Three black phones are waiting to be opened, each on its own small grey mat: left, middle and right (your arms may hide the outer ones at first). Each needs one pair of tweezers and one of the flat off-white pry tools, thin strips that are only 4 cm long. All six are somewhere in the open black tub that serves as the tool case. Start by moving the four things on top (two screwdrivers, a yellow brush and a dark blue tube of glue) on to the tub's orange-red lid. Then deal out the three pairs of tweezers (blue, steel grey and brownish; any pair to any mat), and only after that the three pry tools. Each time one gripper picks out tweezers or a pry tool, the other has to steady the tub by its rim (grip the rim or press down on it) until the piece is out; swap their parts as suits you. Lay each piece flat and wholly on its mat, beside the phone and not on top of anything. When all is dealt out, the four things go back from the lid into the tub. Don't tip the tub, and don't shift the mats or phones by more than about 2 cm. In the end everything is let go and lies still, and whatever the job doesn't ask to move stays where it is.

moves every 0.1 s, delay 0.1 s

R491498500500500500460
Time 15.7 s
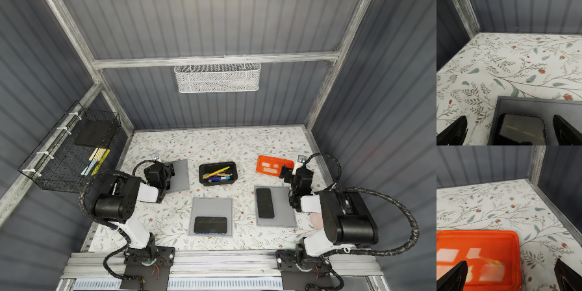C550 R582697374522539589597500476085 L408702385469539587595509530094

R481496501500499500460
R472496501498493497460
R470494502497488494473
R471491503496484491482
R467489505496480489495
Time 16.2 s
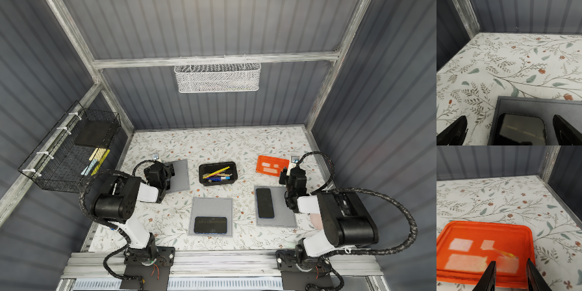C550 R573698374514543589599493488028 L408702385469539587595509530094

R462489505495477489500
R459491504494475488500
R459493503494475488500
R458494502493474488500
R459494501493474488500
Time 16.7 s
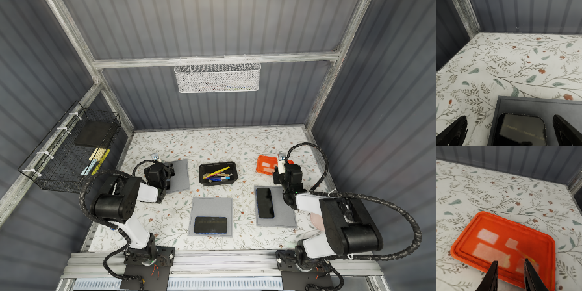C550 R560697375497549587597481514028 L408702385469539587595509530094

R459493500493474488500
R458493500493473488500
R458494499493473488500
R459495498493473488500
R459499496492473488500
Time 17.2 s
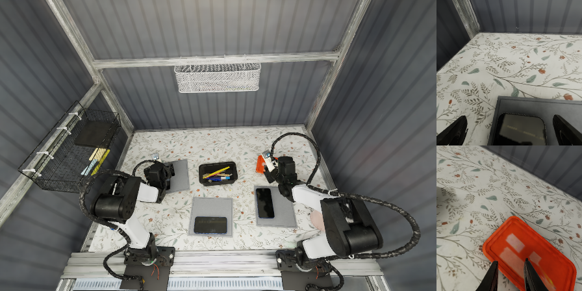C550 R545694377477558578583469547028 L408702385469539587595509530094

R460504495490473487500
R460505494490474487500
R460505494490474487500
R460504493490474488500
R461504493489474488500
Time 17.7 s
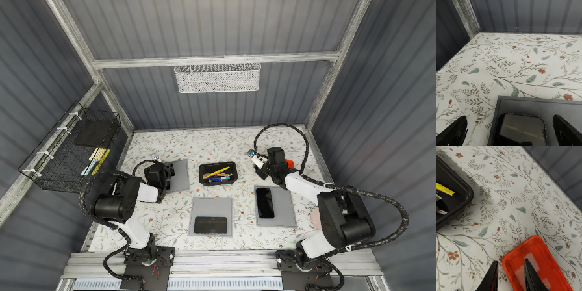C550 R532693378466568565562464570028 L408702385469539587595509530094

R462504492489474488500
R463504490489473487500
R463505488489473487500
R464506487488473487500
R465506487488473487500
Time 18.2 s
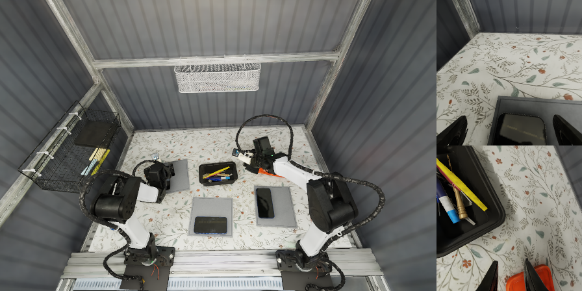C550 R517692380460579547532464588028 L408702385469539587595509530094

R466506486487474487500
R466506484487474487500
R467506483487474487500
R468506481487474487500
R470507481486474486500
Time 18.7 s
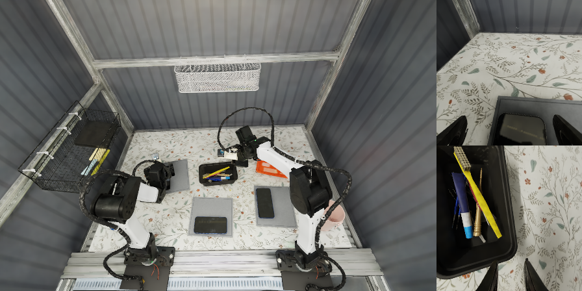C550 R501691382462589526496470595028 L408702385469539587595509530094

R472508480486475486500
R482509479487481489500
R489513476487483489500
R493514477487485490500
R490512482489485491500
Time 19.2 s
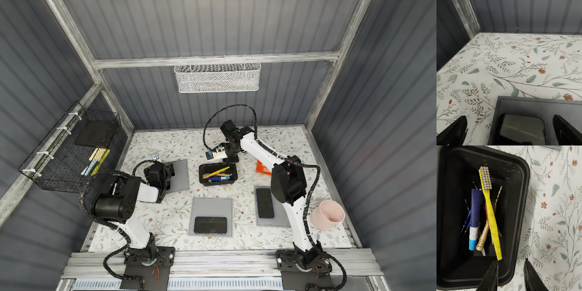C550 R493693382467594513474478594028 L408702385469539587595509530094

R494514481489487492500
R500515480490489492500
R504514480490493494500
R504511483492495495500
R502510486493497497500
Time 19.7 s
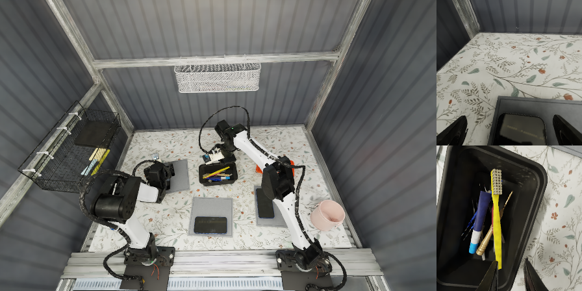C550 R491696380472596505463485591028 L408702385469539587595509530094

R501509488494497498500
R500510489495498498500
R500511489495498498500
R501511490495499498500
R502510491495499498500
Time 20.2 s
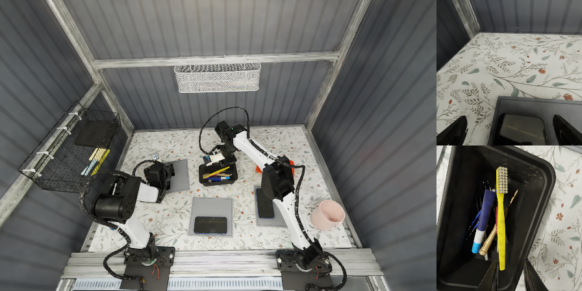C550 R491697380473596503462486591028 L408702385469539587595509530094

R502509491495499498500
R501508491495499499500
R501508491495499499500
R501508491495499499500
R502508491495499498500
R501507492495499499500
R501506493496499499500
R500504494497499499500
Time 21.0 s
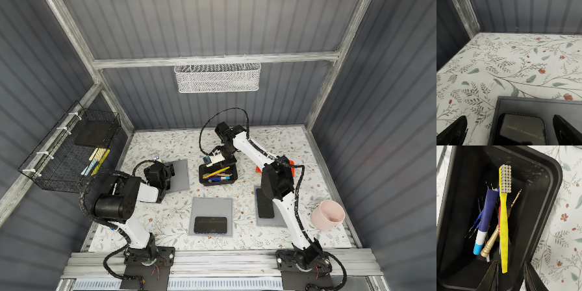C550 R491699379474596501461489591028 L408702385469539587595509530094

R500501496
R500500497
R499499498
hold
hold
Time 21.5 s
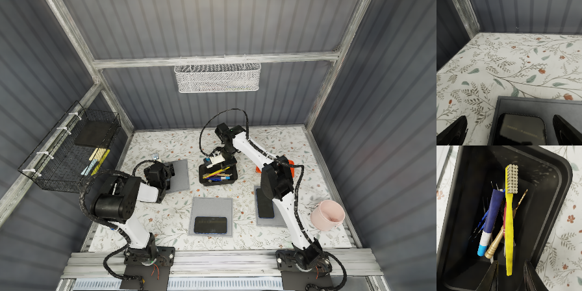C550 R492699378474597499461490591028 L408702385469539587595509530094

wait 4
R500504502
R500510503
R500513503
R499515503
R499514504
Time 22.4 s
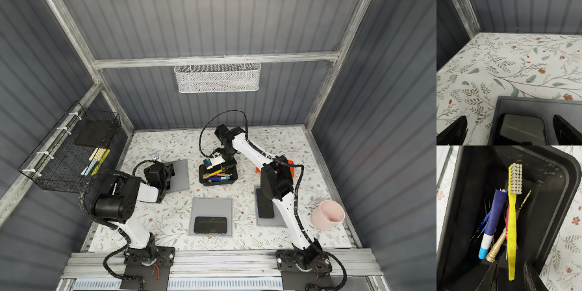C550 R492703377475597498460492591028 L408702385469539587595509530094

R498512505
R499510505
R498509505
R499508505
R499507504
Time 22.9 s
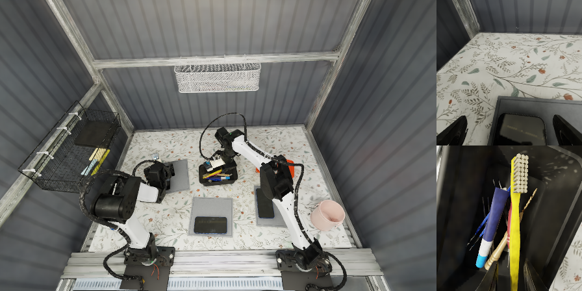C550 R492706377475597498460492591028 L408702385469539587595509530094

R499506504
R499504504
R499501504
R499501504
R500501503
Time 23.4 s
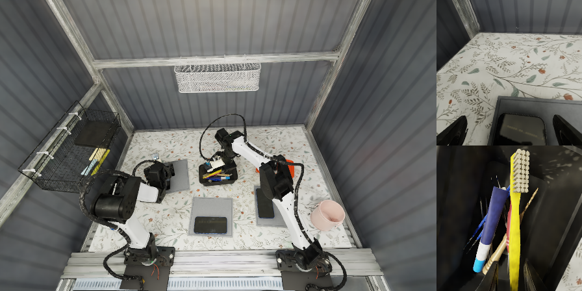C550 R491707377475597498460491591028 L408702385469539587595509530094

R500501503
R500500502
R500499502
R501499502
hold
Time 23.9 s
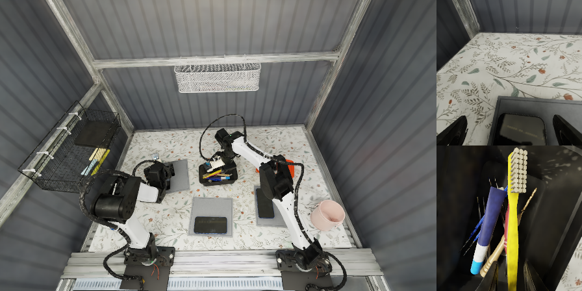C550 R491708378474597499460490591028 L408702385469539587595509530094

hold
R501498501
R501498501
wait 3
R500498500500500500478
R500498500500500500478
R500498500500500500490
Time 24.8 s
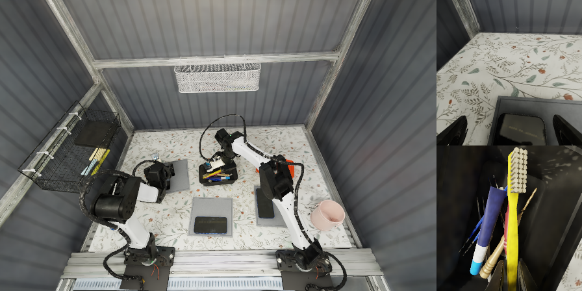C550 R491708378474597499460490591010 L408702385469539587595509530094

hold
hold
hold
hold
hold
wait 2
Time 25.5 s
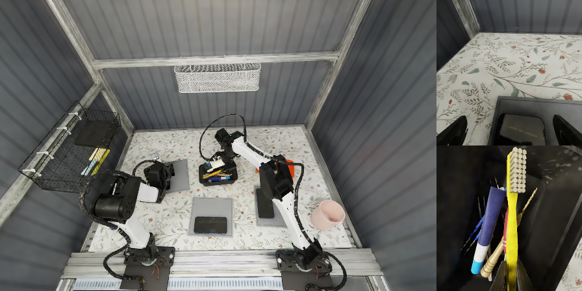C550 R491708378474597499460490591010 L408702385469539587595509530094

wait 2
R500491500
R500482500
R506465502502504502490
R514454502502507502490
R529463501501509501490
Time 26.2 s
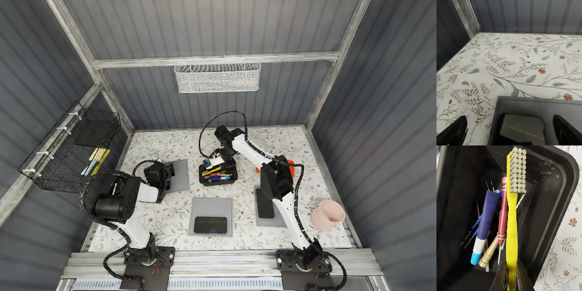C550 R491702378473596500461489591010 L408702385469539587595509530094

R540467506501511501490
R548476508501512501490
R535488505500509500490
R533497503499508500490
R533499505500508501490
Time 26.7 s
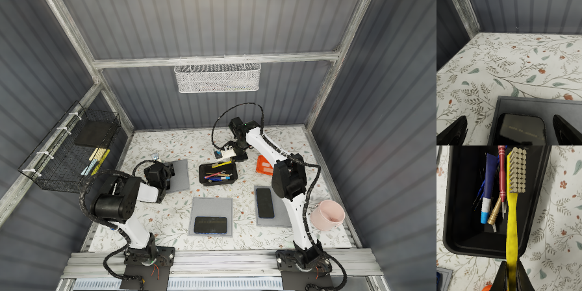C550 R508694381474596503474490596010 L408702385469539587595509530094

R539498505501509501490
R531493508503507502490
R531491511504507502490
R532493510504507502490
R537496508503507501490
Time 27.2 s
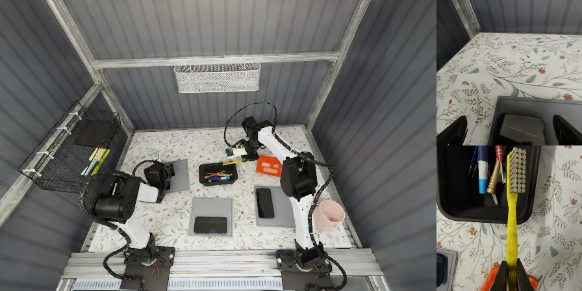C550 R522695383475597505484491598010 L408702385469539587595509530094

R529495506502506501490
R531494508503506502490
R533495508503506502490
R538496507503507501490
R530495506503506501490
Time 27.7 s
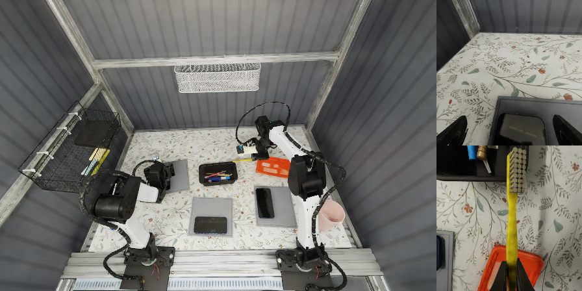C550 R535696386475597507493491599010 L408702385469539587595509530094

R531495506503506501490
R532495506503506501490
R538496507502507501490
R530495506502506501490
R532497506502506501490
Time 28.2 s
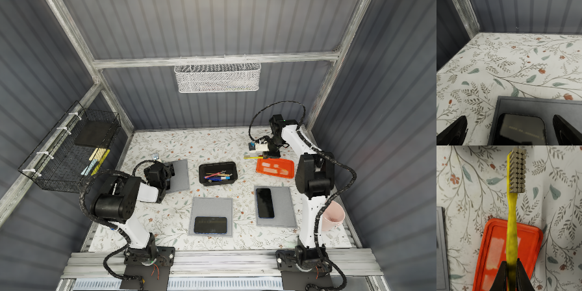C550 R550696389476597510504491599010 L408702385469539587595509530094

R532498506502506501490
R537499507502507501490
R529499506502505501490
R529508506501506501490
R527516507501506501490
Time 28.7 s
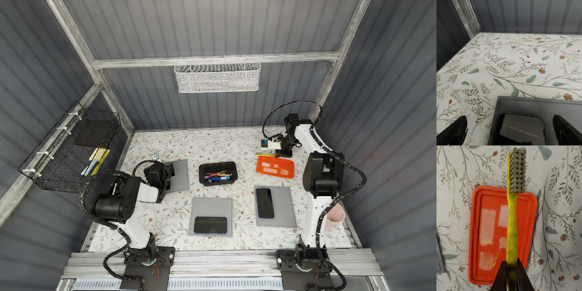C550 R564696390478597513514490599010 L408702385469539587595509530094

R530523509501507501490
R523524506500505501490
R517532504498505501490
R508535502498504501490
R504536501499504501490
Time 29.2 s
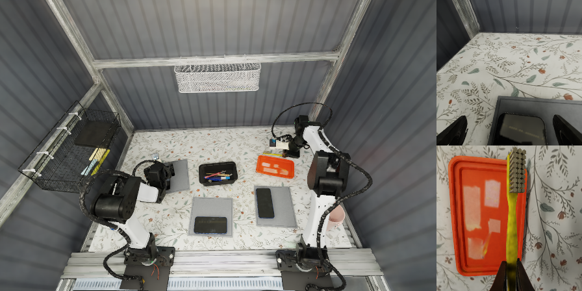C550 R573701392479596516521488597010 L408702385469539587595509530094

R504534501499505501490
R503526503499505501490
R503522504500504501490
R503521502500503501490
R502522499499503501490
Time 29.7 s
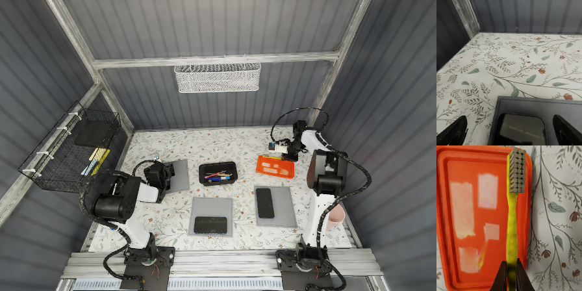C550 R573708393479596517523488597010 L408702385469539587595509530094

R502520499498502501490
R502518499498502501490
R502517499
R501517498
R501517498
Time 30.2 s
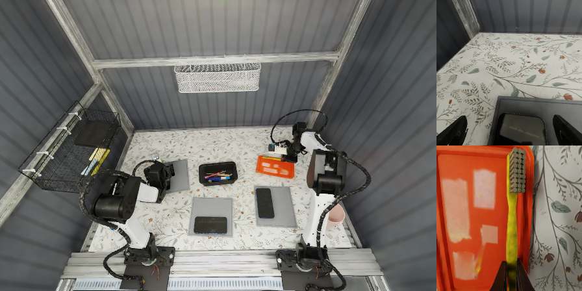C550 R573710393479596518523487596010 L408702385469539587595509530094

R501519497498502501490
R501519497498502501490
R501518496498502501490
R501515497498502501490
R501514497498502501490
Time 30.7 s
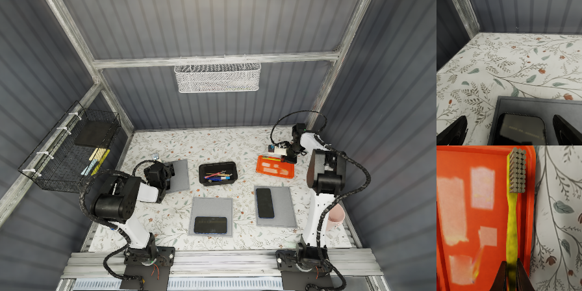C550 R573712393479596518523487596010 L408702385469539587595509530094

R501513497498502501490
R501513496497502501490
R501512496497502501490
R500507498
R499502499
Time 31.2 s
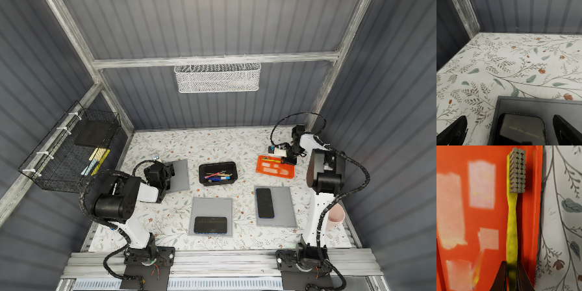C550 R574716392479596516525490596010 L408702385469539587595509530094

hold
hold
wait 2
R500498500500499500514
R500498500500499500510
R500489500500500500508
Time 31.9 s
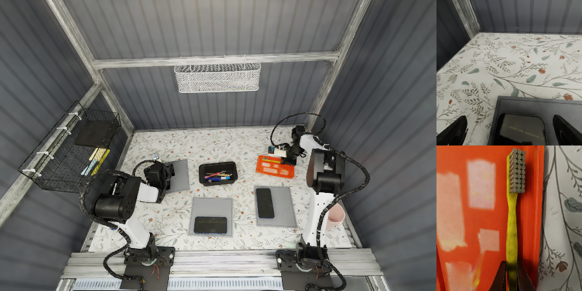C550 R574716392478596516525490596021 L408702385469539587595509530094

R500479500
R489461498500496500500
R478444497501492501500
R467446493501490501500
R455453488501488501500
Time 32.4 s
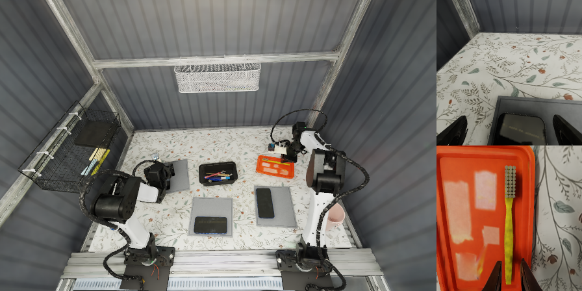C550 R571707393477596514523491597020 L408702385469539587595509530094

R451462484500489501500
R465472487500492501500
R468477489501493501500
R466478490502494501500
R460478490503493501500
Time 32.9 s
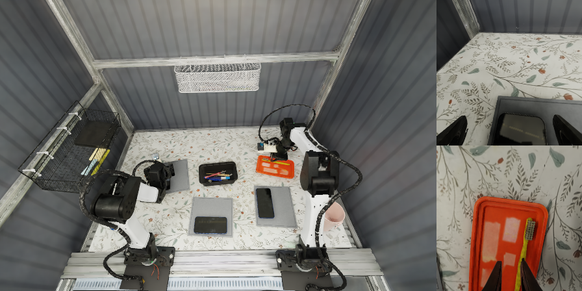C550 R556702389474596509511494599020 L408702385469539587595509530094

R464479491503494501500
R463482489502494502500
R464485488501495502500
R459485486501494502500
R465485488501495501500
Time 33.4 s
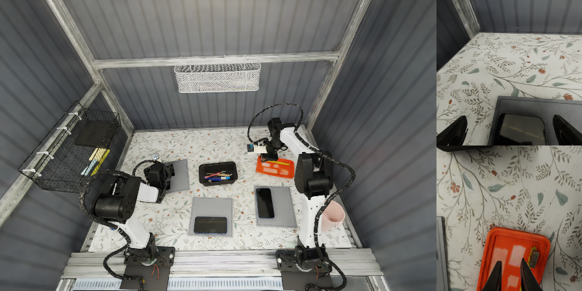C550 R540700386472596507502494600020 L408702385469539587595509530094

R464484488501494502500
R464484489502495502500
R459483489502494502500
R465483492502495502500
R463483493502494503500
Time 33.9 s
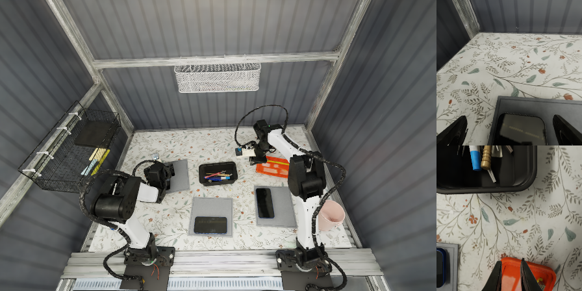C550 R525699382470595503493495600020 L408702385469539587595509530094

R463485493502495503500
R458489491501494502500
R465493491500494501500
R463496491499494501500
R464498490498494501500
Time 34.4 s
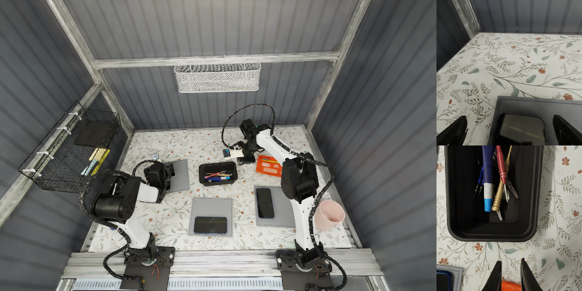C550 R510695379467594503485492598020 L408702385469539587595509530094

R459497489498494502500
R465497489498494501500
R464496488498494501500
R464497489498494501500
R458497488498494502500
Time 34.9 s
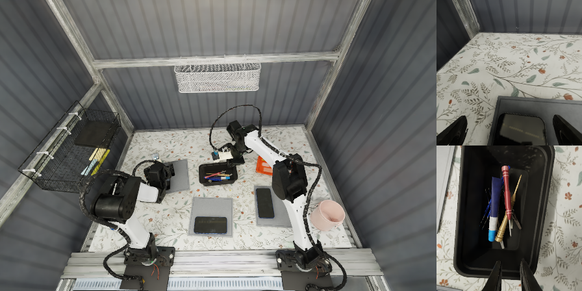C550 R497695377465594499477492597020 L408702385469539587595509530094

R466499488498495501500
R472507488497495500500
R479514491497495500500
R481517493497495499500
R481516493498495500500
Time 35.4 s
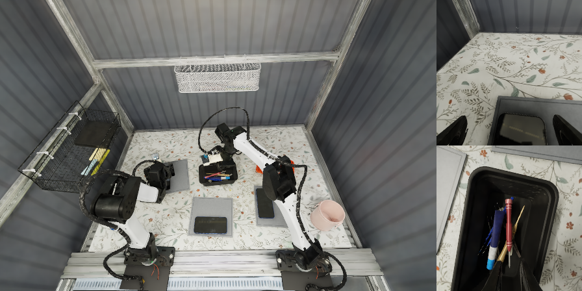C550 R486699374465593494471495596020 L408702385469539587595509530094

R485512495498496499500
R490509496498497499500
R493506498498498499500
R497506497498498498500
R497504496498498498500
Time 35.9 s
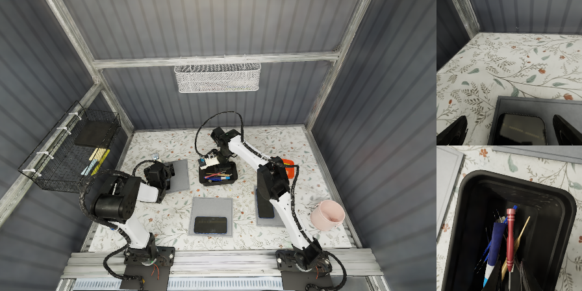C550 R483704374466594491469498595020 L408702385469539587595509530094

R497504496
R497504496
R497504496
R497506496
R499506498
R501506499500499499500
R500505499
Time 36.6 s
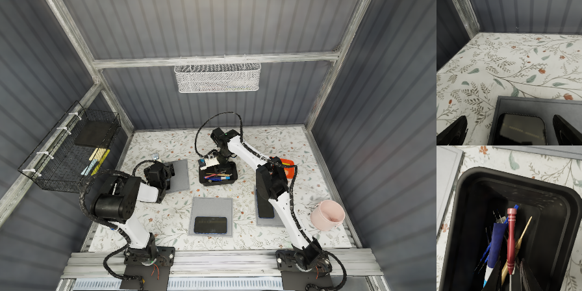C550 R484705373467594490469500595020 L408702385469539587595509530094

R500505499
R500502500
R499502500
R499502500
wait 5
R500504500
R500507500
R500510500
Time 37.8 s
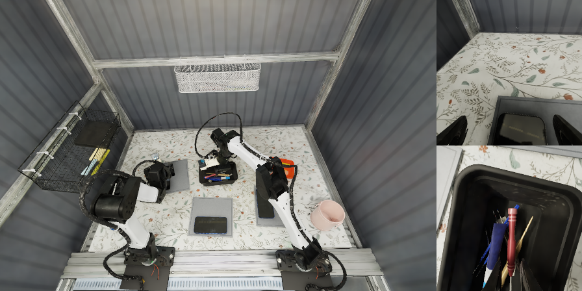C550 R483706374467594490469499595020 L408702385469539587595509530094

R500511500
R499510501
R499509501
R499509501
R500507500
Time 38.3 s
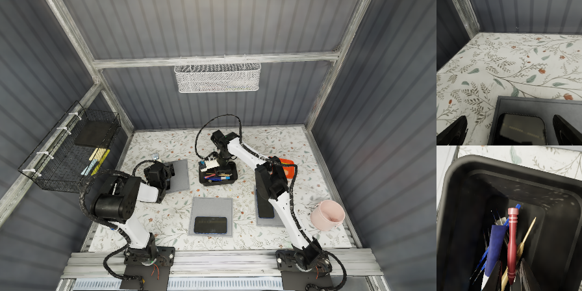C550 R484709373467594489469500595020 L408702385469539587595509530094

R500504500
R500503500
hold
hold
hold
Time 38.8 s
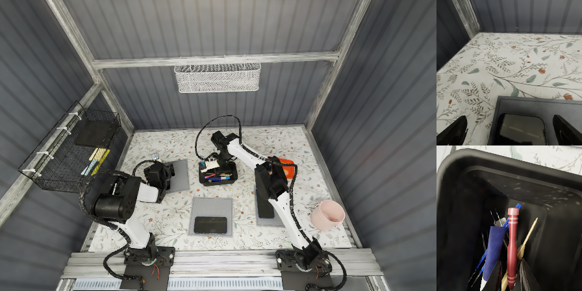C550 R483710373467594490469500595020 L408702385469539587595509530094

R500501500500500500486
R500501500500500500486
R500501499500500500493
hold
R501491499
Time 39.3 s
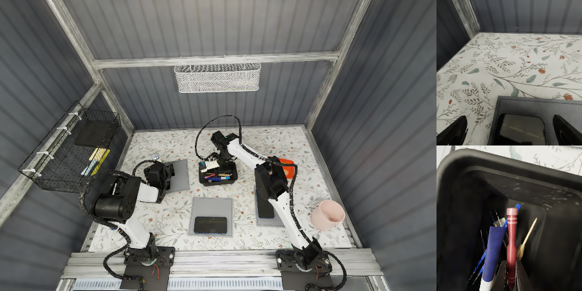C550 R483710374467594490468499595010 L408702385469539587595509530094

R501481499501500501500
R504459500503503503490
R508438501505505505490
R522437505505508505491
R534439509506510505491
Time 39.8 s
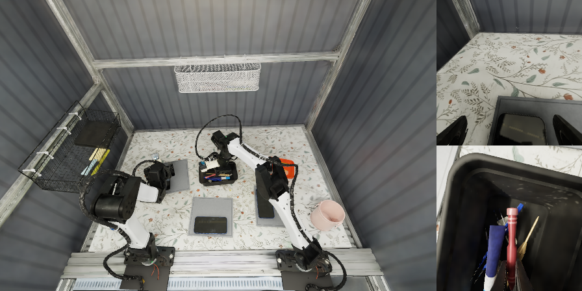C550 R484705373466594491469498595009 L408702385469539587595509530094

R545453511504512504491
R538470511502510502491
R535480512502509502491
R535483511502509503491
R541482509502509503491
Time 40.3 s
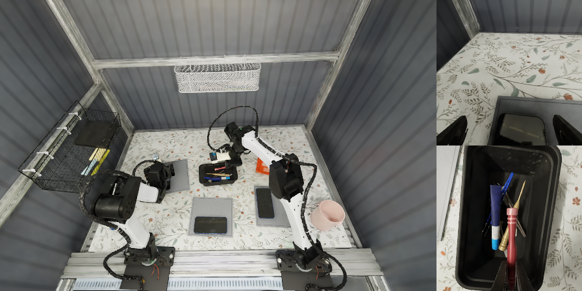C550 R501699375466594493482501598009 L408702385469539587595509530094

R534476511504508504491
R535474515506508504491
R535476513506507504491
R540480511505507503491
R532480510505506503491
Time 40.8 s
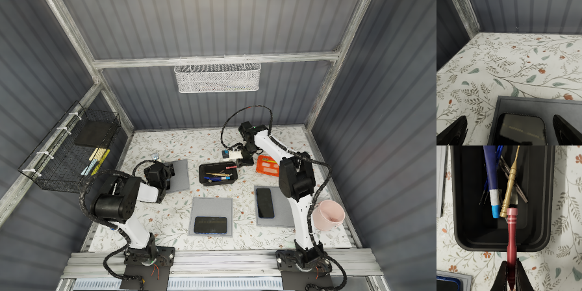C550 R515699377466594496491501600009 L408702385469539587595509530094

R534479511505507504491
R535479511505507504491
R541480511504508503491
R533479510505506504491
R534480509504506504491
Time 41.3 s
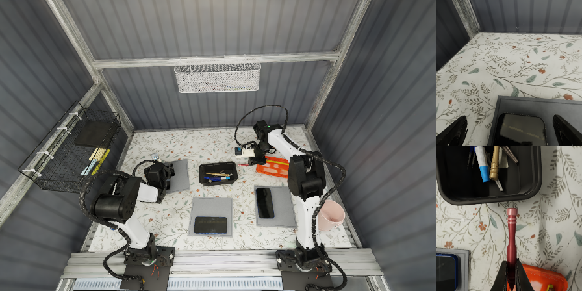C550 R531699381466594500502501600009 L408702385469539587595509530094

R535480508504506503491
R539480509504507503491
R532480506503506503491
R533486505503507504491
R533492503502507504491
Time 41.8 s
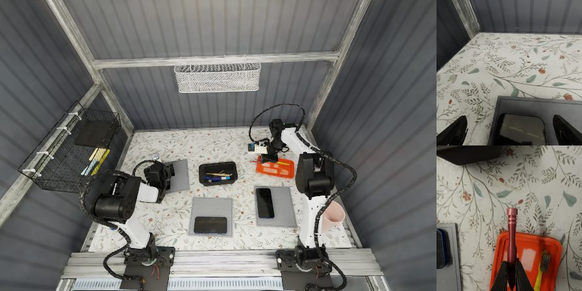C550 R545700384467594503511501599009 L408702385469539587595509530094

R536497504502507504491
R529493507504506503491
R521501508504506503491
R513509506503505503491
R509514505503505503491
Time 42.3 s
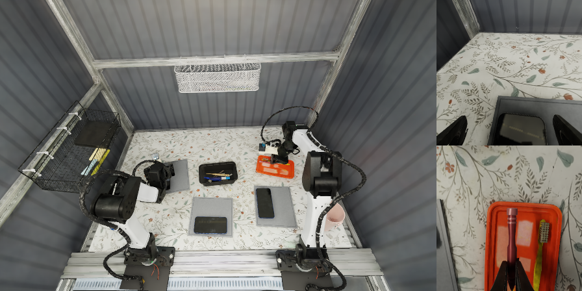C550 R556705384467594505519502598009 L408702385469539587595509530094

R509513507503506503491
R508507508503505503491
R506506508503505503491
R503506507502504503491
R502508504501504503491
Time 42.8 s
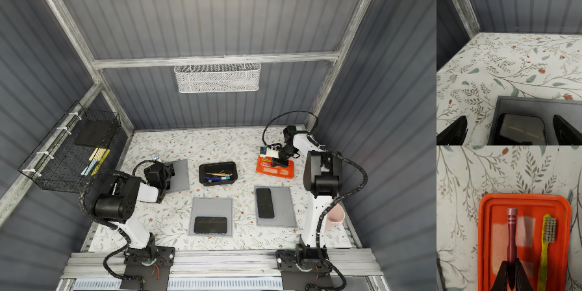C550 R558711385467594507522500598009 L408702385469539587595509530094

R502506504501504503491
R502504504501503503491
R502502504501503503491
R502502504501503503491
R502502503500503503491
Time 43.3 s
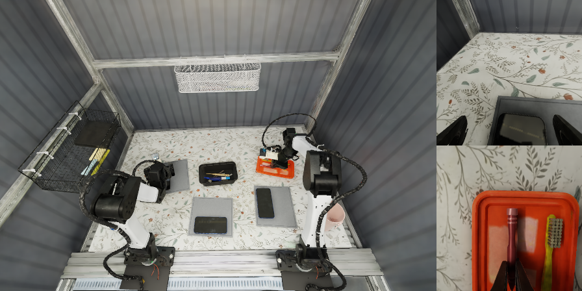C550 R558714385467594508522499597009 L408702385469539587595509530094

R502502503500503503491
R502502503500503503491
R502500502500503503491
R502500502500503503491
R502500502500503502491
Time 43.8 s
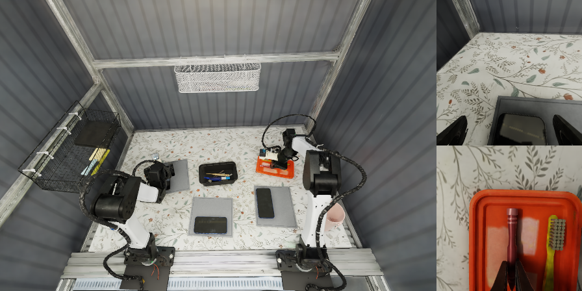C550 R558715385466594509522499597009 L408702385469539587595509530094

R502500502500503502491
R502500501499503502491
R502499501499503502491
R503499501
R502499501
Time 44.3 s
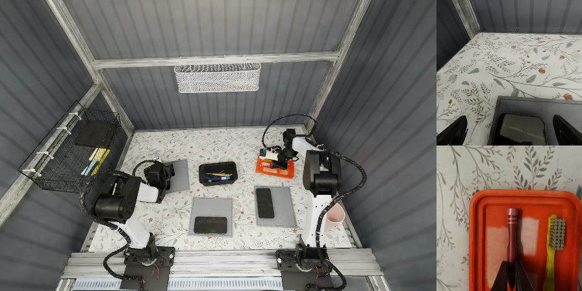C550 R558715385465593509524500597009 L408702385469539587595509530094

R502499501
R501498501
hold
R501498501
hold
R500498501501499500514
R500497501500499499514
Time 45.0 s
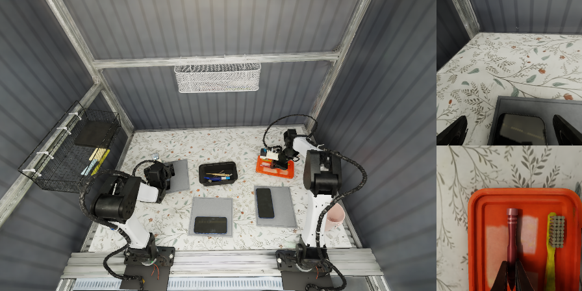C550 R559715385464593509525501597016 L408702385469539587595509530094

R500488501501499499512
R500479500
R488464497500498498500
R477450494500497497500
R466451492501497497500
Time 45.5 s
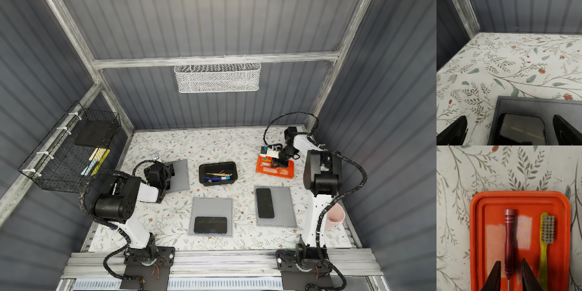C550 R558710387465593508525501597022 L408702385469539587595509530094

R456457488501496497500
R454466485501497496500
R470476489501499497500
R471481491502501497500
R468481493503501497500
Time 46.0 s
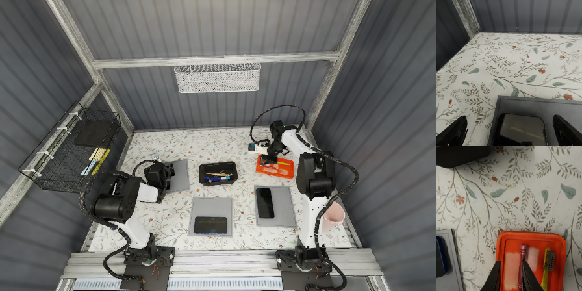C550 R541702383467594504520502598022 L408702385469539587595509530094

R461481493504500496500
R466481494504499497500
R466480496505500498500
R466481497505501498500
R461481496505500498500
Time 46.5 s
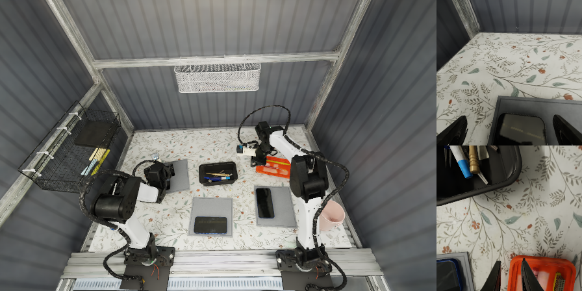C550 R527700381471595504519502598022 L408702385469539587595509530094

R467483496505500498500
R465486495504499498500
R466490495502500497500
R459491496502500497500
R467496495
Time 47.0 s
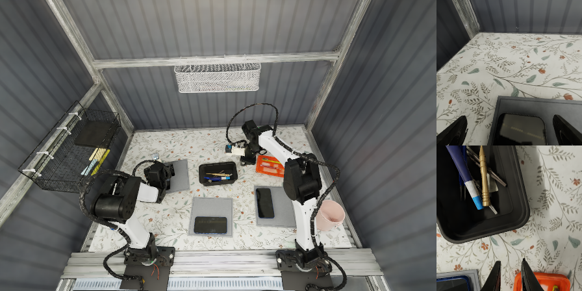C550 R514695380471596507516497599022 L408702385469539587595509530094

R467500491500500497500
R468500491499501496500
R461497493501500496500
R468497494501500497500
R467501491500499497500
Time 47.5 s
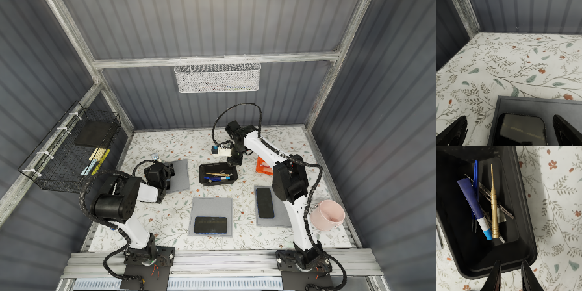C550 R498695378473596506514497599022 L408702385469539587595509530094

R467503491500500496500
R461504493500500496500
R470504491500500497500
R479513491499500496500
R490520493499501496500
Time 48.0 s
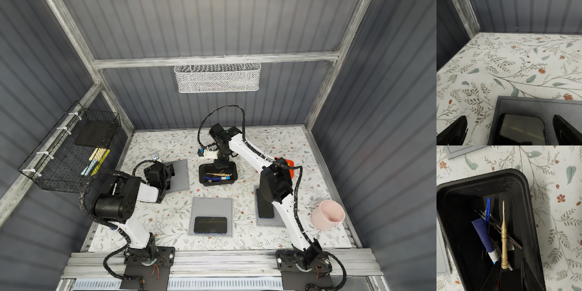C550 R486697375476597505512498599022 L408702385469539587595509530094

R491524497499500496500
R492522499500500497500
R492520499500499497500
R492515499
R493511500
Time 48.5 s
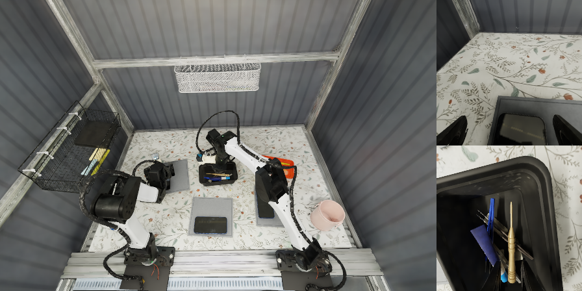C550 R486705374480598501513502599022 L408702385469539587595509530094

R493508501502499499500
R494508500
R495509499
R494507499
R494506499
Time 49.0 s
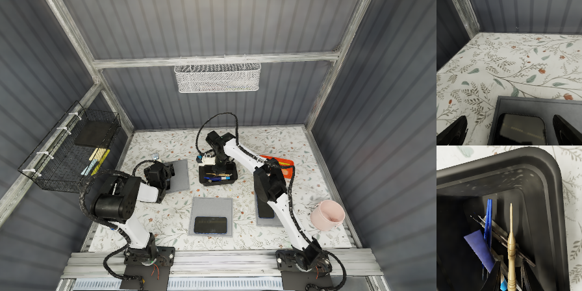C550 R485707375481598500513502599022 L408702385469539587595509530094

R495507499
R497507500
R499505501502500499500
R498504501
R499504501
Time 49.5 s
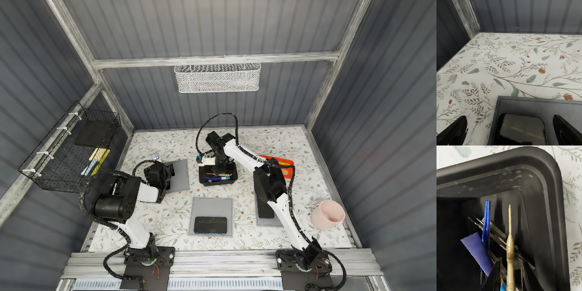C550 R485708375481598501513502599022 L408702385469539587595509530094

R498504501
R498504500
R498504500
R498504500
R498503500
R498501500
R498500499
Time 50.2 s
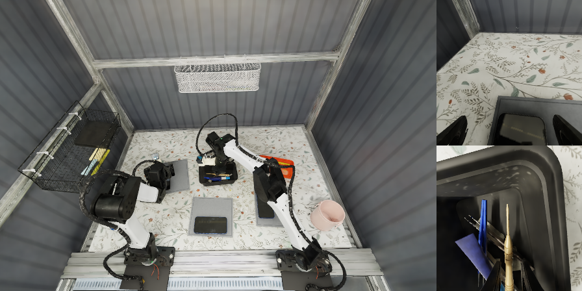C550 R485709376482598502513500599022 L408702385469539587595509530094

R498500498
hold
hold
hold
hold
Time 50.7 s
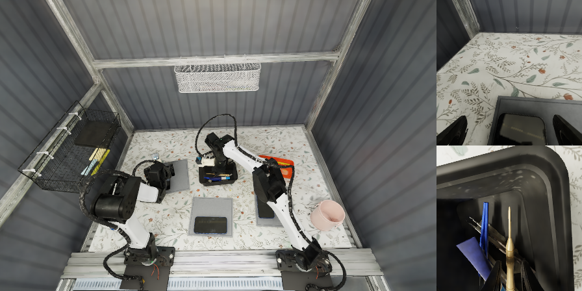C550 R485710375482598502513500599022 L408702385469539587595509530094

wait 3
R500501500
R500503499
R500506499
R499507500
R498504501
R498502502
R498502501
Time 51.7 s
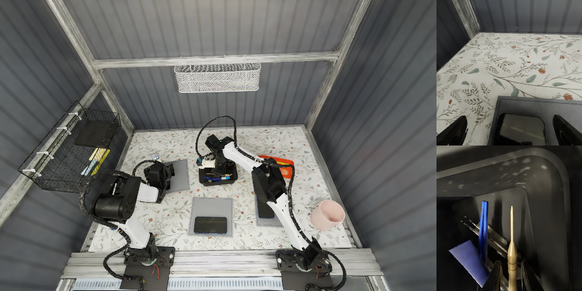C550 R485713374483598501513501599022 L408702385469539587595509530094

R498500501
R499499501
R499497501
R499497501
R499496501
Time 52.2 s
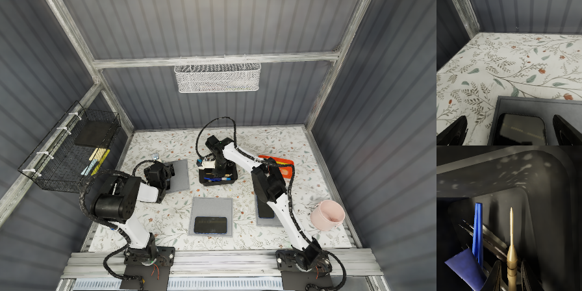C550 R485714375482598502513501599022 L408702385469539587595509530094

R499496500
R499496500
R499497500
R499497500
R499497500
R499496500
R499497500
R499497500
R499497500501500501484
R499497500501500501484
R500497500500500501492
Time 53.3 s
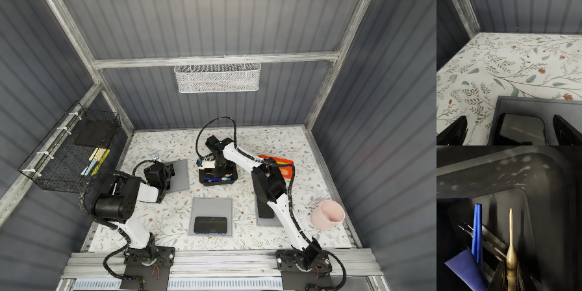C550 R485714375482598502513500599011 L408702385469539587595509530094

R499497501
R499487501
R499477501
R500456502504501503490
R502441501506501505490
R517446501504501504490
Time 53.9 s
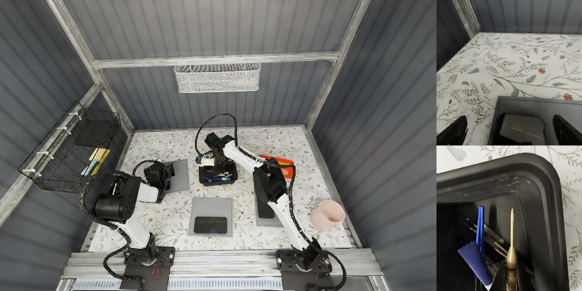C550 R484705376479598505513497599011 L408702385469539587595509530094

R529455505503502502490
R539469507
R549489509498502498490
R553502507496501496490
R551508506496500497490
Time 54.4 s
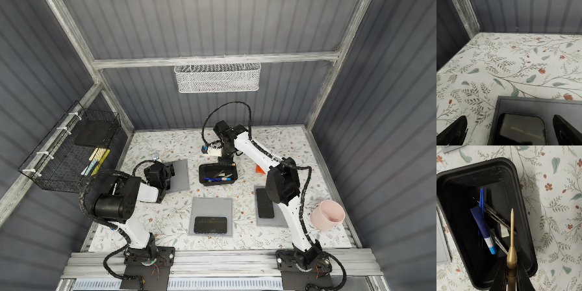C550 R497691378478597510517493598011 L408702385469539587595509530094

R536506504497499498490
R535503505
R536501507499499500490
R542501507
R535501508
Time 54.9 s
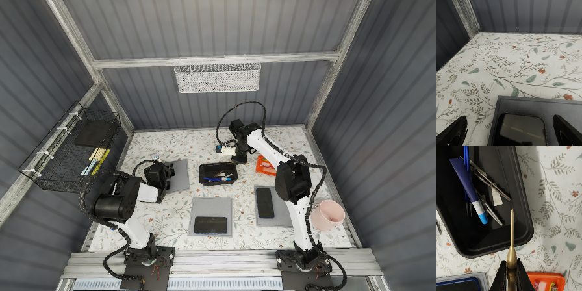C550 R513693379481598507519497598011 L408702385469539587595509530094

R536501508500499501490
R536502507500499501490
R541503507499499500490
R533502507
R536502508
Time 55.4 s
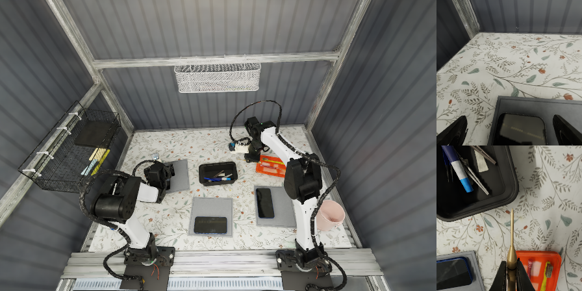C550 R528693383482598508522496598011 L408702385469539587595509530094

R537503506499499500490
R542503505
R535503504
R536503504498499501490
R537503503497499501490
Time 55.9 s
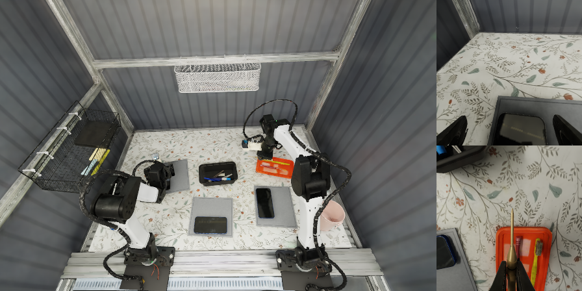C550 R543694386484598509524495597011 L408702385469539587595509530094

R541504504497499501490
R534504503497499501490
R534510504497499501490
R533518504496498501490
R537525504495498501490
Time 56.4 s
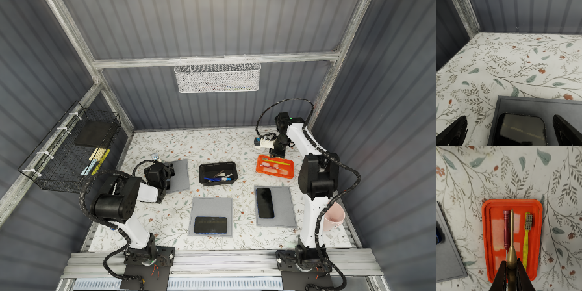C550 R557693388484598510525494597011 L408702385469539587595509530094

R530525503495499501490
R524535503495499501490
R515539503496499501490
R511544502495498501490
R511544500494499501490
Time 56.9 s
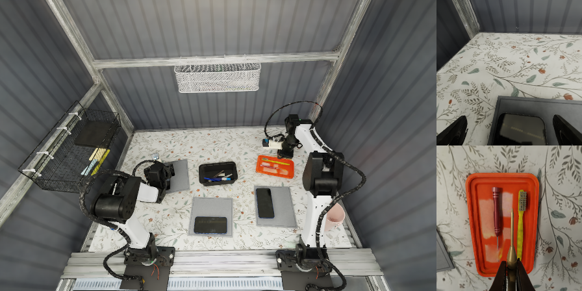C550 R566701389485598508525496597011 L408702385469539587595509530094

R510536500495500501490
R508532499496500501490
R506529499496500501490
R504530498496499501490
R504530498495500501490
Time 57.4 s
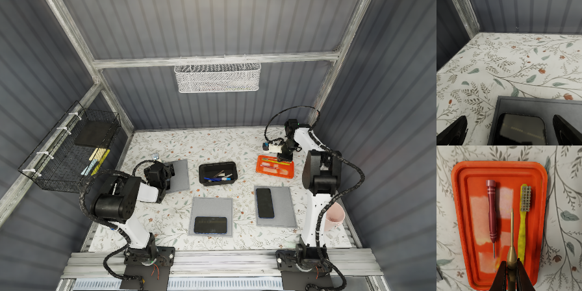C550 R567706390485598509526496597011 L408702385469539587595509530094

R504529496495500501490
R504527496495500501490
R504526495495500501490
R504525496495500501490
R504525496495500501490
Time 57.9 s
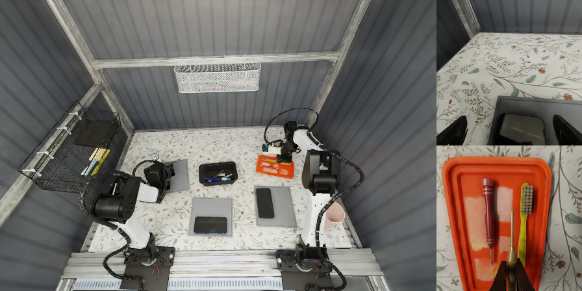C550 R567709390485598509526495597011 L408702385469539587595509530094

R504526495495500501490
R504525494494500501490
R504523494494500501490
R504521495494500501490
R504520495495500501490
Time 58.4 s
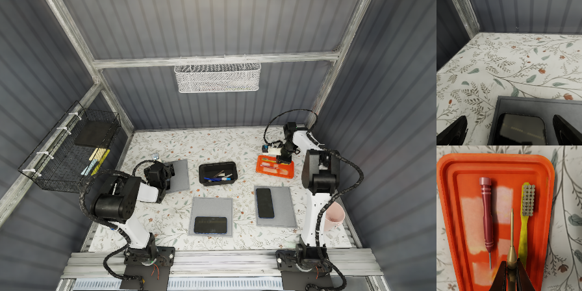C550 R567711390485598508526496597011 L408702385469539587595509530094

R504519495495500501490
R504516495496500501490
R503510496497500501490
R500504498
hold
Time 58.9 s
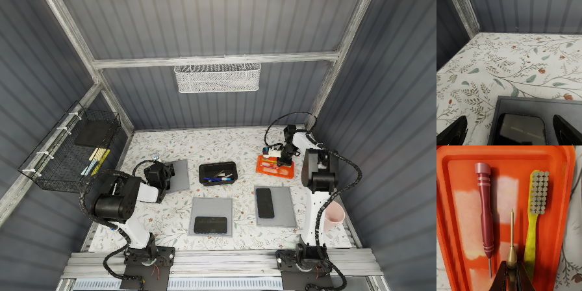C550 R569716389484599505526499597011 L408702385469539587595509530094

hold
hold
hold
hold
R500499499500500500514
R500498499500500500512
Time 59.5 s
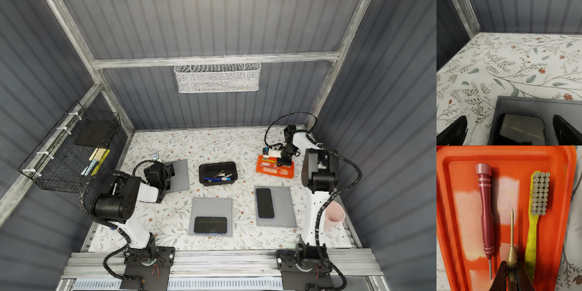C550 R568716389484599505526500597012 L408702385469539587595509530094

R500489499500500500511
R499481499
R490463497500497500500
R481447496500495499500
R470448491500494499500
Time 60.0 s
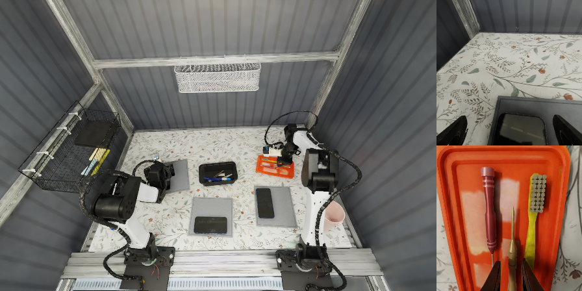C550 R566709389484599504524500597023 L408702385469539587595509530094

R460455484500493499500
R458463478499494499500
R459470479500495498500
R460476481501497498500
R460480482501497498500
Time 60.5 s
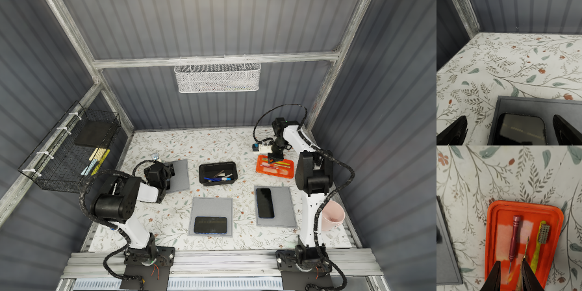C550 R550701385483599500514502599023 L408702385469539587595509530094

R474484486
R475485486501500498500
R473485486502500498500
R466484484502499497500
R472483487503499498500
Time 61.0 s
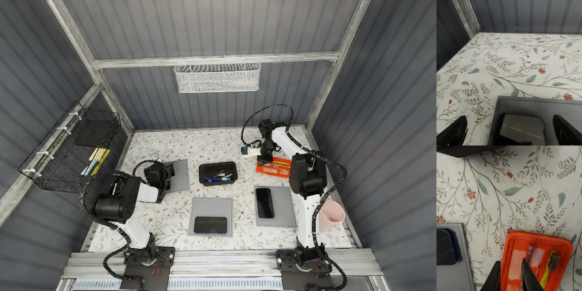C550 R536700380484599497509504600023 L408702385469539587595509530094

R472483488503499498500
R473482488503499498500
R467481487503499498500
R473481490503499498500
R471481491503499499500
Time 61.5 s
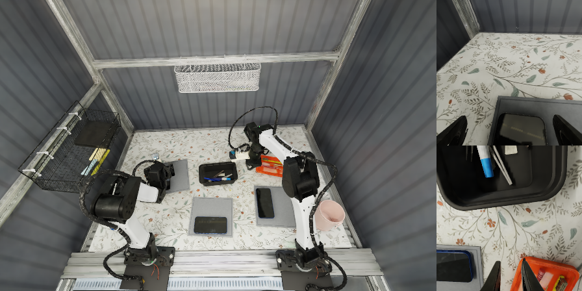C550 R522699374485599495502505600023 L408702385469539587595509530094

R471484491503499498500
R465487489502498498500
R473491491
R472500490500499497500
R473506489499499497500
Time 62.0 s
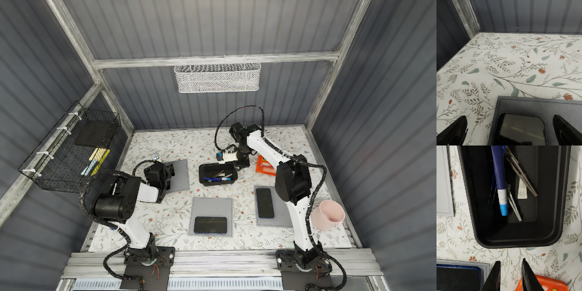C550 R509695371484599497497503600023 L408702385469539587595509530094

R468508489499499497500
R475504492500499497500
R484510495499500496500
R495515499498501495500
R498519500498501495500
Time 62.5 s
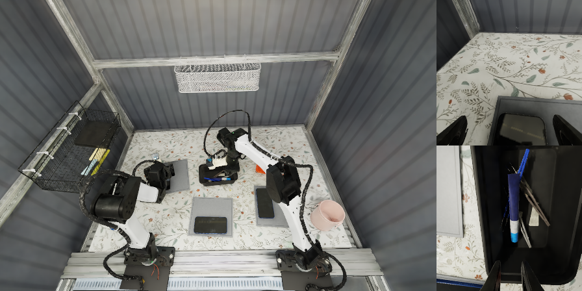C550 R499700368486599493493506600023 L408702385469539587595509530094

R499518500498501495500
R499513501499501496500
R499510501500501496500
R499505502501500497500
R499503501
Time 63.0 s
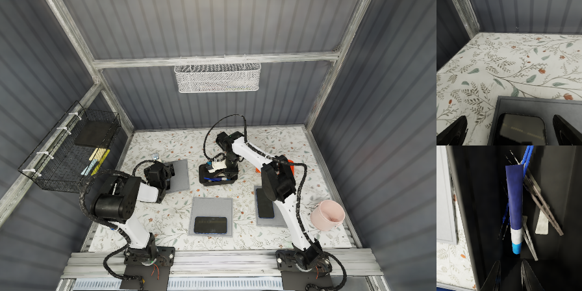C550 R500707367489599488494512599023 L408702385469539587595509530094

R499501502
R499502502
R499503502
R499505502
R499507501
R502507502501501497500
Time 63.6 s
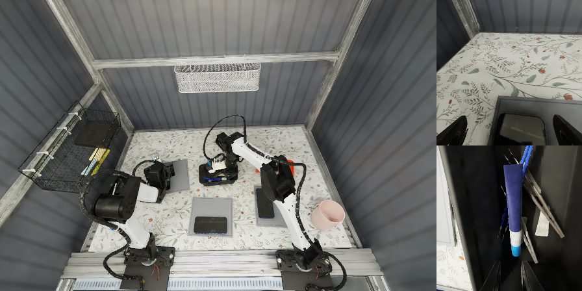C550 R499708367489599488494511599023 L408702385469539587595509530094

R503505503501501497500
R503504503502501498500
R503501503502501498500
R503500503502501498500
R503499503502501498500
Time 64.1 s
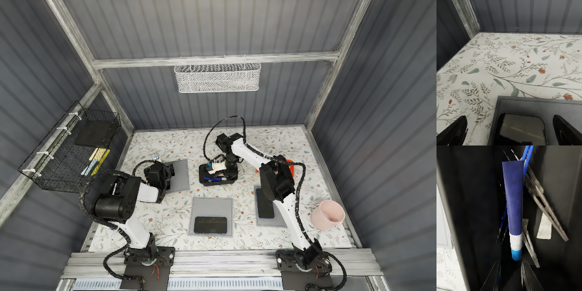C550 R499709367490599487494512599023 L408702385469539587595509530094

R503499503502501498500
R503499503502501498500
R502499503
R501499502
R501499502
hold
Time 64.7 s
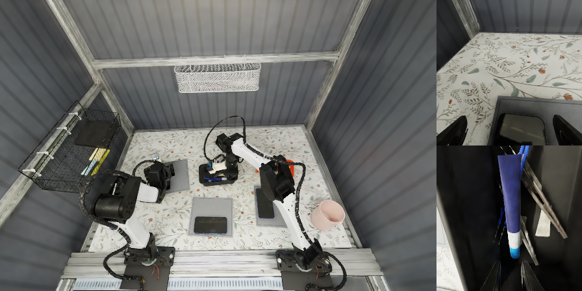C550 R500710368492599488495511599023 L408702385469539587595509530094

hold
hold
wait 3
R499500501501498501495
R499501501501495501495
R500502500501495500500
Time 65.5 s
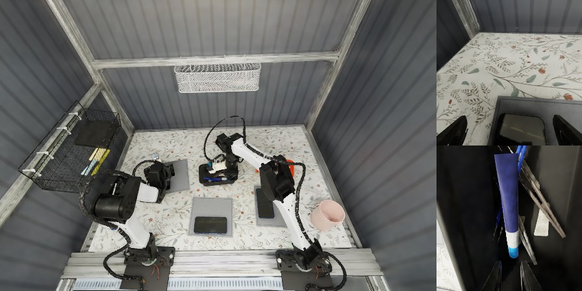C550 R500710368491599490495510599018 L408702385469539587595509530094

R500504499500496500500
R501504499
R501505499
R501505498
R502505498
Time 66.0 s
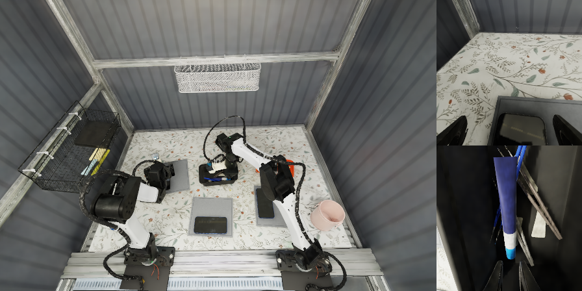C550 R500710369491599490493509599018 L408702385469539587595509530094

R502505497
R502505497
R501503498
hold
hold
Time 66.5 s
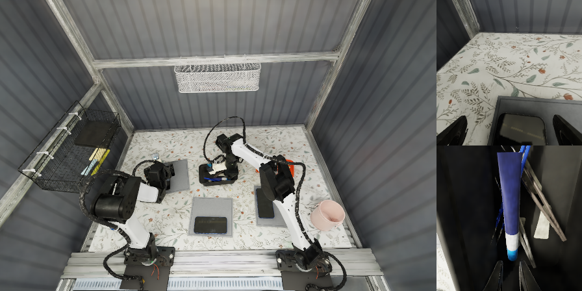C550 R500711368491599490492510599018 L408702385469539587595509530094

hold
R500504499
R500506499
R500509499
R500510500
R499510500
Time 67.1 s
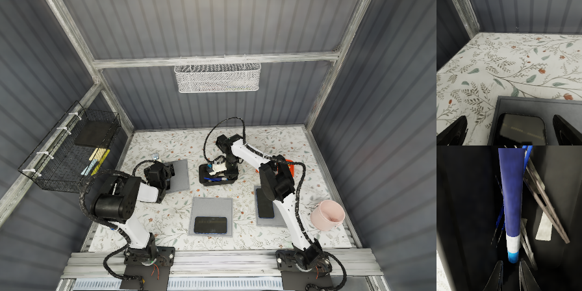C550 R500712368492599489491510599018 L408702385469539587595509530094

R499510501
R499510500
R499508500
R500506499
R500505500
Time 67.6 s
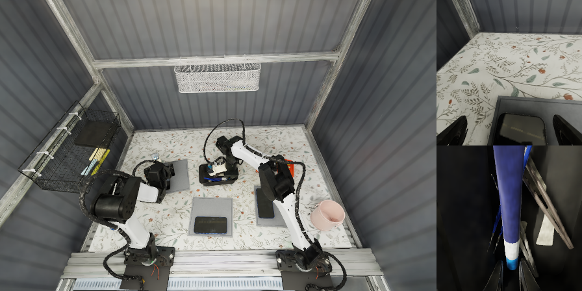C550 R500714368491599490491509599018 L408702385469539587595509530094

R500505499
R500504499
R500504499
R500503499
hold
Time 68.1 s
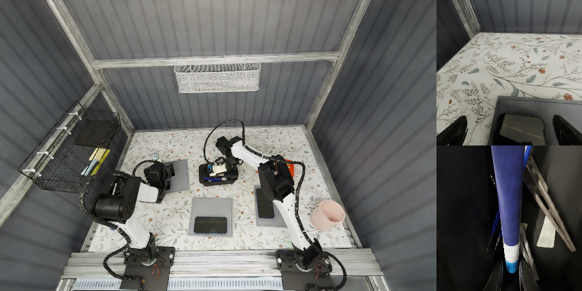C550 R500715368492599489491510599018 L408702385469539587595509530094

hold
hold
hold
R500499500500500500489
R500500500500500500489
R500500500500500500494
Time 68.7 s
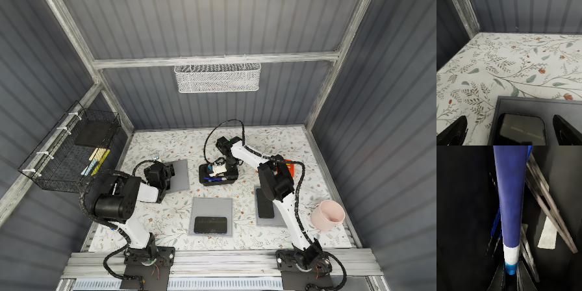C550 R500715368492599489491510599013 L408702385469539587595509530094

R500500500500500500495
R500499500500500500495
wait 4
R500491500
R500482500
R500462500503500503490
R499444501507501505490
R514435502508503504490
R526424505511505504490
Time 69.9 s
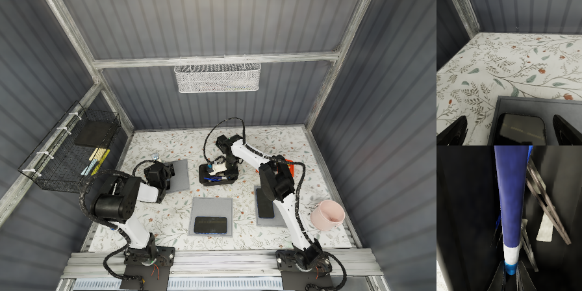C550 R501709368491599490491509599013 L408702385469539587595509530094

R538437507510507502490
R548459508507507499490
R553481506502507496490
R538492503501504496490
R535491503501503497490
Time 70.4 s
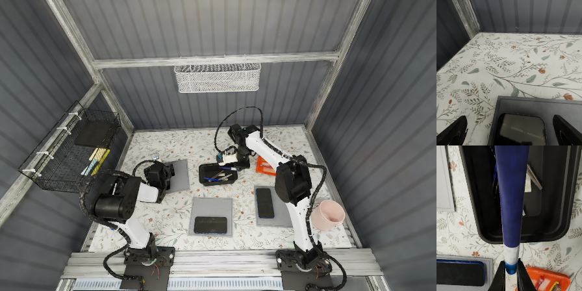C550 R516697371491600496501504600013 L408702385469539587595509530094

R537487503503503497490
R543483505504503497490
R535482505505503498490
R536482507505503498490
R537485506504503497490
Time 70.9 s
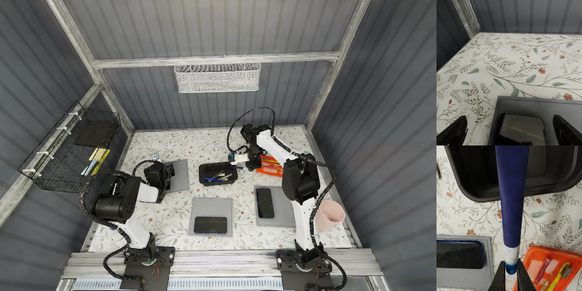C550 R530697372496600495507505600013 L408702385469539587595509530094

R543486506504503496490
R534485505504502497490
R537484505504503497490
R538484505504502497490
R544486504503503496490
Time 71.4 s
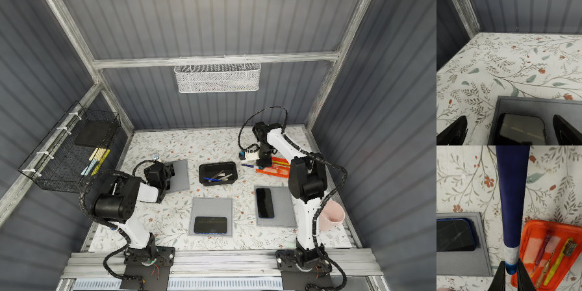C550 R543698374500600495511505599013 L408702385469539587595509530094

R535485503503502497490
R536486502503503496490
R538487501503502496490
R544489502502503495490
R536488502503503496490
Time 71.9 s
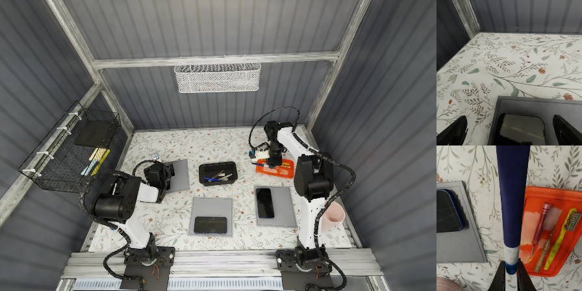C550 R559699375504600494518505598013 L408702385469539587595509530094

R534494503501503496490
R533503502499502496490
R535510503497503496490
R529510502497502496490
R521516502497502496490
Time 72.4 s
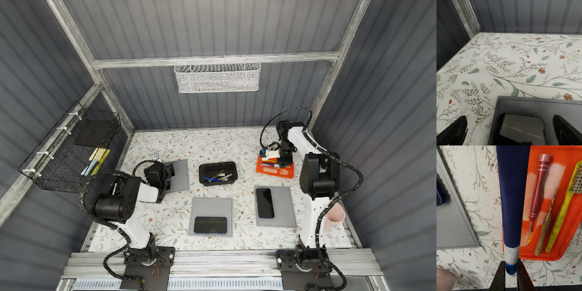C550 R571702375507599490524508597013 L408702385469539587595509530094

R512516503499501497490
R508517504499501497490
R508519502498502497490
R507514501498501498490
R506511501
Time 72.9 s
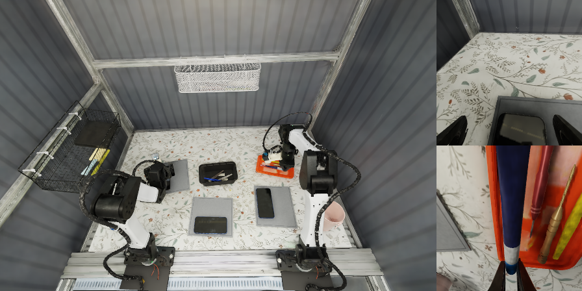C550 R573709376510599487525511596013 L408702385469539587595509530094

R505508501
R505508500
R505508499
R505507499
R505505500
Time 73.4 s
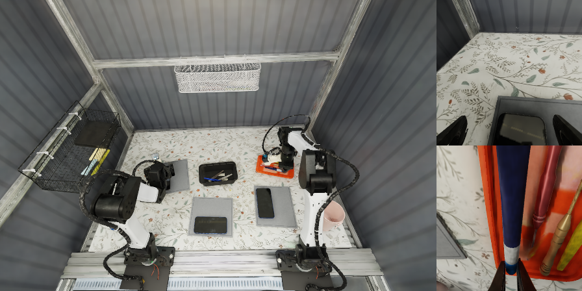C550 R573712376510599486525511596013 L408702385469539587595509530094

R505505501
R505505500
R505506499
R505504499
R505502499
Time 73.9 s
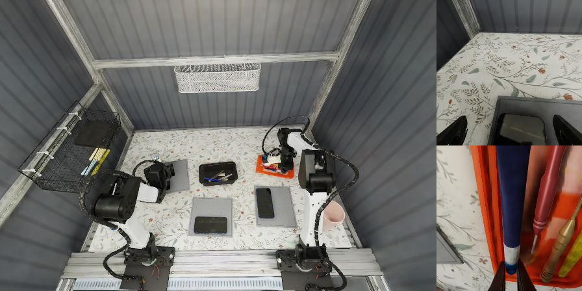C550 R573714376510599487525511596013 L408702385469539587595509530094

R505501500
R505500500
R505500499
R505500499
R505500499
R503500499
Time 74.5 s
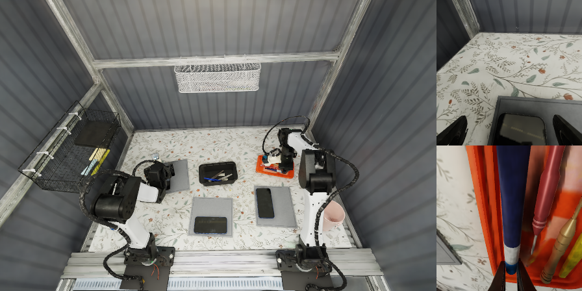C550 R574714376510599487525510596013 L408702385469539587595509530094

hold
hold
hold
hold
R500499500500500500514 L501490499500500500460
R500499500500500500506 L502480499500500500460
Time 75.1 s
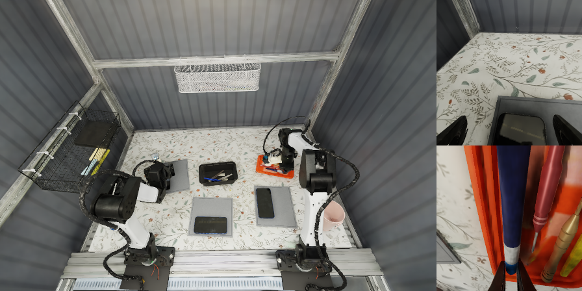C550 R575714376510599487526510596014 L408702385469539586595510530076

R499489500 L511474494500508500460
R499479500 L518471491501515499460
R490467499502500501500 L524482488499520499460
R481457499504500503500 L527496484496522500474
R475452497506500504500 L527506482494521501491
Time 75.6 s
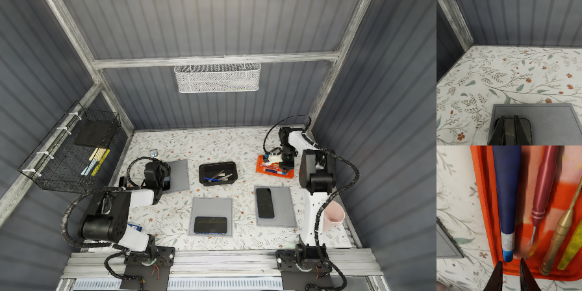C550 R574711376510598486526511596019 L414690382482536592598507517000

R462453497507499506500 L526507482495521500500
R453459496507499508500 L526504483496520500500
R449467495506500509500 L526502484497520500500
R460475495505501508500 L520502488498516500500
R460478495504502508500 L520503487498516500500
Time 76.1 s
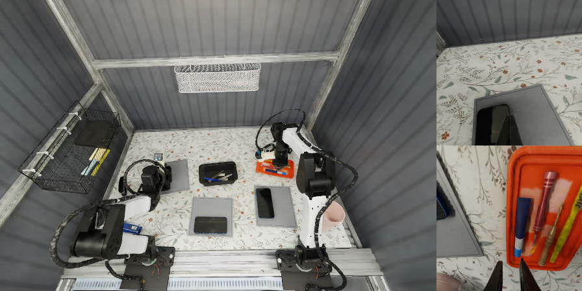C550 R560702375506599491522508597019 L423691377503539592600507494000

R457480495504502508500 L520503486498517500500
R450481494503502509500 L523502484498518500500
R457481495503501508500 L519501487499515500500
R457481496503502509500 L520502486499516500500
R456480497503503509500 L521503485498517500500
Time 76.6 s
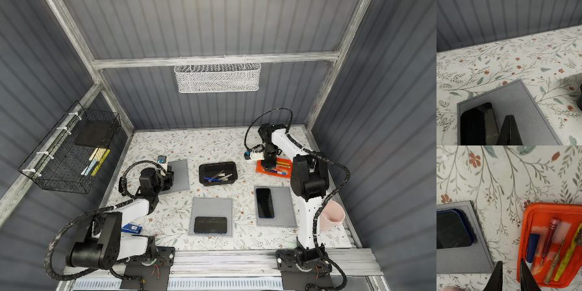C550 R546701373501600491522509597019 L429691373520540590597506476000

R450481496503502510500 L523502483498519500500
R456482496503501509500 L519501486499515500500
R456485495502501509500 L520502485499516500500
R455486496501502509500 L521503483498517500500
R449486497502502510500 L524502481498519499500
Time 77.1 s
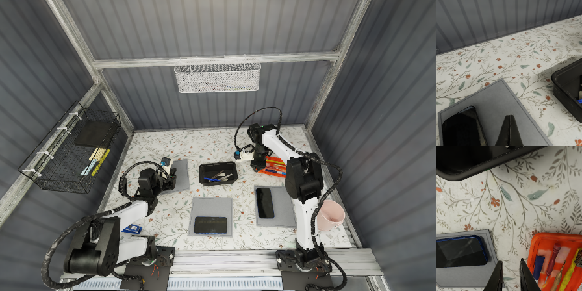C550 R532698372494600493522508597019 L436690369536540584591505459000

R456489497501501509500 L519501484499515499500
R456494495499502509500 L520501484499516499500
R455495497499502509500 L522502483499517500500
R448494496499502510500 L524501482499519500500
R455493496500501509500 L520500485499516499500
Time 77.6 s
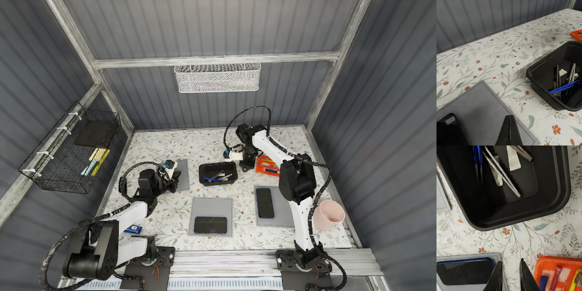C550 R516697370488599494522509597019 L443691364550541576582504444000

R454492495499501509500 L522499486499516499500
R453492497499501509500 L524498487500518499500
R447492497500501510500 L527497487501520499500
R456493494499501508500 L523496490501517499500
R456495491498501508500 L524498491501517499500
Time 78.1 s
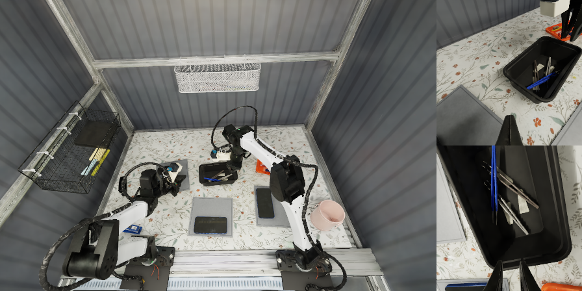C550 R500697369481598493520510597019 L449692360563541566571502430000

R454495494498502509500 L526499492500518498500
R449496494498501509500 L529501493500520498500
R458497493498501508500 L523499494501517498500
R466508492496501506500 L523499497502517498500
R476516493495501504500 L523500499502517498500
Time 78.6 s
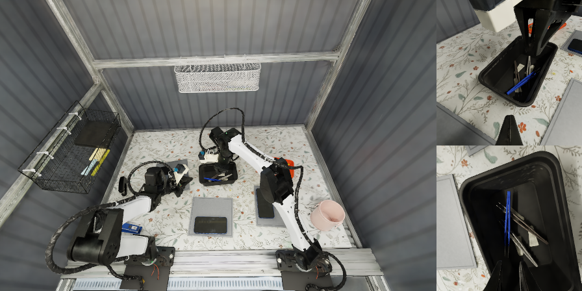C550 R486699367476597491521514597019 L457694358575542551557499418000

R477521497495501503500 L524501500502518498500
R478518499496500503500 L520499500503515498500
R480512499497500503500 L519498501503513498500
R484506499498500503500 L518499502503510498500
R487503498498500502500 L517500503503509498500
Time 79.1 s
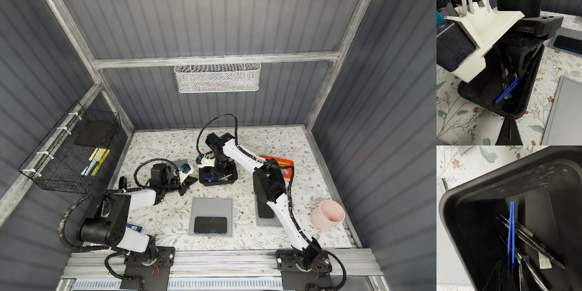C550 R484708367478597487522518596019 L463697359581542541546498411000

R489500497498500502500 L513498502503507498500
R490500496498500502500 L509495501503505498500
R491500495498499502500 L507493501503504498500
R490500495498499503500 L506493500503504498500
R490501495498499503500 L505494500502504498500
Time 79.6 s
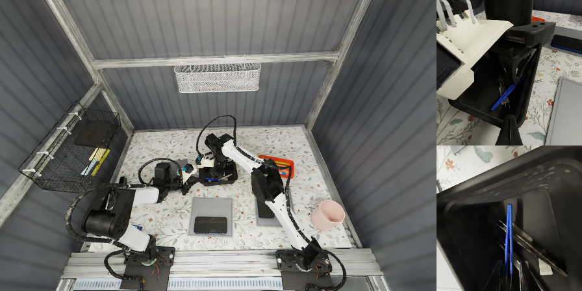C550 R483710367479597486523519596019 L465697359582541539543499410000

R490501496499499503500 L505495500502503498500
R490502496499499503500 L504496500501503499500
R491502497499500503500 L503498499
R493502499499500503500
R493501499499500503500 L500502498
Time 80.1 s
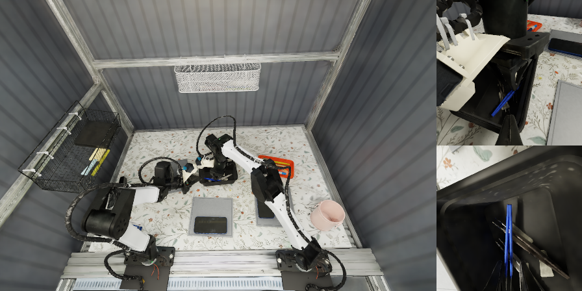C550 R483710367479597485523519595018 L466695360584539538541501409000

R493500499499500503500 L500503498
R493500499499500503500 L499503498
R493500499499500503500 L499503499
R493500499499500503500 L499502499
R493501499499500503500
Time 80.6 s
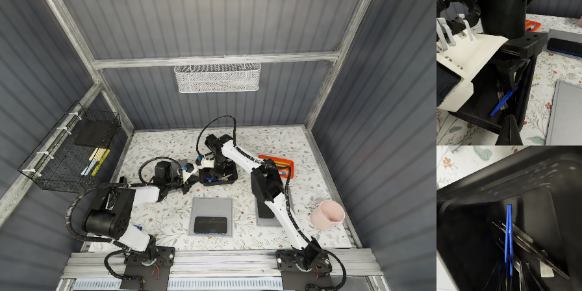C550 R483710367479597485523519595018 L467696359584540537540500408000

R493500499499500503500
R494499500
R495498500
R496497501
R497497501
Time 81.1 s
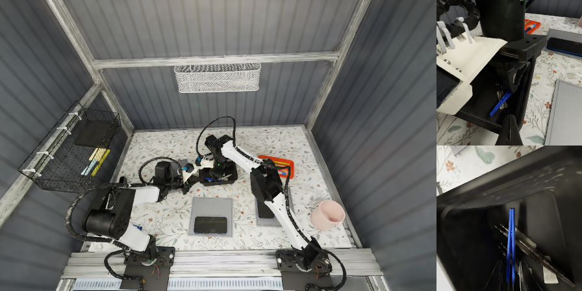C550 R482711367477596484523521595018 L466696359584540537540500408000

R498498501
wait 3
R499500498 L501506500
R499501497 L501511499
R499502497 L502515499
R501502497 L502513498
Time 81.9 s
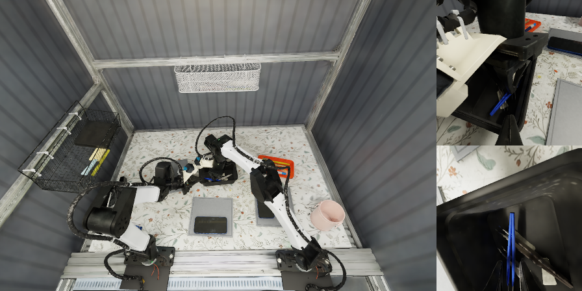C550 R481711367476596485522521595018 L467699359584540536540499408000

R503504497 L501510498
R503506497 L499508498499498501500
R503506497 L497511497497497502500
R502505498 L496514496496497502500
R502504499 L497513496496497502500
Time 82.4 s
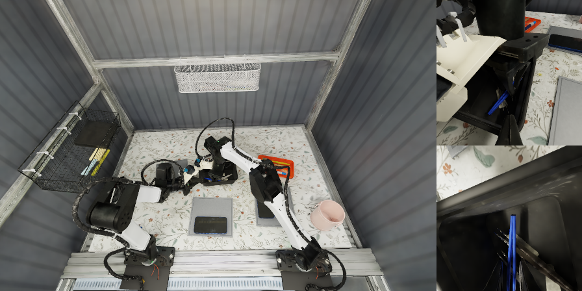C550 R481714366477596484522521595018 L467700359584539537540501408000

R502503499 L497513496496497502500
R502501499 L497513496495497503500
R503501498 L497513495495497503500
R503501498 L497513495495497502500
R503501498 L497513495495497502500
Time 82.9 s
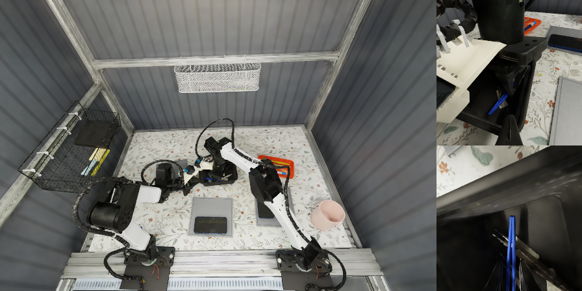C550 R481714366477596484522521595018 L467700359584539537540502408000

R503501498 L497513495495498502500
R503501498 L497513495494498502500
R502501498 L497512495494498502500
R502501499 L497512495494498502500
R502501499 L497512496494498502500
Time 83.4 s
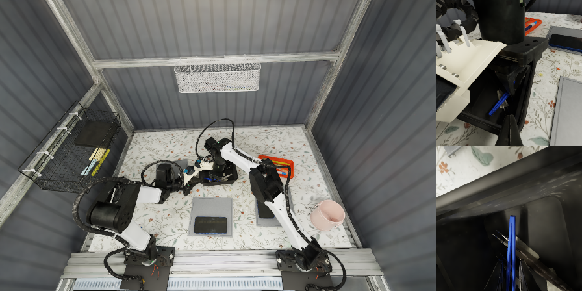C550 R481714366476596485522521595018 L467700359584539538541502409000

L497511496494499502500
L497511496495499502500
L498511496495499502500
L497511496495499502500
L497511496495499502500
L497511496495499502500
L497511496495499502500
L497511496495499502500
L497511496495499502500
R501500499500500500481 L498511496495499502500
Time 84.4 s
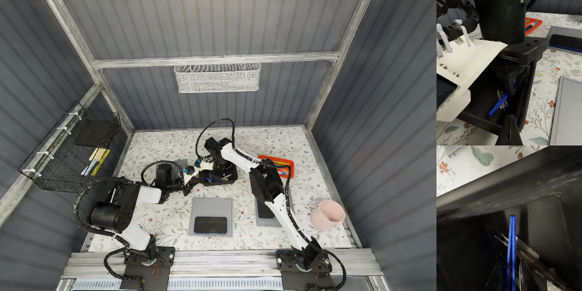C550 R481714366476596485522521595018 L467700359584539538541502409000

R501500499500500500481 L497511496495499502500
R500499501501500500493 L497511496495499502500
R500499501501500500494 L497511496495499502500
R500499501501500500494 L498511496495499502500
L497511496495499502500
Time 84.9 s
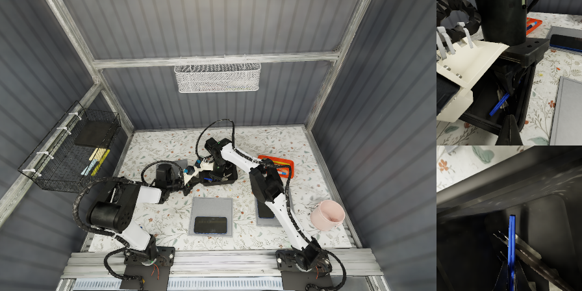C550 R481715366476596484522521595006 L467700359584539538541502409000

L497511496495499502500
L497511496495499502500
L497511496495499502500
L498511496495499502500
L498511496495499502500
L497511496495499502500
L497511496495499502500
L498511496495499502500
L498511496495499502500
L497511496495499502500
L497511496495499502500
L497511496495499502500
R500490500 L497511496495499502500
R500480500501500501494 L497511496495499502500
R499465501503500503494 L498511496495499502500
R498451501505500506494 L497511496495499502500
R496441502507500509494 L497511496495499502500
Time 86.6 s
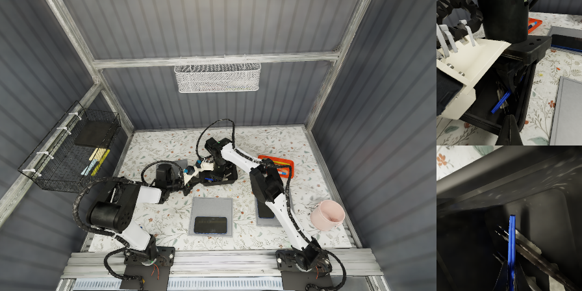C550 R483712365478596485523520595006 L467700359584539538541502409000

R497434502507506509494 L497511496495499502500
R501436500504512508494 L497511496495499502500
R503446498501515506494 L497511496495499502500
R516460494499517504494 L497511496495499502500
R528470490498519504494 L498511496495499502500
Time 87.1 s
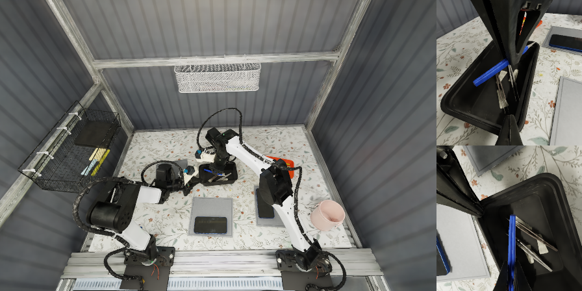C550 R483693365471596494532515594006 L467700359584539538541502409000

R533477488498519503494 L498511496495499502500
R534480494501520505494 L497511496495499502500
R532484500503520506494 L497511496495499502500
R531490498503519505494 L497511496495499502500
R531491499503519505494 L497511496495499502500
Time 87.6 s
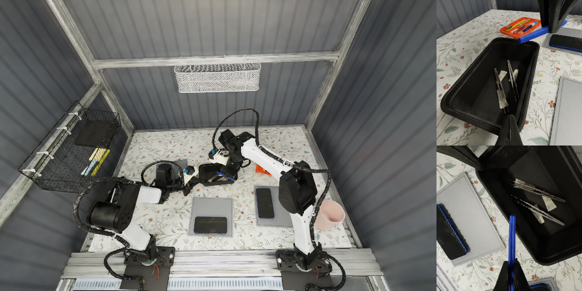C550 R501690355473596495553519583006 L467700359584539538541502409000

R531491499504519506494 L497511496495499502500
R531491499503519506494 L497511496495499502500
R532490499503519505494 L498511496495499502500
R532491499503519505494 L497511496495499502500
R531492497503519504494 L497511496495499502500
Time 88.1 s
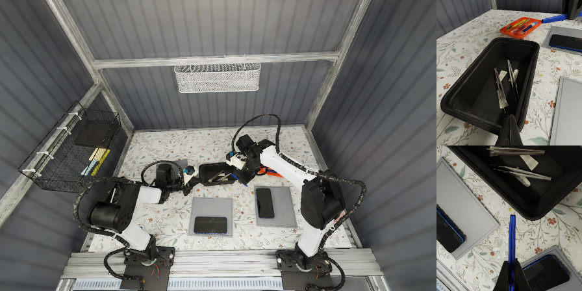C550 R516690350472596501570519568006 L467700359584539538541502409000

R533493496503519504494 L497511496495499502500
R534493496503519504494 L497511496495499502500
R533494496503518504494 L497511496495499502500
R534494496503518503494 L497511496495499502500
R534494495502518503494 L497511496495499502500
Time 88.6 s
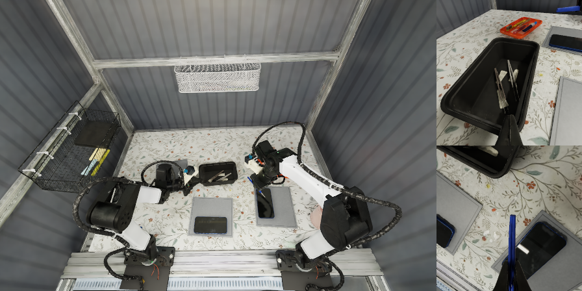C550 R532690343474596507585519550006 L467700359584539538541502409000

R534495496502518503494 L497511496495499502500
R535497495502518503494 L497511496495499502500
R536501493502518503494 L498511496495499502500
R534502492501517502494 L497511496495499502500
R530510495502517502494 L497511496495499502500
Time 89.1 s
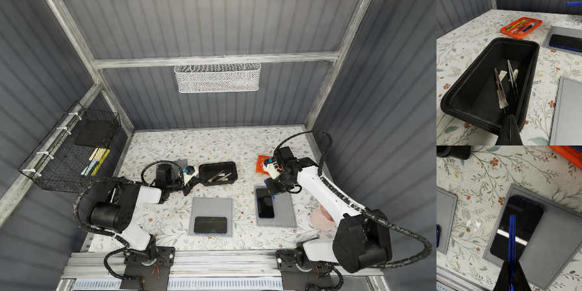C550 R549692337477596513595520526006 L467700359584539538541502409000

R527518497502517502494 L497511496495499502500
R524523498502517502494 L497511496495499502500
R516527504503517502494 L497511496495499502500
R508525511505516502494 L497511496495499502500
R504524514505515502494 L497511496495499502500
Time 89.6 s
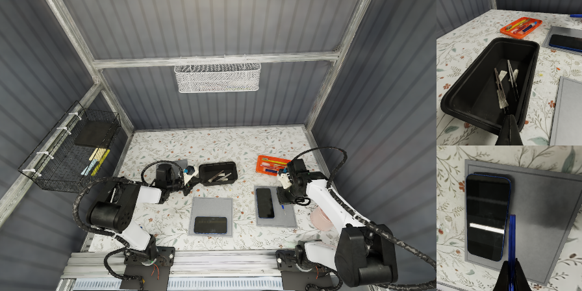C550 R557704330480597513598519507006 L467700359584539538541502409000

R503516517506513502494 L497511496495499502500
R502513518506510502494 L499505499498499501500
R501511517505507502494 L500500501501499500500
R500511515504505502494 L500496503503500500500
R500509514504504502494 L501494505505500499500
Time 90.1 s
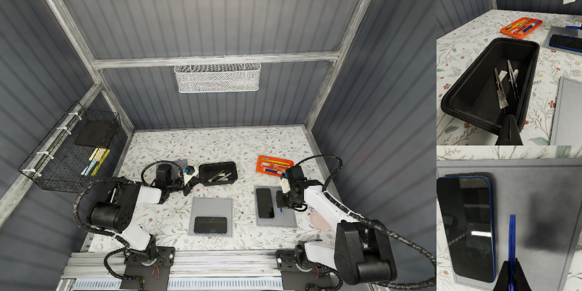C550 R558712331482597516598519497006 L467700359584538539541502409000

R500506513504504502494 L501493505505500499500
R500504512504503502494 L501490505505500499500
R499503511503502502494 L501487505504500499500
R499502511503502502494 L501485505504500499500
R500502510502502502494 L501485505504500499500
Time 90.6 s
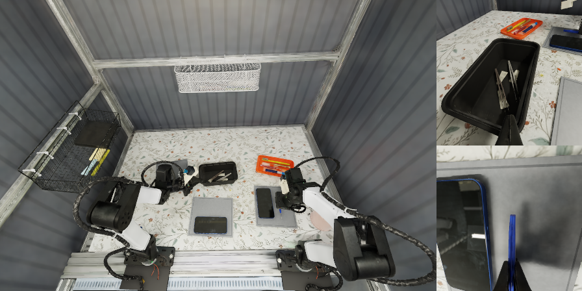C550 R558714332482597518598519495006 L467700359584538539541503409000

R500503509502501502494 L501486505504501499500
R500502509 L501486505504501499500
R499501508 L501485505505501499500
R499499509503501501494 L501486505505501499500
R499498509503501502494 L501486505505501498500
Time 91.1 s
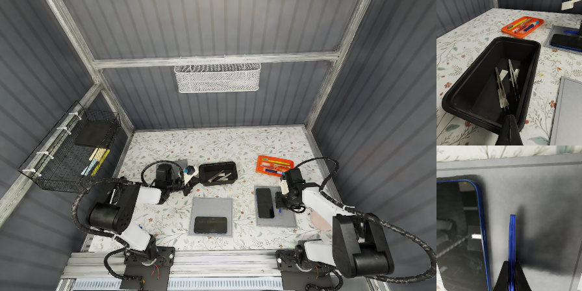C550 R558715332482597518598519495006 L467700359583540539542502409000

R499498508 L502487505506502498500
R499498509 L503487505506502498500
R498498508 L503487504506502498500
R498498506 L503488504506502498500
R498498504 L503489503505502498500
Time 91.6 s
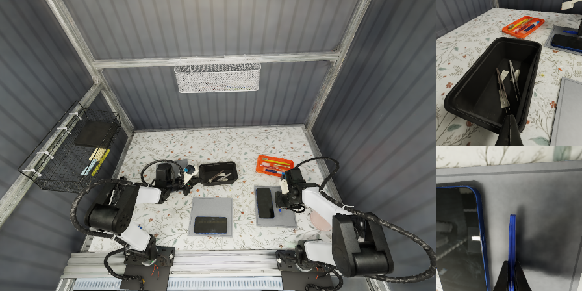C550 R558716334482596519598519494006 L467699360583539540542502409000

R498497503 L503492502504502498500
R499498502 L502494501503501499500
R499498502 L501497501
R499498502
R500498502
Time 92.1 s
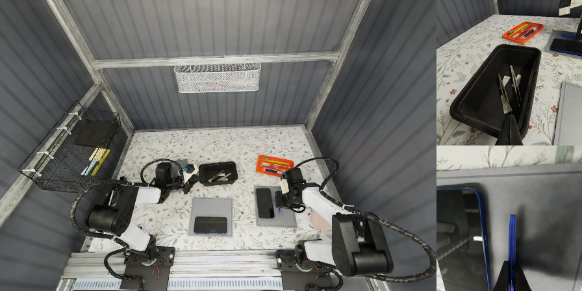C550 R558715334481596520598521494006 L467696361584536540541505409000

R500499502
hold
hold
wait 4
R500499500500500499520 L500495500499500501525
R500498500500500499520 L501489500498500502525
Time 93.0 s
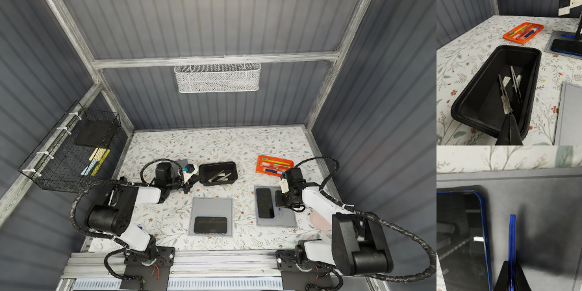C550 R558715334481596520598521494010 L467696361584536540541505409008

R500489500500500499515 L507488503493499508518
R501481499 L513491505488498513500
R499469498504496500500 L517501505482498518500
R497462497510492502500 L515512503477496522500
R490460498514487503500 L512521501474495524500
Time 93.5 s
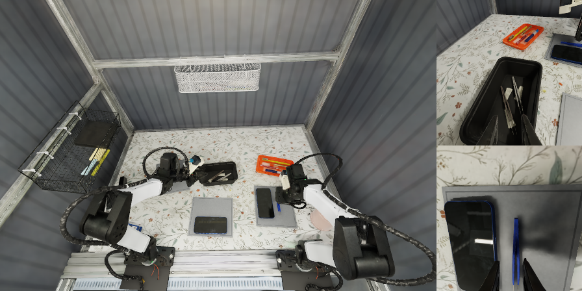C550 R557707337480594526598522497025 L475686365580547537539505408026

R482462500515484503500 L511528499472494526500
R472470506516482503500 L510532497471494527500
R464476511517481504500 L508531496472493527500
R458484515519481504500 L507528496472493527500
R457487521522483505500 L506527496473493527500
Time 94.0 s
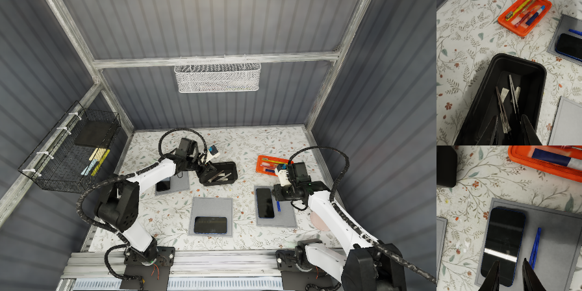C550 R548695341469587540595524521025 L485687370564573525541495409026

R469492517517488504500 L499525492478494521500
R470494517518488504500 L497528490478494521500
R466493520520487504500 L498529489476493523500
R457495522522484505500 L503531494475494525500
R454495524523483505500 L503535491475494526500
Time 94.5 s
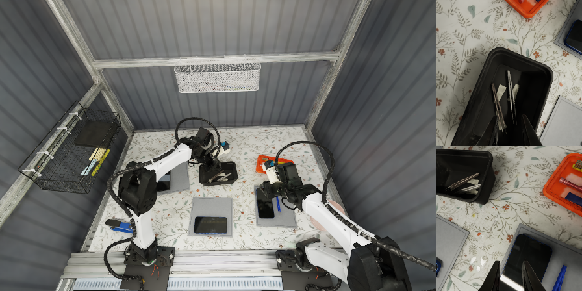C550 R534694347458575550588522542025 L492691374546588511546487412026

R468493519519488504500 L492532484479495521500
R467491520520488505500 L486537482481495519500
R464490521522487505500 L484541483484495517500
R470494516517489504500 L489534488488496513500
R468496516519487504500 L491532489490497510500
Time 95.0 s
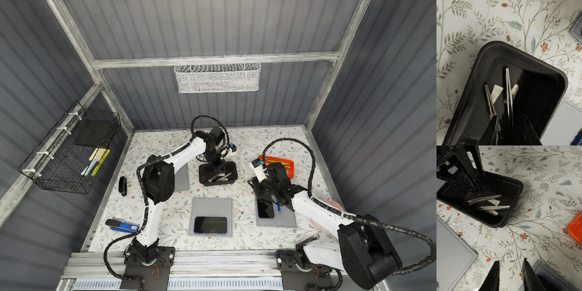C550 R522694355447564556580515558025 L492701372530595497551482416026

R468494518521487505500 L492526489493498507500
R471496514518488505500 L493521491494498506500
R473498512517489505500 L493521491495498506500
R476495511517490505500 L492522491494498506500
R477497511516490504500 L492522490494498506500
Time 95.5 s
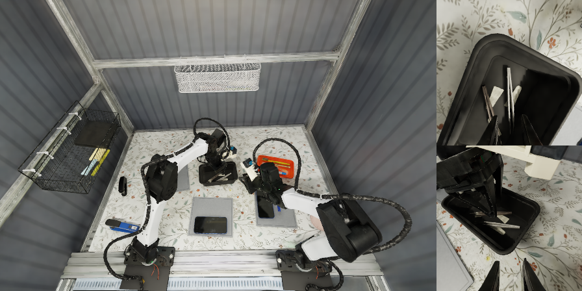C550 R512696362437551559571507570025 L492704372529596497551482416026

R480498508514490504500 L492521490494498506500
R483496506513492503500 L492522490494498506500
R485493505511494503500 L492522490494498506500
R486493504509496503500 L492522490494498506500
R487494504508496503500 L492522489494498506500
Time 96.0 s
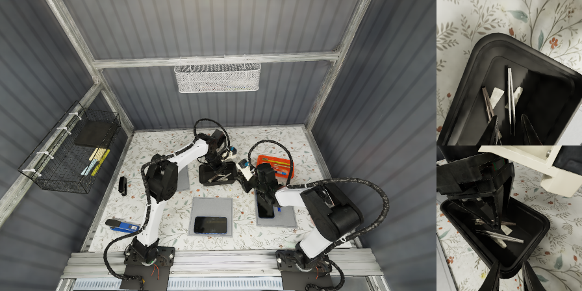C550 R509698365433546559567503574025 L492704372529596497551482416026

R487495505507496502500 L492521489494498506500
R490494504506497502500 L492522489494498506500
R491492502505498502500 L492522490494498506500
R493492500505498502500 L492521490494498506500
R494493499504498501500 L492520490494498506500
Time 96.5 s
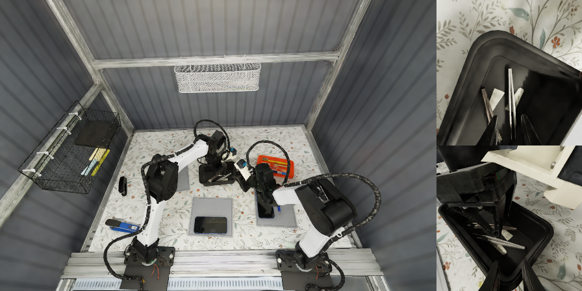C550 R507699366432544559566502575025 L492706372529596497551482416026

R495494499504498501500 L492520490493498506500
R495494499503498501500 L492520489493498507500
R496495499503498501500 L492518490494498506500
R497497499 L493511491495499505500
R498498500 L496503494498499502500
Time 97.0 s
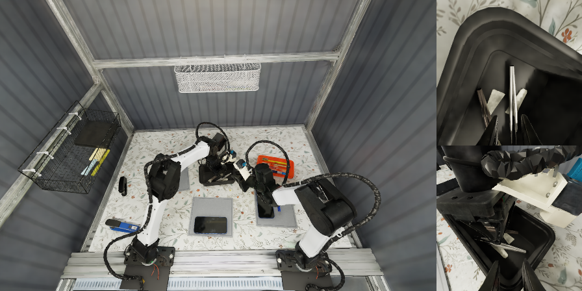C550 R506697366431541559565500576025 L490711370525597493553480418026

L499499498
hold
L501497501
R501502499 L501496501
L501497502
L501497501
L501497501
L501497501
L501497501
L501497501
R502508498499502500505 L501497500499501502500
R502513497499503500505 L501498499498501503500
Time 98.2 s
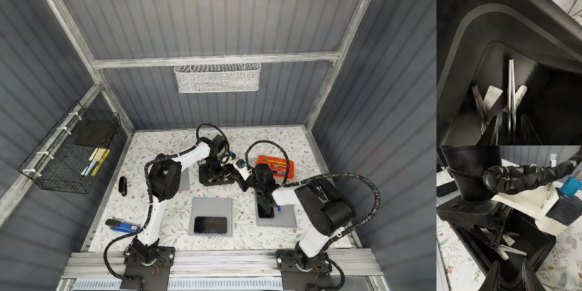C550 R505697366430541559564500577027 L490711369524597492554480418026

R503517496499503500500 L502498499498501504500
R504517497498503499500 L501504499498501504500
R505511499498504499500 L499511498497501504500
R506512498496504498500 L498515499497500503500
R507515496495504497500 L498515500497500502500
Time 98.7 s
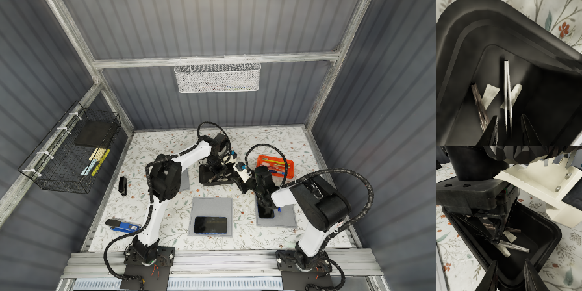C550 R505700365430540559564499576029 L491710369522597491553481418026

R507517496494503497500 L499514501
R507517495494503497500 L499514501
R506516495494503497500 L499516501
R507517495494503497500 L499515500
R507517495494503497500 L499514500
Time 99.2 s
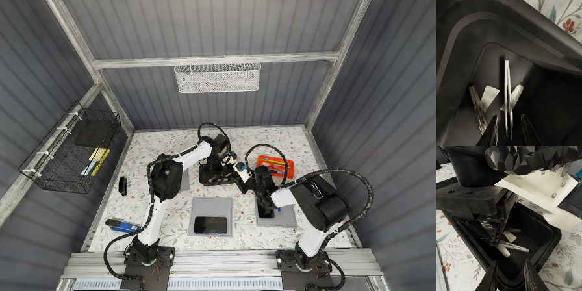C550 R505700365430540559565500576029 L491711369521597491553480418026

R507516495494503497500 L499513500
R506516495494503497500 L498513500
R506516496495502496500 L498513500
R505515496495502496500 L498511499
R505515496495501496500 L499506500
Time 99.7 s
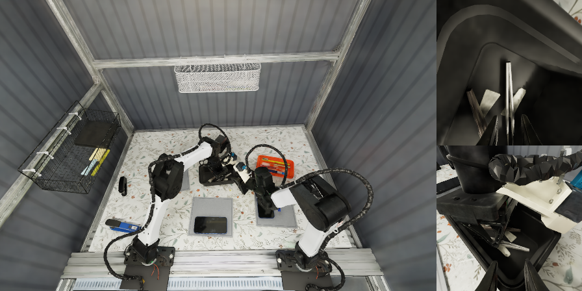C550 R505700365431540560565500576029 L490714369520597489554480418026

R505515496495501496500
R505514496495501497500
R505513496496501497500
R505513496496501497500
R505513496496501497500
R504513497496501497500
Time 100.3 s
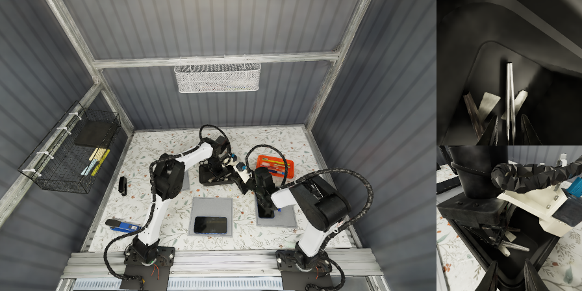C550 R505701365431540560565500576029 L490714369520597489554480418026

R504513497495501497500
R504513497495501497500
R504513497495501497500
R504513497495501497500
R504513497495501497500
R504513497495501497500 L501501500
R504513497495501497500 L501503500
R504513497495501497500 L501503500
R504513497495501497500 L501502500
R504513497495501497500
R504513497495501497500
R504513497495501497500
R504513497495501497500
R504513497495501497500
R504513497495501497500
R504513497495501497500
R504513497495501497500
R504513497495501497500
R504513497495501497500
R504513497495501497500
R504513497495501497500 L499501499500500501475
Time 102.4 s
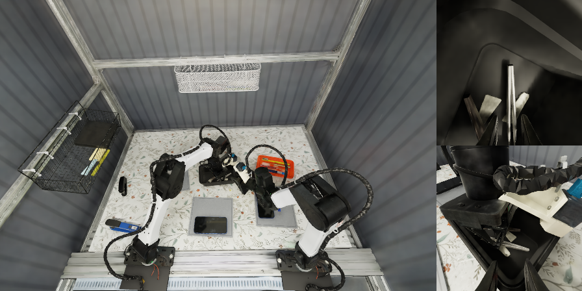C550 R505701365431540560565500576029 L491715369520597489554480418026

R504513497495501497500 L499501499500500500475
R504513497495501497500 L499501499500500500491
R504513497495501497500 L499500500
R504513496495501497500 L500490499
R504513496495501497500 L499480499
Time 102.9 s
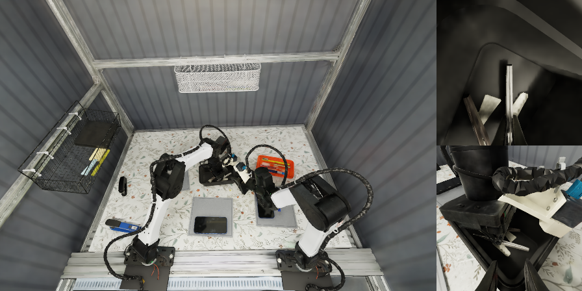C550 R505701365431540560566500575029 L491715369520597489554480418005

R504513497496501497500 L499458500503500498496
R504513497496501497500 L498437501505500496496
R504513497496501497500 L490419503509505494496
R504513496496501497500 L491426504509505494496
R504513496496501497500 L482423502510510493496
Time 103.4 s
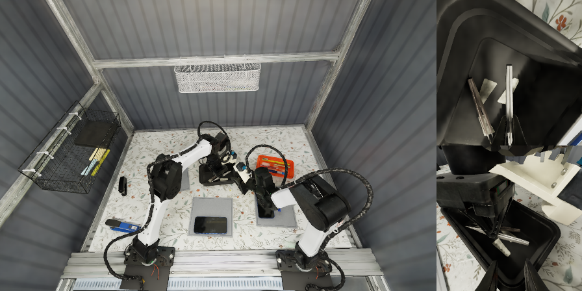C550 R505701365431540560566500575029 L490702368522597491551481416005

R504513496496501497500 L474442490507512495496
R504513497495501497500 L468456478505514497496
R504513497496501497500 L466464468504515498496
R504513497496501497500 L477472475504512498496
R504513497495501497500 L482480474503511498496
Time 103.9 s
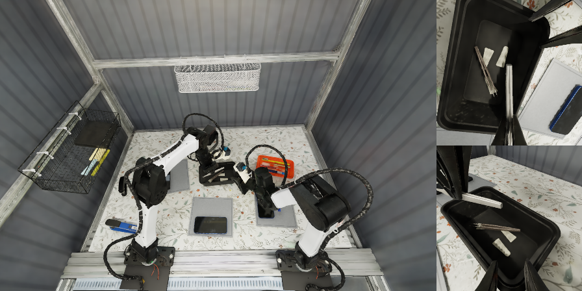C550 R505701365431540560566500575029 L479689361522597491539483410005

R504513496496501497500 L484486470503511498496
R504513497496501497500 L481490462502512499496
R504513497496501497500 L487485472504510498496
R504513497496501497500 L498484474505511497496
R504513497495501497500 L507487470504512497496
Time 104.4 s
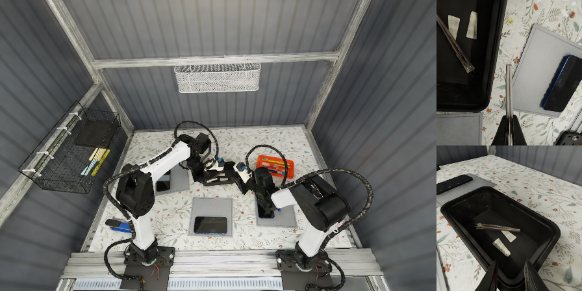C550 R505701365431540560566500575029 L472690350519597487530481406005

R504513497495501497500 L510491460503513498496
R504513497496501497500 L508490469503510498496
R504513496496501497500 L510496474503510497496
R504513496496501497500 L514504477503510497496
R504513497496501497500 L516512472502512498496
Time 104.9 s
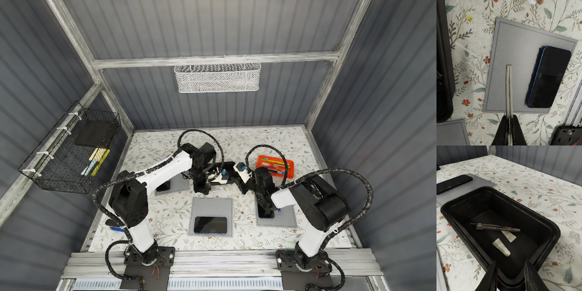C550 R505701365431540560566500575029 L475693336516597482516480403005

R504513497495501497500 L515506479503509497496
R504513497495501497500 L512511490504508497496
R504513497495501497500 L509516498504508496496
R504513497495501497500 L507522499504509497496
R504513496495501497500 L506523500503509498496
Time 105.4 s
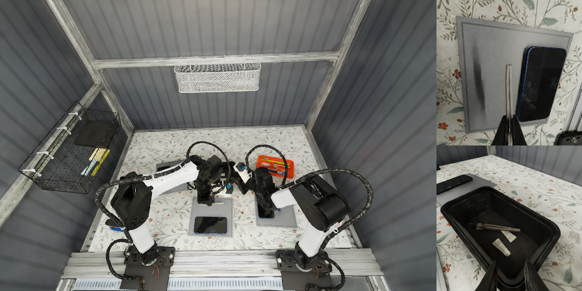C550 R505701365431540560566500575029 L478702328513597480505479402005

R504513496495501497500 L506522501503508498496
R504513497495501497500 L505518503503506498496
R504513497495501497500 L504513505503505498496
R504513497495501497500 L505510505503504498496
R504513496495501496500 L504508504502504499496
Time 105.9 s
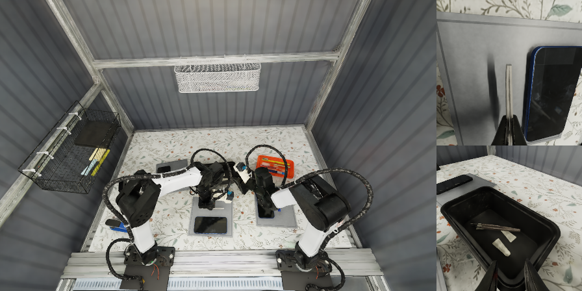C550 R505701365431540560566500575029 L478710328512597479499479402005

R504513497496501497500 L503507503502504499496
R504513497495501497500 L502506502502503500496
R504513497495501497500 L501506502502503500496
R504513497495501497500 L501505502
R504513497496501497500 L501504501
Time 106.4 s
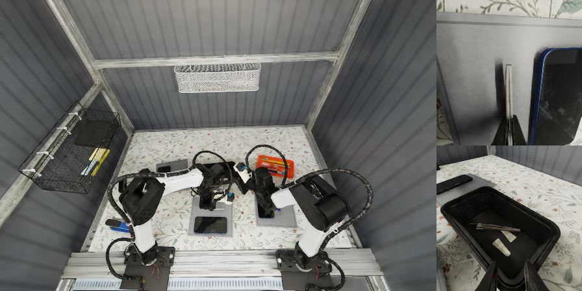C550 R505701365431540560566500575029 L479714328512597479497479402005

R504513497496501497500 L501501501
R504513497495501497500 L501499501
R504513497495501496500 L502498501
R504513497496501497500 L501498501
R504513497496501497500 L501498501
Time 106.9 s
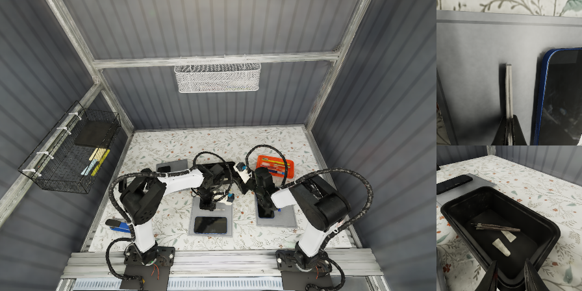C550 R505701365431540560566500575029 L479715328512597480497480402005

R504513496495500497500 L501498501
R504513497495501497500 L501498501
R504513497496501496500 L501498501
R504513496496500497500 L501498501
R504513496495500497500 L501498501
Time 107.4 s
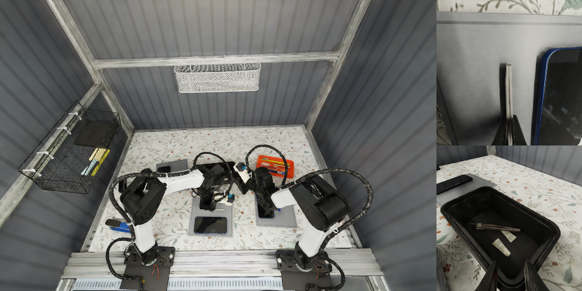C550 R505701365431540560566500575029 L479715328511597480496481402006

R504513497495501497500 L501498501
R504513496495500497500 L501498501
R504513496495500497500 L501498501
R504513496496500497500 L501498501500499499514
R503513496495500497500 L501497501500499499513
R503513496495500497500 L500489500500499499510
R503513496495500497500 L500480500
R504513496496500497500 L496462506501493499500
R504513496496500496500 L491446510503487499500
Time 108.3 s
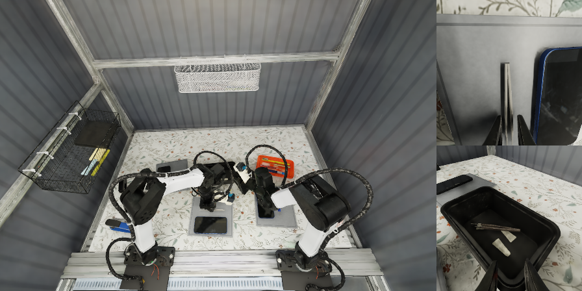C550 R505701365431540560566500575029 L479711328511597480496480402017

R504513496495500497500 L479442521505482499500
R503513496495500497500 L465446529506478500500
R504513496495500497500 L458466533504478502500
R503513496495500497500 L458482531503480502500
R504513496495500497500 L463491530503483502500
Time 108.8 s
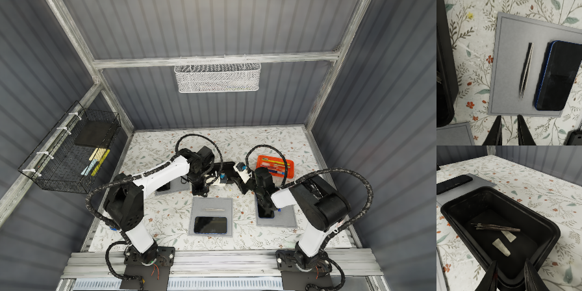C550 R505701365431540560566500575029 L470694340517598490518487402017

R503513496495500497500 L476494520502488501500
R503513496495500497500 L485492526504489500500
R503513496495500497500 L491491534505488499500
R504513496495500497500 L491493543505485499500
R504513496496500496500 L500498545504483500500
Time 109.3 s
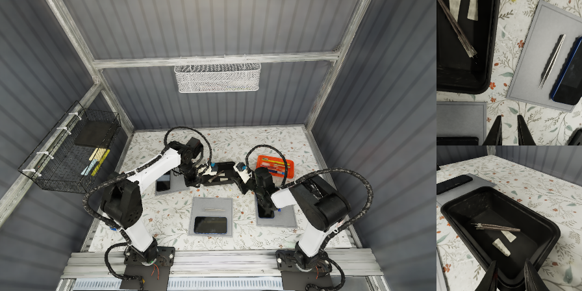C550 R505701365431540560566500575029 L463690352518598498531492405017

R503513496495500496500 L512501542503484501500
R503513496495500497500 L522500540504484500500
R504513496495501497500 L516500527503487500500
R504513496495501497500 L519502524503486500500
R504513497495501497500 L523503526503485500500
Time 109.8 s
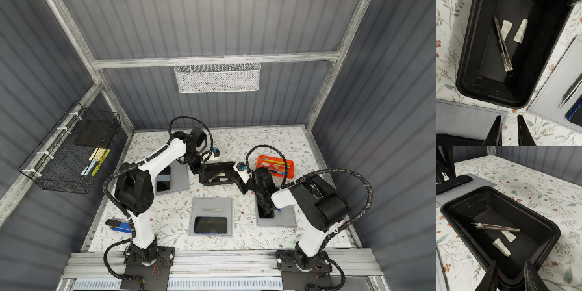C550 R505701365431540560566500575029 L468690365518598504546495411017

R504513497496501497500 L531503535504483500500
R504513496496500496500 L531515528504482500500
R504513496495500497500 L529527520504482500500
R504513497495501497500 L525533512503482500500
R504513496495501497500 L517527511503486500500
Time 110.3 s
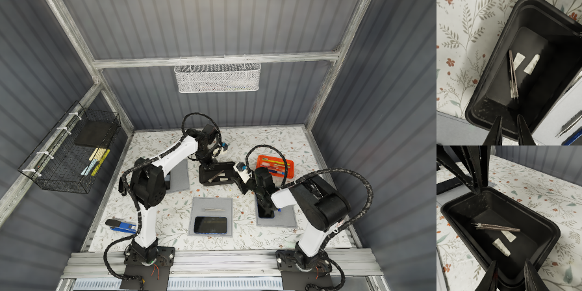C550 R505701365431540560566500575029 L481694373516598510559499419017

R504513496495500497500 L510529510503489500500
R504513496495500496500 L505529509502492500500
R504513496496500497500 L504530507502494500500
R504513496495500497500 L505529506502496500500
R504513496495501497500 L505523505502497500500
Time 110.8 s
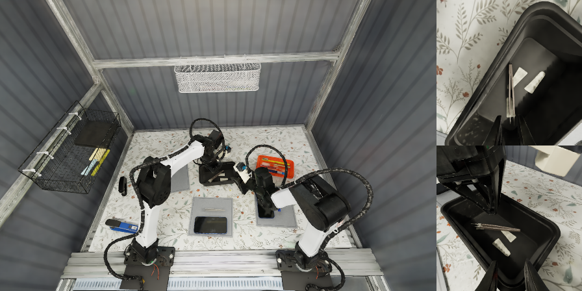C550 R505701365431540560566500575029 L484703374515598512564500423017

R504513496495500497500 L504519505502497499500
R503513496495500497500 L502517505502497499500
R504513496495500496500 L501517503501497500500
R503513496495500497500 L500516503
R504513496495500497500 L500515503
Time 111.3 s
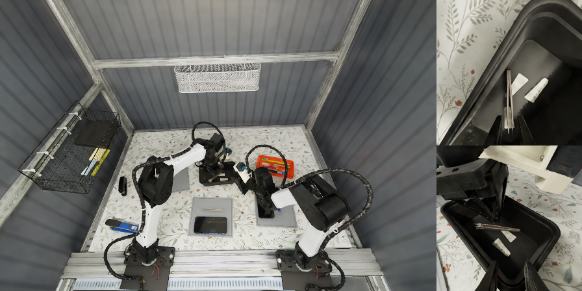C550 R505701365431540560566500575029 L485706374516598513564500423017

R504513496495501497500 L500516502
R504513496495500497500 L499517502
R503513496496500497500 L499517502
R504513496495500497500 L499516502
R503513496495500497500 L499514501
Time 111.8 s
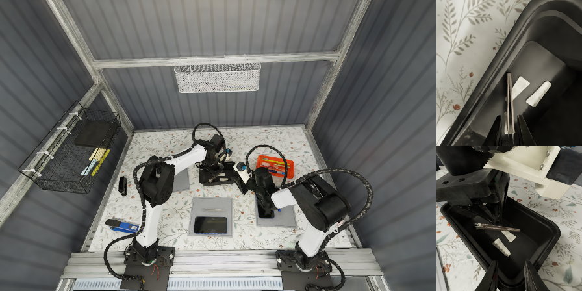C550 R505701365431540560566500575029 L485708374516598513564500423017

R504513496495501497500 L499513501
R504513496495500496500 L499512501
R504513497496500497500 L499511501
R504513497495501497500 L499511501
R504513496495500497500 L499511501
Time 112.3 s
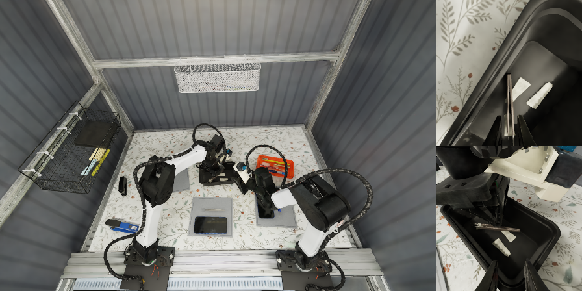C550 R505701365431540560566500575029 L485709375516598514565500424017

R503513496495500497500 L499509501
R504513496495500496500 L500505501
R503513496495500497500
R504513496495500497500
R504513496495501497500
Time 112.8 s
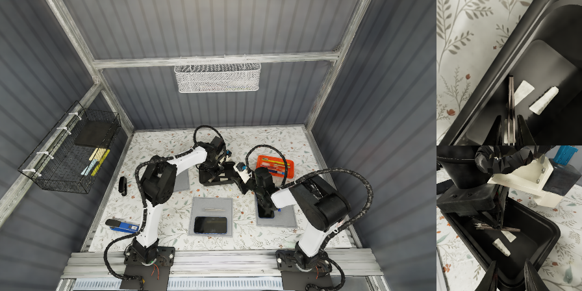C550 R505701365431540560566500575029 L485711375515598514566501425017

R504513496495500497500
R504513496495500496500
R504513496495500496500 L500502499500500500507
R503513496495500497500 L501504499500500500507
R504513496495501497500 L501506499
R504513496495501497500 L502507500
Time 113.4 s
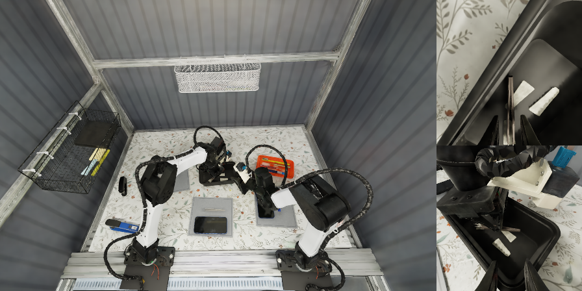C550 R505701365431540560566500575029 L485712374515598514566501425024

R504513497495501497500 L501507501
R504513497496501496500 L501506501
R504513496495500496500 L500506501
R504513497496500497500 L500504501
R504513497495501497500 L500503501
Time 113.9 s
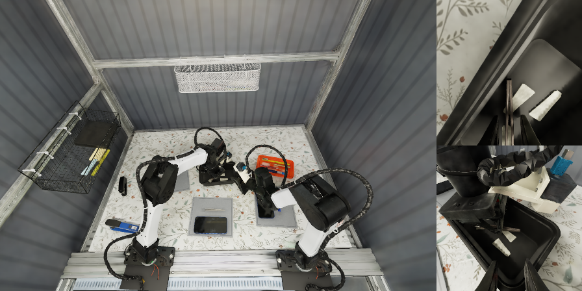C550 R505701365431540560566500575029 L485714374515598514566501425024

R504513496495501497500 L500502501
R504513496495500497500
R504513496496500497500
R504513496495500496500
R503513496495500497500
R504513496495500497500
R504513496495501497500
R504513496495500497500
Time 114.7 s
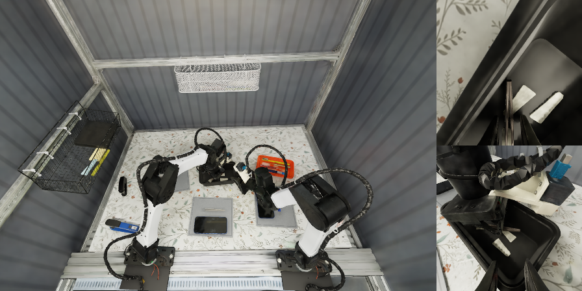C550 R505701365431540560566500575029 L485715374515598514566501425024

R504513496495500497500
R504513496496500496500
R503513496495500497500
R503513496495500497500 L500500501500500500477
R504513496495501497500 L500500500500500500477
R504513496495500497500 L500499501500500500491
R504513496495500496500 L500499500500500500495
R504513496495500496500 L500489500500500500495
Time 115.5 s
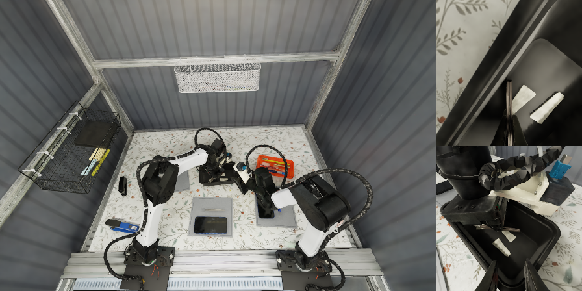C550 R505701365431540560566500575029 L485715374515598514566501425006

R503513496495500497500 L500480500500500500495
R504513496495501497500 L500459500
R504513496495501497500 L501440502501498499495
R504513496495500496500 L490431503501490499495
R504513496496500496500 L477431500501482499495
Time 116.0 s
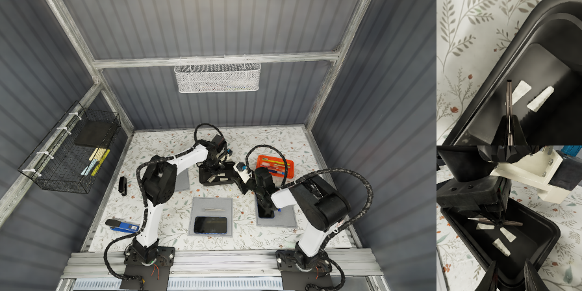C550 R505701365431540560566500575029 L486703376514598514569500427006

R504513497495500497500 L461448496500478499495
R504513496495501497500 L451463498500476499495
R504513496495501497500 L451476501501478500495
R504513496495500497500 L451487500500479500495
R504513496496500496500 L454490500501480500495
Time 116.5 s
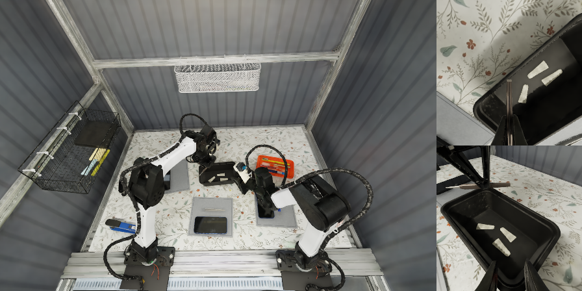C550 R505701365431540560566500575029 L471695377510598516584500446006

R504513496496500496500 L458489501502482499495
R504513496495500497500 L458485505505481498495
R504513496495501497500 L458484507506481498495
R504513496495501497500 L460485506506482498495
R504513496495500497500 L458486507505481499495
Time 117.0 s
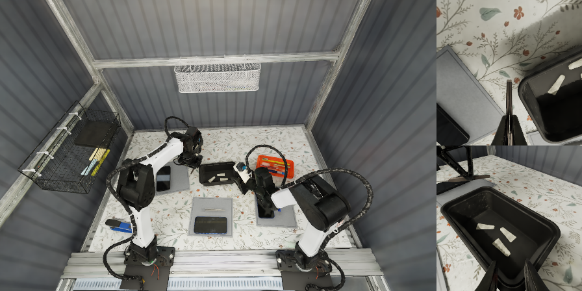C550 R505701365431540560566500575029 L454697377505599515595500468006

R504513496496500496500 L457488506505481499495
R504513496495500496500 L459488505505482499495
R503513496495500497500 L459494504505482499495
R504513497495501497500 L460499505505481500495
R504513496495501497500 L464502505505482500495
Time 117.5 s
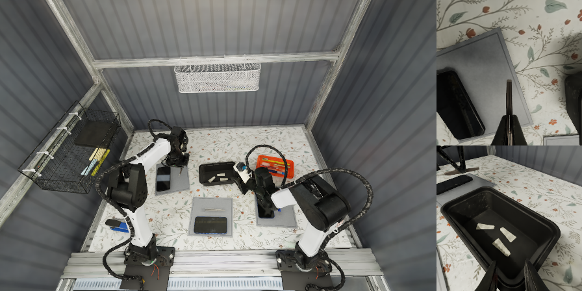C550 R505701365431540560566500575029 L436700378501599516600500493006

R504513496495500497500 L471509506505482500495
R504513497496500497500 L479513506506483500495
R504513496496500496500 L484515506506485500495
R503513496495500496500 L487512506505487500495
R504513496495500497500 L490510507505490500495
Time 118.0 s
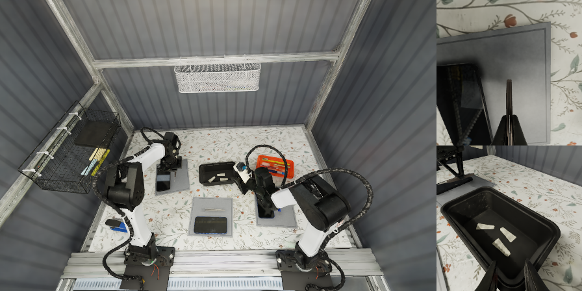C550 R505701365431540560566500575029 L429707378498598517599501510006

R504513497495501497500 L493510507504492500495
R504513496495501497500 L495512504502494501495
R503513496495500497500 L495511503502495501495
R504513497495500496500 L495509502502496501495
R504513497496500497500 L496506502502497501495
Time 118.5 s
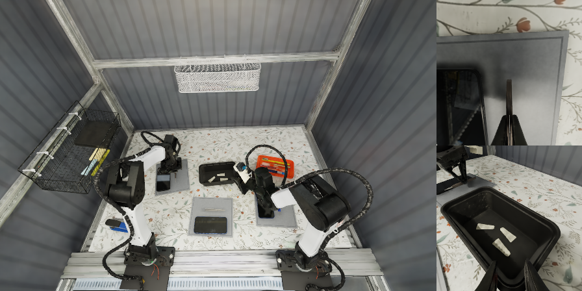C550 R505701365431540560566500575029 L429712379497598520599500517006

R504513496495500497500 L496505502
R504513496495500497500 L496505502
R503513496495500497500 L496506500
R503513496495500497500 L496506500
R503513496495500497500 L496504500
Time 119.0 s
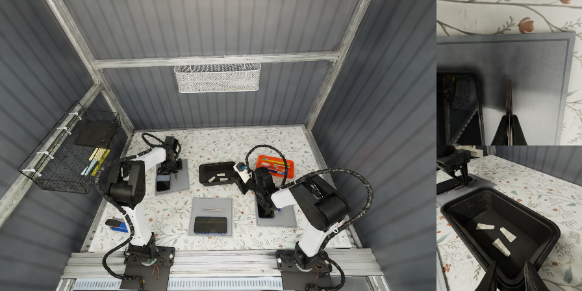C550 R505701365431540560566500575029 L428714380497598520598500517006

R503513496495500497500 L496502500
R503513496495500497500 L496500500
R504513496495500496500 L496500499
R504513496496500496500 L496500499
R504513496495500497500 L496500499
R504513496495500497500 L496499499
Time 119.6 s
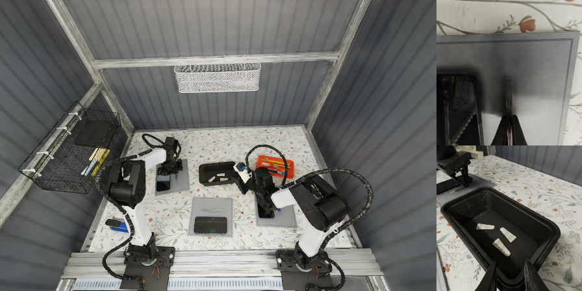C550 R505701365431540560566500575029 L428714380496598520598500518006

R504513496495500497500 L497499500
R503513496495500497500 L498499500
R503513496495500497500 L499498501
R503513496495500497500 L500498501
R503513496495500497500
R503513496495500497500
R504513496496500497500
R504513496496500496500
R504513496495500497500
R504513496495500497500
R504513496495500497500
R503513496495500497500
R503513496495500497500 L500498500500500500521
R503513496495500497500 L500497500500500499521
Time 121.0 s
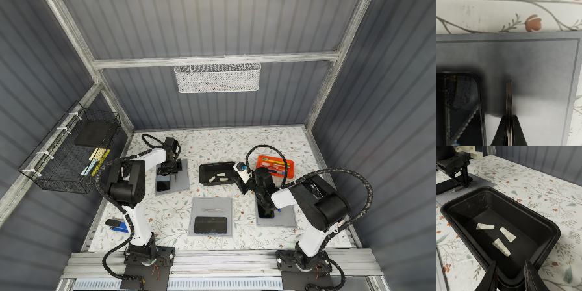C550 R505701365431540560566500575029 L427715380495598520598501518018

R503513496495500497500 L501488500500500499515
R504513496496500497500 L501478500
R504513496496500496500 L507466500500508500500
R504513496495500497500 L513457501500515500500
R503513496495500497500 L522456498500523500500
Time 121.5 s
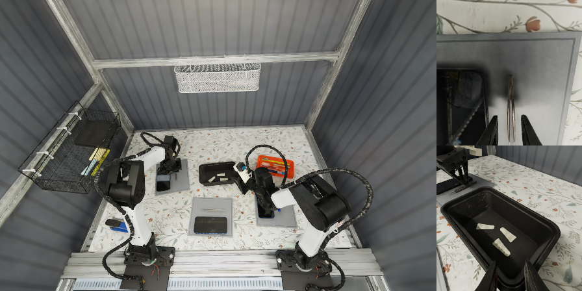C550 R505701365431540560566500575029 L427709380495598520599501516026

R504513496495500497500 L530460493498528500500
R503513496495500497500 L539471488496531501500
R504513496495500497500 L544477486495532501500
R503513496495500497500 L546484486496532501500
R503513496495500497500 L546488487496531500500
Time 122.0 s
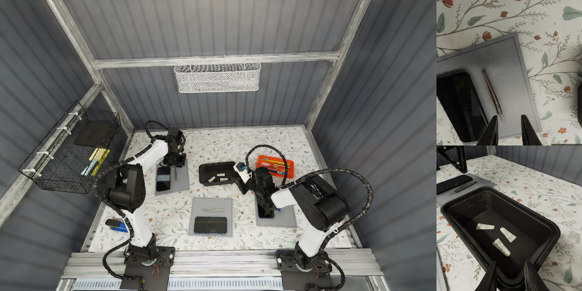C550 R505701365431540560566500575029 L441697379500598519598504480025

R503513496495500497500 L546492488496531500500
R504513496495500496500 L546494489496531500500
R504513496495500496500 L547498489495531501500
R503513496496500497500 L547502488494531502500
R504513496495500497500 L546504487494531502500
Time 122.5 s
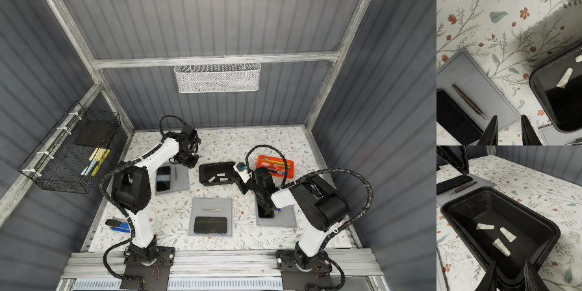C550 R505701365431540560566500575029 L458694376505598517585505447026

R504513496495500497500 L546503487494531501500
R504513496495500497500 L545503486494531501500
R503513496495500497500 L546504487494531501500
R503513496495500497500 L542515486494531502500
R503513496495500497500 L537525486494531502500
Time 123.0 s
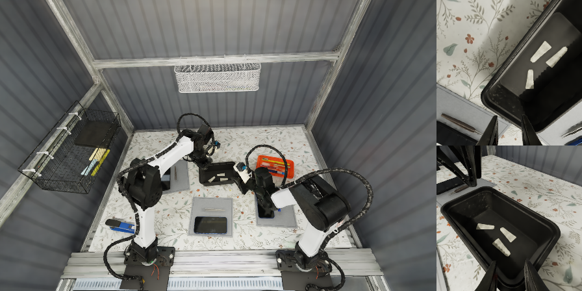C550 R505701365431540560566500575029 L473693374508599513564505424025

R504513496495500497500 L525535488494524502500
R503513496495500497500 L516537492495517500500
R503513496495500497500 L511535496497512499500
R503513496495500497500 L509531495497509499500
R504513496495500496500 L509528496497507499500
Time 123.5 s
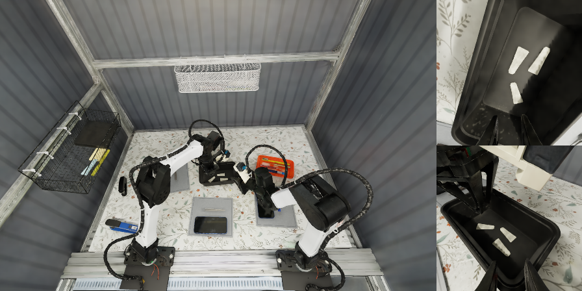C550 R505701365431540560566500575029 L478704372507599508549503413025

R504513496496500496500 L508525496498505499500
R504513496496500497500 L508523495497504499500
R504513496495501497500 L507520494497504499500
R504513496495500497500 L507518494497504499500
R504513496495500497500 L506518493497504499500
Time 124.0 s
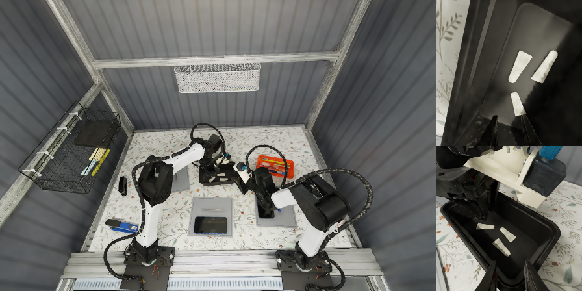C550 R505701365431540560566500575029 L478708372508599509548504412025

R504513496495500496500 L506518493496504499500
R503513496495500497500 L506517493496504499500
R503513496495500497500 L506517493496504499500
R504513496495501497500 L504516493496503500500
R504513496495500497500 L502515494496503500500
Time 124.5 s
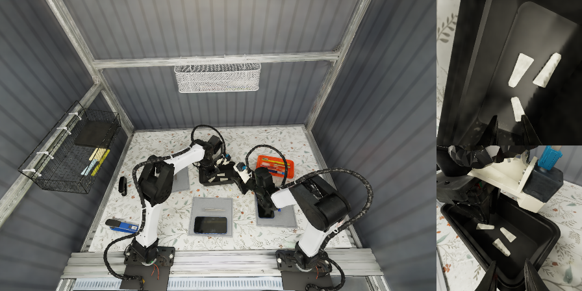C550 R505701365431540560566500575029 L478710372508599509548504412025

R504513496496500496500 L502513494496503500500
R504513496496500496500 L503513493496503500500
R504513496495500497500 L504513492496503500500
R504513496495501497500 L504513492496503500500
R504513496495501497500 L503513492496503500500
R504513496495500497500 L503512492496503500500
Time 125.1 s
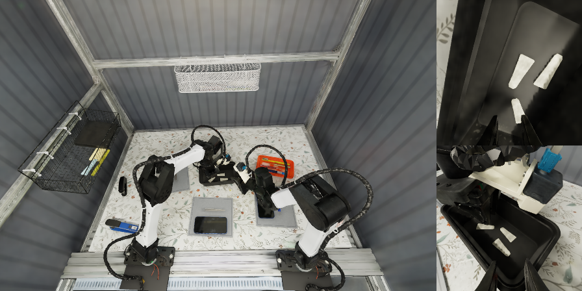C550 R505701365431540560566500575029 L479710373508599509548504412025

R504513497496500496500 L503511493496503500500
R504513496496500496500 L502507495497502500500
R503513496495500497500 L502502497
R504513496495501497500 L502499498
R504513496495501497500 L501499499
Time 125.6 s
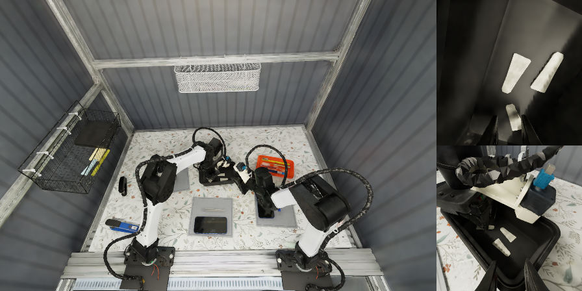C550 R505701365431540560566500575029 L479714371508599506546501411025

R504513496495500497500
R504513496496500496500
R504513496496500496500
R504513496495500497500 L501501499
R504513496495501497500 L501503498
R504513496495501497500 L500506499
R504513496495500497500 L500508499
R504513497496500496500 L499507501
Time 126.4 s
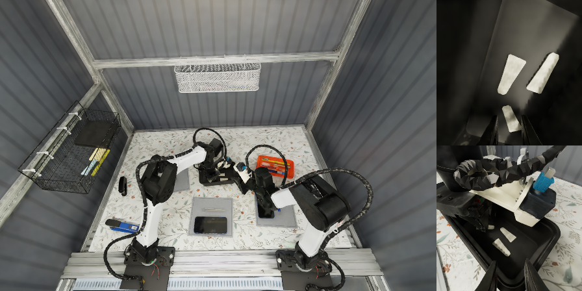C550 R505701365431540560566500575029 L479714370508600505546501411025

R504513496496500496500 L500507502
R504513496495500497500 L500507501
R504513496495501497500 L500506501
R504513496495500497500 L500505501
R504513496495500497500 L500504502
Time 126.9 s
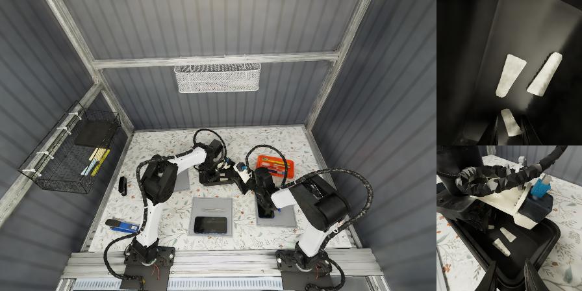C550 R505701365431540560566500575029 L479715370508600505546501411025

R504513496496500497500 L500503502
R503513496495500497500 L500503501
R503513496495500497500 L500503501
R504513496495500497500 L499502501
R504513496496500497500 L499502501
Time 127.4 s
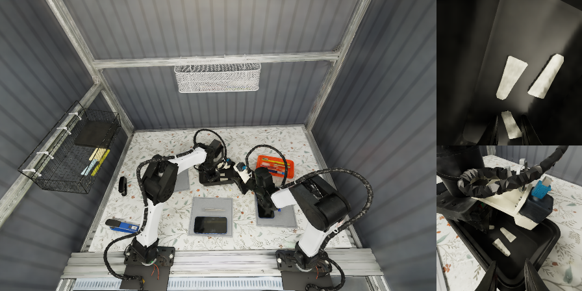C550 R505701365431540561566500575029 L479716370509599505546501411025

R503513496496500496500 L499502500
R503513496495500497500 L499502500
R504513496495500497500
R504513496495500497500
R503513496495500497500
R503513495495500496500
R503513496496500496500
R504513496496500496500
R504513496496500496500 L499501500500500500495
R504513496495500496500 L499501500500500500495
R504513496496500496500 L499502500500500500492
R504513496496500496500 L499502500500500500492
R504513496496500496500 L499501500500500500492
R504513496496500496500 L498502500500500501493
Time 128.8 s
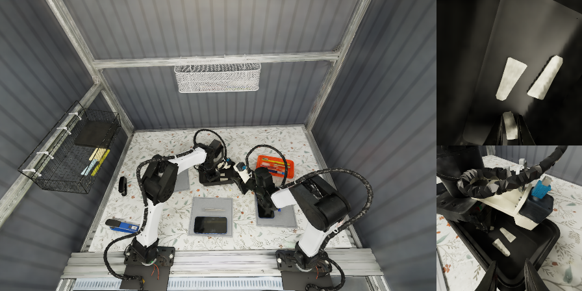C550 R505701365431540561566500575029 L480716371509599506546501411016

R504513496496500496500 L498502500500500501495
R504513496496500496500 L499501500500500501495
R504513496496500497500 L498501500500500501506
R504513496496500496500 L498501500
R504513496495500496500 L498501500
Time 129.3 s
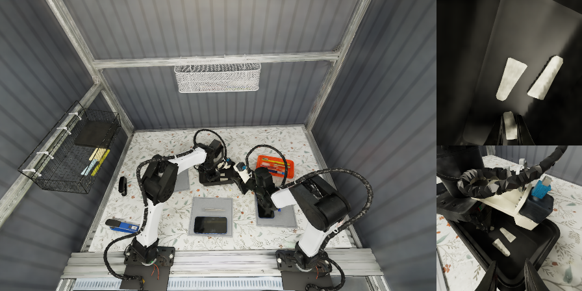C550 R505701365431540561566500575029 L480716371509599506546501411016

R504513496495500496500 L498501500
R504513496496500496500 L498501500
R504513496496500497500 L498502500
R504513496496500497500 L498501500
R504513496496500496500 L498501500
R504513496496500496500 L498501500
R504513496495500496500 L498501500
R504513496496500496500 L498501500
R504513496496500496500 L498501500
R504513496495500496500 L498501500
R504513496496500496500 L498492500
R504513496496500497500 L498482500
R504513496496500496500 L498460500
R504513496496500496500 L499438501
R504513496495500496500 L495430503501492499500
R504513496495500496500 L489432503502484499500
R504513496496500496500 L475447500501477499500
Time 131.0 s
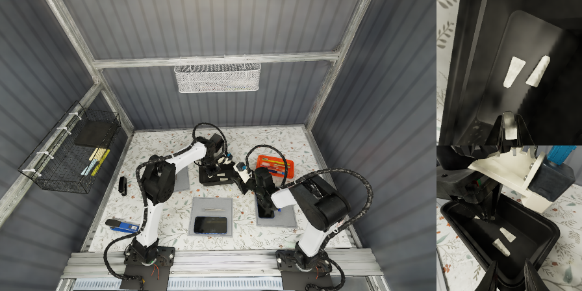C550 R505701365431540561566500575029 L480705372508599506549501413015

R504513496496500497500 L465456502501472499500
R504513496496500496500 L458465507502470499500
R504513496495500496500 L457473507502469499500
R504513496495500496500 L458480506502470499500
R504513496496500496500 L460482506502470499500
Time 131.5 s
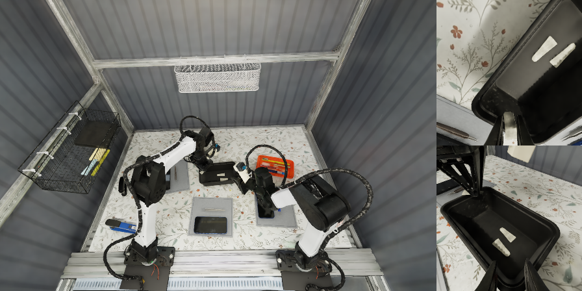C550 R505701365431540561566500575029 L464700374505600505578499437015

R504513496496500496500 L461481508503470498500
R504513496496500497500 L462479512505470498500
R504513496495500496500 L462480513506470498500
R504513496496500496500 L462481513506470499500
R504513496496500496500 L463485512506470499500
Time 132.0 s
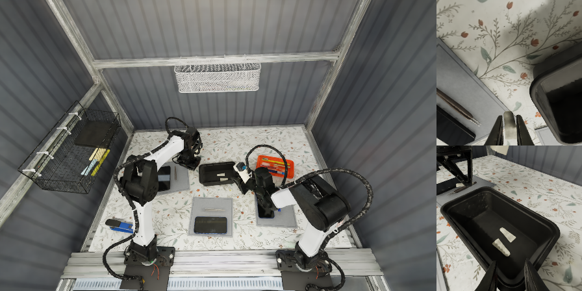C550 R505701365431540561566500575029 L451701376502600505594500466015

R504513496495500496500 L464489511506470499500
R504513496495500496500 L467495510506470499500
R504513496496500496500 L471499511507471500500
R504513496495500496500 L481494511507479500500
R504513496495500496500 L488495511507481500500
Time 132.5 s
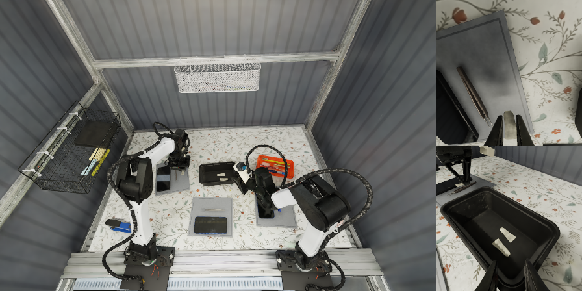C550 R505701365431540561566500575029 L439707378499600505600501499015

R504513496495500496500 L492497510507482500500
R504513496496500496500 L491501508505482500500
R504513496496500496500 L492501507504486500500
R504513496496500497500 L493500508504490500500
R504513496496500497500 L494501507504493501500
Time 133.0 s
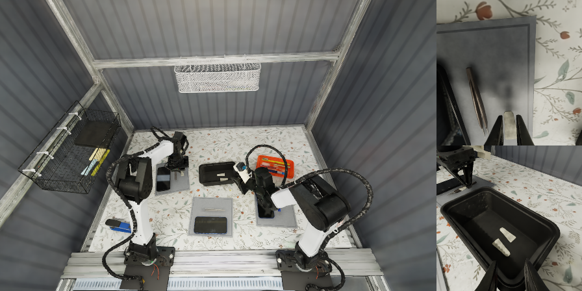C550 R505701365431540561566500575029 L437711380499600509599500515015

R504513496495500496500 L495500505502495501500
R504513496496500496500 L495499504502496501500
R504513496495500496500 L495498505502497501500
R504513496495500496500 L495498504502498501500
R504513496496500496500 L495498504
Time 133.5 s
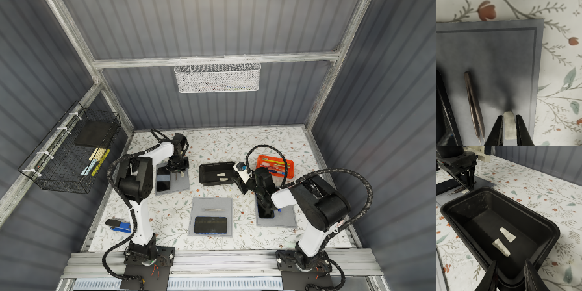C550 R505701365431540561566500575029 L437713380499600510599500517015

R504513496496500496500 L495499503
R504513496495500496500 L495499503
R504513496496500496500 L495498503
R504513496496500497500 L495496504
R504513496495500496500 L495494503
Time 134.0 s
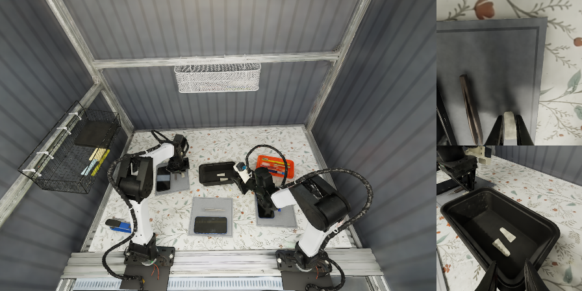C550 R505701365431540561566500575029 L437715380499599510599499517015

R504513496495500496500 L495493503
R504513496496500496500 L495493503
R504513496496500497500 L495493503
R504513496495500496500 L496494503
R504513496496500496500 L497494502
R504513496496500496500 L499493503
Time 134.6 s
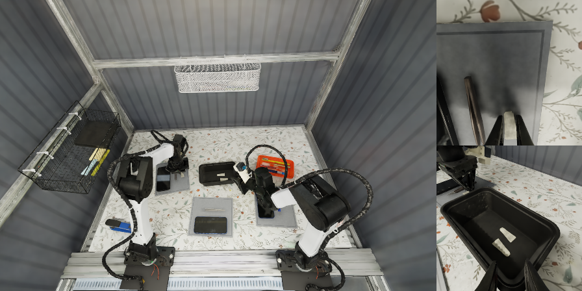C550 R505701365431540561566500575029 L436715380498599510598500518015

R504513496496500496500 L500494503
R504513496496500497500 L501494503
R504513496496500496500 L501496502
R504513496495500496500 L500497501
R504513496496500497500 L500498501
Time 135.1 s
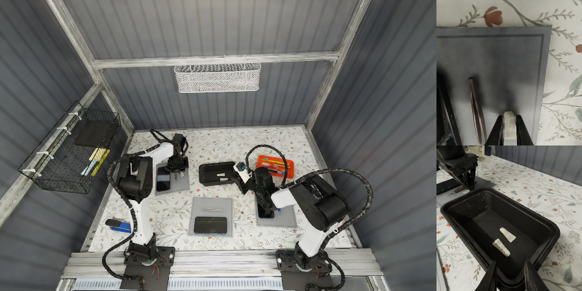C550 R505701365431540561566500575029 L436714381498599510598500519014

R504513496495500496500 L500498501
R504513496495500496500 L501498501
R504513496496500496500 L500498501
R504513496496500497500 L500498501
R504513496496500496500 L500498501
R504513496496500496500 L500498501
R504513496496500497500 L501498500
R504513496495500496500 L501498500
R504513496495500496500 L501497500500500500514
R504513496495500496500 L500497500500500500509
R504513496496500497500 L501487501
R504513496496500497500 L501479500
R504513496496500496500 L506471499501508500500
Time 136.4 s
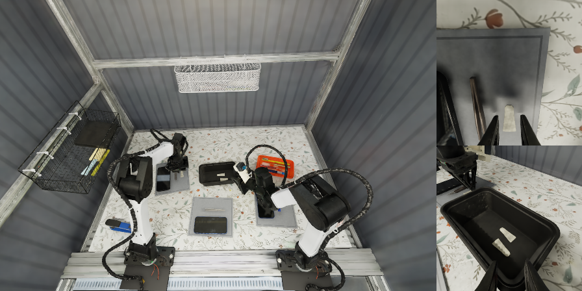C550 R505701365431540561566500575029 L436711381498599511598500519024

R504513496495500496500 L510467497501516499500
R504513496496500497500 L517469494500523500500
R504513496496500497500 L523473493500527499500
R503513496496500496500 L531480491499530499500
R503513496495500496500 L536484490499532499500
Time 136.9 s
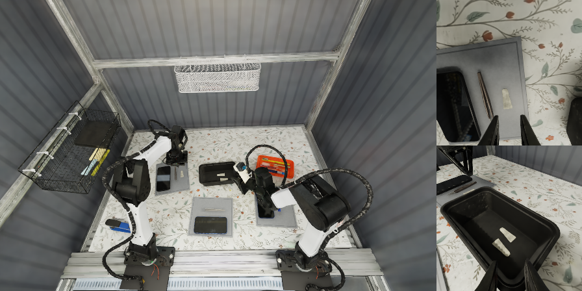C550 R505701365431540561566500575029 L440700382500599514600500499024

R504513496495500496500 L538488491499532499500
R504513496496500497500 L539491492500532499500
R504513496495500496500 L539494492500531499500
R504513496496500496500 L540498492500531499500
R504513496496500496500 L540500493499531498500
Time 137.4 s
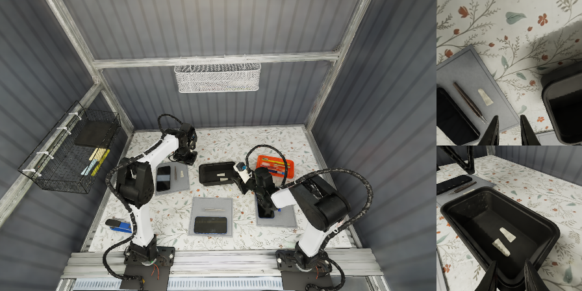C550 R505701365431540561566500575029 L455694380506599516592501460024

R504513496495500496500 L540503494499531498500
R504513496495500496500 L540506494498531499500
R504513496495500496500 L541512492497532500500
R504513496496500496500 L542514491497532500500
R504513496496500497500 L541514490497532500500
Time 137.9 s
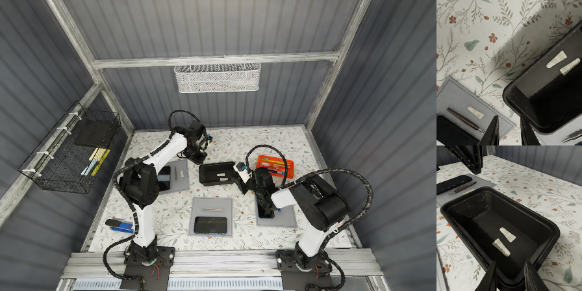C550 R505701365431540561566500575029 L467691379512598516575502433024

R504513496495500496500 L541512491497532500500
R504513496496500496500 L541511492497532500500
R504513496496500496500 L541515491497532500500
R504513496495500497500 L540519489497532500500
R504513496495500496500 L535528489496532500500
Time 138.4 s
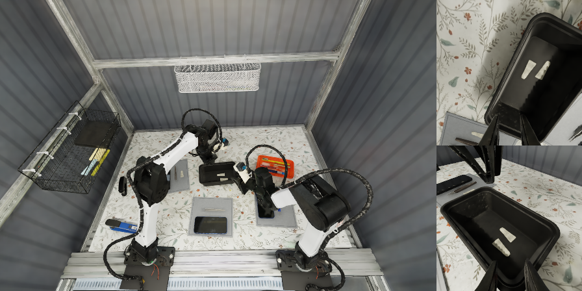C550 R505701365431540561566500575029 L482691378517598512543504410024

R504513496496500496500 L532535490496532500500
R503513496496500496500 L523543491496525500500
R504513496495500496500 L517546493497518499500
R504513496495500497500 L513545494498512499500
R504513496496500497500 L511540494497509499500
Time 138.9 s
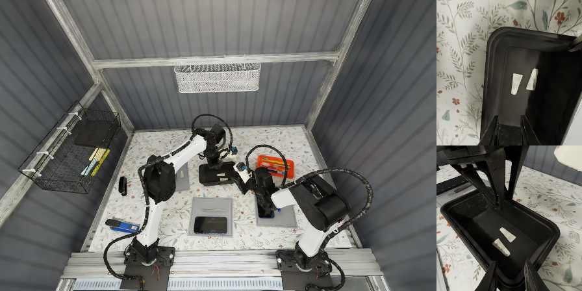C550 R505701365431540561566500575029 L487699377518598508524503403024

R504513496496500496500 L512537495497507499500
R503513496496500496500 L511534495497506498500
R504513496495500496500 L510534493496505499500
R504513496496500497500 L508532492495504499500
R504513496496500496500 L508529492495504499500
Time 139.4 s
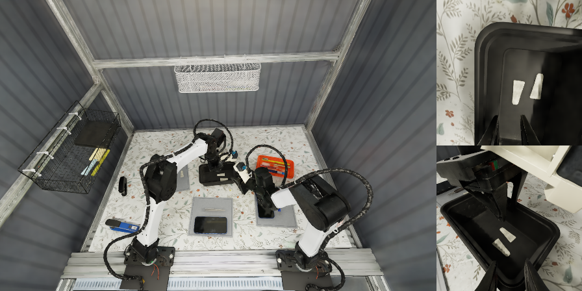C550 R505701365431540561566500575029 L488705378519598509521505402024

R504513496495500496500 L508528491495504499500
R504513496495500496500 L507528490495504500500
R504513496495500496500 L507529490495504500500
R504513496496500496500 L506529490495504500500
R504513496496500496500 L504528491495503500500
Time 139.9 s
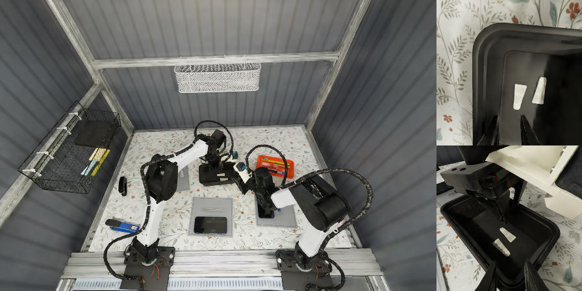C550 R505701365431540561566500575029 L488706378520598509521505402024

R504513496496500496500 L503526492495502500500
R504513496495500496500 L503524492495503500500
R504513496496500496500 L504523492495503500500
R504513496495500496500 L504523491494503500500
R504513496495500496500 L504523491494503500500
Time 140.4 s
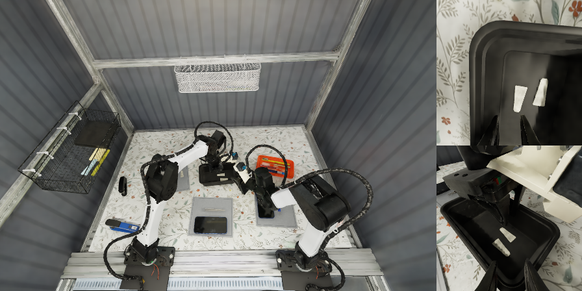C550 R505701365431540561566500575029 L488707378520597510521505402024

R504513496495500496500 L504523491494503500500
R504513496496500496500 L503520491495503500500
R504513496496500497500 L502512494497502500500
R504513496495500496500 L502503497
R504513496496500496500 L503498500
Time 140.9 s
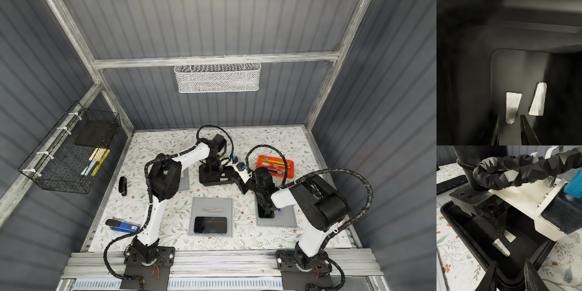C550 R505701365431540561566500575029 L488713376520598504519500402024

R504513496496500496500 L502498500
R504513496496500496500 L501498500
R504513496496500496500
R504513496495500496500
R504513496495500496500
R504513496496500497500
R504513496496500497500
R504513496496500496500
R504513496496500496500
R504513496496500497500
R504513496495500496500
R504513496496500496500 L500501500
R504513496496500496500 L500503500
R504513496496500496500 L500506500
R504513496495500496500 L500509500
R504513496495500496500 L500509500
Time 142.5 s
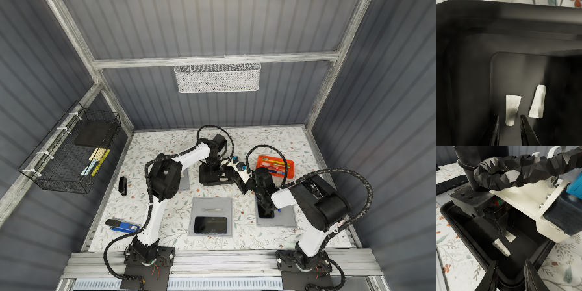C550 R505701365431540561566500575029 L489713376521598505518501402024

R504513496496500497500 L499510498
R504513496496500496500 L498511498
R504513496495500496500 L498511497
R504513496495500496500 L498510497
R504513496495500496500 L498509497
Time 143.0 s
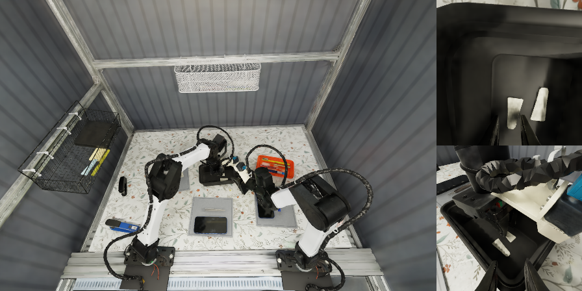C550 R505701365431540561566500575029 L489714377521598505518501402024

R504513496495500496500 L498509497
R504513496496500496500 L498509497
R504513496496500497500 L498508497
R504513496495500496500 L499505499
R504513496495500496500 L499503500
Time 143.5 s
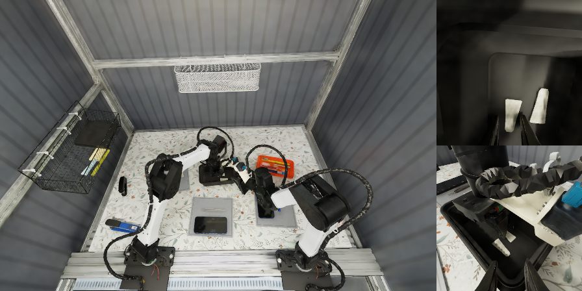C550 R505701365431540561566500575029 L489716376520598504518500402024

R504513496495500496500
R504513496496500497500
R504513496496500497500
R504513496496500496500
R504513496495500496500
R504513496495500496500 L499501500500500500495
R504513496496500497500 L499501500500500500495
R504513496496500497500 L499501500500500500492
R504513496495500496500 L499501499500500501492
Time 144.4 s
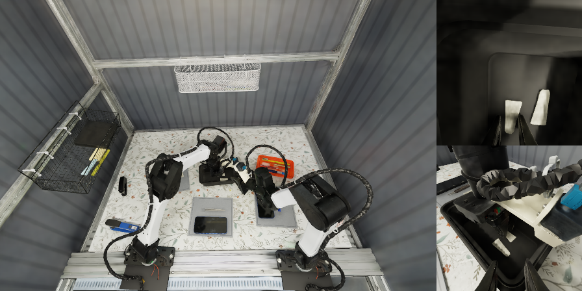C550 R505701365431540561566500575029 L489716376521598505518501402017

R503513496495500496500 L499501499500500501493
R503513496496500497500 L499501499500500501494
R504513496496500497500 L499501499500500501495
R504513496496500496500 L499501499500500500495
R504513496495500496500 L499501499499500501506
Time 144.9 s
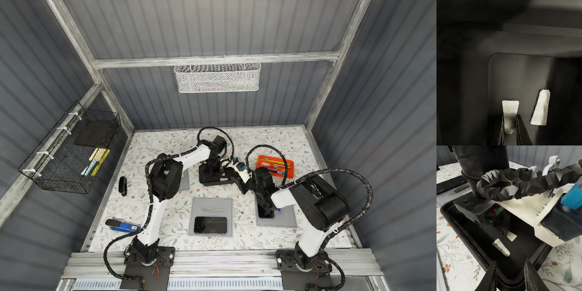C550 R505701365431540561566500575029 L489716376521598505518501402014

R504513496495500496500
R504513496495500496500
R504513496495500496500
R504513496495500496500
R504513496496500496500
R504513496495500496500
R504513496496500497500
R504513496496500497500
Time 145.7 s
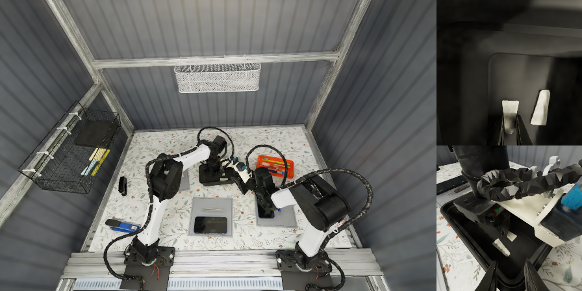C550 R505701365431540561566500575029 L489716376520598504518501402014

R504513496496500496500
R504513496495500496500
R504513496495500496500
R504513496496500497500
R504513496496500497500 L500491500
R504513496496500496500 L500481500
R503513496496500496500 L500466500
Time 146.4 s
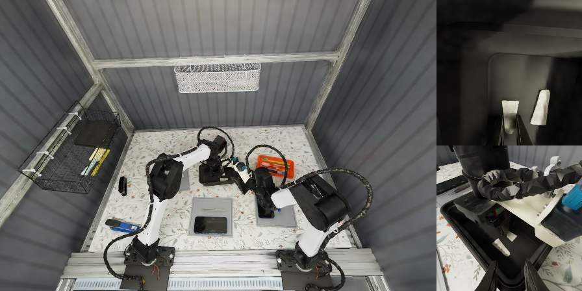C550 R505701365431540561566500575029 L489716376519598504518500402014

R503513496495500497500 L500452501
R504513496495500497500 L502443502502500497500
R504513496496500496500 L497440500503501497500
R504513496496500496500 L491439497502502497500
R504513496495500496500 L486435495502503497500
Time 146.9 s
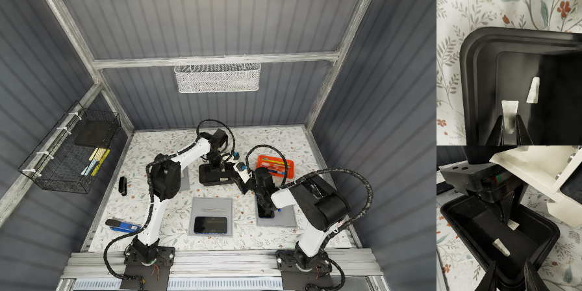C550 R505701365431540561566500575029 L488705376517599501518498402014

R504513496496500497500 L489440497503504496500
R504513496496500497500 L481449489504504495500
R504513496495500496500 L472459479504504495500
R504513496495500496500 L465465470504505495500
R503513496496500496500 L477467481506504494500
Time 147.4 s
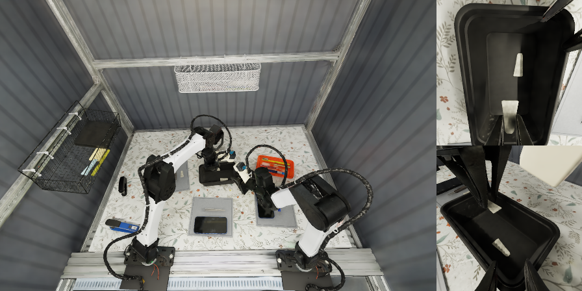C550 R505701365431540561566500575029 L479696368513599497513495401014

R504513496495500497500 L482472483508504493500
R504513496495500497500 L484478481508505492500
R504513496496500496500 L477483472506505493500
R503513496496500496500 L483479481507504493500
R503513496496500497500 L493479480508504492500
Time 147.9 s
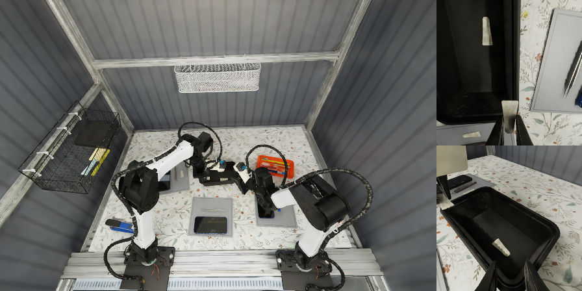C550 R505701365431540561566500575029 L469694357513599496508495400014

R504513496496500497500 L501482474508505492500
R504513496496500496500 L502486463506505493500
R504513496496500496500 L504484472506504493500
R504513496496500496500 L509492477507504492500
R504513496495500496500 L512503479506503492500
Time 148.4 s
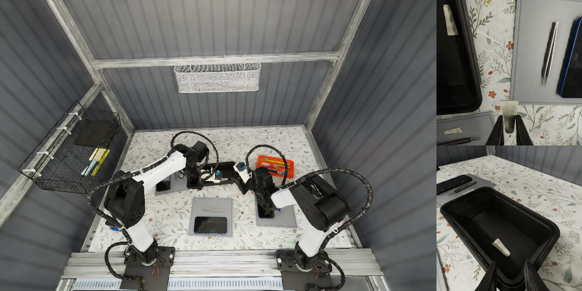C550 R505701365431540561566500575029 L467695345514599497502496400014

R504513496495500496500 L514513473505504493500
R504513496496500496500 L513504482505502493500
R504513496496500496500 L512507494507501492500
R504513496495500496500 L511513503508500491500
R504513496496500497500 L510519502507501492500
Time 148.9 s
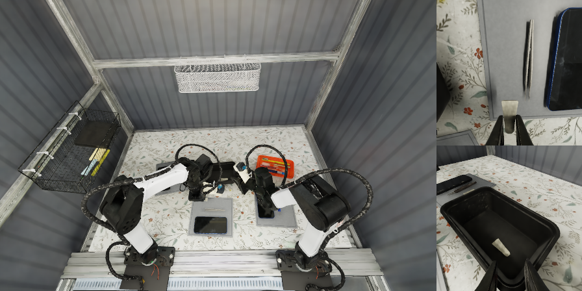C550 R505701365431540561566500575029 L469705336514599495496496400014

R504513496495500496500 L509516504506501493500
R504513496495500496500 L511512507506501492500
R502506498498500498500 L511506508505500493500
R501500500501500500500 L509501506504500494500
R500495502502500501500 L508495506504500494500
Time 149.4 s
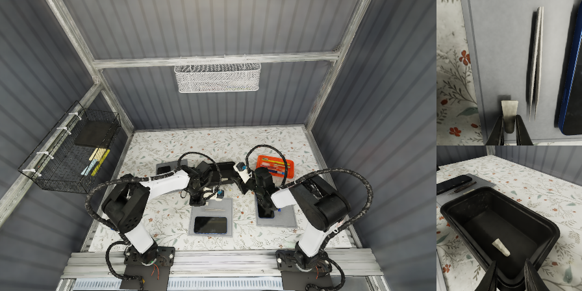C550 R505701365431540561566500575029 L469713336515599497496497400014

R499492503504500502500 L507494505504500494500
R498489504505500502500 L506494503503500495500
R498489504505500502500 L505494502502500495500
R498486504505500502500 L505495502502500495500
R498483504505500502500 L505496501502500495500
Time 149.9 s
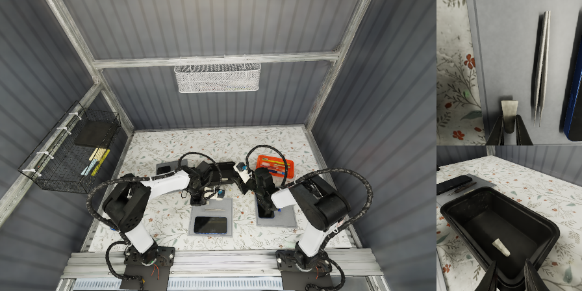C550 R506700365431539561566500575029 L469713337516599498496499400014

R498481504505500502500 L504497501502500496500
R498481505505500502500 L504498501502500496500
R498481505505500502500 L505498501502500496500
R497481505505500503500 L504498501501500496500
R497481505505500503500 L504496501501500496500
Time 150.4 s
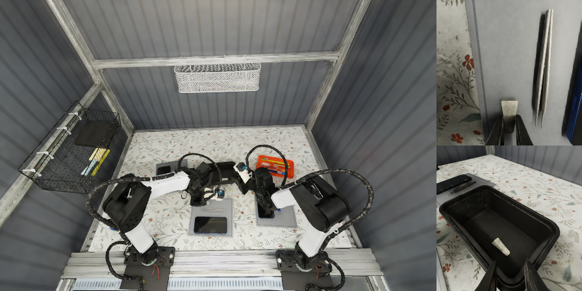C550 R506700365431540561566500575029 L469715336517599499496500400014

R497481505505500503500 L504496501501500496500
R497481505505500503500 L504496501501500497500
R497481505505500503500 L504496500501500497500
R496482505505499503500 L504496500501500497500
R495483505505499503500 L503496500
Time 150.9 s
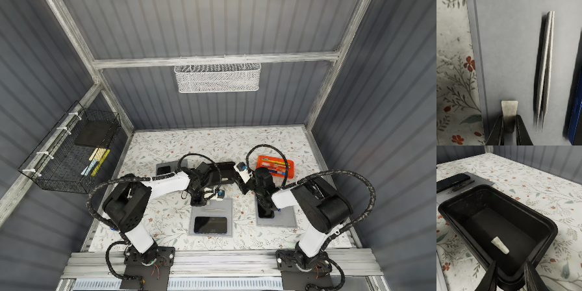C550 R506700365433541561567500574029 L470715337518598499496500400014

R495483505506499504500 L502495501
R495484504506498504500 L502495501
R495484504506498504500 L501495502
R496484504506499504500 L501496501
R496485505506499503500 L500498501
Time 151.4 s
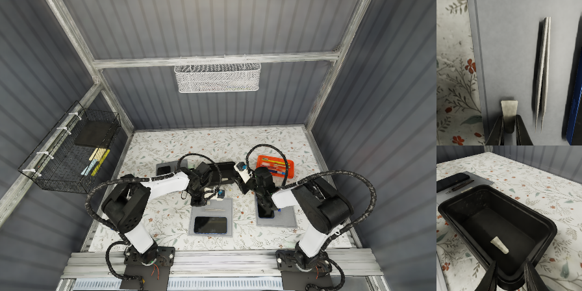C550 R506700365433541561567500574029 L471714337519598500495501400014

R496486504505499503500
R497488503504499503500
R498491502503499502500
R498494500
R499497500
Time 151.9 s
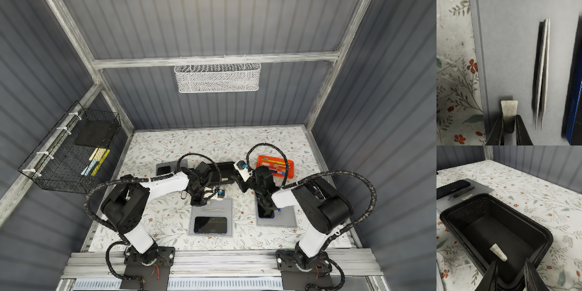C550 R506697366432537563567498574029 L471714337520598500495501400014

hold
hold
hold
hold
R502496501499500498500 L500499500500500500518
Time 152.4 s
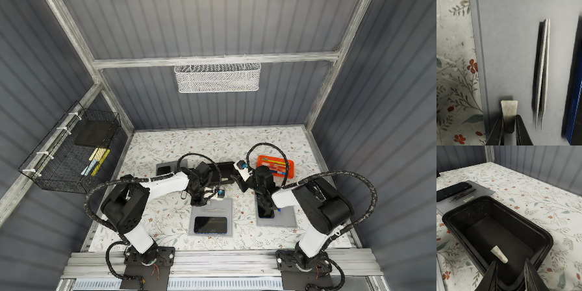C550 R505696366431536563567498574029 L471714337520598500495501400017

R503491502499499497500 L500499500500500500518
R499492502497495492500 L500490500500500500511
R496499502495491486500 L500481500
R494510500491487480500 L500466503500500493500
R495520496489485476500 L501455507500500486500
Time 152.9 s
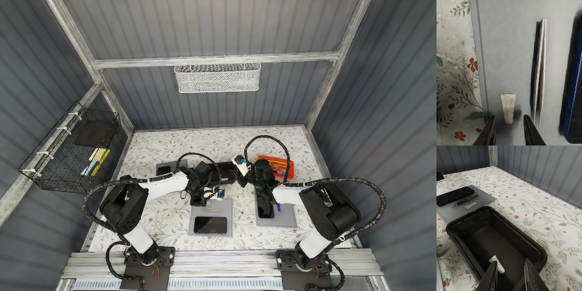C550 R502688370429539559561492579029 L470710336520598500495501400031

R495525491487484475500 L498453514499501480500
R494529487486483474500 L494455520498501477500
R497532485487487478500 L497470515498503482500
R499536485486487478500 L496478518498505481500
R498538484485486477500 L495480523499506479500
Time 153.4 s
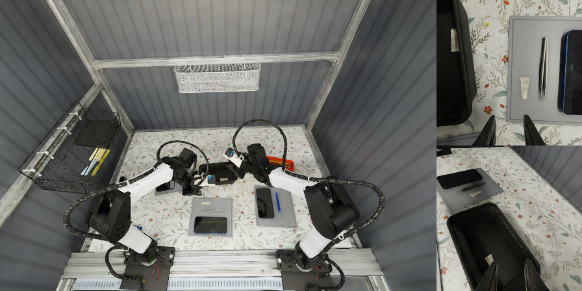C550 R499686372432559545543483588029 L466696344544590500499501400031

R497533486487488480500 L496483523499505481500
R496530486487487480500 L495488529499504480500
R498531484487486478500 L495493529498506478500
R499530486488488481500 L497495524498505481500
R500532485488488479500 L493494529499504479500
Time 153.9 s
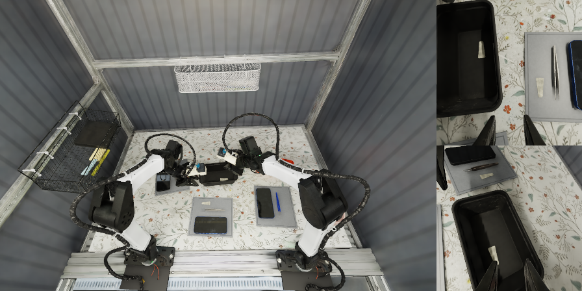C550 R495687373437571532528481594029 L461693356562579500500500400031

R502534484487487477500 L494491531500505477500
R503532486488489479500 L497491527501505480500
R504533485488488478500 L495494530500504479500
R507535483487488476500 L498495530499504476500
R506533485489490479500 L499496527499503479500
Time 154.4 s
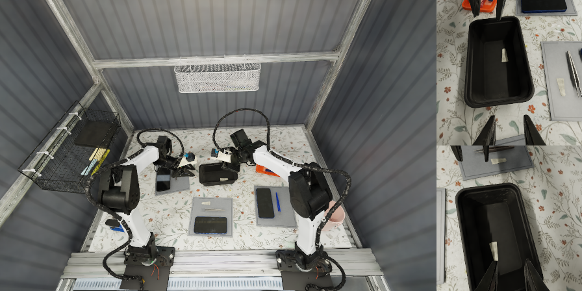C550 R492690374449583520509483598029 L458692370579561499497502400031

R508534483488488477500 L509504522498502478500
R511536481487487474500 L521508515498502477500
R509535484487484472500 L528509513499502480500
R511537481486483470500 L528511510500502484500
R515545477486487474500 L521505504499501489500
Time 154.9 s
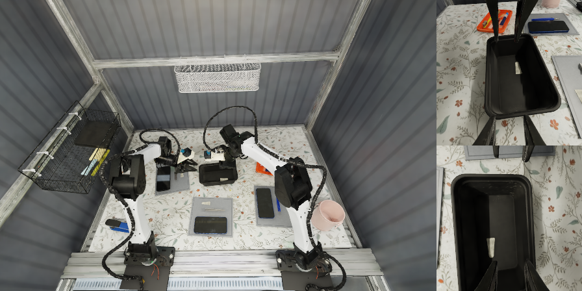C550 R489694376465593510490486599029 L463695376589545498496503400031

R518548475487491479500 L513504501498500492500
R520548476488494483500 L506504501496500495500
R517542480490496486500 L504505500496500496500
R514541482490497488500 L503505499495500497500
R512540482491498490500 L503505499495500497500
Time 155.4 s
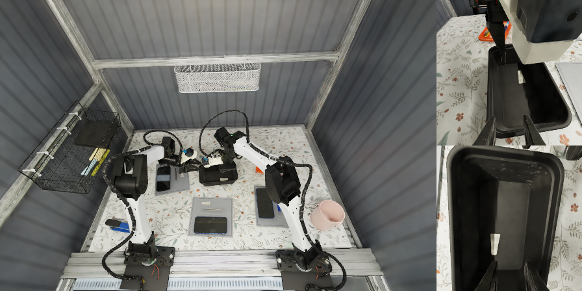C550 R491701374474596504484491598029 L465695376591542498496504400031

R511538482491498491500 L502505499496500498500
R510535483492498491500 L502503500497500498500
R509531485493499492500
R508530486493499492500
R509531485492499492500
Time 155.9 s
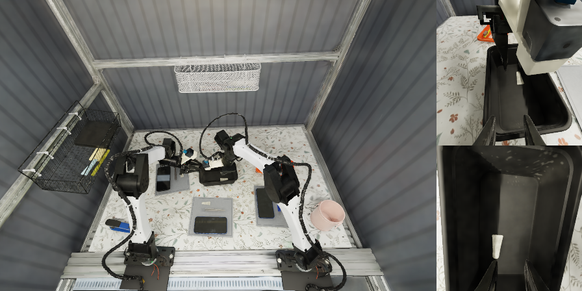C550 R492705374475597503483492598029 L465696376592539497497500400031

R509531485492499492500
R509531484492499493500
R510532484492499492500
R510530483492499492500
R509527484492499493500
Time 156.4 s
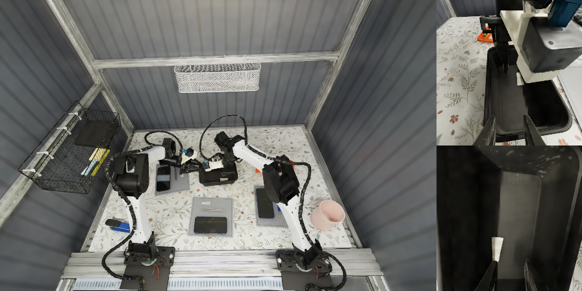C550 R492707374475597504483492598029 L466696376592539497496500400031

R509526484492499493500
R509526484492499492500
R510525484492499492500
R510525484492499492500
R509523485493499493500
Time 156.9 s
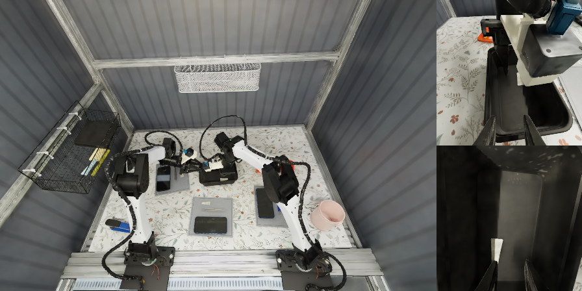C550 R492710373477597502482494598029 L466696376592539497496500400031

R508515488494499495500
R505506492496500497500
R502500497
R501498499
R500498501
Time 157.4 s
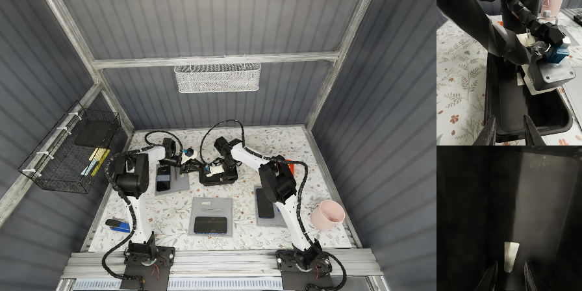C550 R494714369481598496482500598029 L466696376592539497496500400031

R499498502
R499498502
R499498502
R499498502
R499498502
R499498502
R499498502
R499498502
R499499501
hold
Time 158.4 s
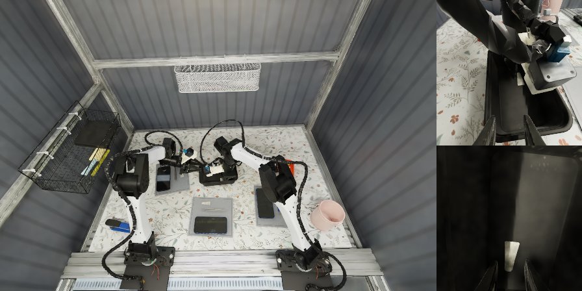C550 R494713370481598497482500598029 L466696376592539497496500400031

hold
hold
R500502499500499500500 L500505499500500500515
R501504497500497500500 L500510499500500500515
R501509497 L500513499500500500508
R501513497 L500514499
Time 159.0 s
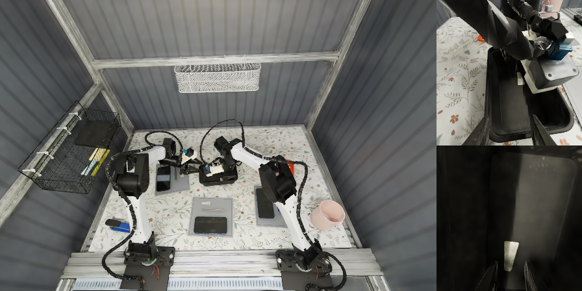C550 R494714370481598497481500598029 L466697376592539497496500400045

R501513497 L500512498
R500510498 L500511496499500502500
R500509499 L499512495498500503500
R500509498 L498514494498499504500
R501510497 L497516494497499504500
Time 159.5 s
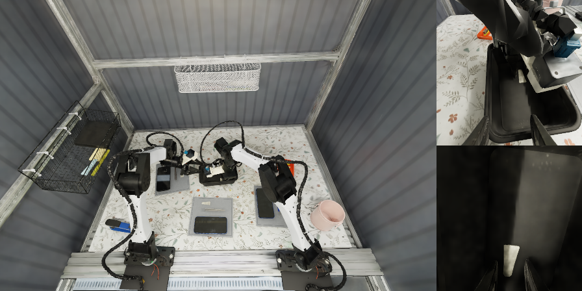C550 R494715370481598497480499598029 L466699377592540497496501400045

R502511497 L497517494497499505500
R502510496 L497516494497499505500
R502509496 L497516494497499505500
R502509496 L497516494497499505500
R502508496 L497515494497499505500
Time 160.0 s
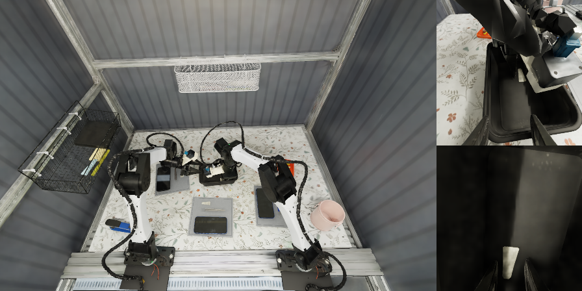C550 R494716370481598497480499598029 L466700376592540497496501400045

R501507497 L496516494497499505500
R500505498 L496515494497499505500
R500505498 L496514494497500505500
R501505498 L496514495497500506500
R501504498 L496514495497500506500
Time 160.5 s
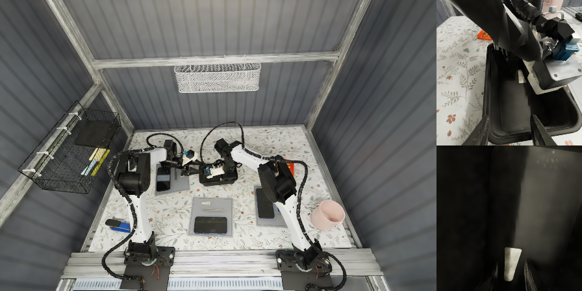C550 R494717369481598497479499598029 L466700376592538497496501400045

R501504498 L496514495497500506500
R501504498 L496514495497500506500
R501504498 L496513495497500506500
R501504498 L496513495497500506500
R501504498 L496513495497500506500
R501504498 L496513495497500506500
R501504498 L496513495497500506500
R501504498499500499495 L496513495497500506500
R501504498499500499495 L496514495497500506500
R501504498499500499492 L496513495497500505500
R501504499500500499492 L496513495497500506500
R501504500500501499492 L496514495497500506500
R501504501501501499492 L496513495497500506500
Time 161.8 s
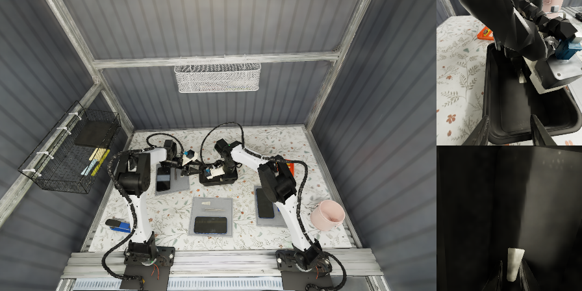C550 R494717368481598495479501598017 L466700376592538497496501400045

R501504502501501499492 L496513495497500505500
R501504502501501499493 L496513495497500505500
R501504502501501499495 L496513495497500506500
R501504502501501499495 L496513495497500506500
R501504502501501499506 L496513495497500506500
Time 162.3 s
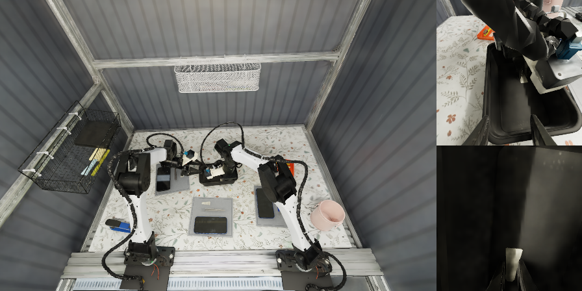C550 R494717368480598495479501598015 L466700376592538497496501400045

R501504502 L496513495497500506500
R501504502 L496514495497500506500
R501504502 L496514495497500506500
R501504502 L496513495497500506500
R501504502 L496513495497500506500
R501504502 L496513495497500505500
R501504502 L496513495497500506500
R501504502 L496513495497500506500
R501504502 L496513495497500506500
R501504502 L496513495497500506500
R501504502 L496514495497500506500
R501504502 L496513495497499506500
R501494502 L496514495497500506500
R501485502 L496513495497500506500
R501470502 L496514495496500506500
R500455503 L496513495496500506500
R500444504 L496513495497500506500
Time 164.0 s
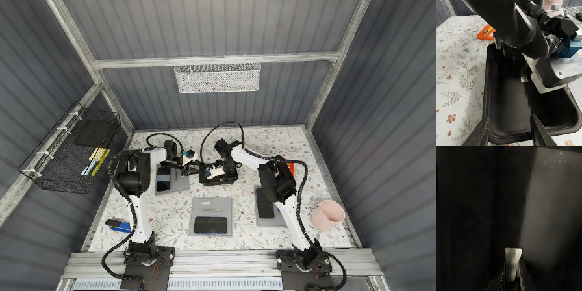C550 R494714368481598494479502598014 L466700376592538497496501400045

R502439503503505500500 L496513495497500506500
R506438498502510500500 L496513495496500506500
R508441496502512500500 L496514495496500506500
R519442492503517500500 L496513495497500506500
R529440489504521502500 L496513495497500506500
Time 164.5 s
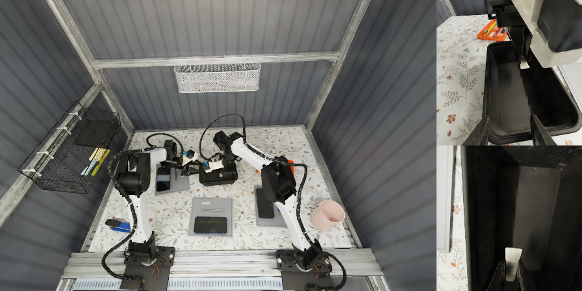C550 R494703368482598494486504599014 L466700376592538497496501400045

R530444490505520502500 L496513495497500506500
R534454492506521503500 L496513495497500506500
R539468494506523502500 L496513495496500506500
R537477494505521502500 L496513495496500506500
R536475497508522503500 L496514495497500506500
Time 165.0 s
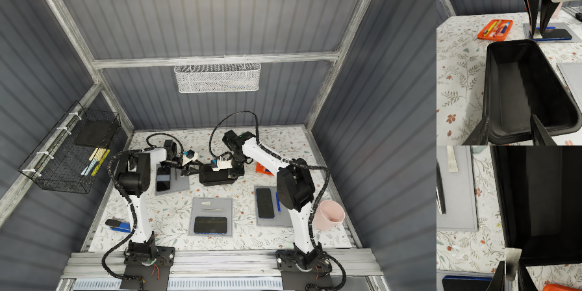C550 R510697359484599495511507599014 L466700376592538497496501400045

R534472500510523504500 L496513495497500506500
R531472500510521504500 L496513495496500506500
R533472500510522503500 L496513495496500506500
R535475500510523503500 L496513495497500506500
R533478499509521503500 L496514495496500506500
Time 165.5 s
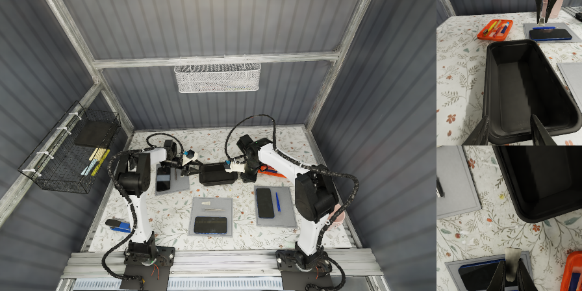C550 R522696353484599500531505595014 L466700376592538497496501400045

R535477498509522503500 L496513495497500506500
R536477498509522503500 L496513495497500506500
R533478499509520502500 L496513495497500506500
R536478498509521502500 L496513495497500506500
R537480496508522501500 L496514495496500506500
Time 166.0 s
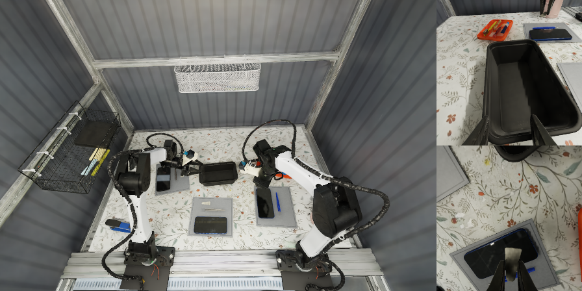C550 R536696348485599504553504585014 L466700376592538497496501400045

R535481496508521501500 L496514495496500506500
R536481496508521501500 L496513495497500506500
R538482494508522501500 L496513495497500505500
R536483495507520500500 L496513495497500506500
R536487495507521500500 L496514495496500506500
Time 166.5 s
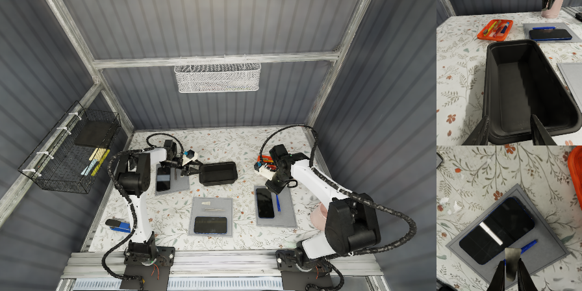C550 R550696342487599508572504569014 L466700376592538497496501400045

R537492495507521500500 L496513495496500506500
R534495494507520500500 L496513495497500506500
R530502497508520499500 L496513495497500505500
R526509501509521499500 L496513495497500505500
R523509504509519499500 L496513495497500506500
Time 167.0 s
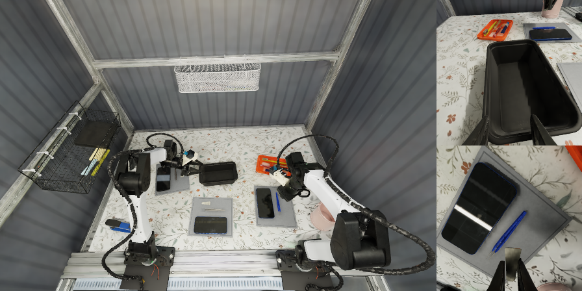C550 R561702335489599509586505551014 L466700376592538497496501400045

R519513509509520499500 L496513495497500506500
R513513515511520498500 L496514495496500506500
R509508516511517498500 L496513495497500506500
R508504518510513498500 L496513495497500506500
R507501520510509498500 L496513495497500506500
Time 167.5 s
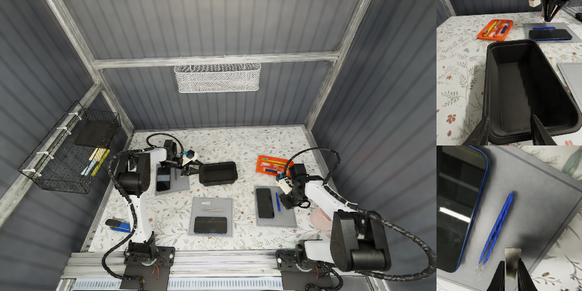C550 R565712332492599511594504534014 L466700376592538497496501400045

R506498518509507498500 L498509499500500504500
R505495515508505498500 L499505502502500502500
R505490516508504499500 L500502505504500501500
R505489515508504499500 L500500507505500500500
R504490513507504499500 L501499507506500500500
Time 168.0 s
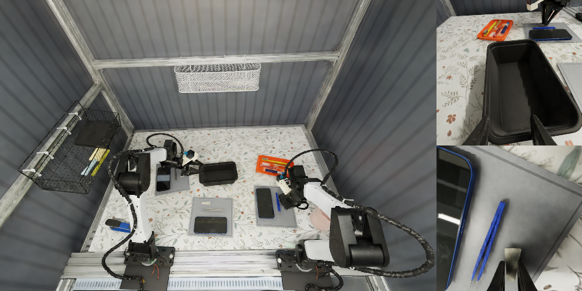C550 R566715334493599513595503532014 L466700376592538497496501400045

R504491512506504499500 L501496507505500500500
R505491512506504499500 L500493507505500500500
R505491512506503499500 L500491507505500500500
R504492511506503499500 L500491507505500500500
R504493511506503499500 L500491507506500500500
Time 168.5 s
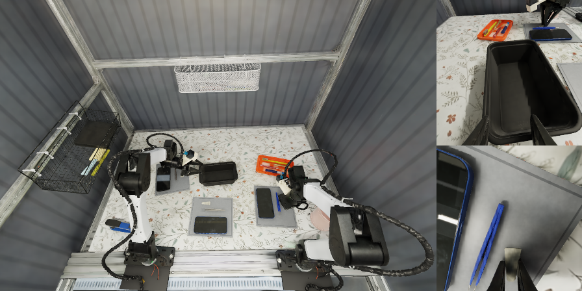C550 R566716334493599514595503531014 L466700376592538497497501400045

R504492511506503499500 L501491507506500500500
R504492511506503499500 L501491507506500500500
R504492511506503499500 L500491507506500500500
R504492511506503499500 L500491507506500500500
R504492511506503499500 L500492507505500500500
R504492511506503499500 L500492506505500500500
R504492510506503499500 L500492506505500500500
R504492509505503498500 L500492506505500499500
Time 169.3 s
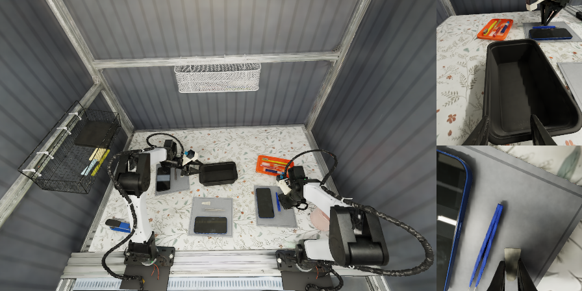C550 R566716335493599515595502530014 L466700376592540497496502400045

R503492508504502499500 L500492506504500499500
R502494504 L500493505503500498500
R501495502 L501493503502501498500
R500496502 L501494500
R499497501 L502494499500501497500
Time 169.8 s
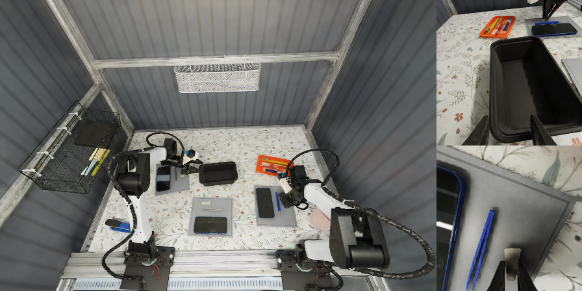C550 R567715336494598519596500528014 L466699379591542500496507400045

R499497501 L502495497499501496500
L502495497498501496500
L502495497498501496500
L503495497498500496500
L502496498498500497500
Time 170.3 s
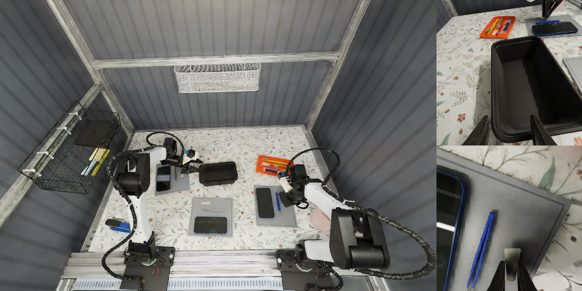C550 R567714337494598519596500528014 L466699378591541499496507400045

L501498498
L501499498
hold
hold
hold
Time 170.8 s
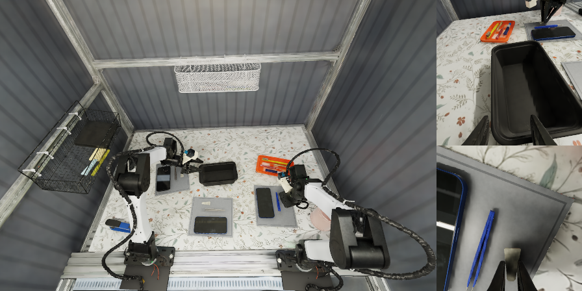C550 R567714337494598519596500528014 L467698378592539499496506400045

hold
hold
hold
hold
hold
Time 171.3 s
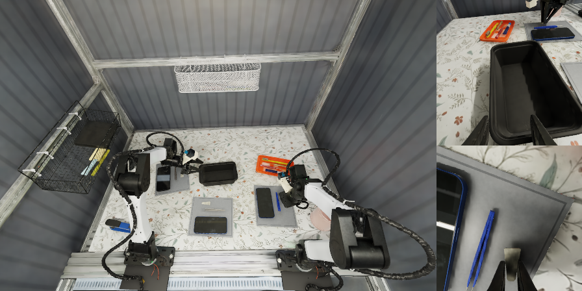C550 R567714337494598519596500528014 L467698378592539499496505400045

hold
R500500500500500500514 L499491501
R500499500500500500512 L498483501501499501500
R500489501500500500507 L493477504499492503500
R500479501 L488474508498485505500
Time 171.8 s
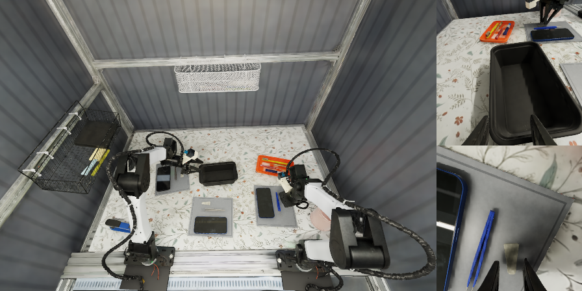C550 R567714337494598518596500528026 L467695378592539499497504400045

R497468507500493499500 L481481511496480508500
R495463510499486499500 L475489517495476509500
R495474506497485499500 L477498519495480508500
R490484511495482499500 L477502519495480508500
R485494515492479499500 L476502519495480509500
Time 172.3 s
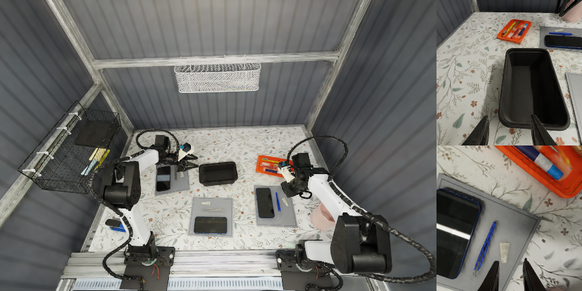C550 R567699344494597524593496538026 L461689379588545516519500402045

R484498517492480499500 L477501517496481509500
R482499524495478499500 L475498518497480509500
R482501527495477499500 L474499519497479509500
R483504525495479500500 L475501517497480508500
R482506528495478500500 L474500518497479509500
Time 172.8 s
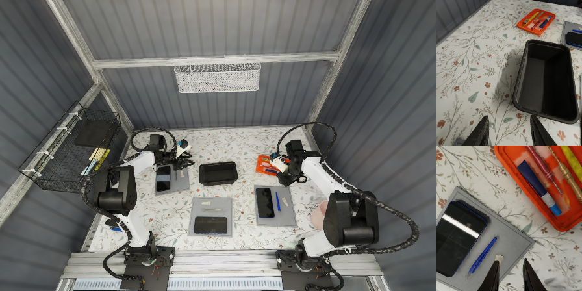C550 R561697359491598518579496561026 L453688383577555532541495409045

R481506528496477500500 L472499518497478509500
R481506526496479500500 L474499518498480509500
R481508527496478500500 L472498518498479509500
R481508528495477499500 L470499519498478509500
R482509525494479500500 L472499517498480509500
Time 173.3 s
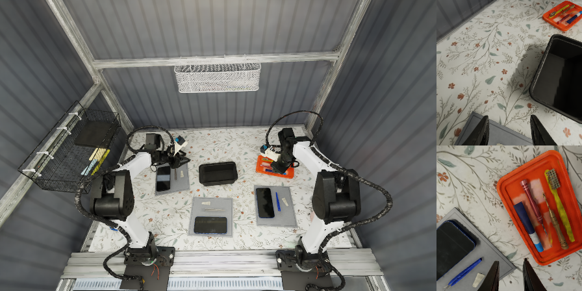C550 R557696372490598516564495576026 L447687386566562542558494419045

R481512525494478500500 L471497517499479509500
R481516523493477499500 L470497517498479509500
R482517520493478499500 L472496516499481508500
R483524515493479500500 L475496515499483508500
R486529506493481500500 L479494514500486507500
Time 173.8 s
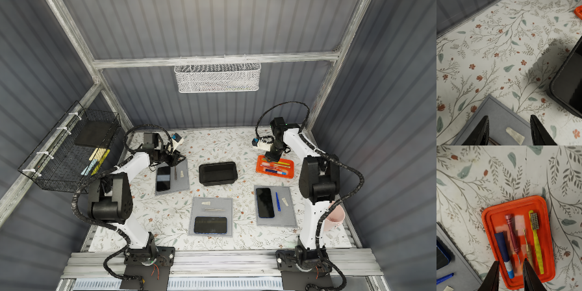C550 R552698387488599513544494589026 L440688389552569550573495432045

R488530504493482500500 L482492514501489506500
R489527502494485500500 L485489514503491505500
R490525499494489501500 L488488513504493504500
R492523496495492501500 L489489512504495504500
R493523494495494501500 L491489512505496504500
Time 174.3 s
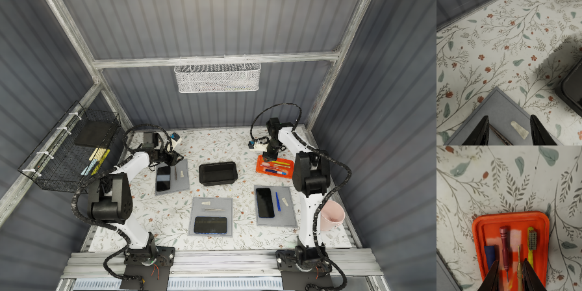C550 R550704390488599508531496595026 L438689390546572552578495438045

R493522495496495501500 L491489511505497504500
R493522495496496501500 L492488512505497503500
R493524493495497501500 L493489510505497503500
R493525492494497501500 L495492508504498502500
R494526491494497501500 L496496504
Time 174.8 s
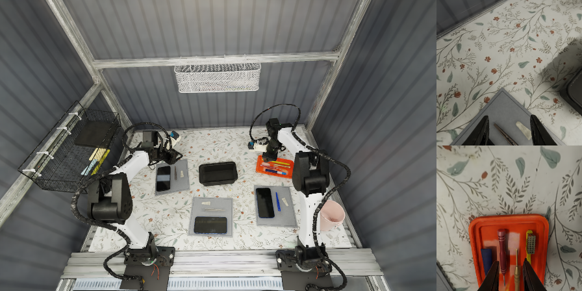C550 R550705391488599509529495596026 L436687392542572555580499440045

R494526491494497501500 L498498503
R494526491494498502500 L499499502
R494523492495498502500 L501499502
R494522491494498502500
R494520491494498501500
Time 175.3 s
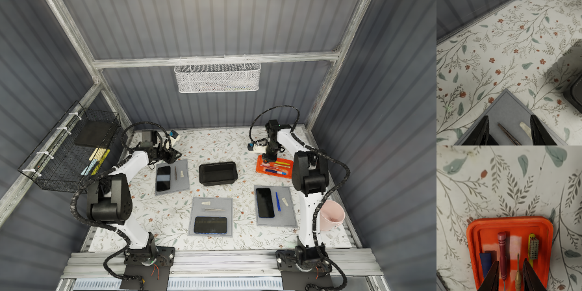C550 R550708391488599509528495596026 L435686393541571556580500440045

R494519492495498501500
R495519492495498501500 L501502499
R495519492495498501500
R495516492495498501500 L501502499
R496510494496498501500 L501502499
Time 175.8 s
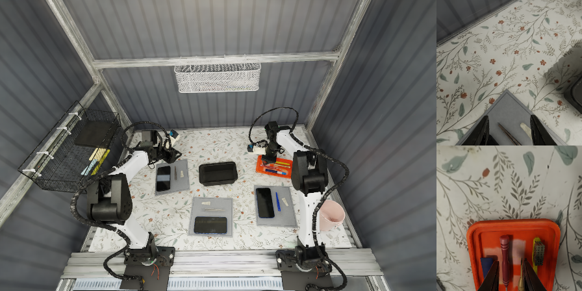C550 R549711389488599505528498596026 L435686393541571557580501440045

R497503497 L501502499
L501502499
L501502499
hold
hold
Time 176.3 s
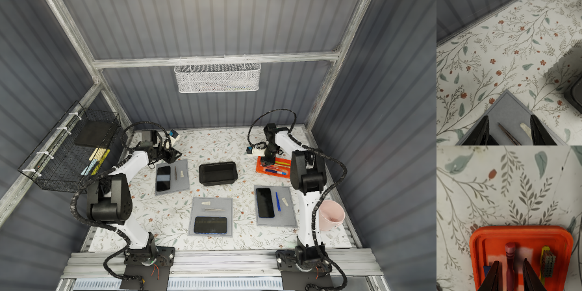C550 R548713389487599504526500596026 L435686393541571557580501440045

hold
hold
hold
hold
hold
R501499502
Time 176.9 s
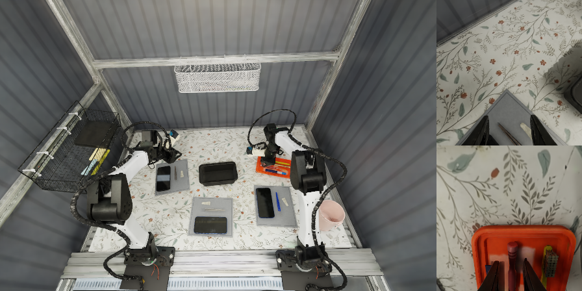C550 R548713388487599503526501596026 L435686393542571557580501440045

R500499502
R500501502
R500504503
R500507503
R500509503
R500511503
R500511503
R500511502
R501511500
R501510499
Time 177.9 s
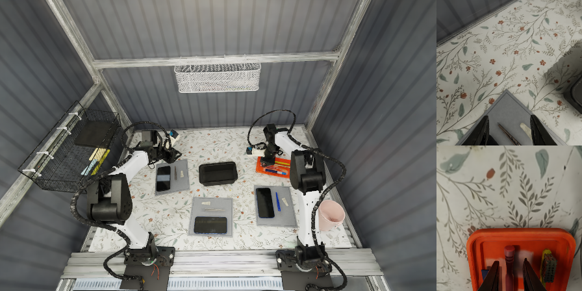C550 R548714389487599504526500596026 L435686393542571557580501440045

R501509499
R501508500
R501507500
R501506499
R501504499
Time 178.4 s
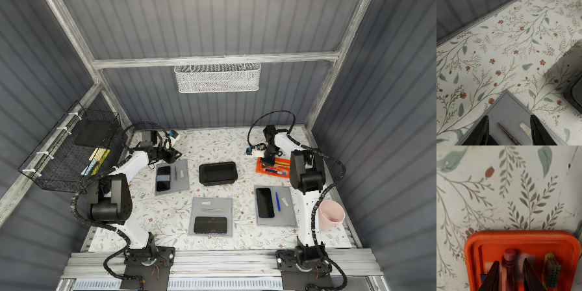C550 R548716389487599503526500596026 L435686393542571556580500440045

hold
hold
hold
hold
hold
R500499500500501500479
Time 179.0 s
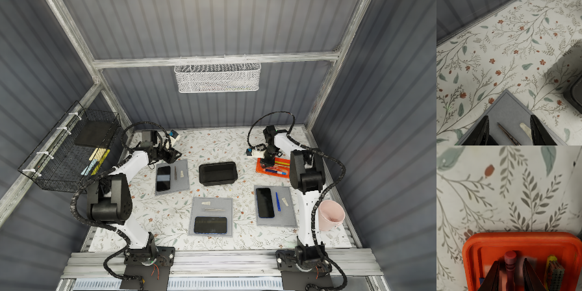C550 R548716389487599503526500596020 L435686393542571556580500440045

R500500500500500500479
R500499500500501500491
hold
R500490500
R500481500
R493461499502498500491
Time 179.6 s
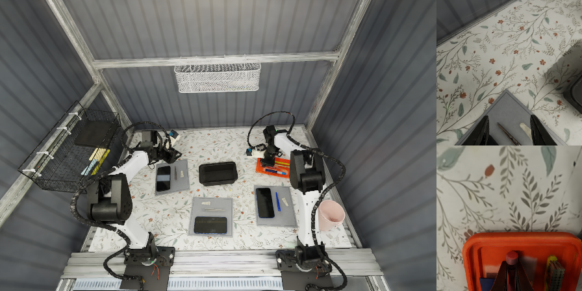C550 R548716388487599502526501596009 L435686393542571556580500440045

R486442500504495501491
R474441497506493502491
R464444493506492502491
R458451488506492502491
R469462491504495502491
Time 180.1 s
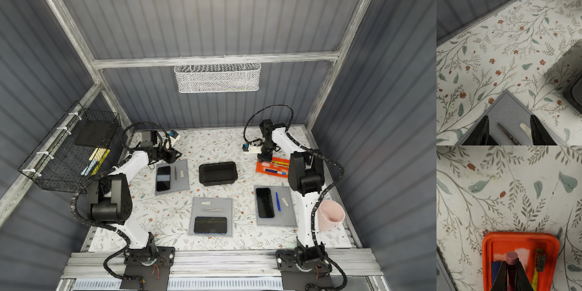C550 R539704388486599505519498598009 L435686393542571556580500440045

R469470492505497502491
R466473493505497503491
R459474494507497503491
R464474496507497503491
R462473498508497504491
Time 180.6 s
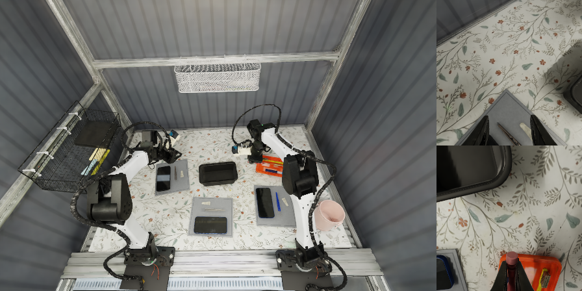C550 R526702383485599503511498599009 L435686393542571556580500440045

R462472500509498504491
R456471501510497505491
R463474502509498504491
R462476501509497504491
R462479501508498504491
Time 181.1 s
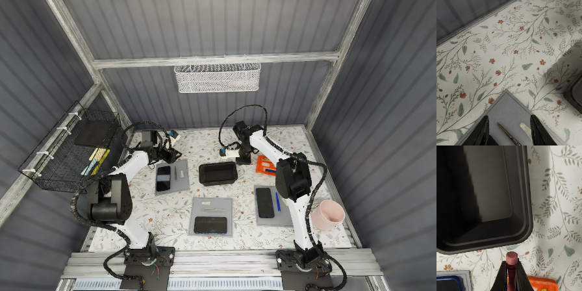C550 R512699381482598507505494600009 L435686393542571556580500440045

R457481500508497504491
R464484501507498503491
R463489501506498502491
R463493501505498502491
R458493500505497502491
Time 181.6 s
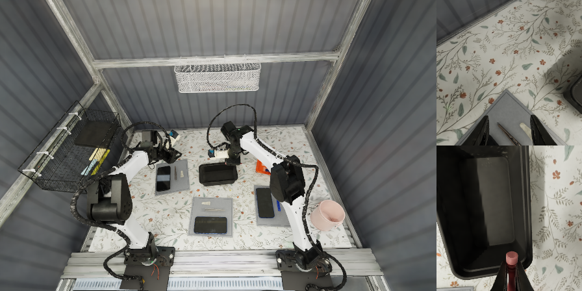C550 R498695380478597511500488599009 L435686393542571556580500440045

R466493497504498501491
R468502496503498501491
R470510497503498500491
R468517498503497500491
R474523500502497499491
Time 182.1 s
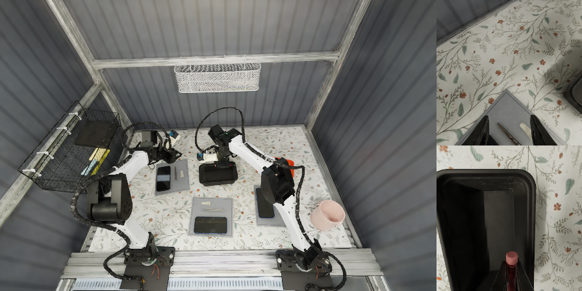C550 R485699377477597510493488599009 L435686393542571556580500440045

R482522503501499498491
R491518508
R494514509502501499491
R496507507
R496507506502501499491
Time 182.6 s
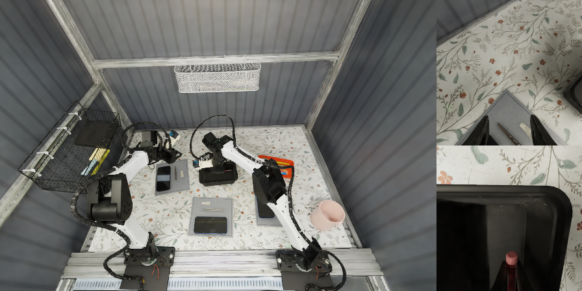C550 R481709376480598507491491599009 L435686393542571556580500440045

R496507506
R496508506
R496504506
R496503506
R497504504
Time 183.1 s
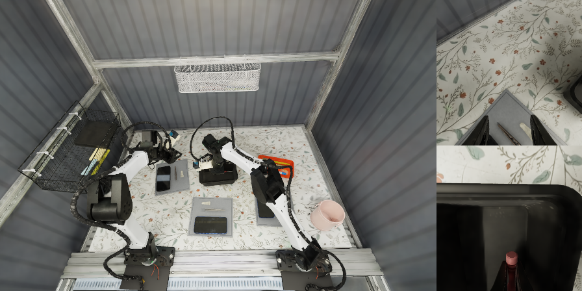C550 R481711376480598507491491599009 L435686393542571556580500440045

R498506504
R498507503
R498506503
R498506503
R498505503
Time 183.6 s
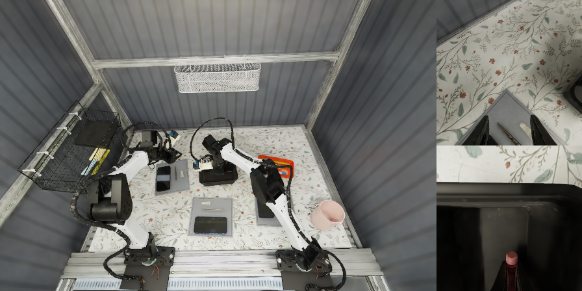C550 R481713376480598507491491599009 L435686393542571556580500440045

R498503503
R498501504
R498501504
R498501503
R498501503
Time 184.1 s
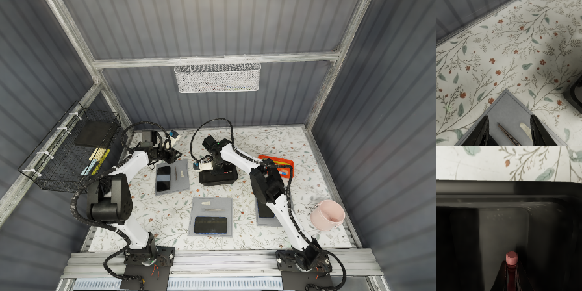C550 R481714377480598508491490599009 L435686393542571556580500440045

R498501501
hold
hold
hold
hold
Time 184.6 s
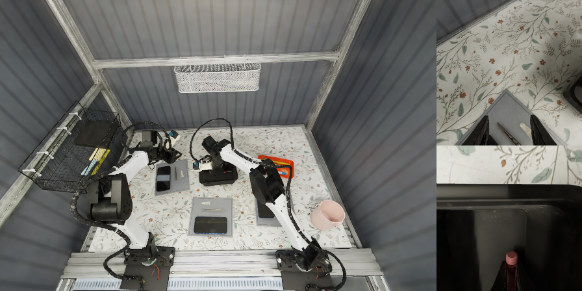C550 R480714377480598509492489599009 L435686393542571556580500440045

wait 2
R500498500499500500514
R500498500499500500510
R500488501500500500508
R500478500
R502459501502500503500
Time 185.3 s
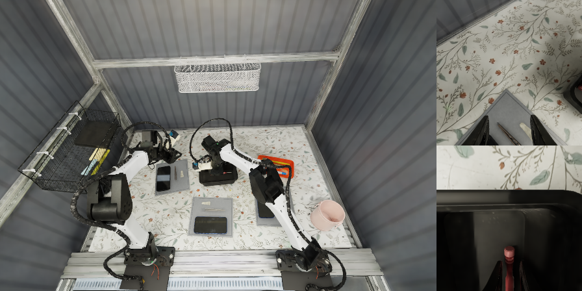C550 R479712378480597510492488599019 L435686393542571556580500440045

R505445500504501505500
R520449501503503503500
R533447506503504503500
R541452509502505503500
R549467512500506502500
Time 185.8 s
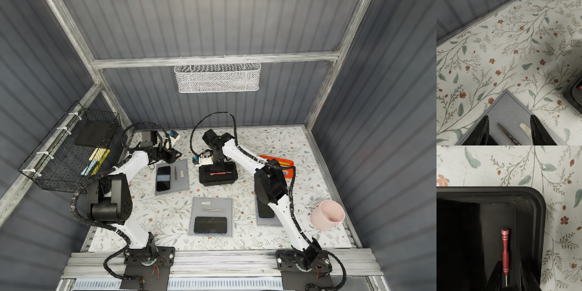C550 R486699380478597514496485599019 L435686393542571556580500440045

R551481510498505500500
R549488506498504500500
R533487502
R532484503500501502500
R534480507501502503500
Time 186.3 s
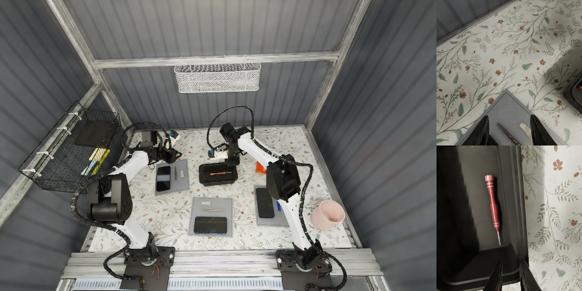C550 R503700383483598511503490599019 L435686393542571556580500440045

R540481508500502502500
R533482507501502502500
R535483507501502502500
R536484504500502502500
R541484505499502502500
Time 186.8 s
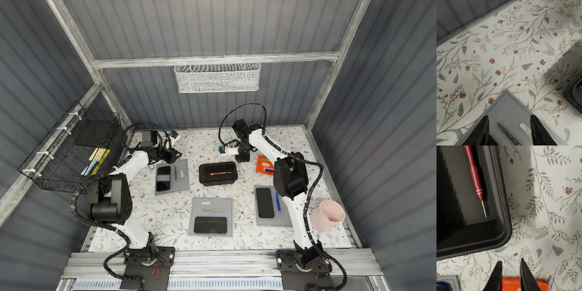C550 R516700387484598510509491599019 L435686393542571556580500440045

R533483504
R535483504499502502500
R536484503499501501500
R540484504499502501500
R531484503
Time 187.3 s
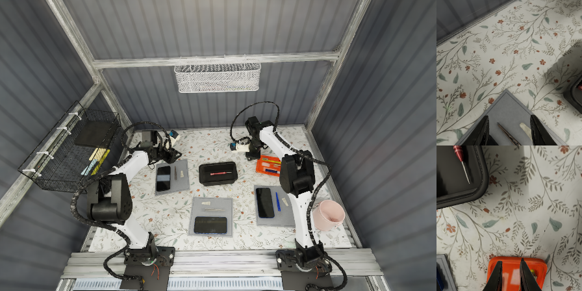C550 R530701390486599508514494599019 L435686393542571556580500440045

R534484505500502502500
R535486505499501502500
R540487507499502502500
R531490504
R533500503496502501500
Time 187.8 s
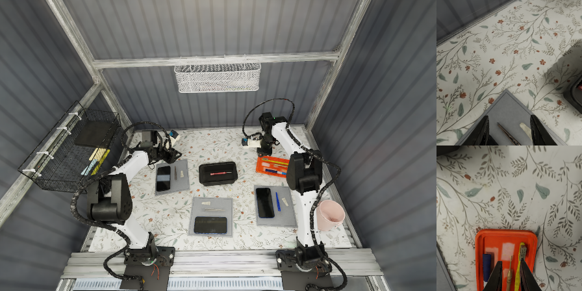C550 R546697395486599510521493598019 L435686393542571556580500440045

R533509502495501501500
R537513504494502501500
R529509501495501501500
R524512500496502501500
R515514498497501501500
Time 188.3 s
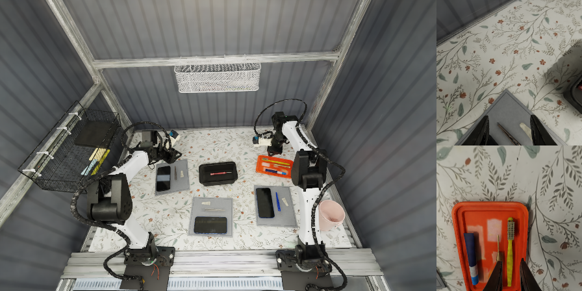C550 R559702397488599507526497597019 L435686393542571556580500440045

R511518497497500501500
R510522498497501501500
R509519498497501501500
R508516499
R506512499
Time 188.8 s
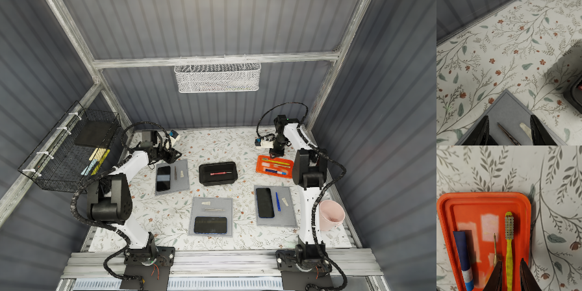C550 R560708397488599505527499596019 L435686393542571556580500440045

R505512498
R504510498
R504509497
R504509497
R504509497
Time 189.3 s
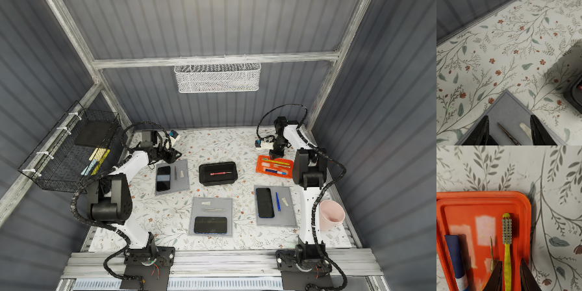C550 R560710397488599505527498596019 L435686393542571556580500440045

R504509497
R504509497
R504510496
R504508496
R504506496
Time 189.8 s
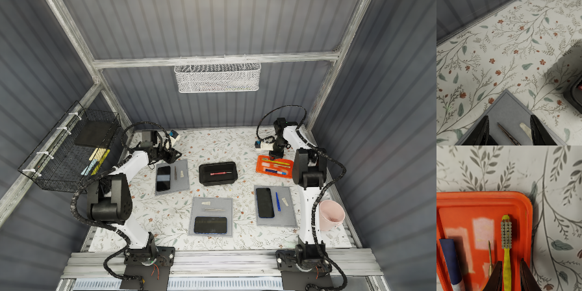C550 R560712397488599505527498596019 L435686393542571556580500440045

R504505496
R504504496
R504503496
R502502497
R500501497
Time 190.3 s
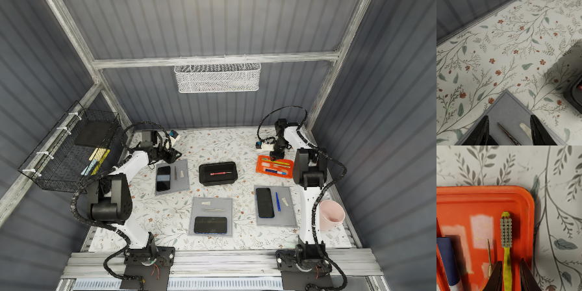C550 R562713397488599504527499596019 L435686393542571556580500440045

R498500498
R498499499
hold
hold
hold
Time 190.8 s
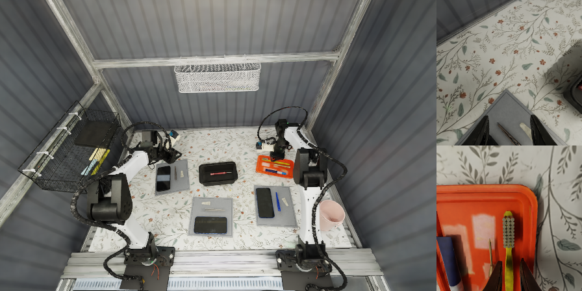C550 R562714397487599504527500596019 L435686393542571556580500440045

R499501499
R499503498
R499506498
R500507499
R500505503
R500503504
R499501505
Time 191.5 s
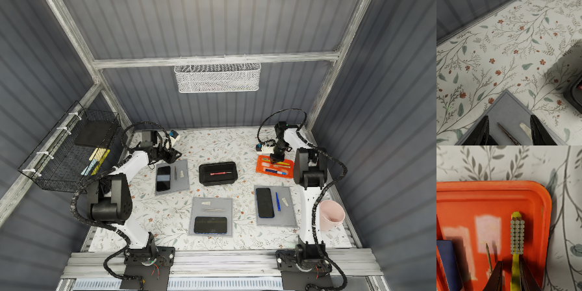C550 R562716395487599502527502596019 L435686393542571556580500440045

R499500504
R499500503
R500500503
R500499503
R500499503
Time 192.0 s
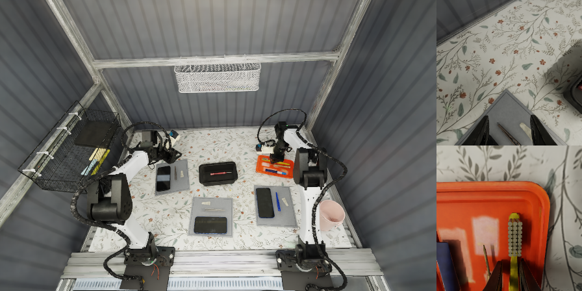C550 R562717395487599503527501596019 L435686393542571556580500440045

R500499502
hold
hold
hold
hold
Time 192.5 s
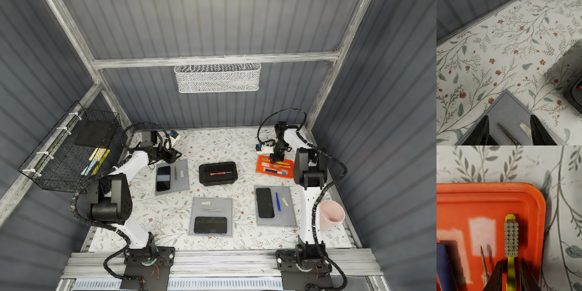C550 R562717396487599504527500596019 L435686393542571556580500440045

R500499499500500500480
R500499500500500500480
R500499500500500500491
R500498500500500500491
R500488500500500500491
R500478500
R491458497501497500491
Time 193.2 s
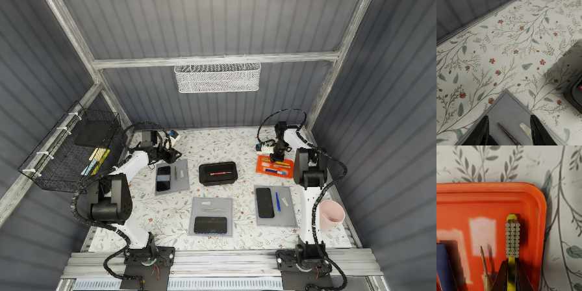C550 R562716396487599503527501596009 L435686393542571556580500440045

R482441496503494500491
R471443490503493501491
R461448484503492501491
R457456481503493501491
R468467485502496501491
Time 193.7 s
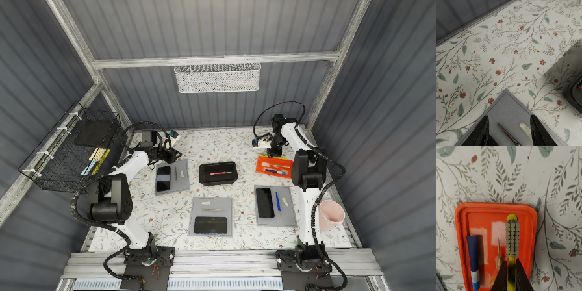C550 R550700394486599505518498598009 L435686393542571556580500440045

R469477486502497501491
R468484484501498501491
R461486482502497501491
R465485487503497501491
R464483491505498501491
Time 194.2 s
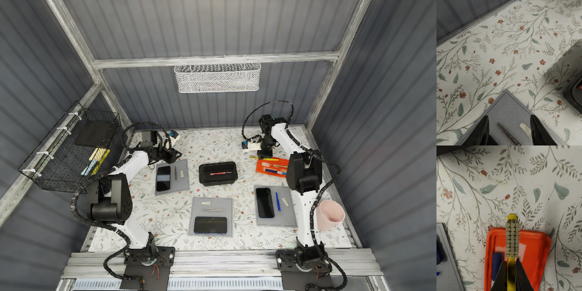C550 R538699387486599502512500599009 L435686393542571556580500440045

R464482492506498502491
R460483490505498502491
R466484492505498502491
R465484492505498502491
R465483492506499502491
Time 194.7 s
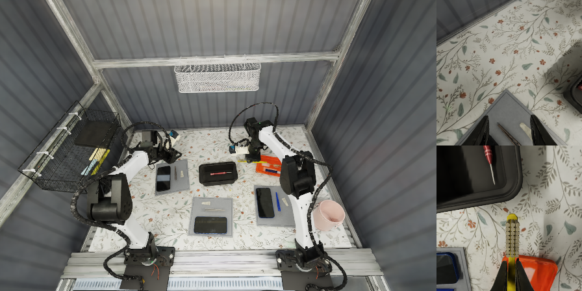C550 R524698383485599502507499600009 L435686393542571556580500440045

R460483490506498502491
R465483491505498502491
R465483492505498502491
R465482494506499502491
R460482493506498502491
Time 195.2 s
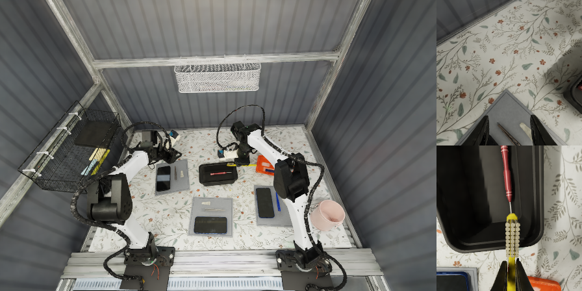C550 R510697378483599503502498600009 L435686393542571556580500440045

R465485494505498502491
R464489493504498501491
R465494493503499501491
R461497491502498500491
R468500491
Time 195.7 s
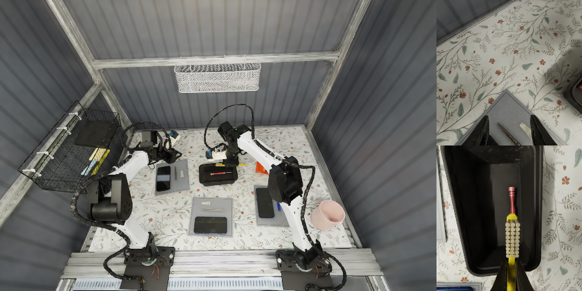C550 R495693374479598506496493600009 L435686393542571556580500440045

R469508491501498499491
R472516491500498498491
R468522492500498498491
R474530495499498497491
R484533499499499496491
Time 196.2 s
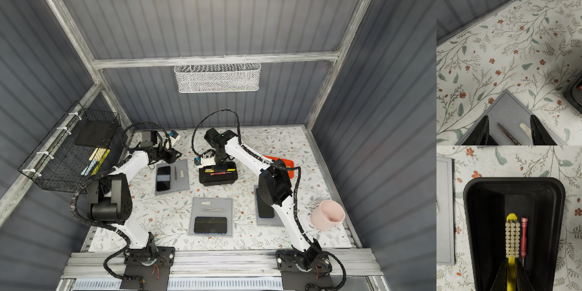C550 R482699369481598502490496599009 L435686393542571556580500440045

R494532503499500496491
R496527507500501497491
R498523507500501497491
R498520506500501497491
R498516506
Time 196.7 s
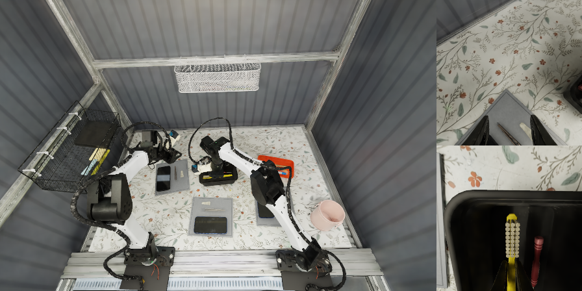C550 R481710368485599497489501599009 L435686393542571556580500440045

R498510507
R498505507503501499491
R498506506
R499508505
R499510505
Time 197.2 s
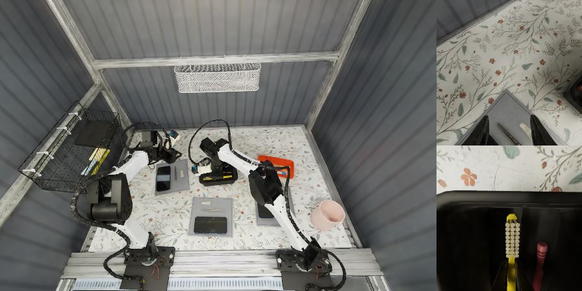C550 R481712369485599497489501599009 L435686393542571556580500440045

R500511504
R500513503
R502512504
R503509506501502498491
R503508506
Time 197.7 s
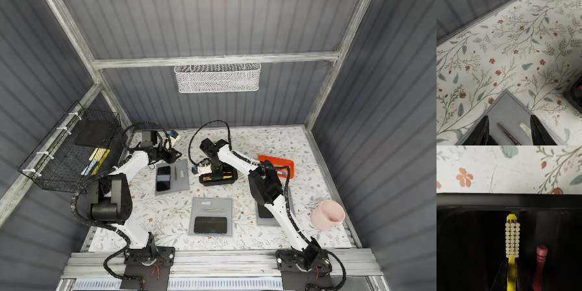C550 R481714369485599498489501599009 L435686393542571556580500440045

R503508505
R502507504
R501506504
R501506504
R501506504
R501505504
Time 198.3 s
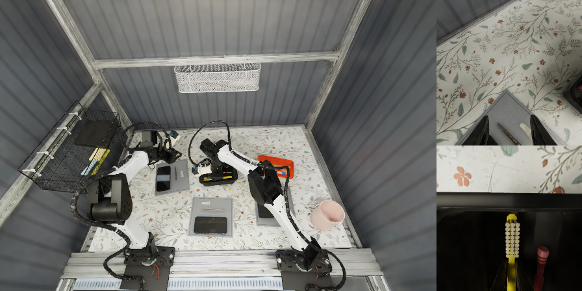C550 R481715369486599497490501600009 L435686393542571556580500440045

R500502504
R499498503
R499497502
R499497502
R499498501
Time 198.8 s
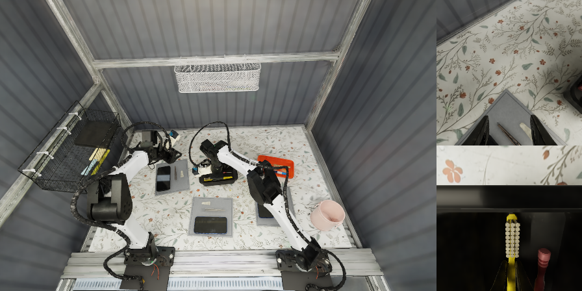C550 R481716369487599498491500600009 L435686393542571556580500440045

R499498501
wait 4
R500499500500500500514
R500498500500500500510
R500489500501500501508
R500481499
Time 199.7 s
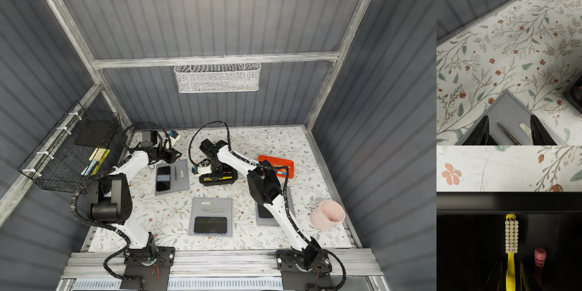C550 R481715370486599499491499600019 L435686393542571556580500440045

R502461499503500503500
R502443499506500506500
R520438501505502505500
R537434505505504504500
R550454506502505502500
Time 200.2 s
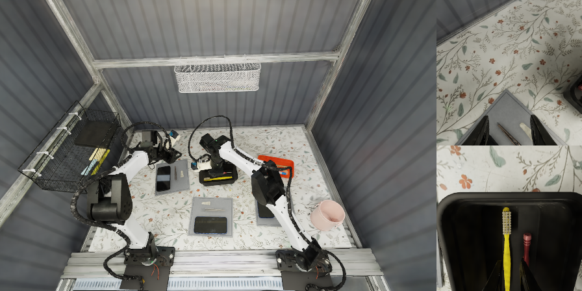C550 R483700372481598505493493600019 L435686393542571556580500440045

R555478506499504499500
R552495502498502498500
R532499499
R529495500500499500500
R530489505502500502500
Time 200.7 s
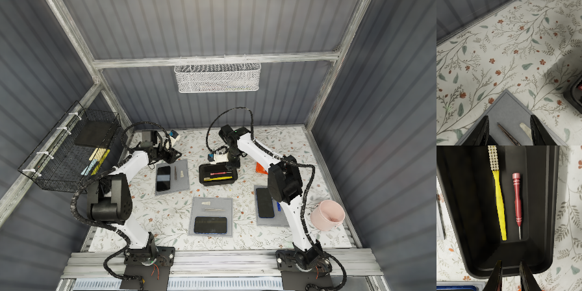C550 R503698375485599503501497600019 L435686393542571556580500440045

R538488505502501502500
R531487504
R531488505502500502500
R531490504502500502500
R537493502501500501500
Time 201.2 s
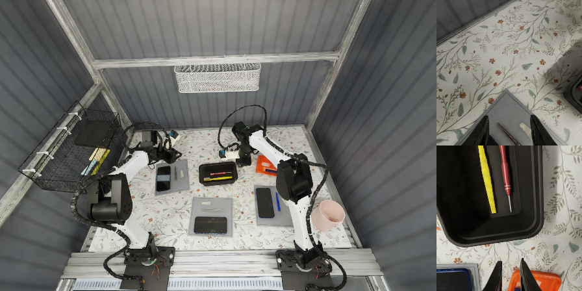C550 R516698378486599504504496600019 L435686393542571556580500440045

R529491501
R531490503501500502500
R532491503501499502500
R537492502500500502500
R529492500
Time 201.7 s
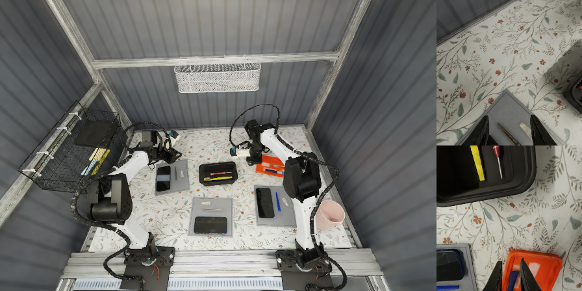C550 R531698381487599504509497600019 L435686393542571556580500440045

R530491500501500502500
R531491499500499502500
R536492500500499502500
R528492499
R530492498499500501500
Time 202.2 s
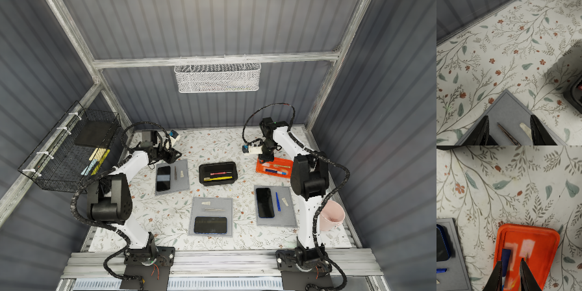C550 R546699385487599505514497599019 L435686393542571556580500440045

R530493497
R535493499498500501500
R528493499
R529499500498500502500
R529508499497500502500
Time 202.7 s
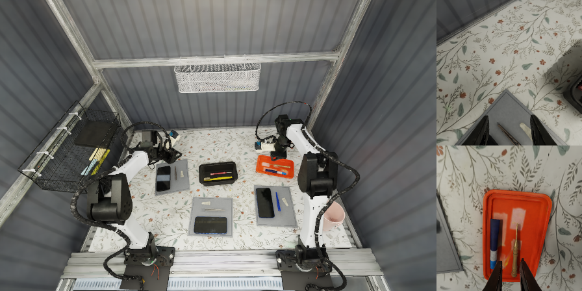C550 R560697387488599507518495598019 L435686393542571556580500440045

R533513500496500502500
R525512499496500502500
R518517499496499502500
R509520497497499502500
R506522498497498502500
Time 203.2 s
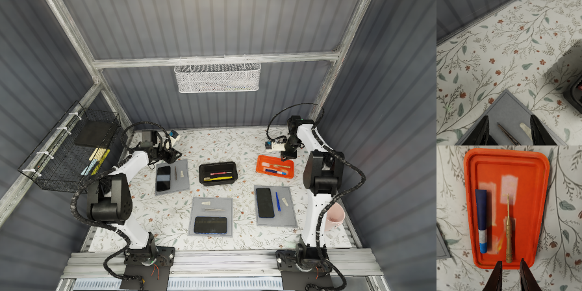C550 R571701388488599505520498598019 L435686393542571556580500440045

R506523498497499502500
R505520496497499502500
R502519495497499502500
R499518494498499502500
R497518495498499502500
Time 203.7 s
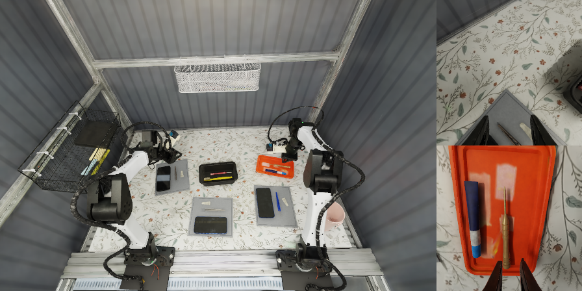C550 R573706389488599505521498598019 L435686393542571556580500440045

R497515494497499502500
R498512495498499502500
R497512495498499502500
R497513494497499502500
R497513493497499502500
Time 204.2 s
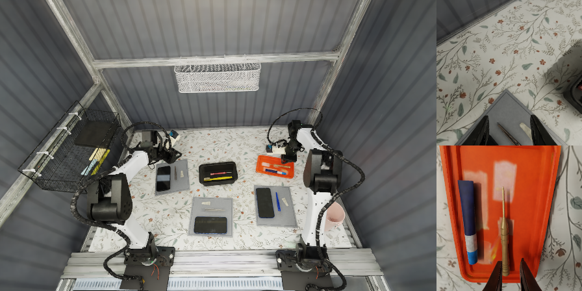C550 R573709389488599505521498598019 L435686393542571556580500440045

R498513493497499502500
R497514493497499502500
R497512493497499502500
R497511493497499502500
R497510492497499502500
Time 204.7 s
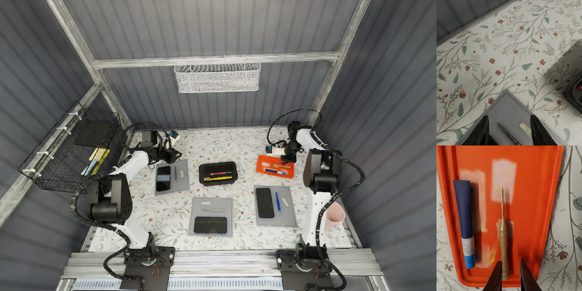C550 R573710389489599505521497598019 L435686393542571556580500440045

R497510492497499502500
R497509492496499502500
R497508493497499502500
R498506494497499502500
R498505494497499502500
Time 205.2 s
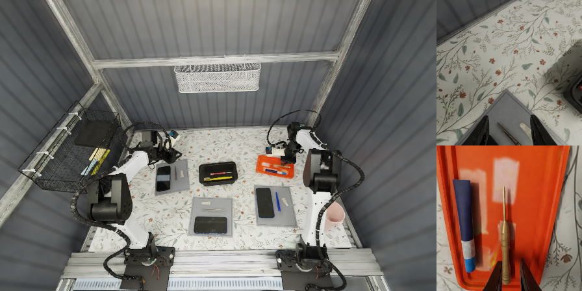C550 R573712388488599504520499598019 L435686393542571556580500440045

R499502497
R500501497
R500500497
R500499498
hold
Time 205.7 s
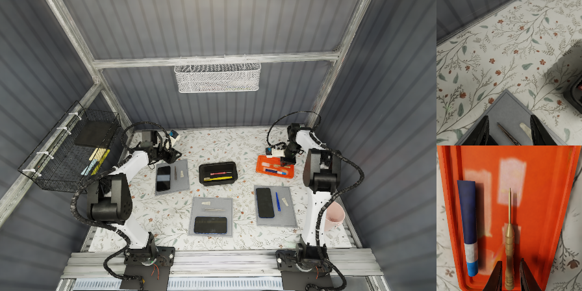C550 R572713387486599502520501598019 L435686393542571556580500440045

hold
hold
hold
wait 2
R500501502501500500507
R500504503501500500507
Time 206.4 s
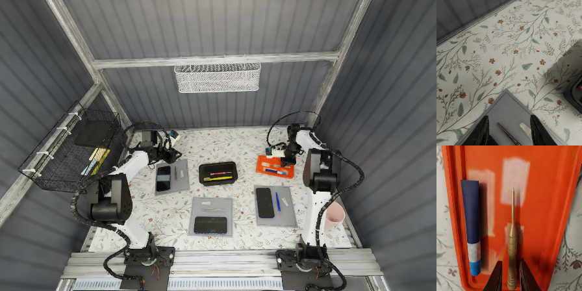C550 R572713387486599501520501598022 L435686393542571556580500440045

R500507503501500500505
R500509503
R500510503
R500509502
R500509502
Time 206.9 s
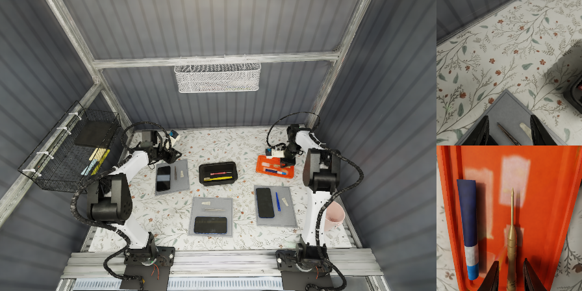C550 R572714387486599501520502598026 L435686393542571556580500440045

R500507502
R500506503
R500505502
R500504502
R500504502
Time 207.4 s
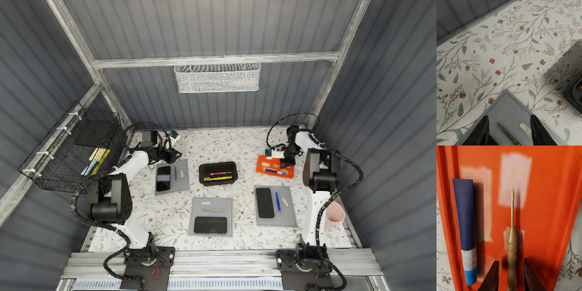C550 R572715387486599501520501598026 L435686393542571556580500440045

R500503502
R500503501
R500502501
hold
hold
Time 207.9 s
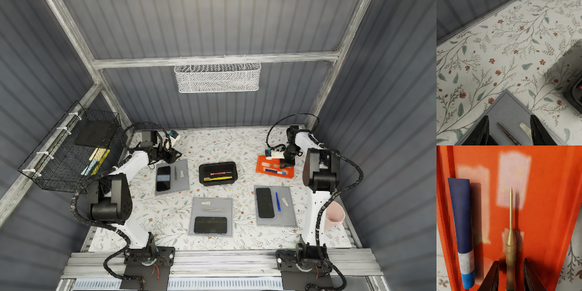C550 R572716387486599502520500598026 L435686393542571556580500440045

hold
hold
hold
R500500499500500500480
R500500499500500500480
R500500500500500500490
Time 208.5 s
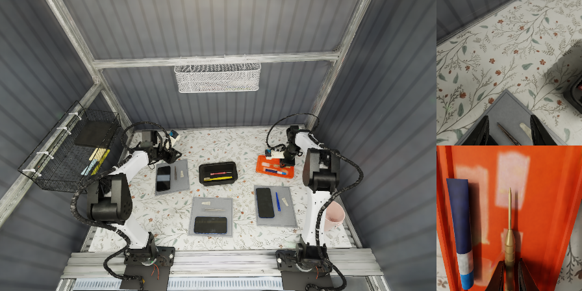C550 R572716387486599502520500598011 L435686393542571556580500440045

hold
R500490500
R500480500
R491460498500498499490
R483442497501495499490
R472441494502495499490
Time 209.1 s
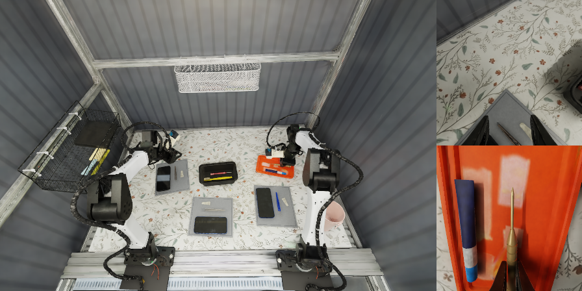C550 R572711388486599501519501598011 L435686393542571556580500440045

R461447488502494499490
R456453483501494499490
R469463487502497499490
R470470489502499499490
R468474490503499499490
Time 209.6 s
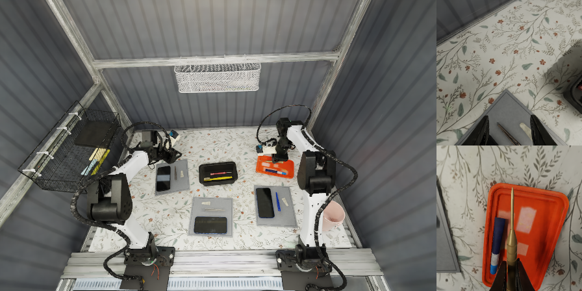C550 R558701384486599499510502599011 L435686393542571556580500440045

R461476488503499499490
R465478488503498499490
R465479487503499499490
R466480488504500499490
R462480488504499499490
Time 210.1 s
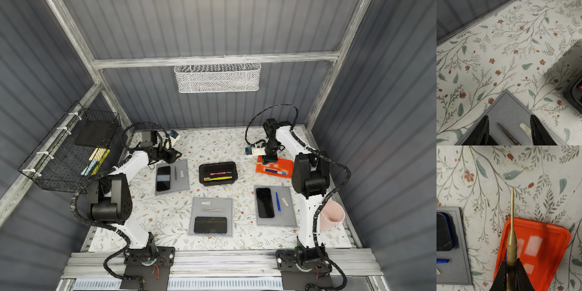C550 R544700380486599498506503600011 L435686393542571556580500440045

R468480491505499499490
R467480493505499500490
R467479493506500500490
R461479493506499500490
R466479495506499500490
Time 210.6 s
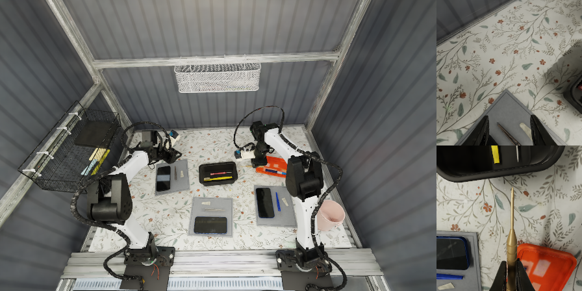C550 R527699375486599496501505600011 L435686393542571556580500440045

R465478496506499501490
R465478497506500501490
R459480495505499501490
R466484494504499501490
R465489492502499500490
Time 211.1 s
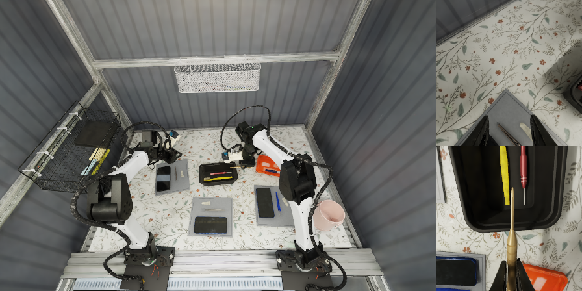C550 R513695373484599500496500600011 L435686393542571556580500440045

R466494491501499499490
R459493491501499500490
R466493491
R468500491500499499490
R470508492499499498490
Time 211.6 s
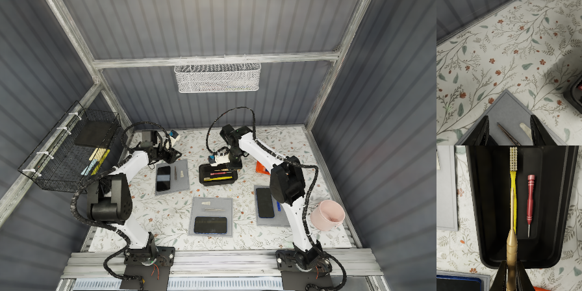C550 R499696369484599498492501600011 L435686393542571556580500440045

R466515492498498498490
R474523492497498496490
R485525494496499495490
R495522498496501495490
R498517501498501496490
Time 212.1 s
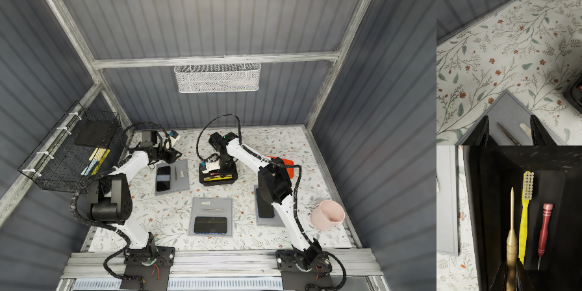C550 R492707367489599491489508599011 L435686393542571556580500440045

R498511501499501497490
R498507502
R498505503500501498490
R498503503
R497502503
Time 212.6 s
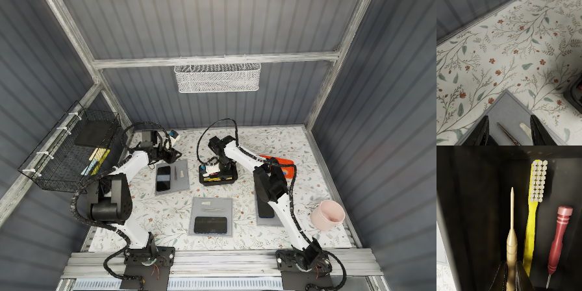C550 R492713366491599487490512599011 L435686393542571556580500440045

R498500502
R498500502
R498502502
R498503502
R500503503
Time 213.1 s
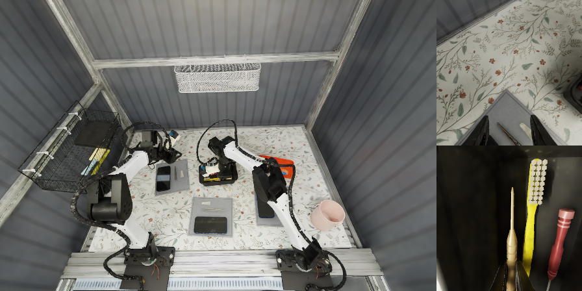C550 R492714367491599488490511599011 L435686393542571556580500440045

R502501504
R502501504
R501501502
R501501502
R501500502
R500500502
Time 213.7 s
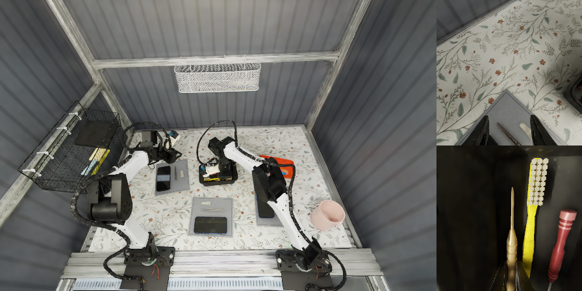C550 R492714367491599488490511599011 L435686393542571556580500440045

R500500502
R500500502
R500500502
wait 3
R500498501
R499498501
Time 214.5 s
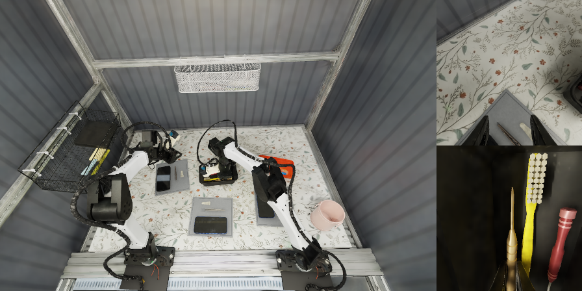C550 R492715367492599489490511599011 L435686393542571556580500440045

R499498501
R499498501500501500514
R499497501500501500510
R499487501501501501508
R501479499502500502500
R503459498505500504500
R503438498508501507500
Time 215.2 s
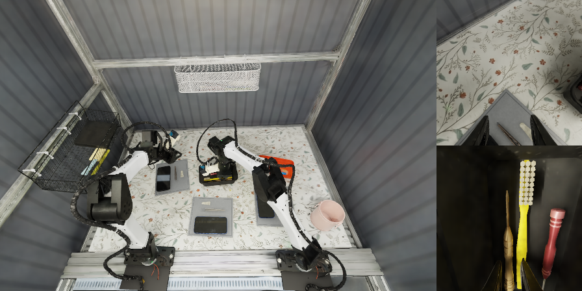C550 R492713368491599490491509599021 L435686393542571556580500440045

R520427500510503508500
R537427503510506507500
R550452504506507504500
R552476507503507501500
R549495505501505499500
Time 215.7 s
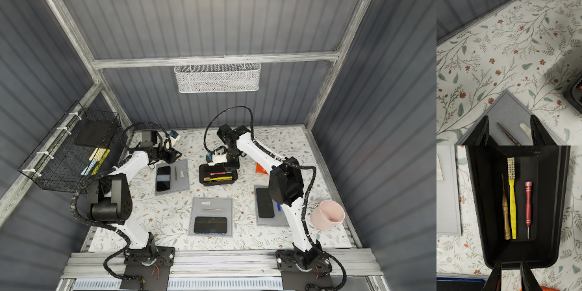C550 R504692370484599501500499600021 L435686393542571556580500440045

R533498503
R532494504503501500500
R534488506505501502500
R541487506505502501500
R535486506505502501500
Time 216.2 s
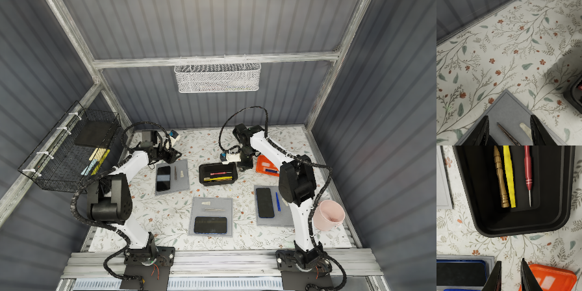C550 R520695371487599498506503600021 L435686393542571556580500440045

R534488507505502501500
R535490505504501501500
R541492504503502501500
R535490504504501501500
R535490504504501501500
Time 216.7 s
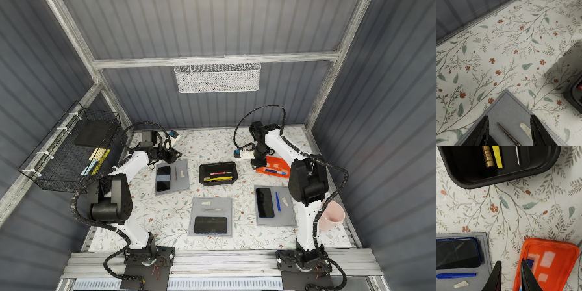C550 R536696374488599499514502599021 L435686393542571556580500440045

R534490503504501501500
R539491503503501501500
R533491503503501501500
R534494503503501501500
R534497501503501501500
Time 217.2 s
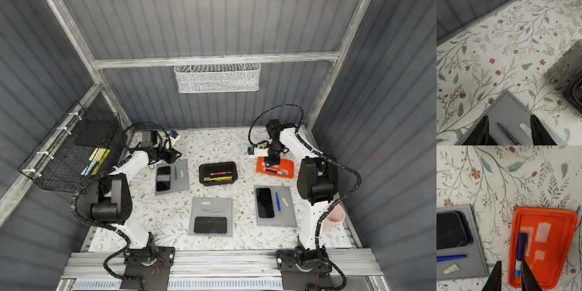C550 R551696377488599501520502598021 L435686393542571556580500440045

R538500501502501501500
R531498501503501501500
R525505502503501501500
R517514501502500501500
R513518500502500501500
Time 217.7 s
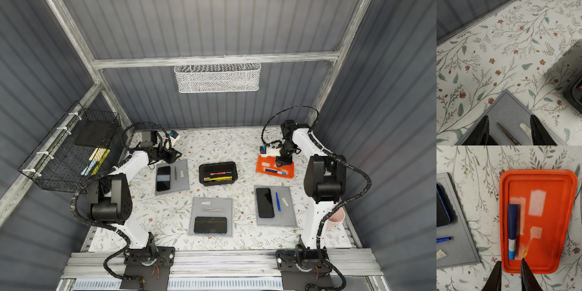C550 R563700377488599501525502597021 L435686393542571556580500440045

R512517501
R510513502
R505512502502500502500
R501513501
R499516498
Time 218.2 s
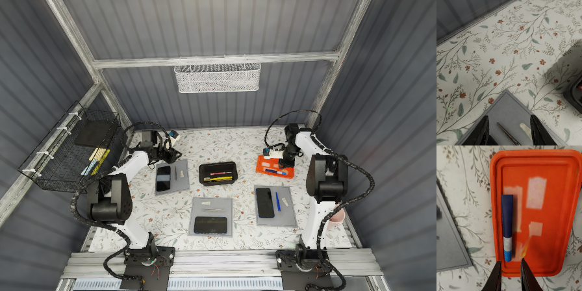C550 R567704378488599504526499596021 L435686393542571556580500440045

R499515497
R499513498
R499511498
R499510498
R499510497
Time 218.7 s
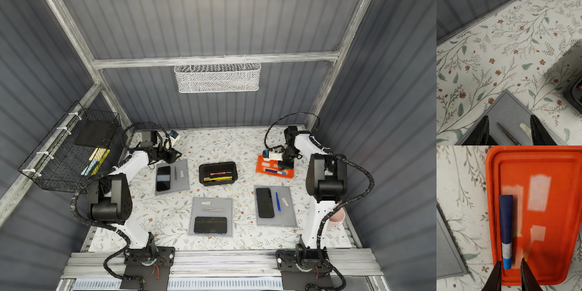C550 R567708378488599505527499596021 L435686393542571556580500440045

R499510496
R498510496
R498509496
R498507496
R498505496
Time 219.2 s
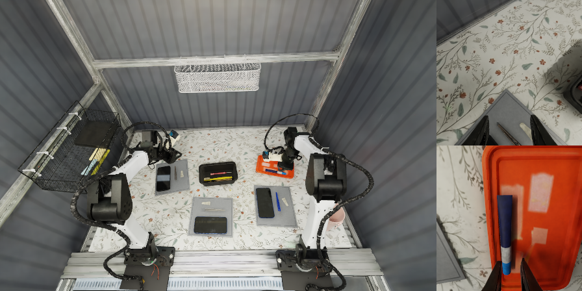C550 R567710379488599505527498596021 L435686393542571556580500440045

R498505495
R498504495
R498504495
R498503496
R499501498
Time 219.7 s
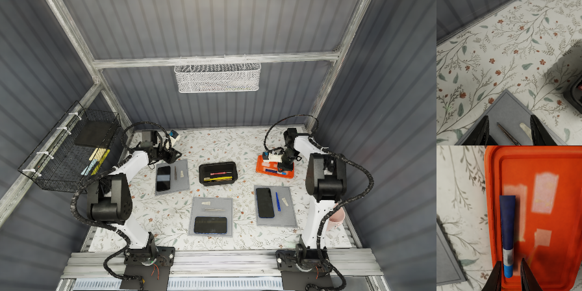C550 R567711377487599504526500597021 L435686393542571556580500440045

hold
hold
hold
hold
R500502501
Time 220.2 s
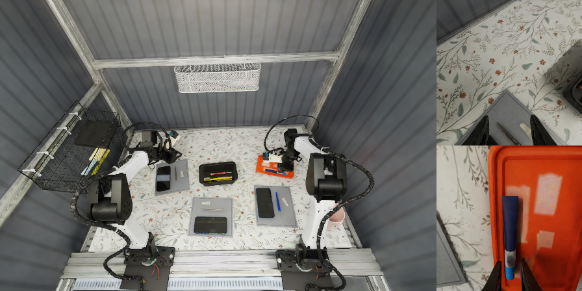C550 R567711377486599504526500597021 L435686393542571556580500440045

R500505502
R501508502
R500511501
R501513500
R500511501
R500509502
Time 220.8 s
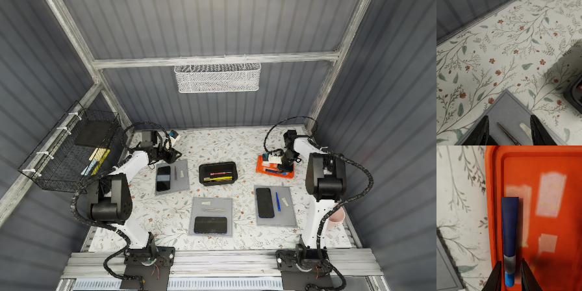C550 R567714377486599504526500597021 L435686393542571556580500440045

R500508502
R500507501
R500505500
R500504500
R500504500
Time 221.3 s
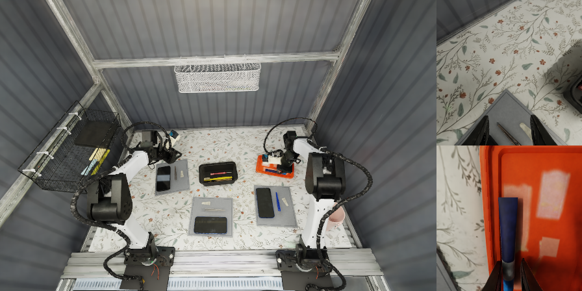C550 R567715378486599504526499597021 L435686393542571556580500440045

R500503500
R500503500
R500503500
hold
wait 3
R500500500499500499487
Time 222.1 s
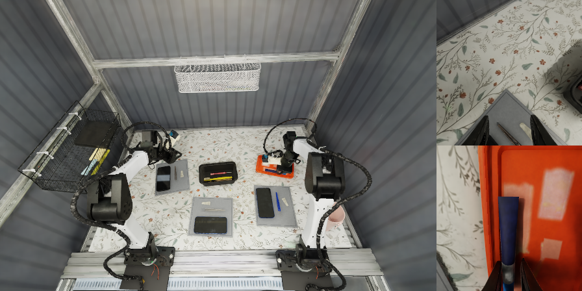C550 R567716378486599504526500597021 L435686393542571556580500440045

R500500500499500499487
R500499500500500500493
hold
R501489500
R500479500
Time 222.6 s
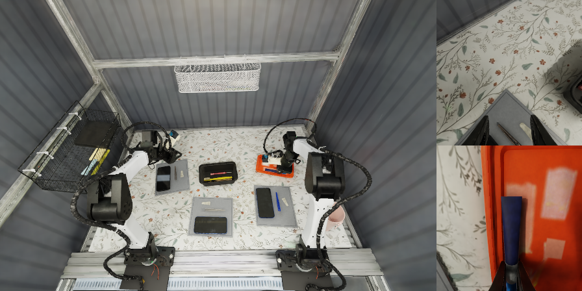C550 R567716378486599503526500597012 L435686393542571556580500440045

R490459500500497499504
R481442500502494499500
R470444497502493499500
R460452491502493499500
R458460488501494499500
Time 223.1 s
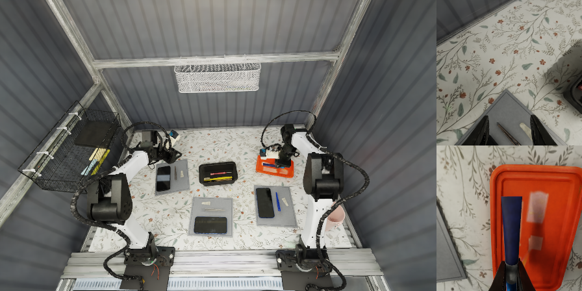C550 R559704380486599503519499598012 L435686393542571556580500440045

R471469490501497499500
R471474493503498499500
R468478495504498499500
R460478496505497499500
R465478497505497499500
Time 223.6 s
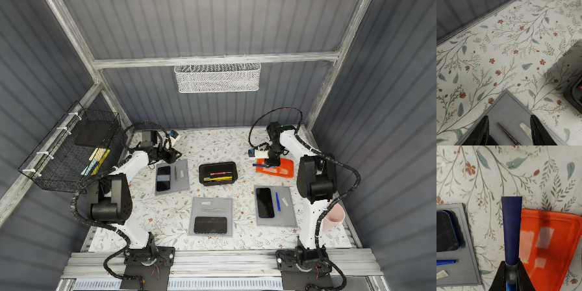C550 R545700377486599501512501599012 L435686393542571556580500440045

R466478499505498499500
R466481499505498499500
R461483499504498499500
R467488498503498499500
R466492497502498499500
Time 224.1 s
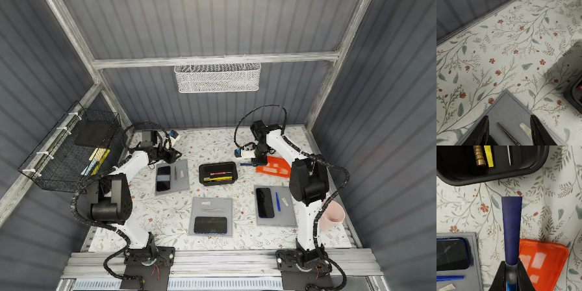C550 R528695377486599505505496600012 L435686393542571556580500440045

R467495497501498499500
R461494498502497499500
R466493498502498499500
R466492497502498499500
R466492498501498499500
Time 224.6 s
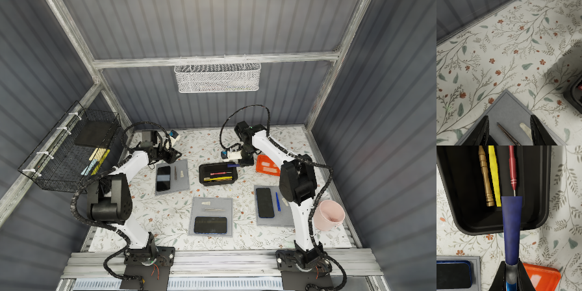C550 R514695376486599505500495600012 L435686393542571556580500440045

R460492498502497499500
R467494496
R468500494501498499500
R469505495500498499500
R463508498501497499500
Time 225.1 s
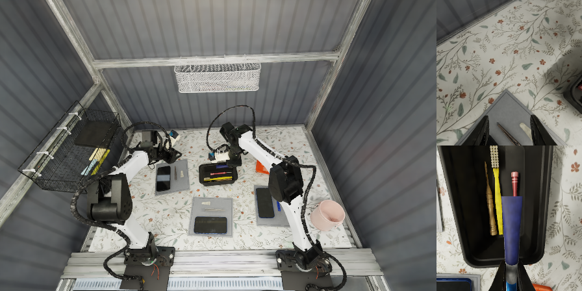C550 R500695376485599505494494600012 L435686393542571556580500440045

R472506498
R483515497499498497500
R495520498498499496500
R498523501498500496500
R498522501498500496500
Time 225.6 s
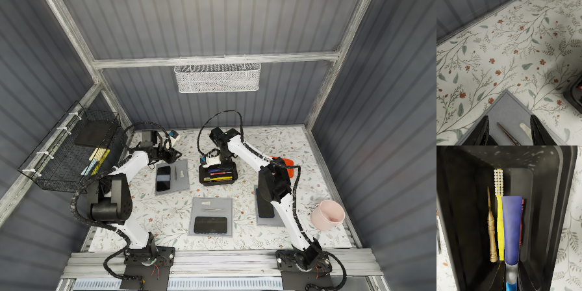C550 R493705374489599499490499600012 L435686393542571556580500440045

R497517502
R497512503
R496508503502500499500
R497506502
R497506502
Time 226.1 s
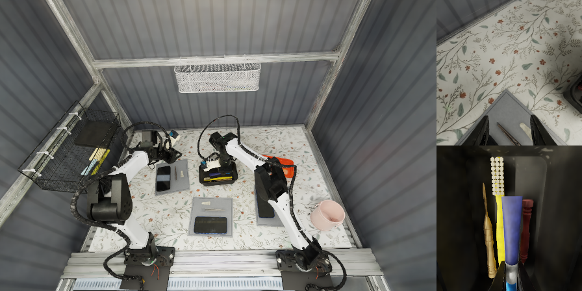C550 R493711374490600497490502600012 L435686393542571556580500440045

R497505502
R497504502
R497505501
R498506500
R500505502
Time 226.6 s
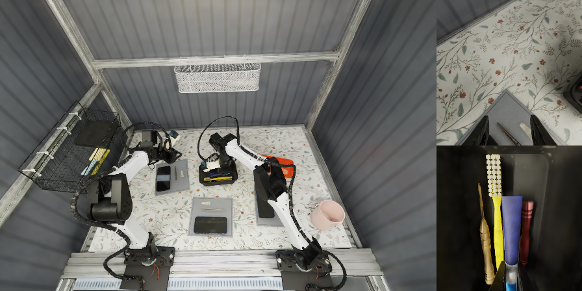C550 R492712375490600498490501600012 L435686393542571556580500440045

R502503503
R501501503
R501501503
R501501502
R501501502
R501501502
R502501502
R502501502
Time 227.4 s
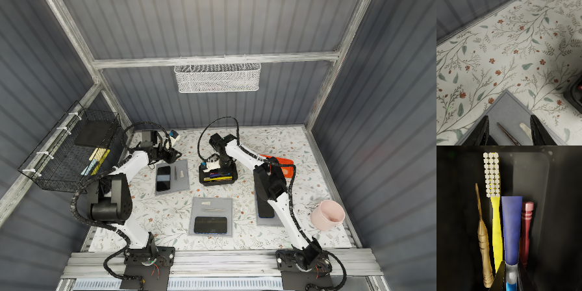C550 R492713375491600498490501600012 L435686393542571556580500440045

hold
R500498501
R499498501
R500498500
R500498500
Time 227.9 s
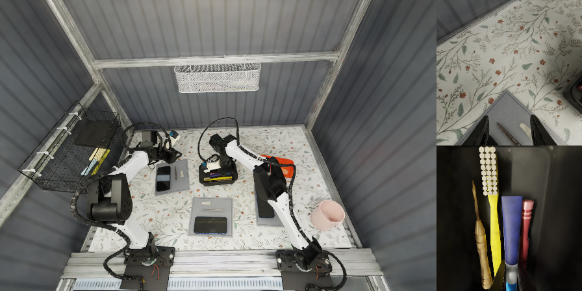C550 R493714375491600499491500600012 L435686393542571556580500440045

hold
R500497500500501501514
R500497500500501501508
R499489500
R499480500
R499461501504500503500
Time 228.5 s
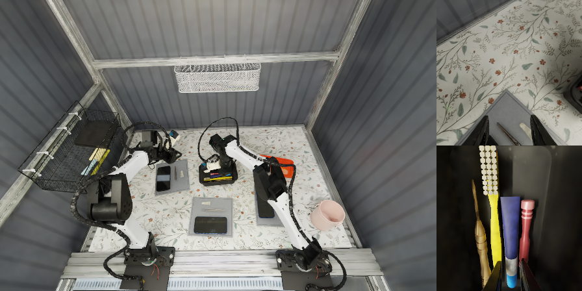C550 R493713375491600499491500600020 L435686393542571556580500440045

R500446501507501506500
R514438501507501506500
R527430504508501506500
R539443506504500503500
R547463507499500499500
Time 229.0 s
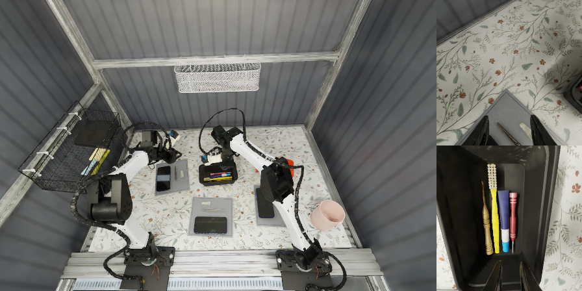C550 R497693378485599508492490599020 L435686393542571556580500440045

R547480504495499496500
R540486501494498496500
R532487498494497497500
R527490497494497497500
R522494497494497497500
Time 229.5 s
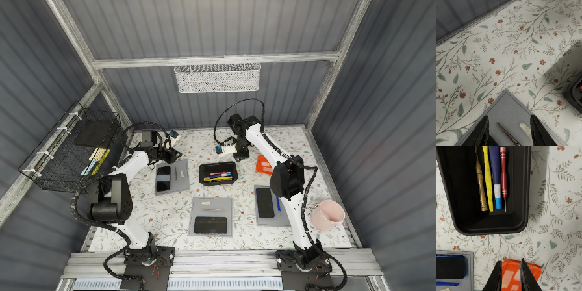C550 R513687381489599505493494600020 L435686393542571556580500440045

R518499497493498497500
R513503496493498498500
R511504495494498498500
R510502495495499499500
R510500497497499500500
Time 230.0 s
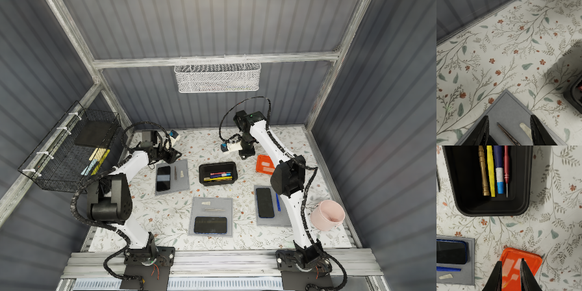C550 R519686381491600501492498600020 L435686393542571556580500440045

R510499498
R510499499
R508498498
R505496497
R503496496
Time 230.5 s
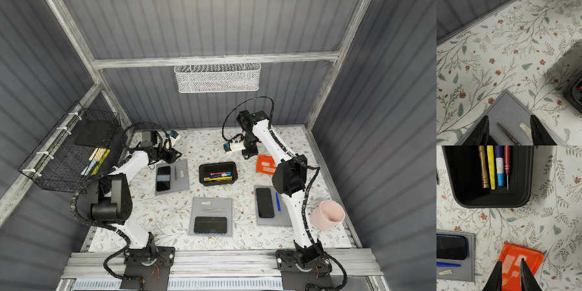C550 R522686382492600500492499600020 L435686393542571556580500440045

R501496496
R501496496
R501495496
R501495496
R501495497
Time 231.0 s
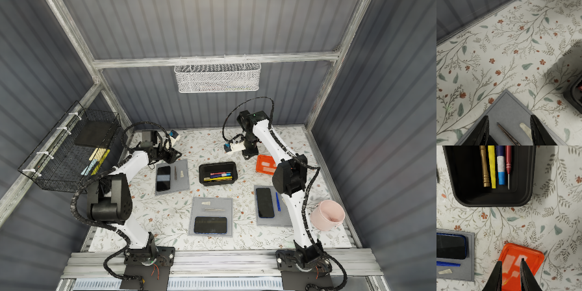C550 R522687382492600499491500600020 L435686393542571556580500440045

R500495497
R500495498
R500495499
R500497500
hold
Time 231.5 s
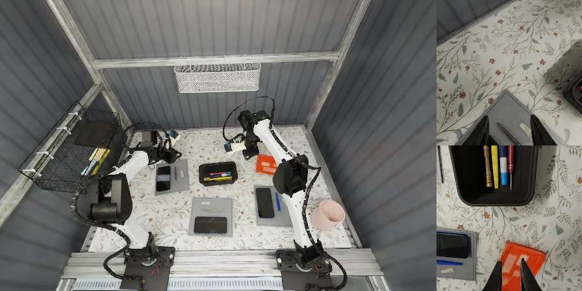C550 R522685381491600499491500600020 L435686393542571556580500440045

hold
hold
hold
hold
hold
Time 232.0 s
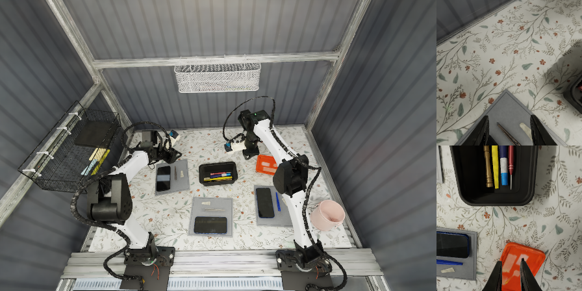C550 R522685381491600499491500600020 L435686393542571556580500440045

hold
hold
hold
hold
hold
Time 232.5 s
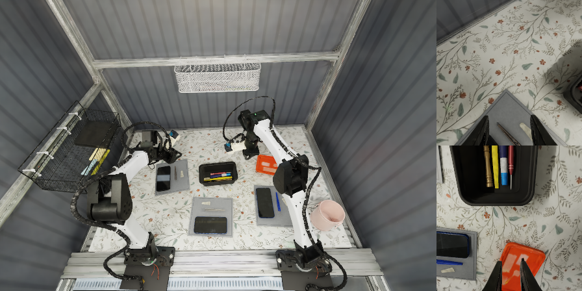C550 R522685381491600499491500600020 L435686393542571556580500440045

hold
hold
hold
hold
hold
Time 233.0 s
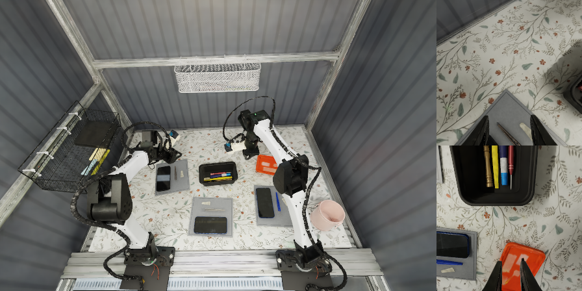C550 R522685381491600499491500600020 L435686393542571556580500440045

done
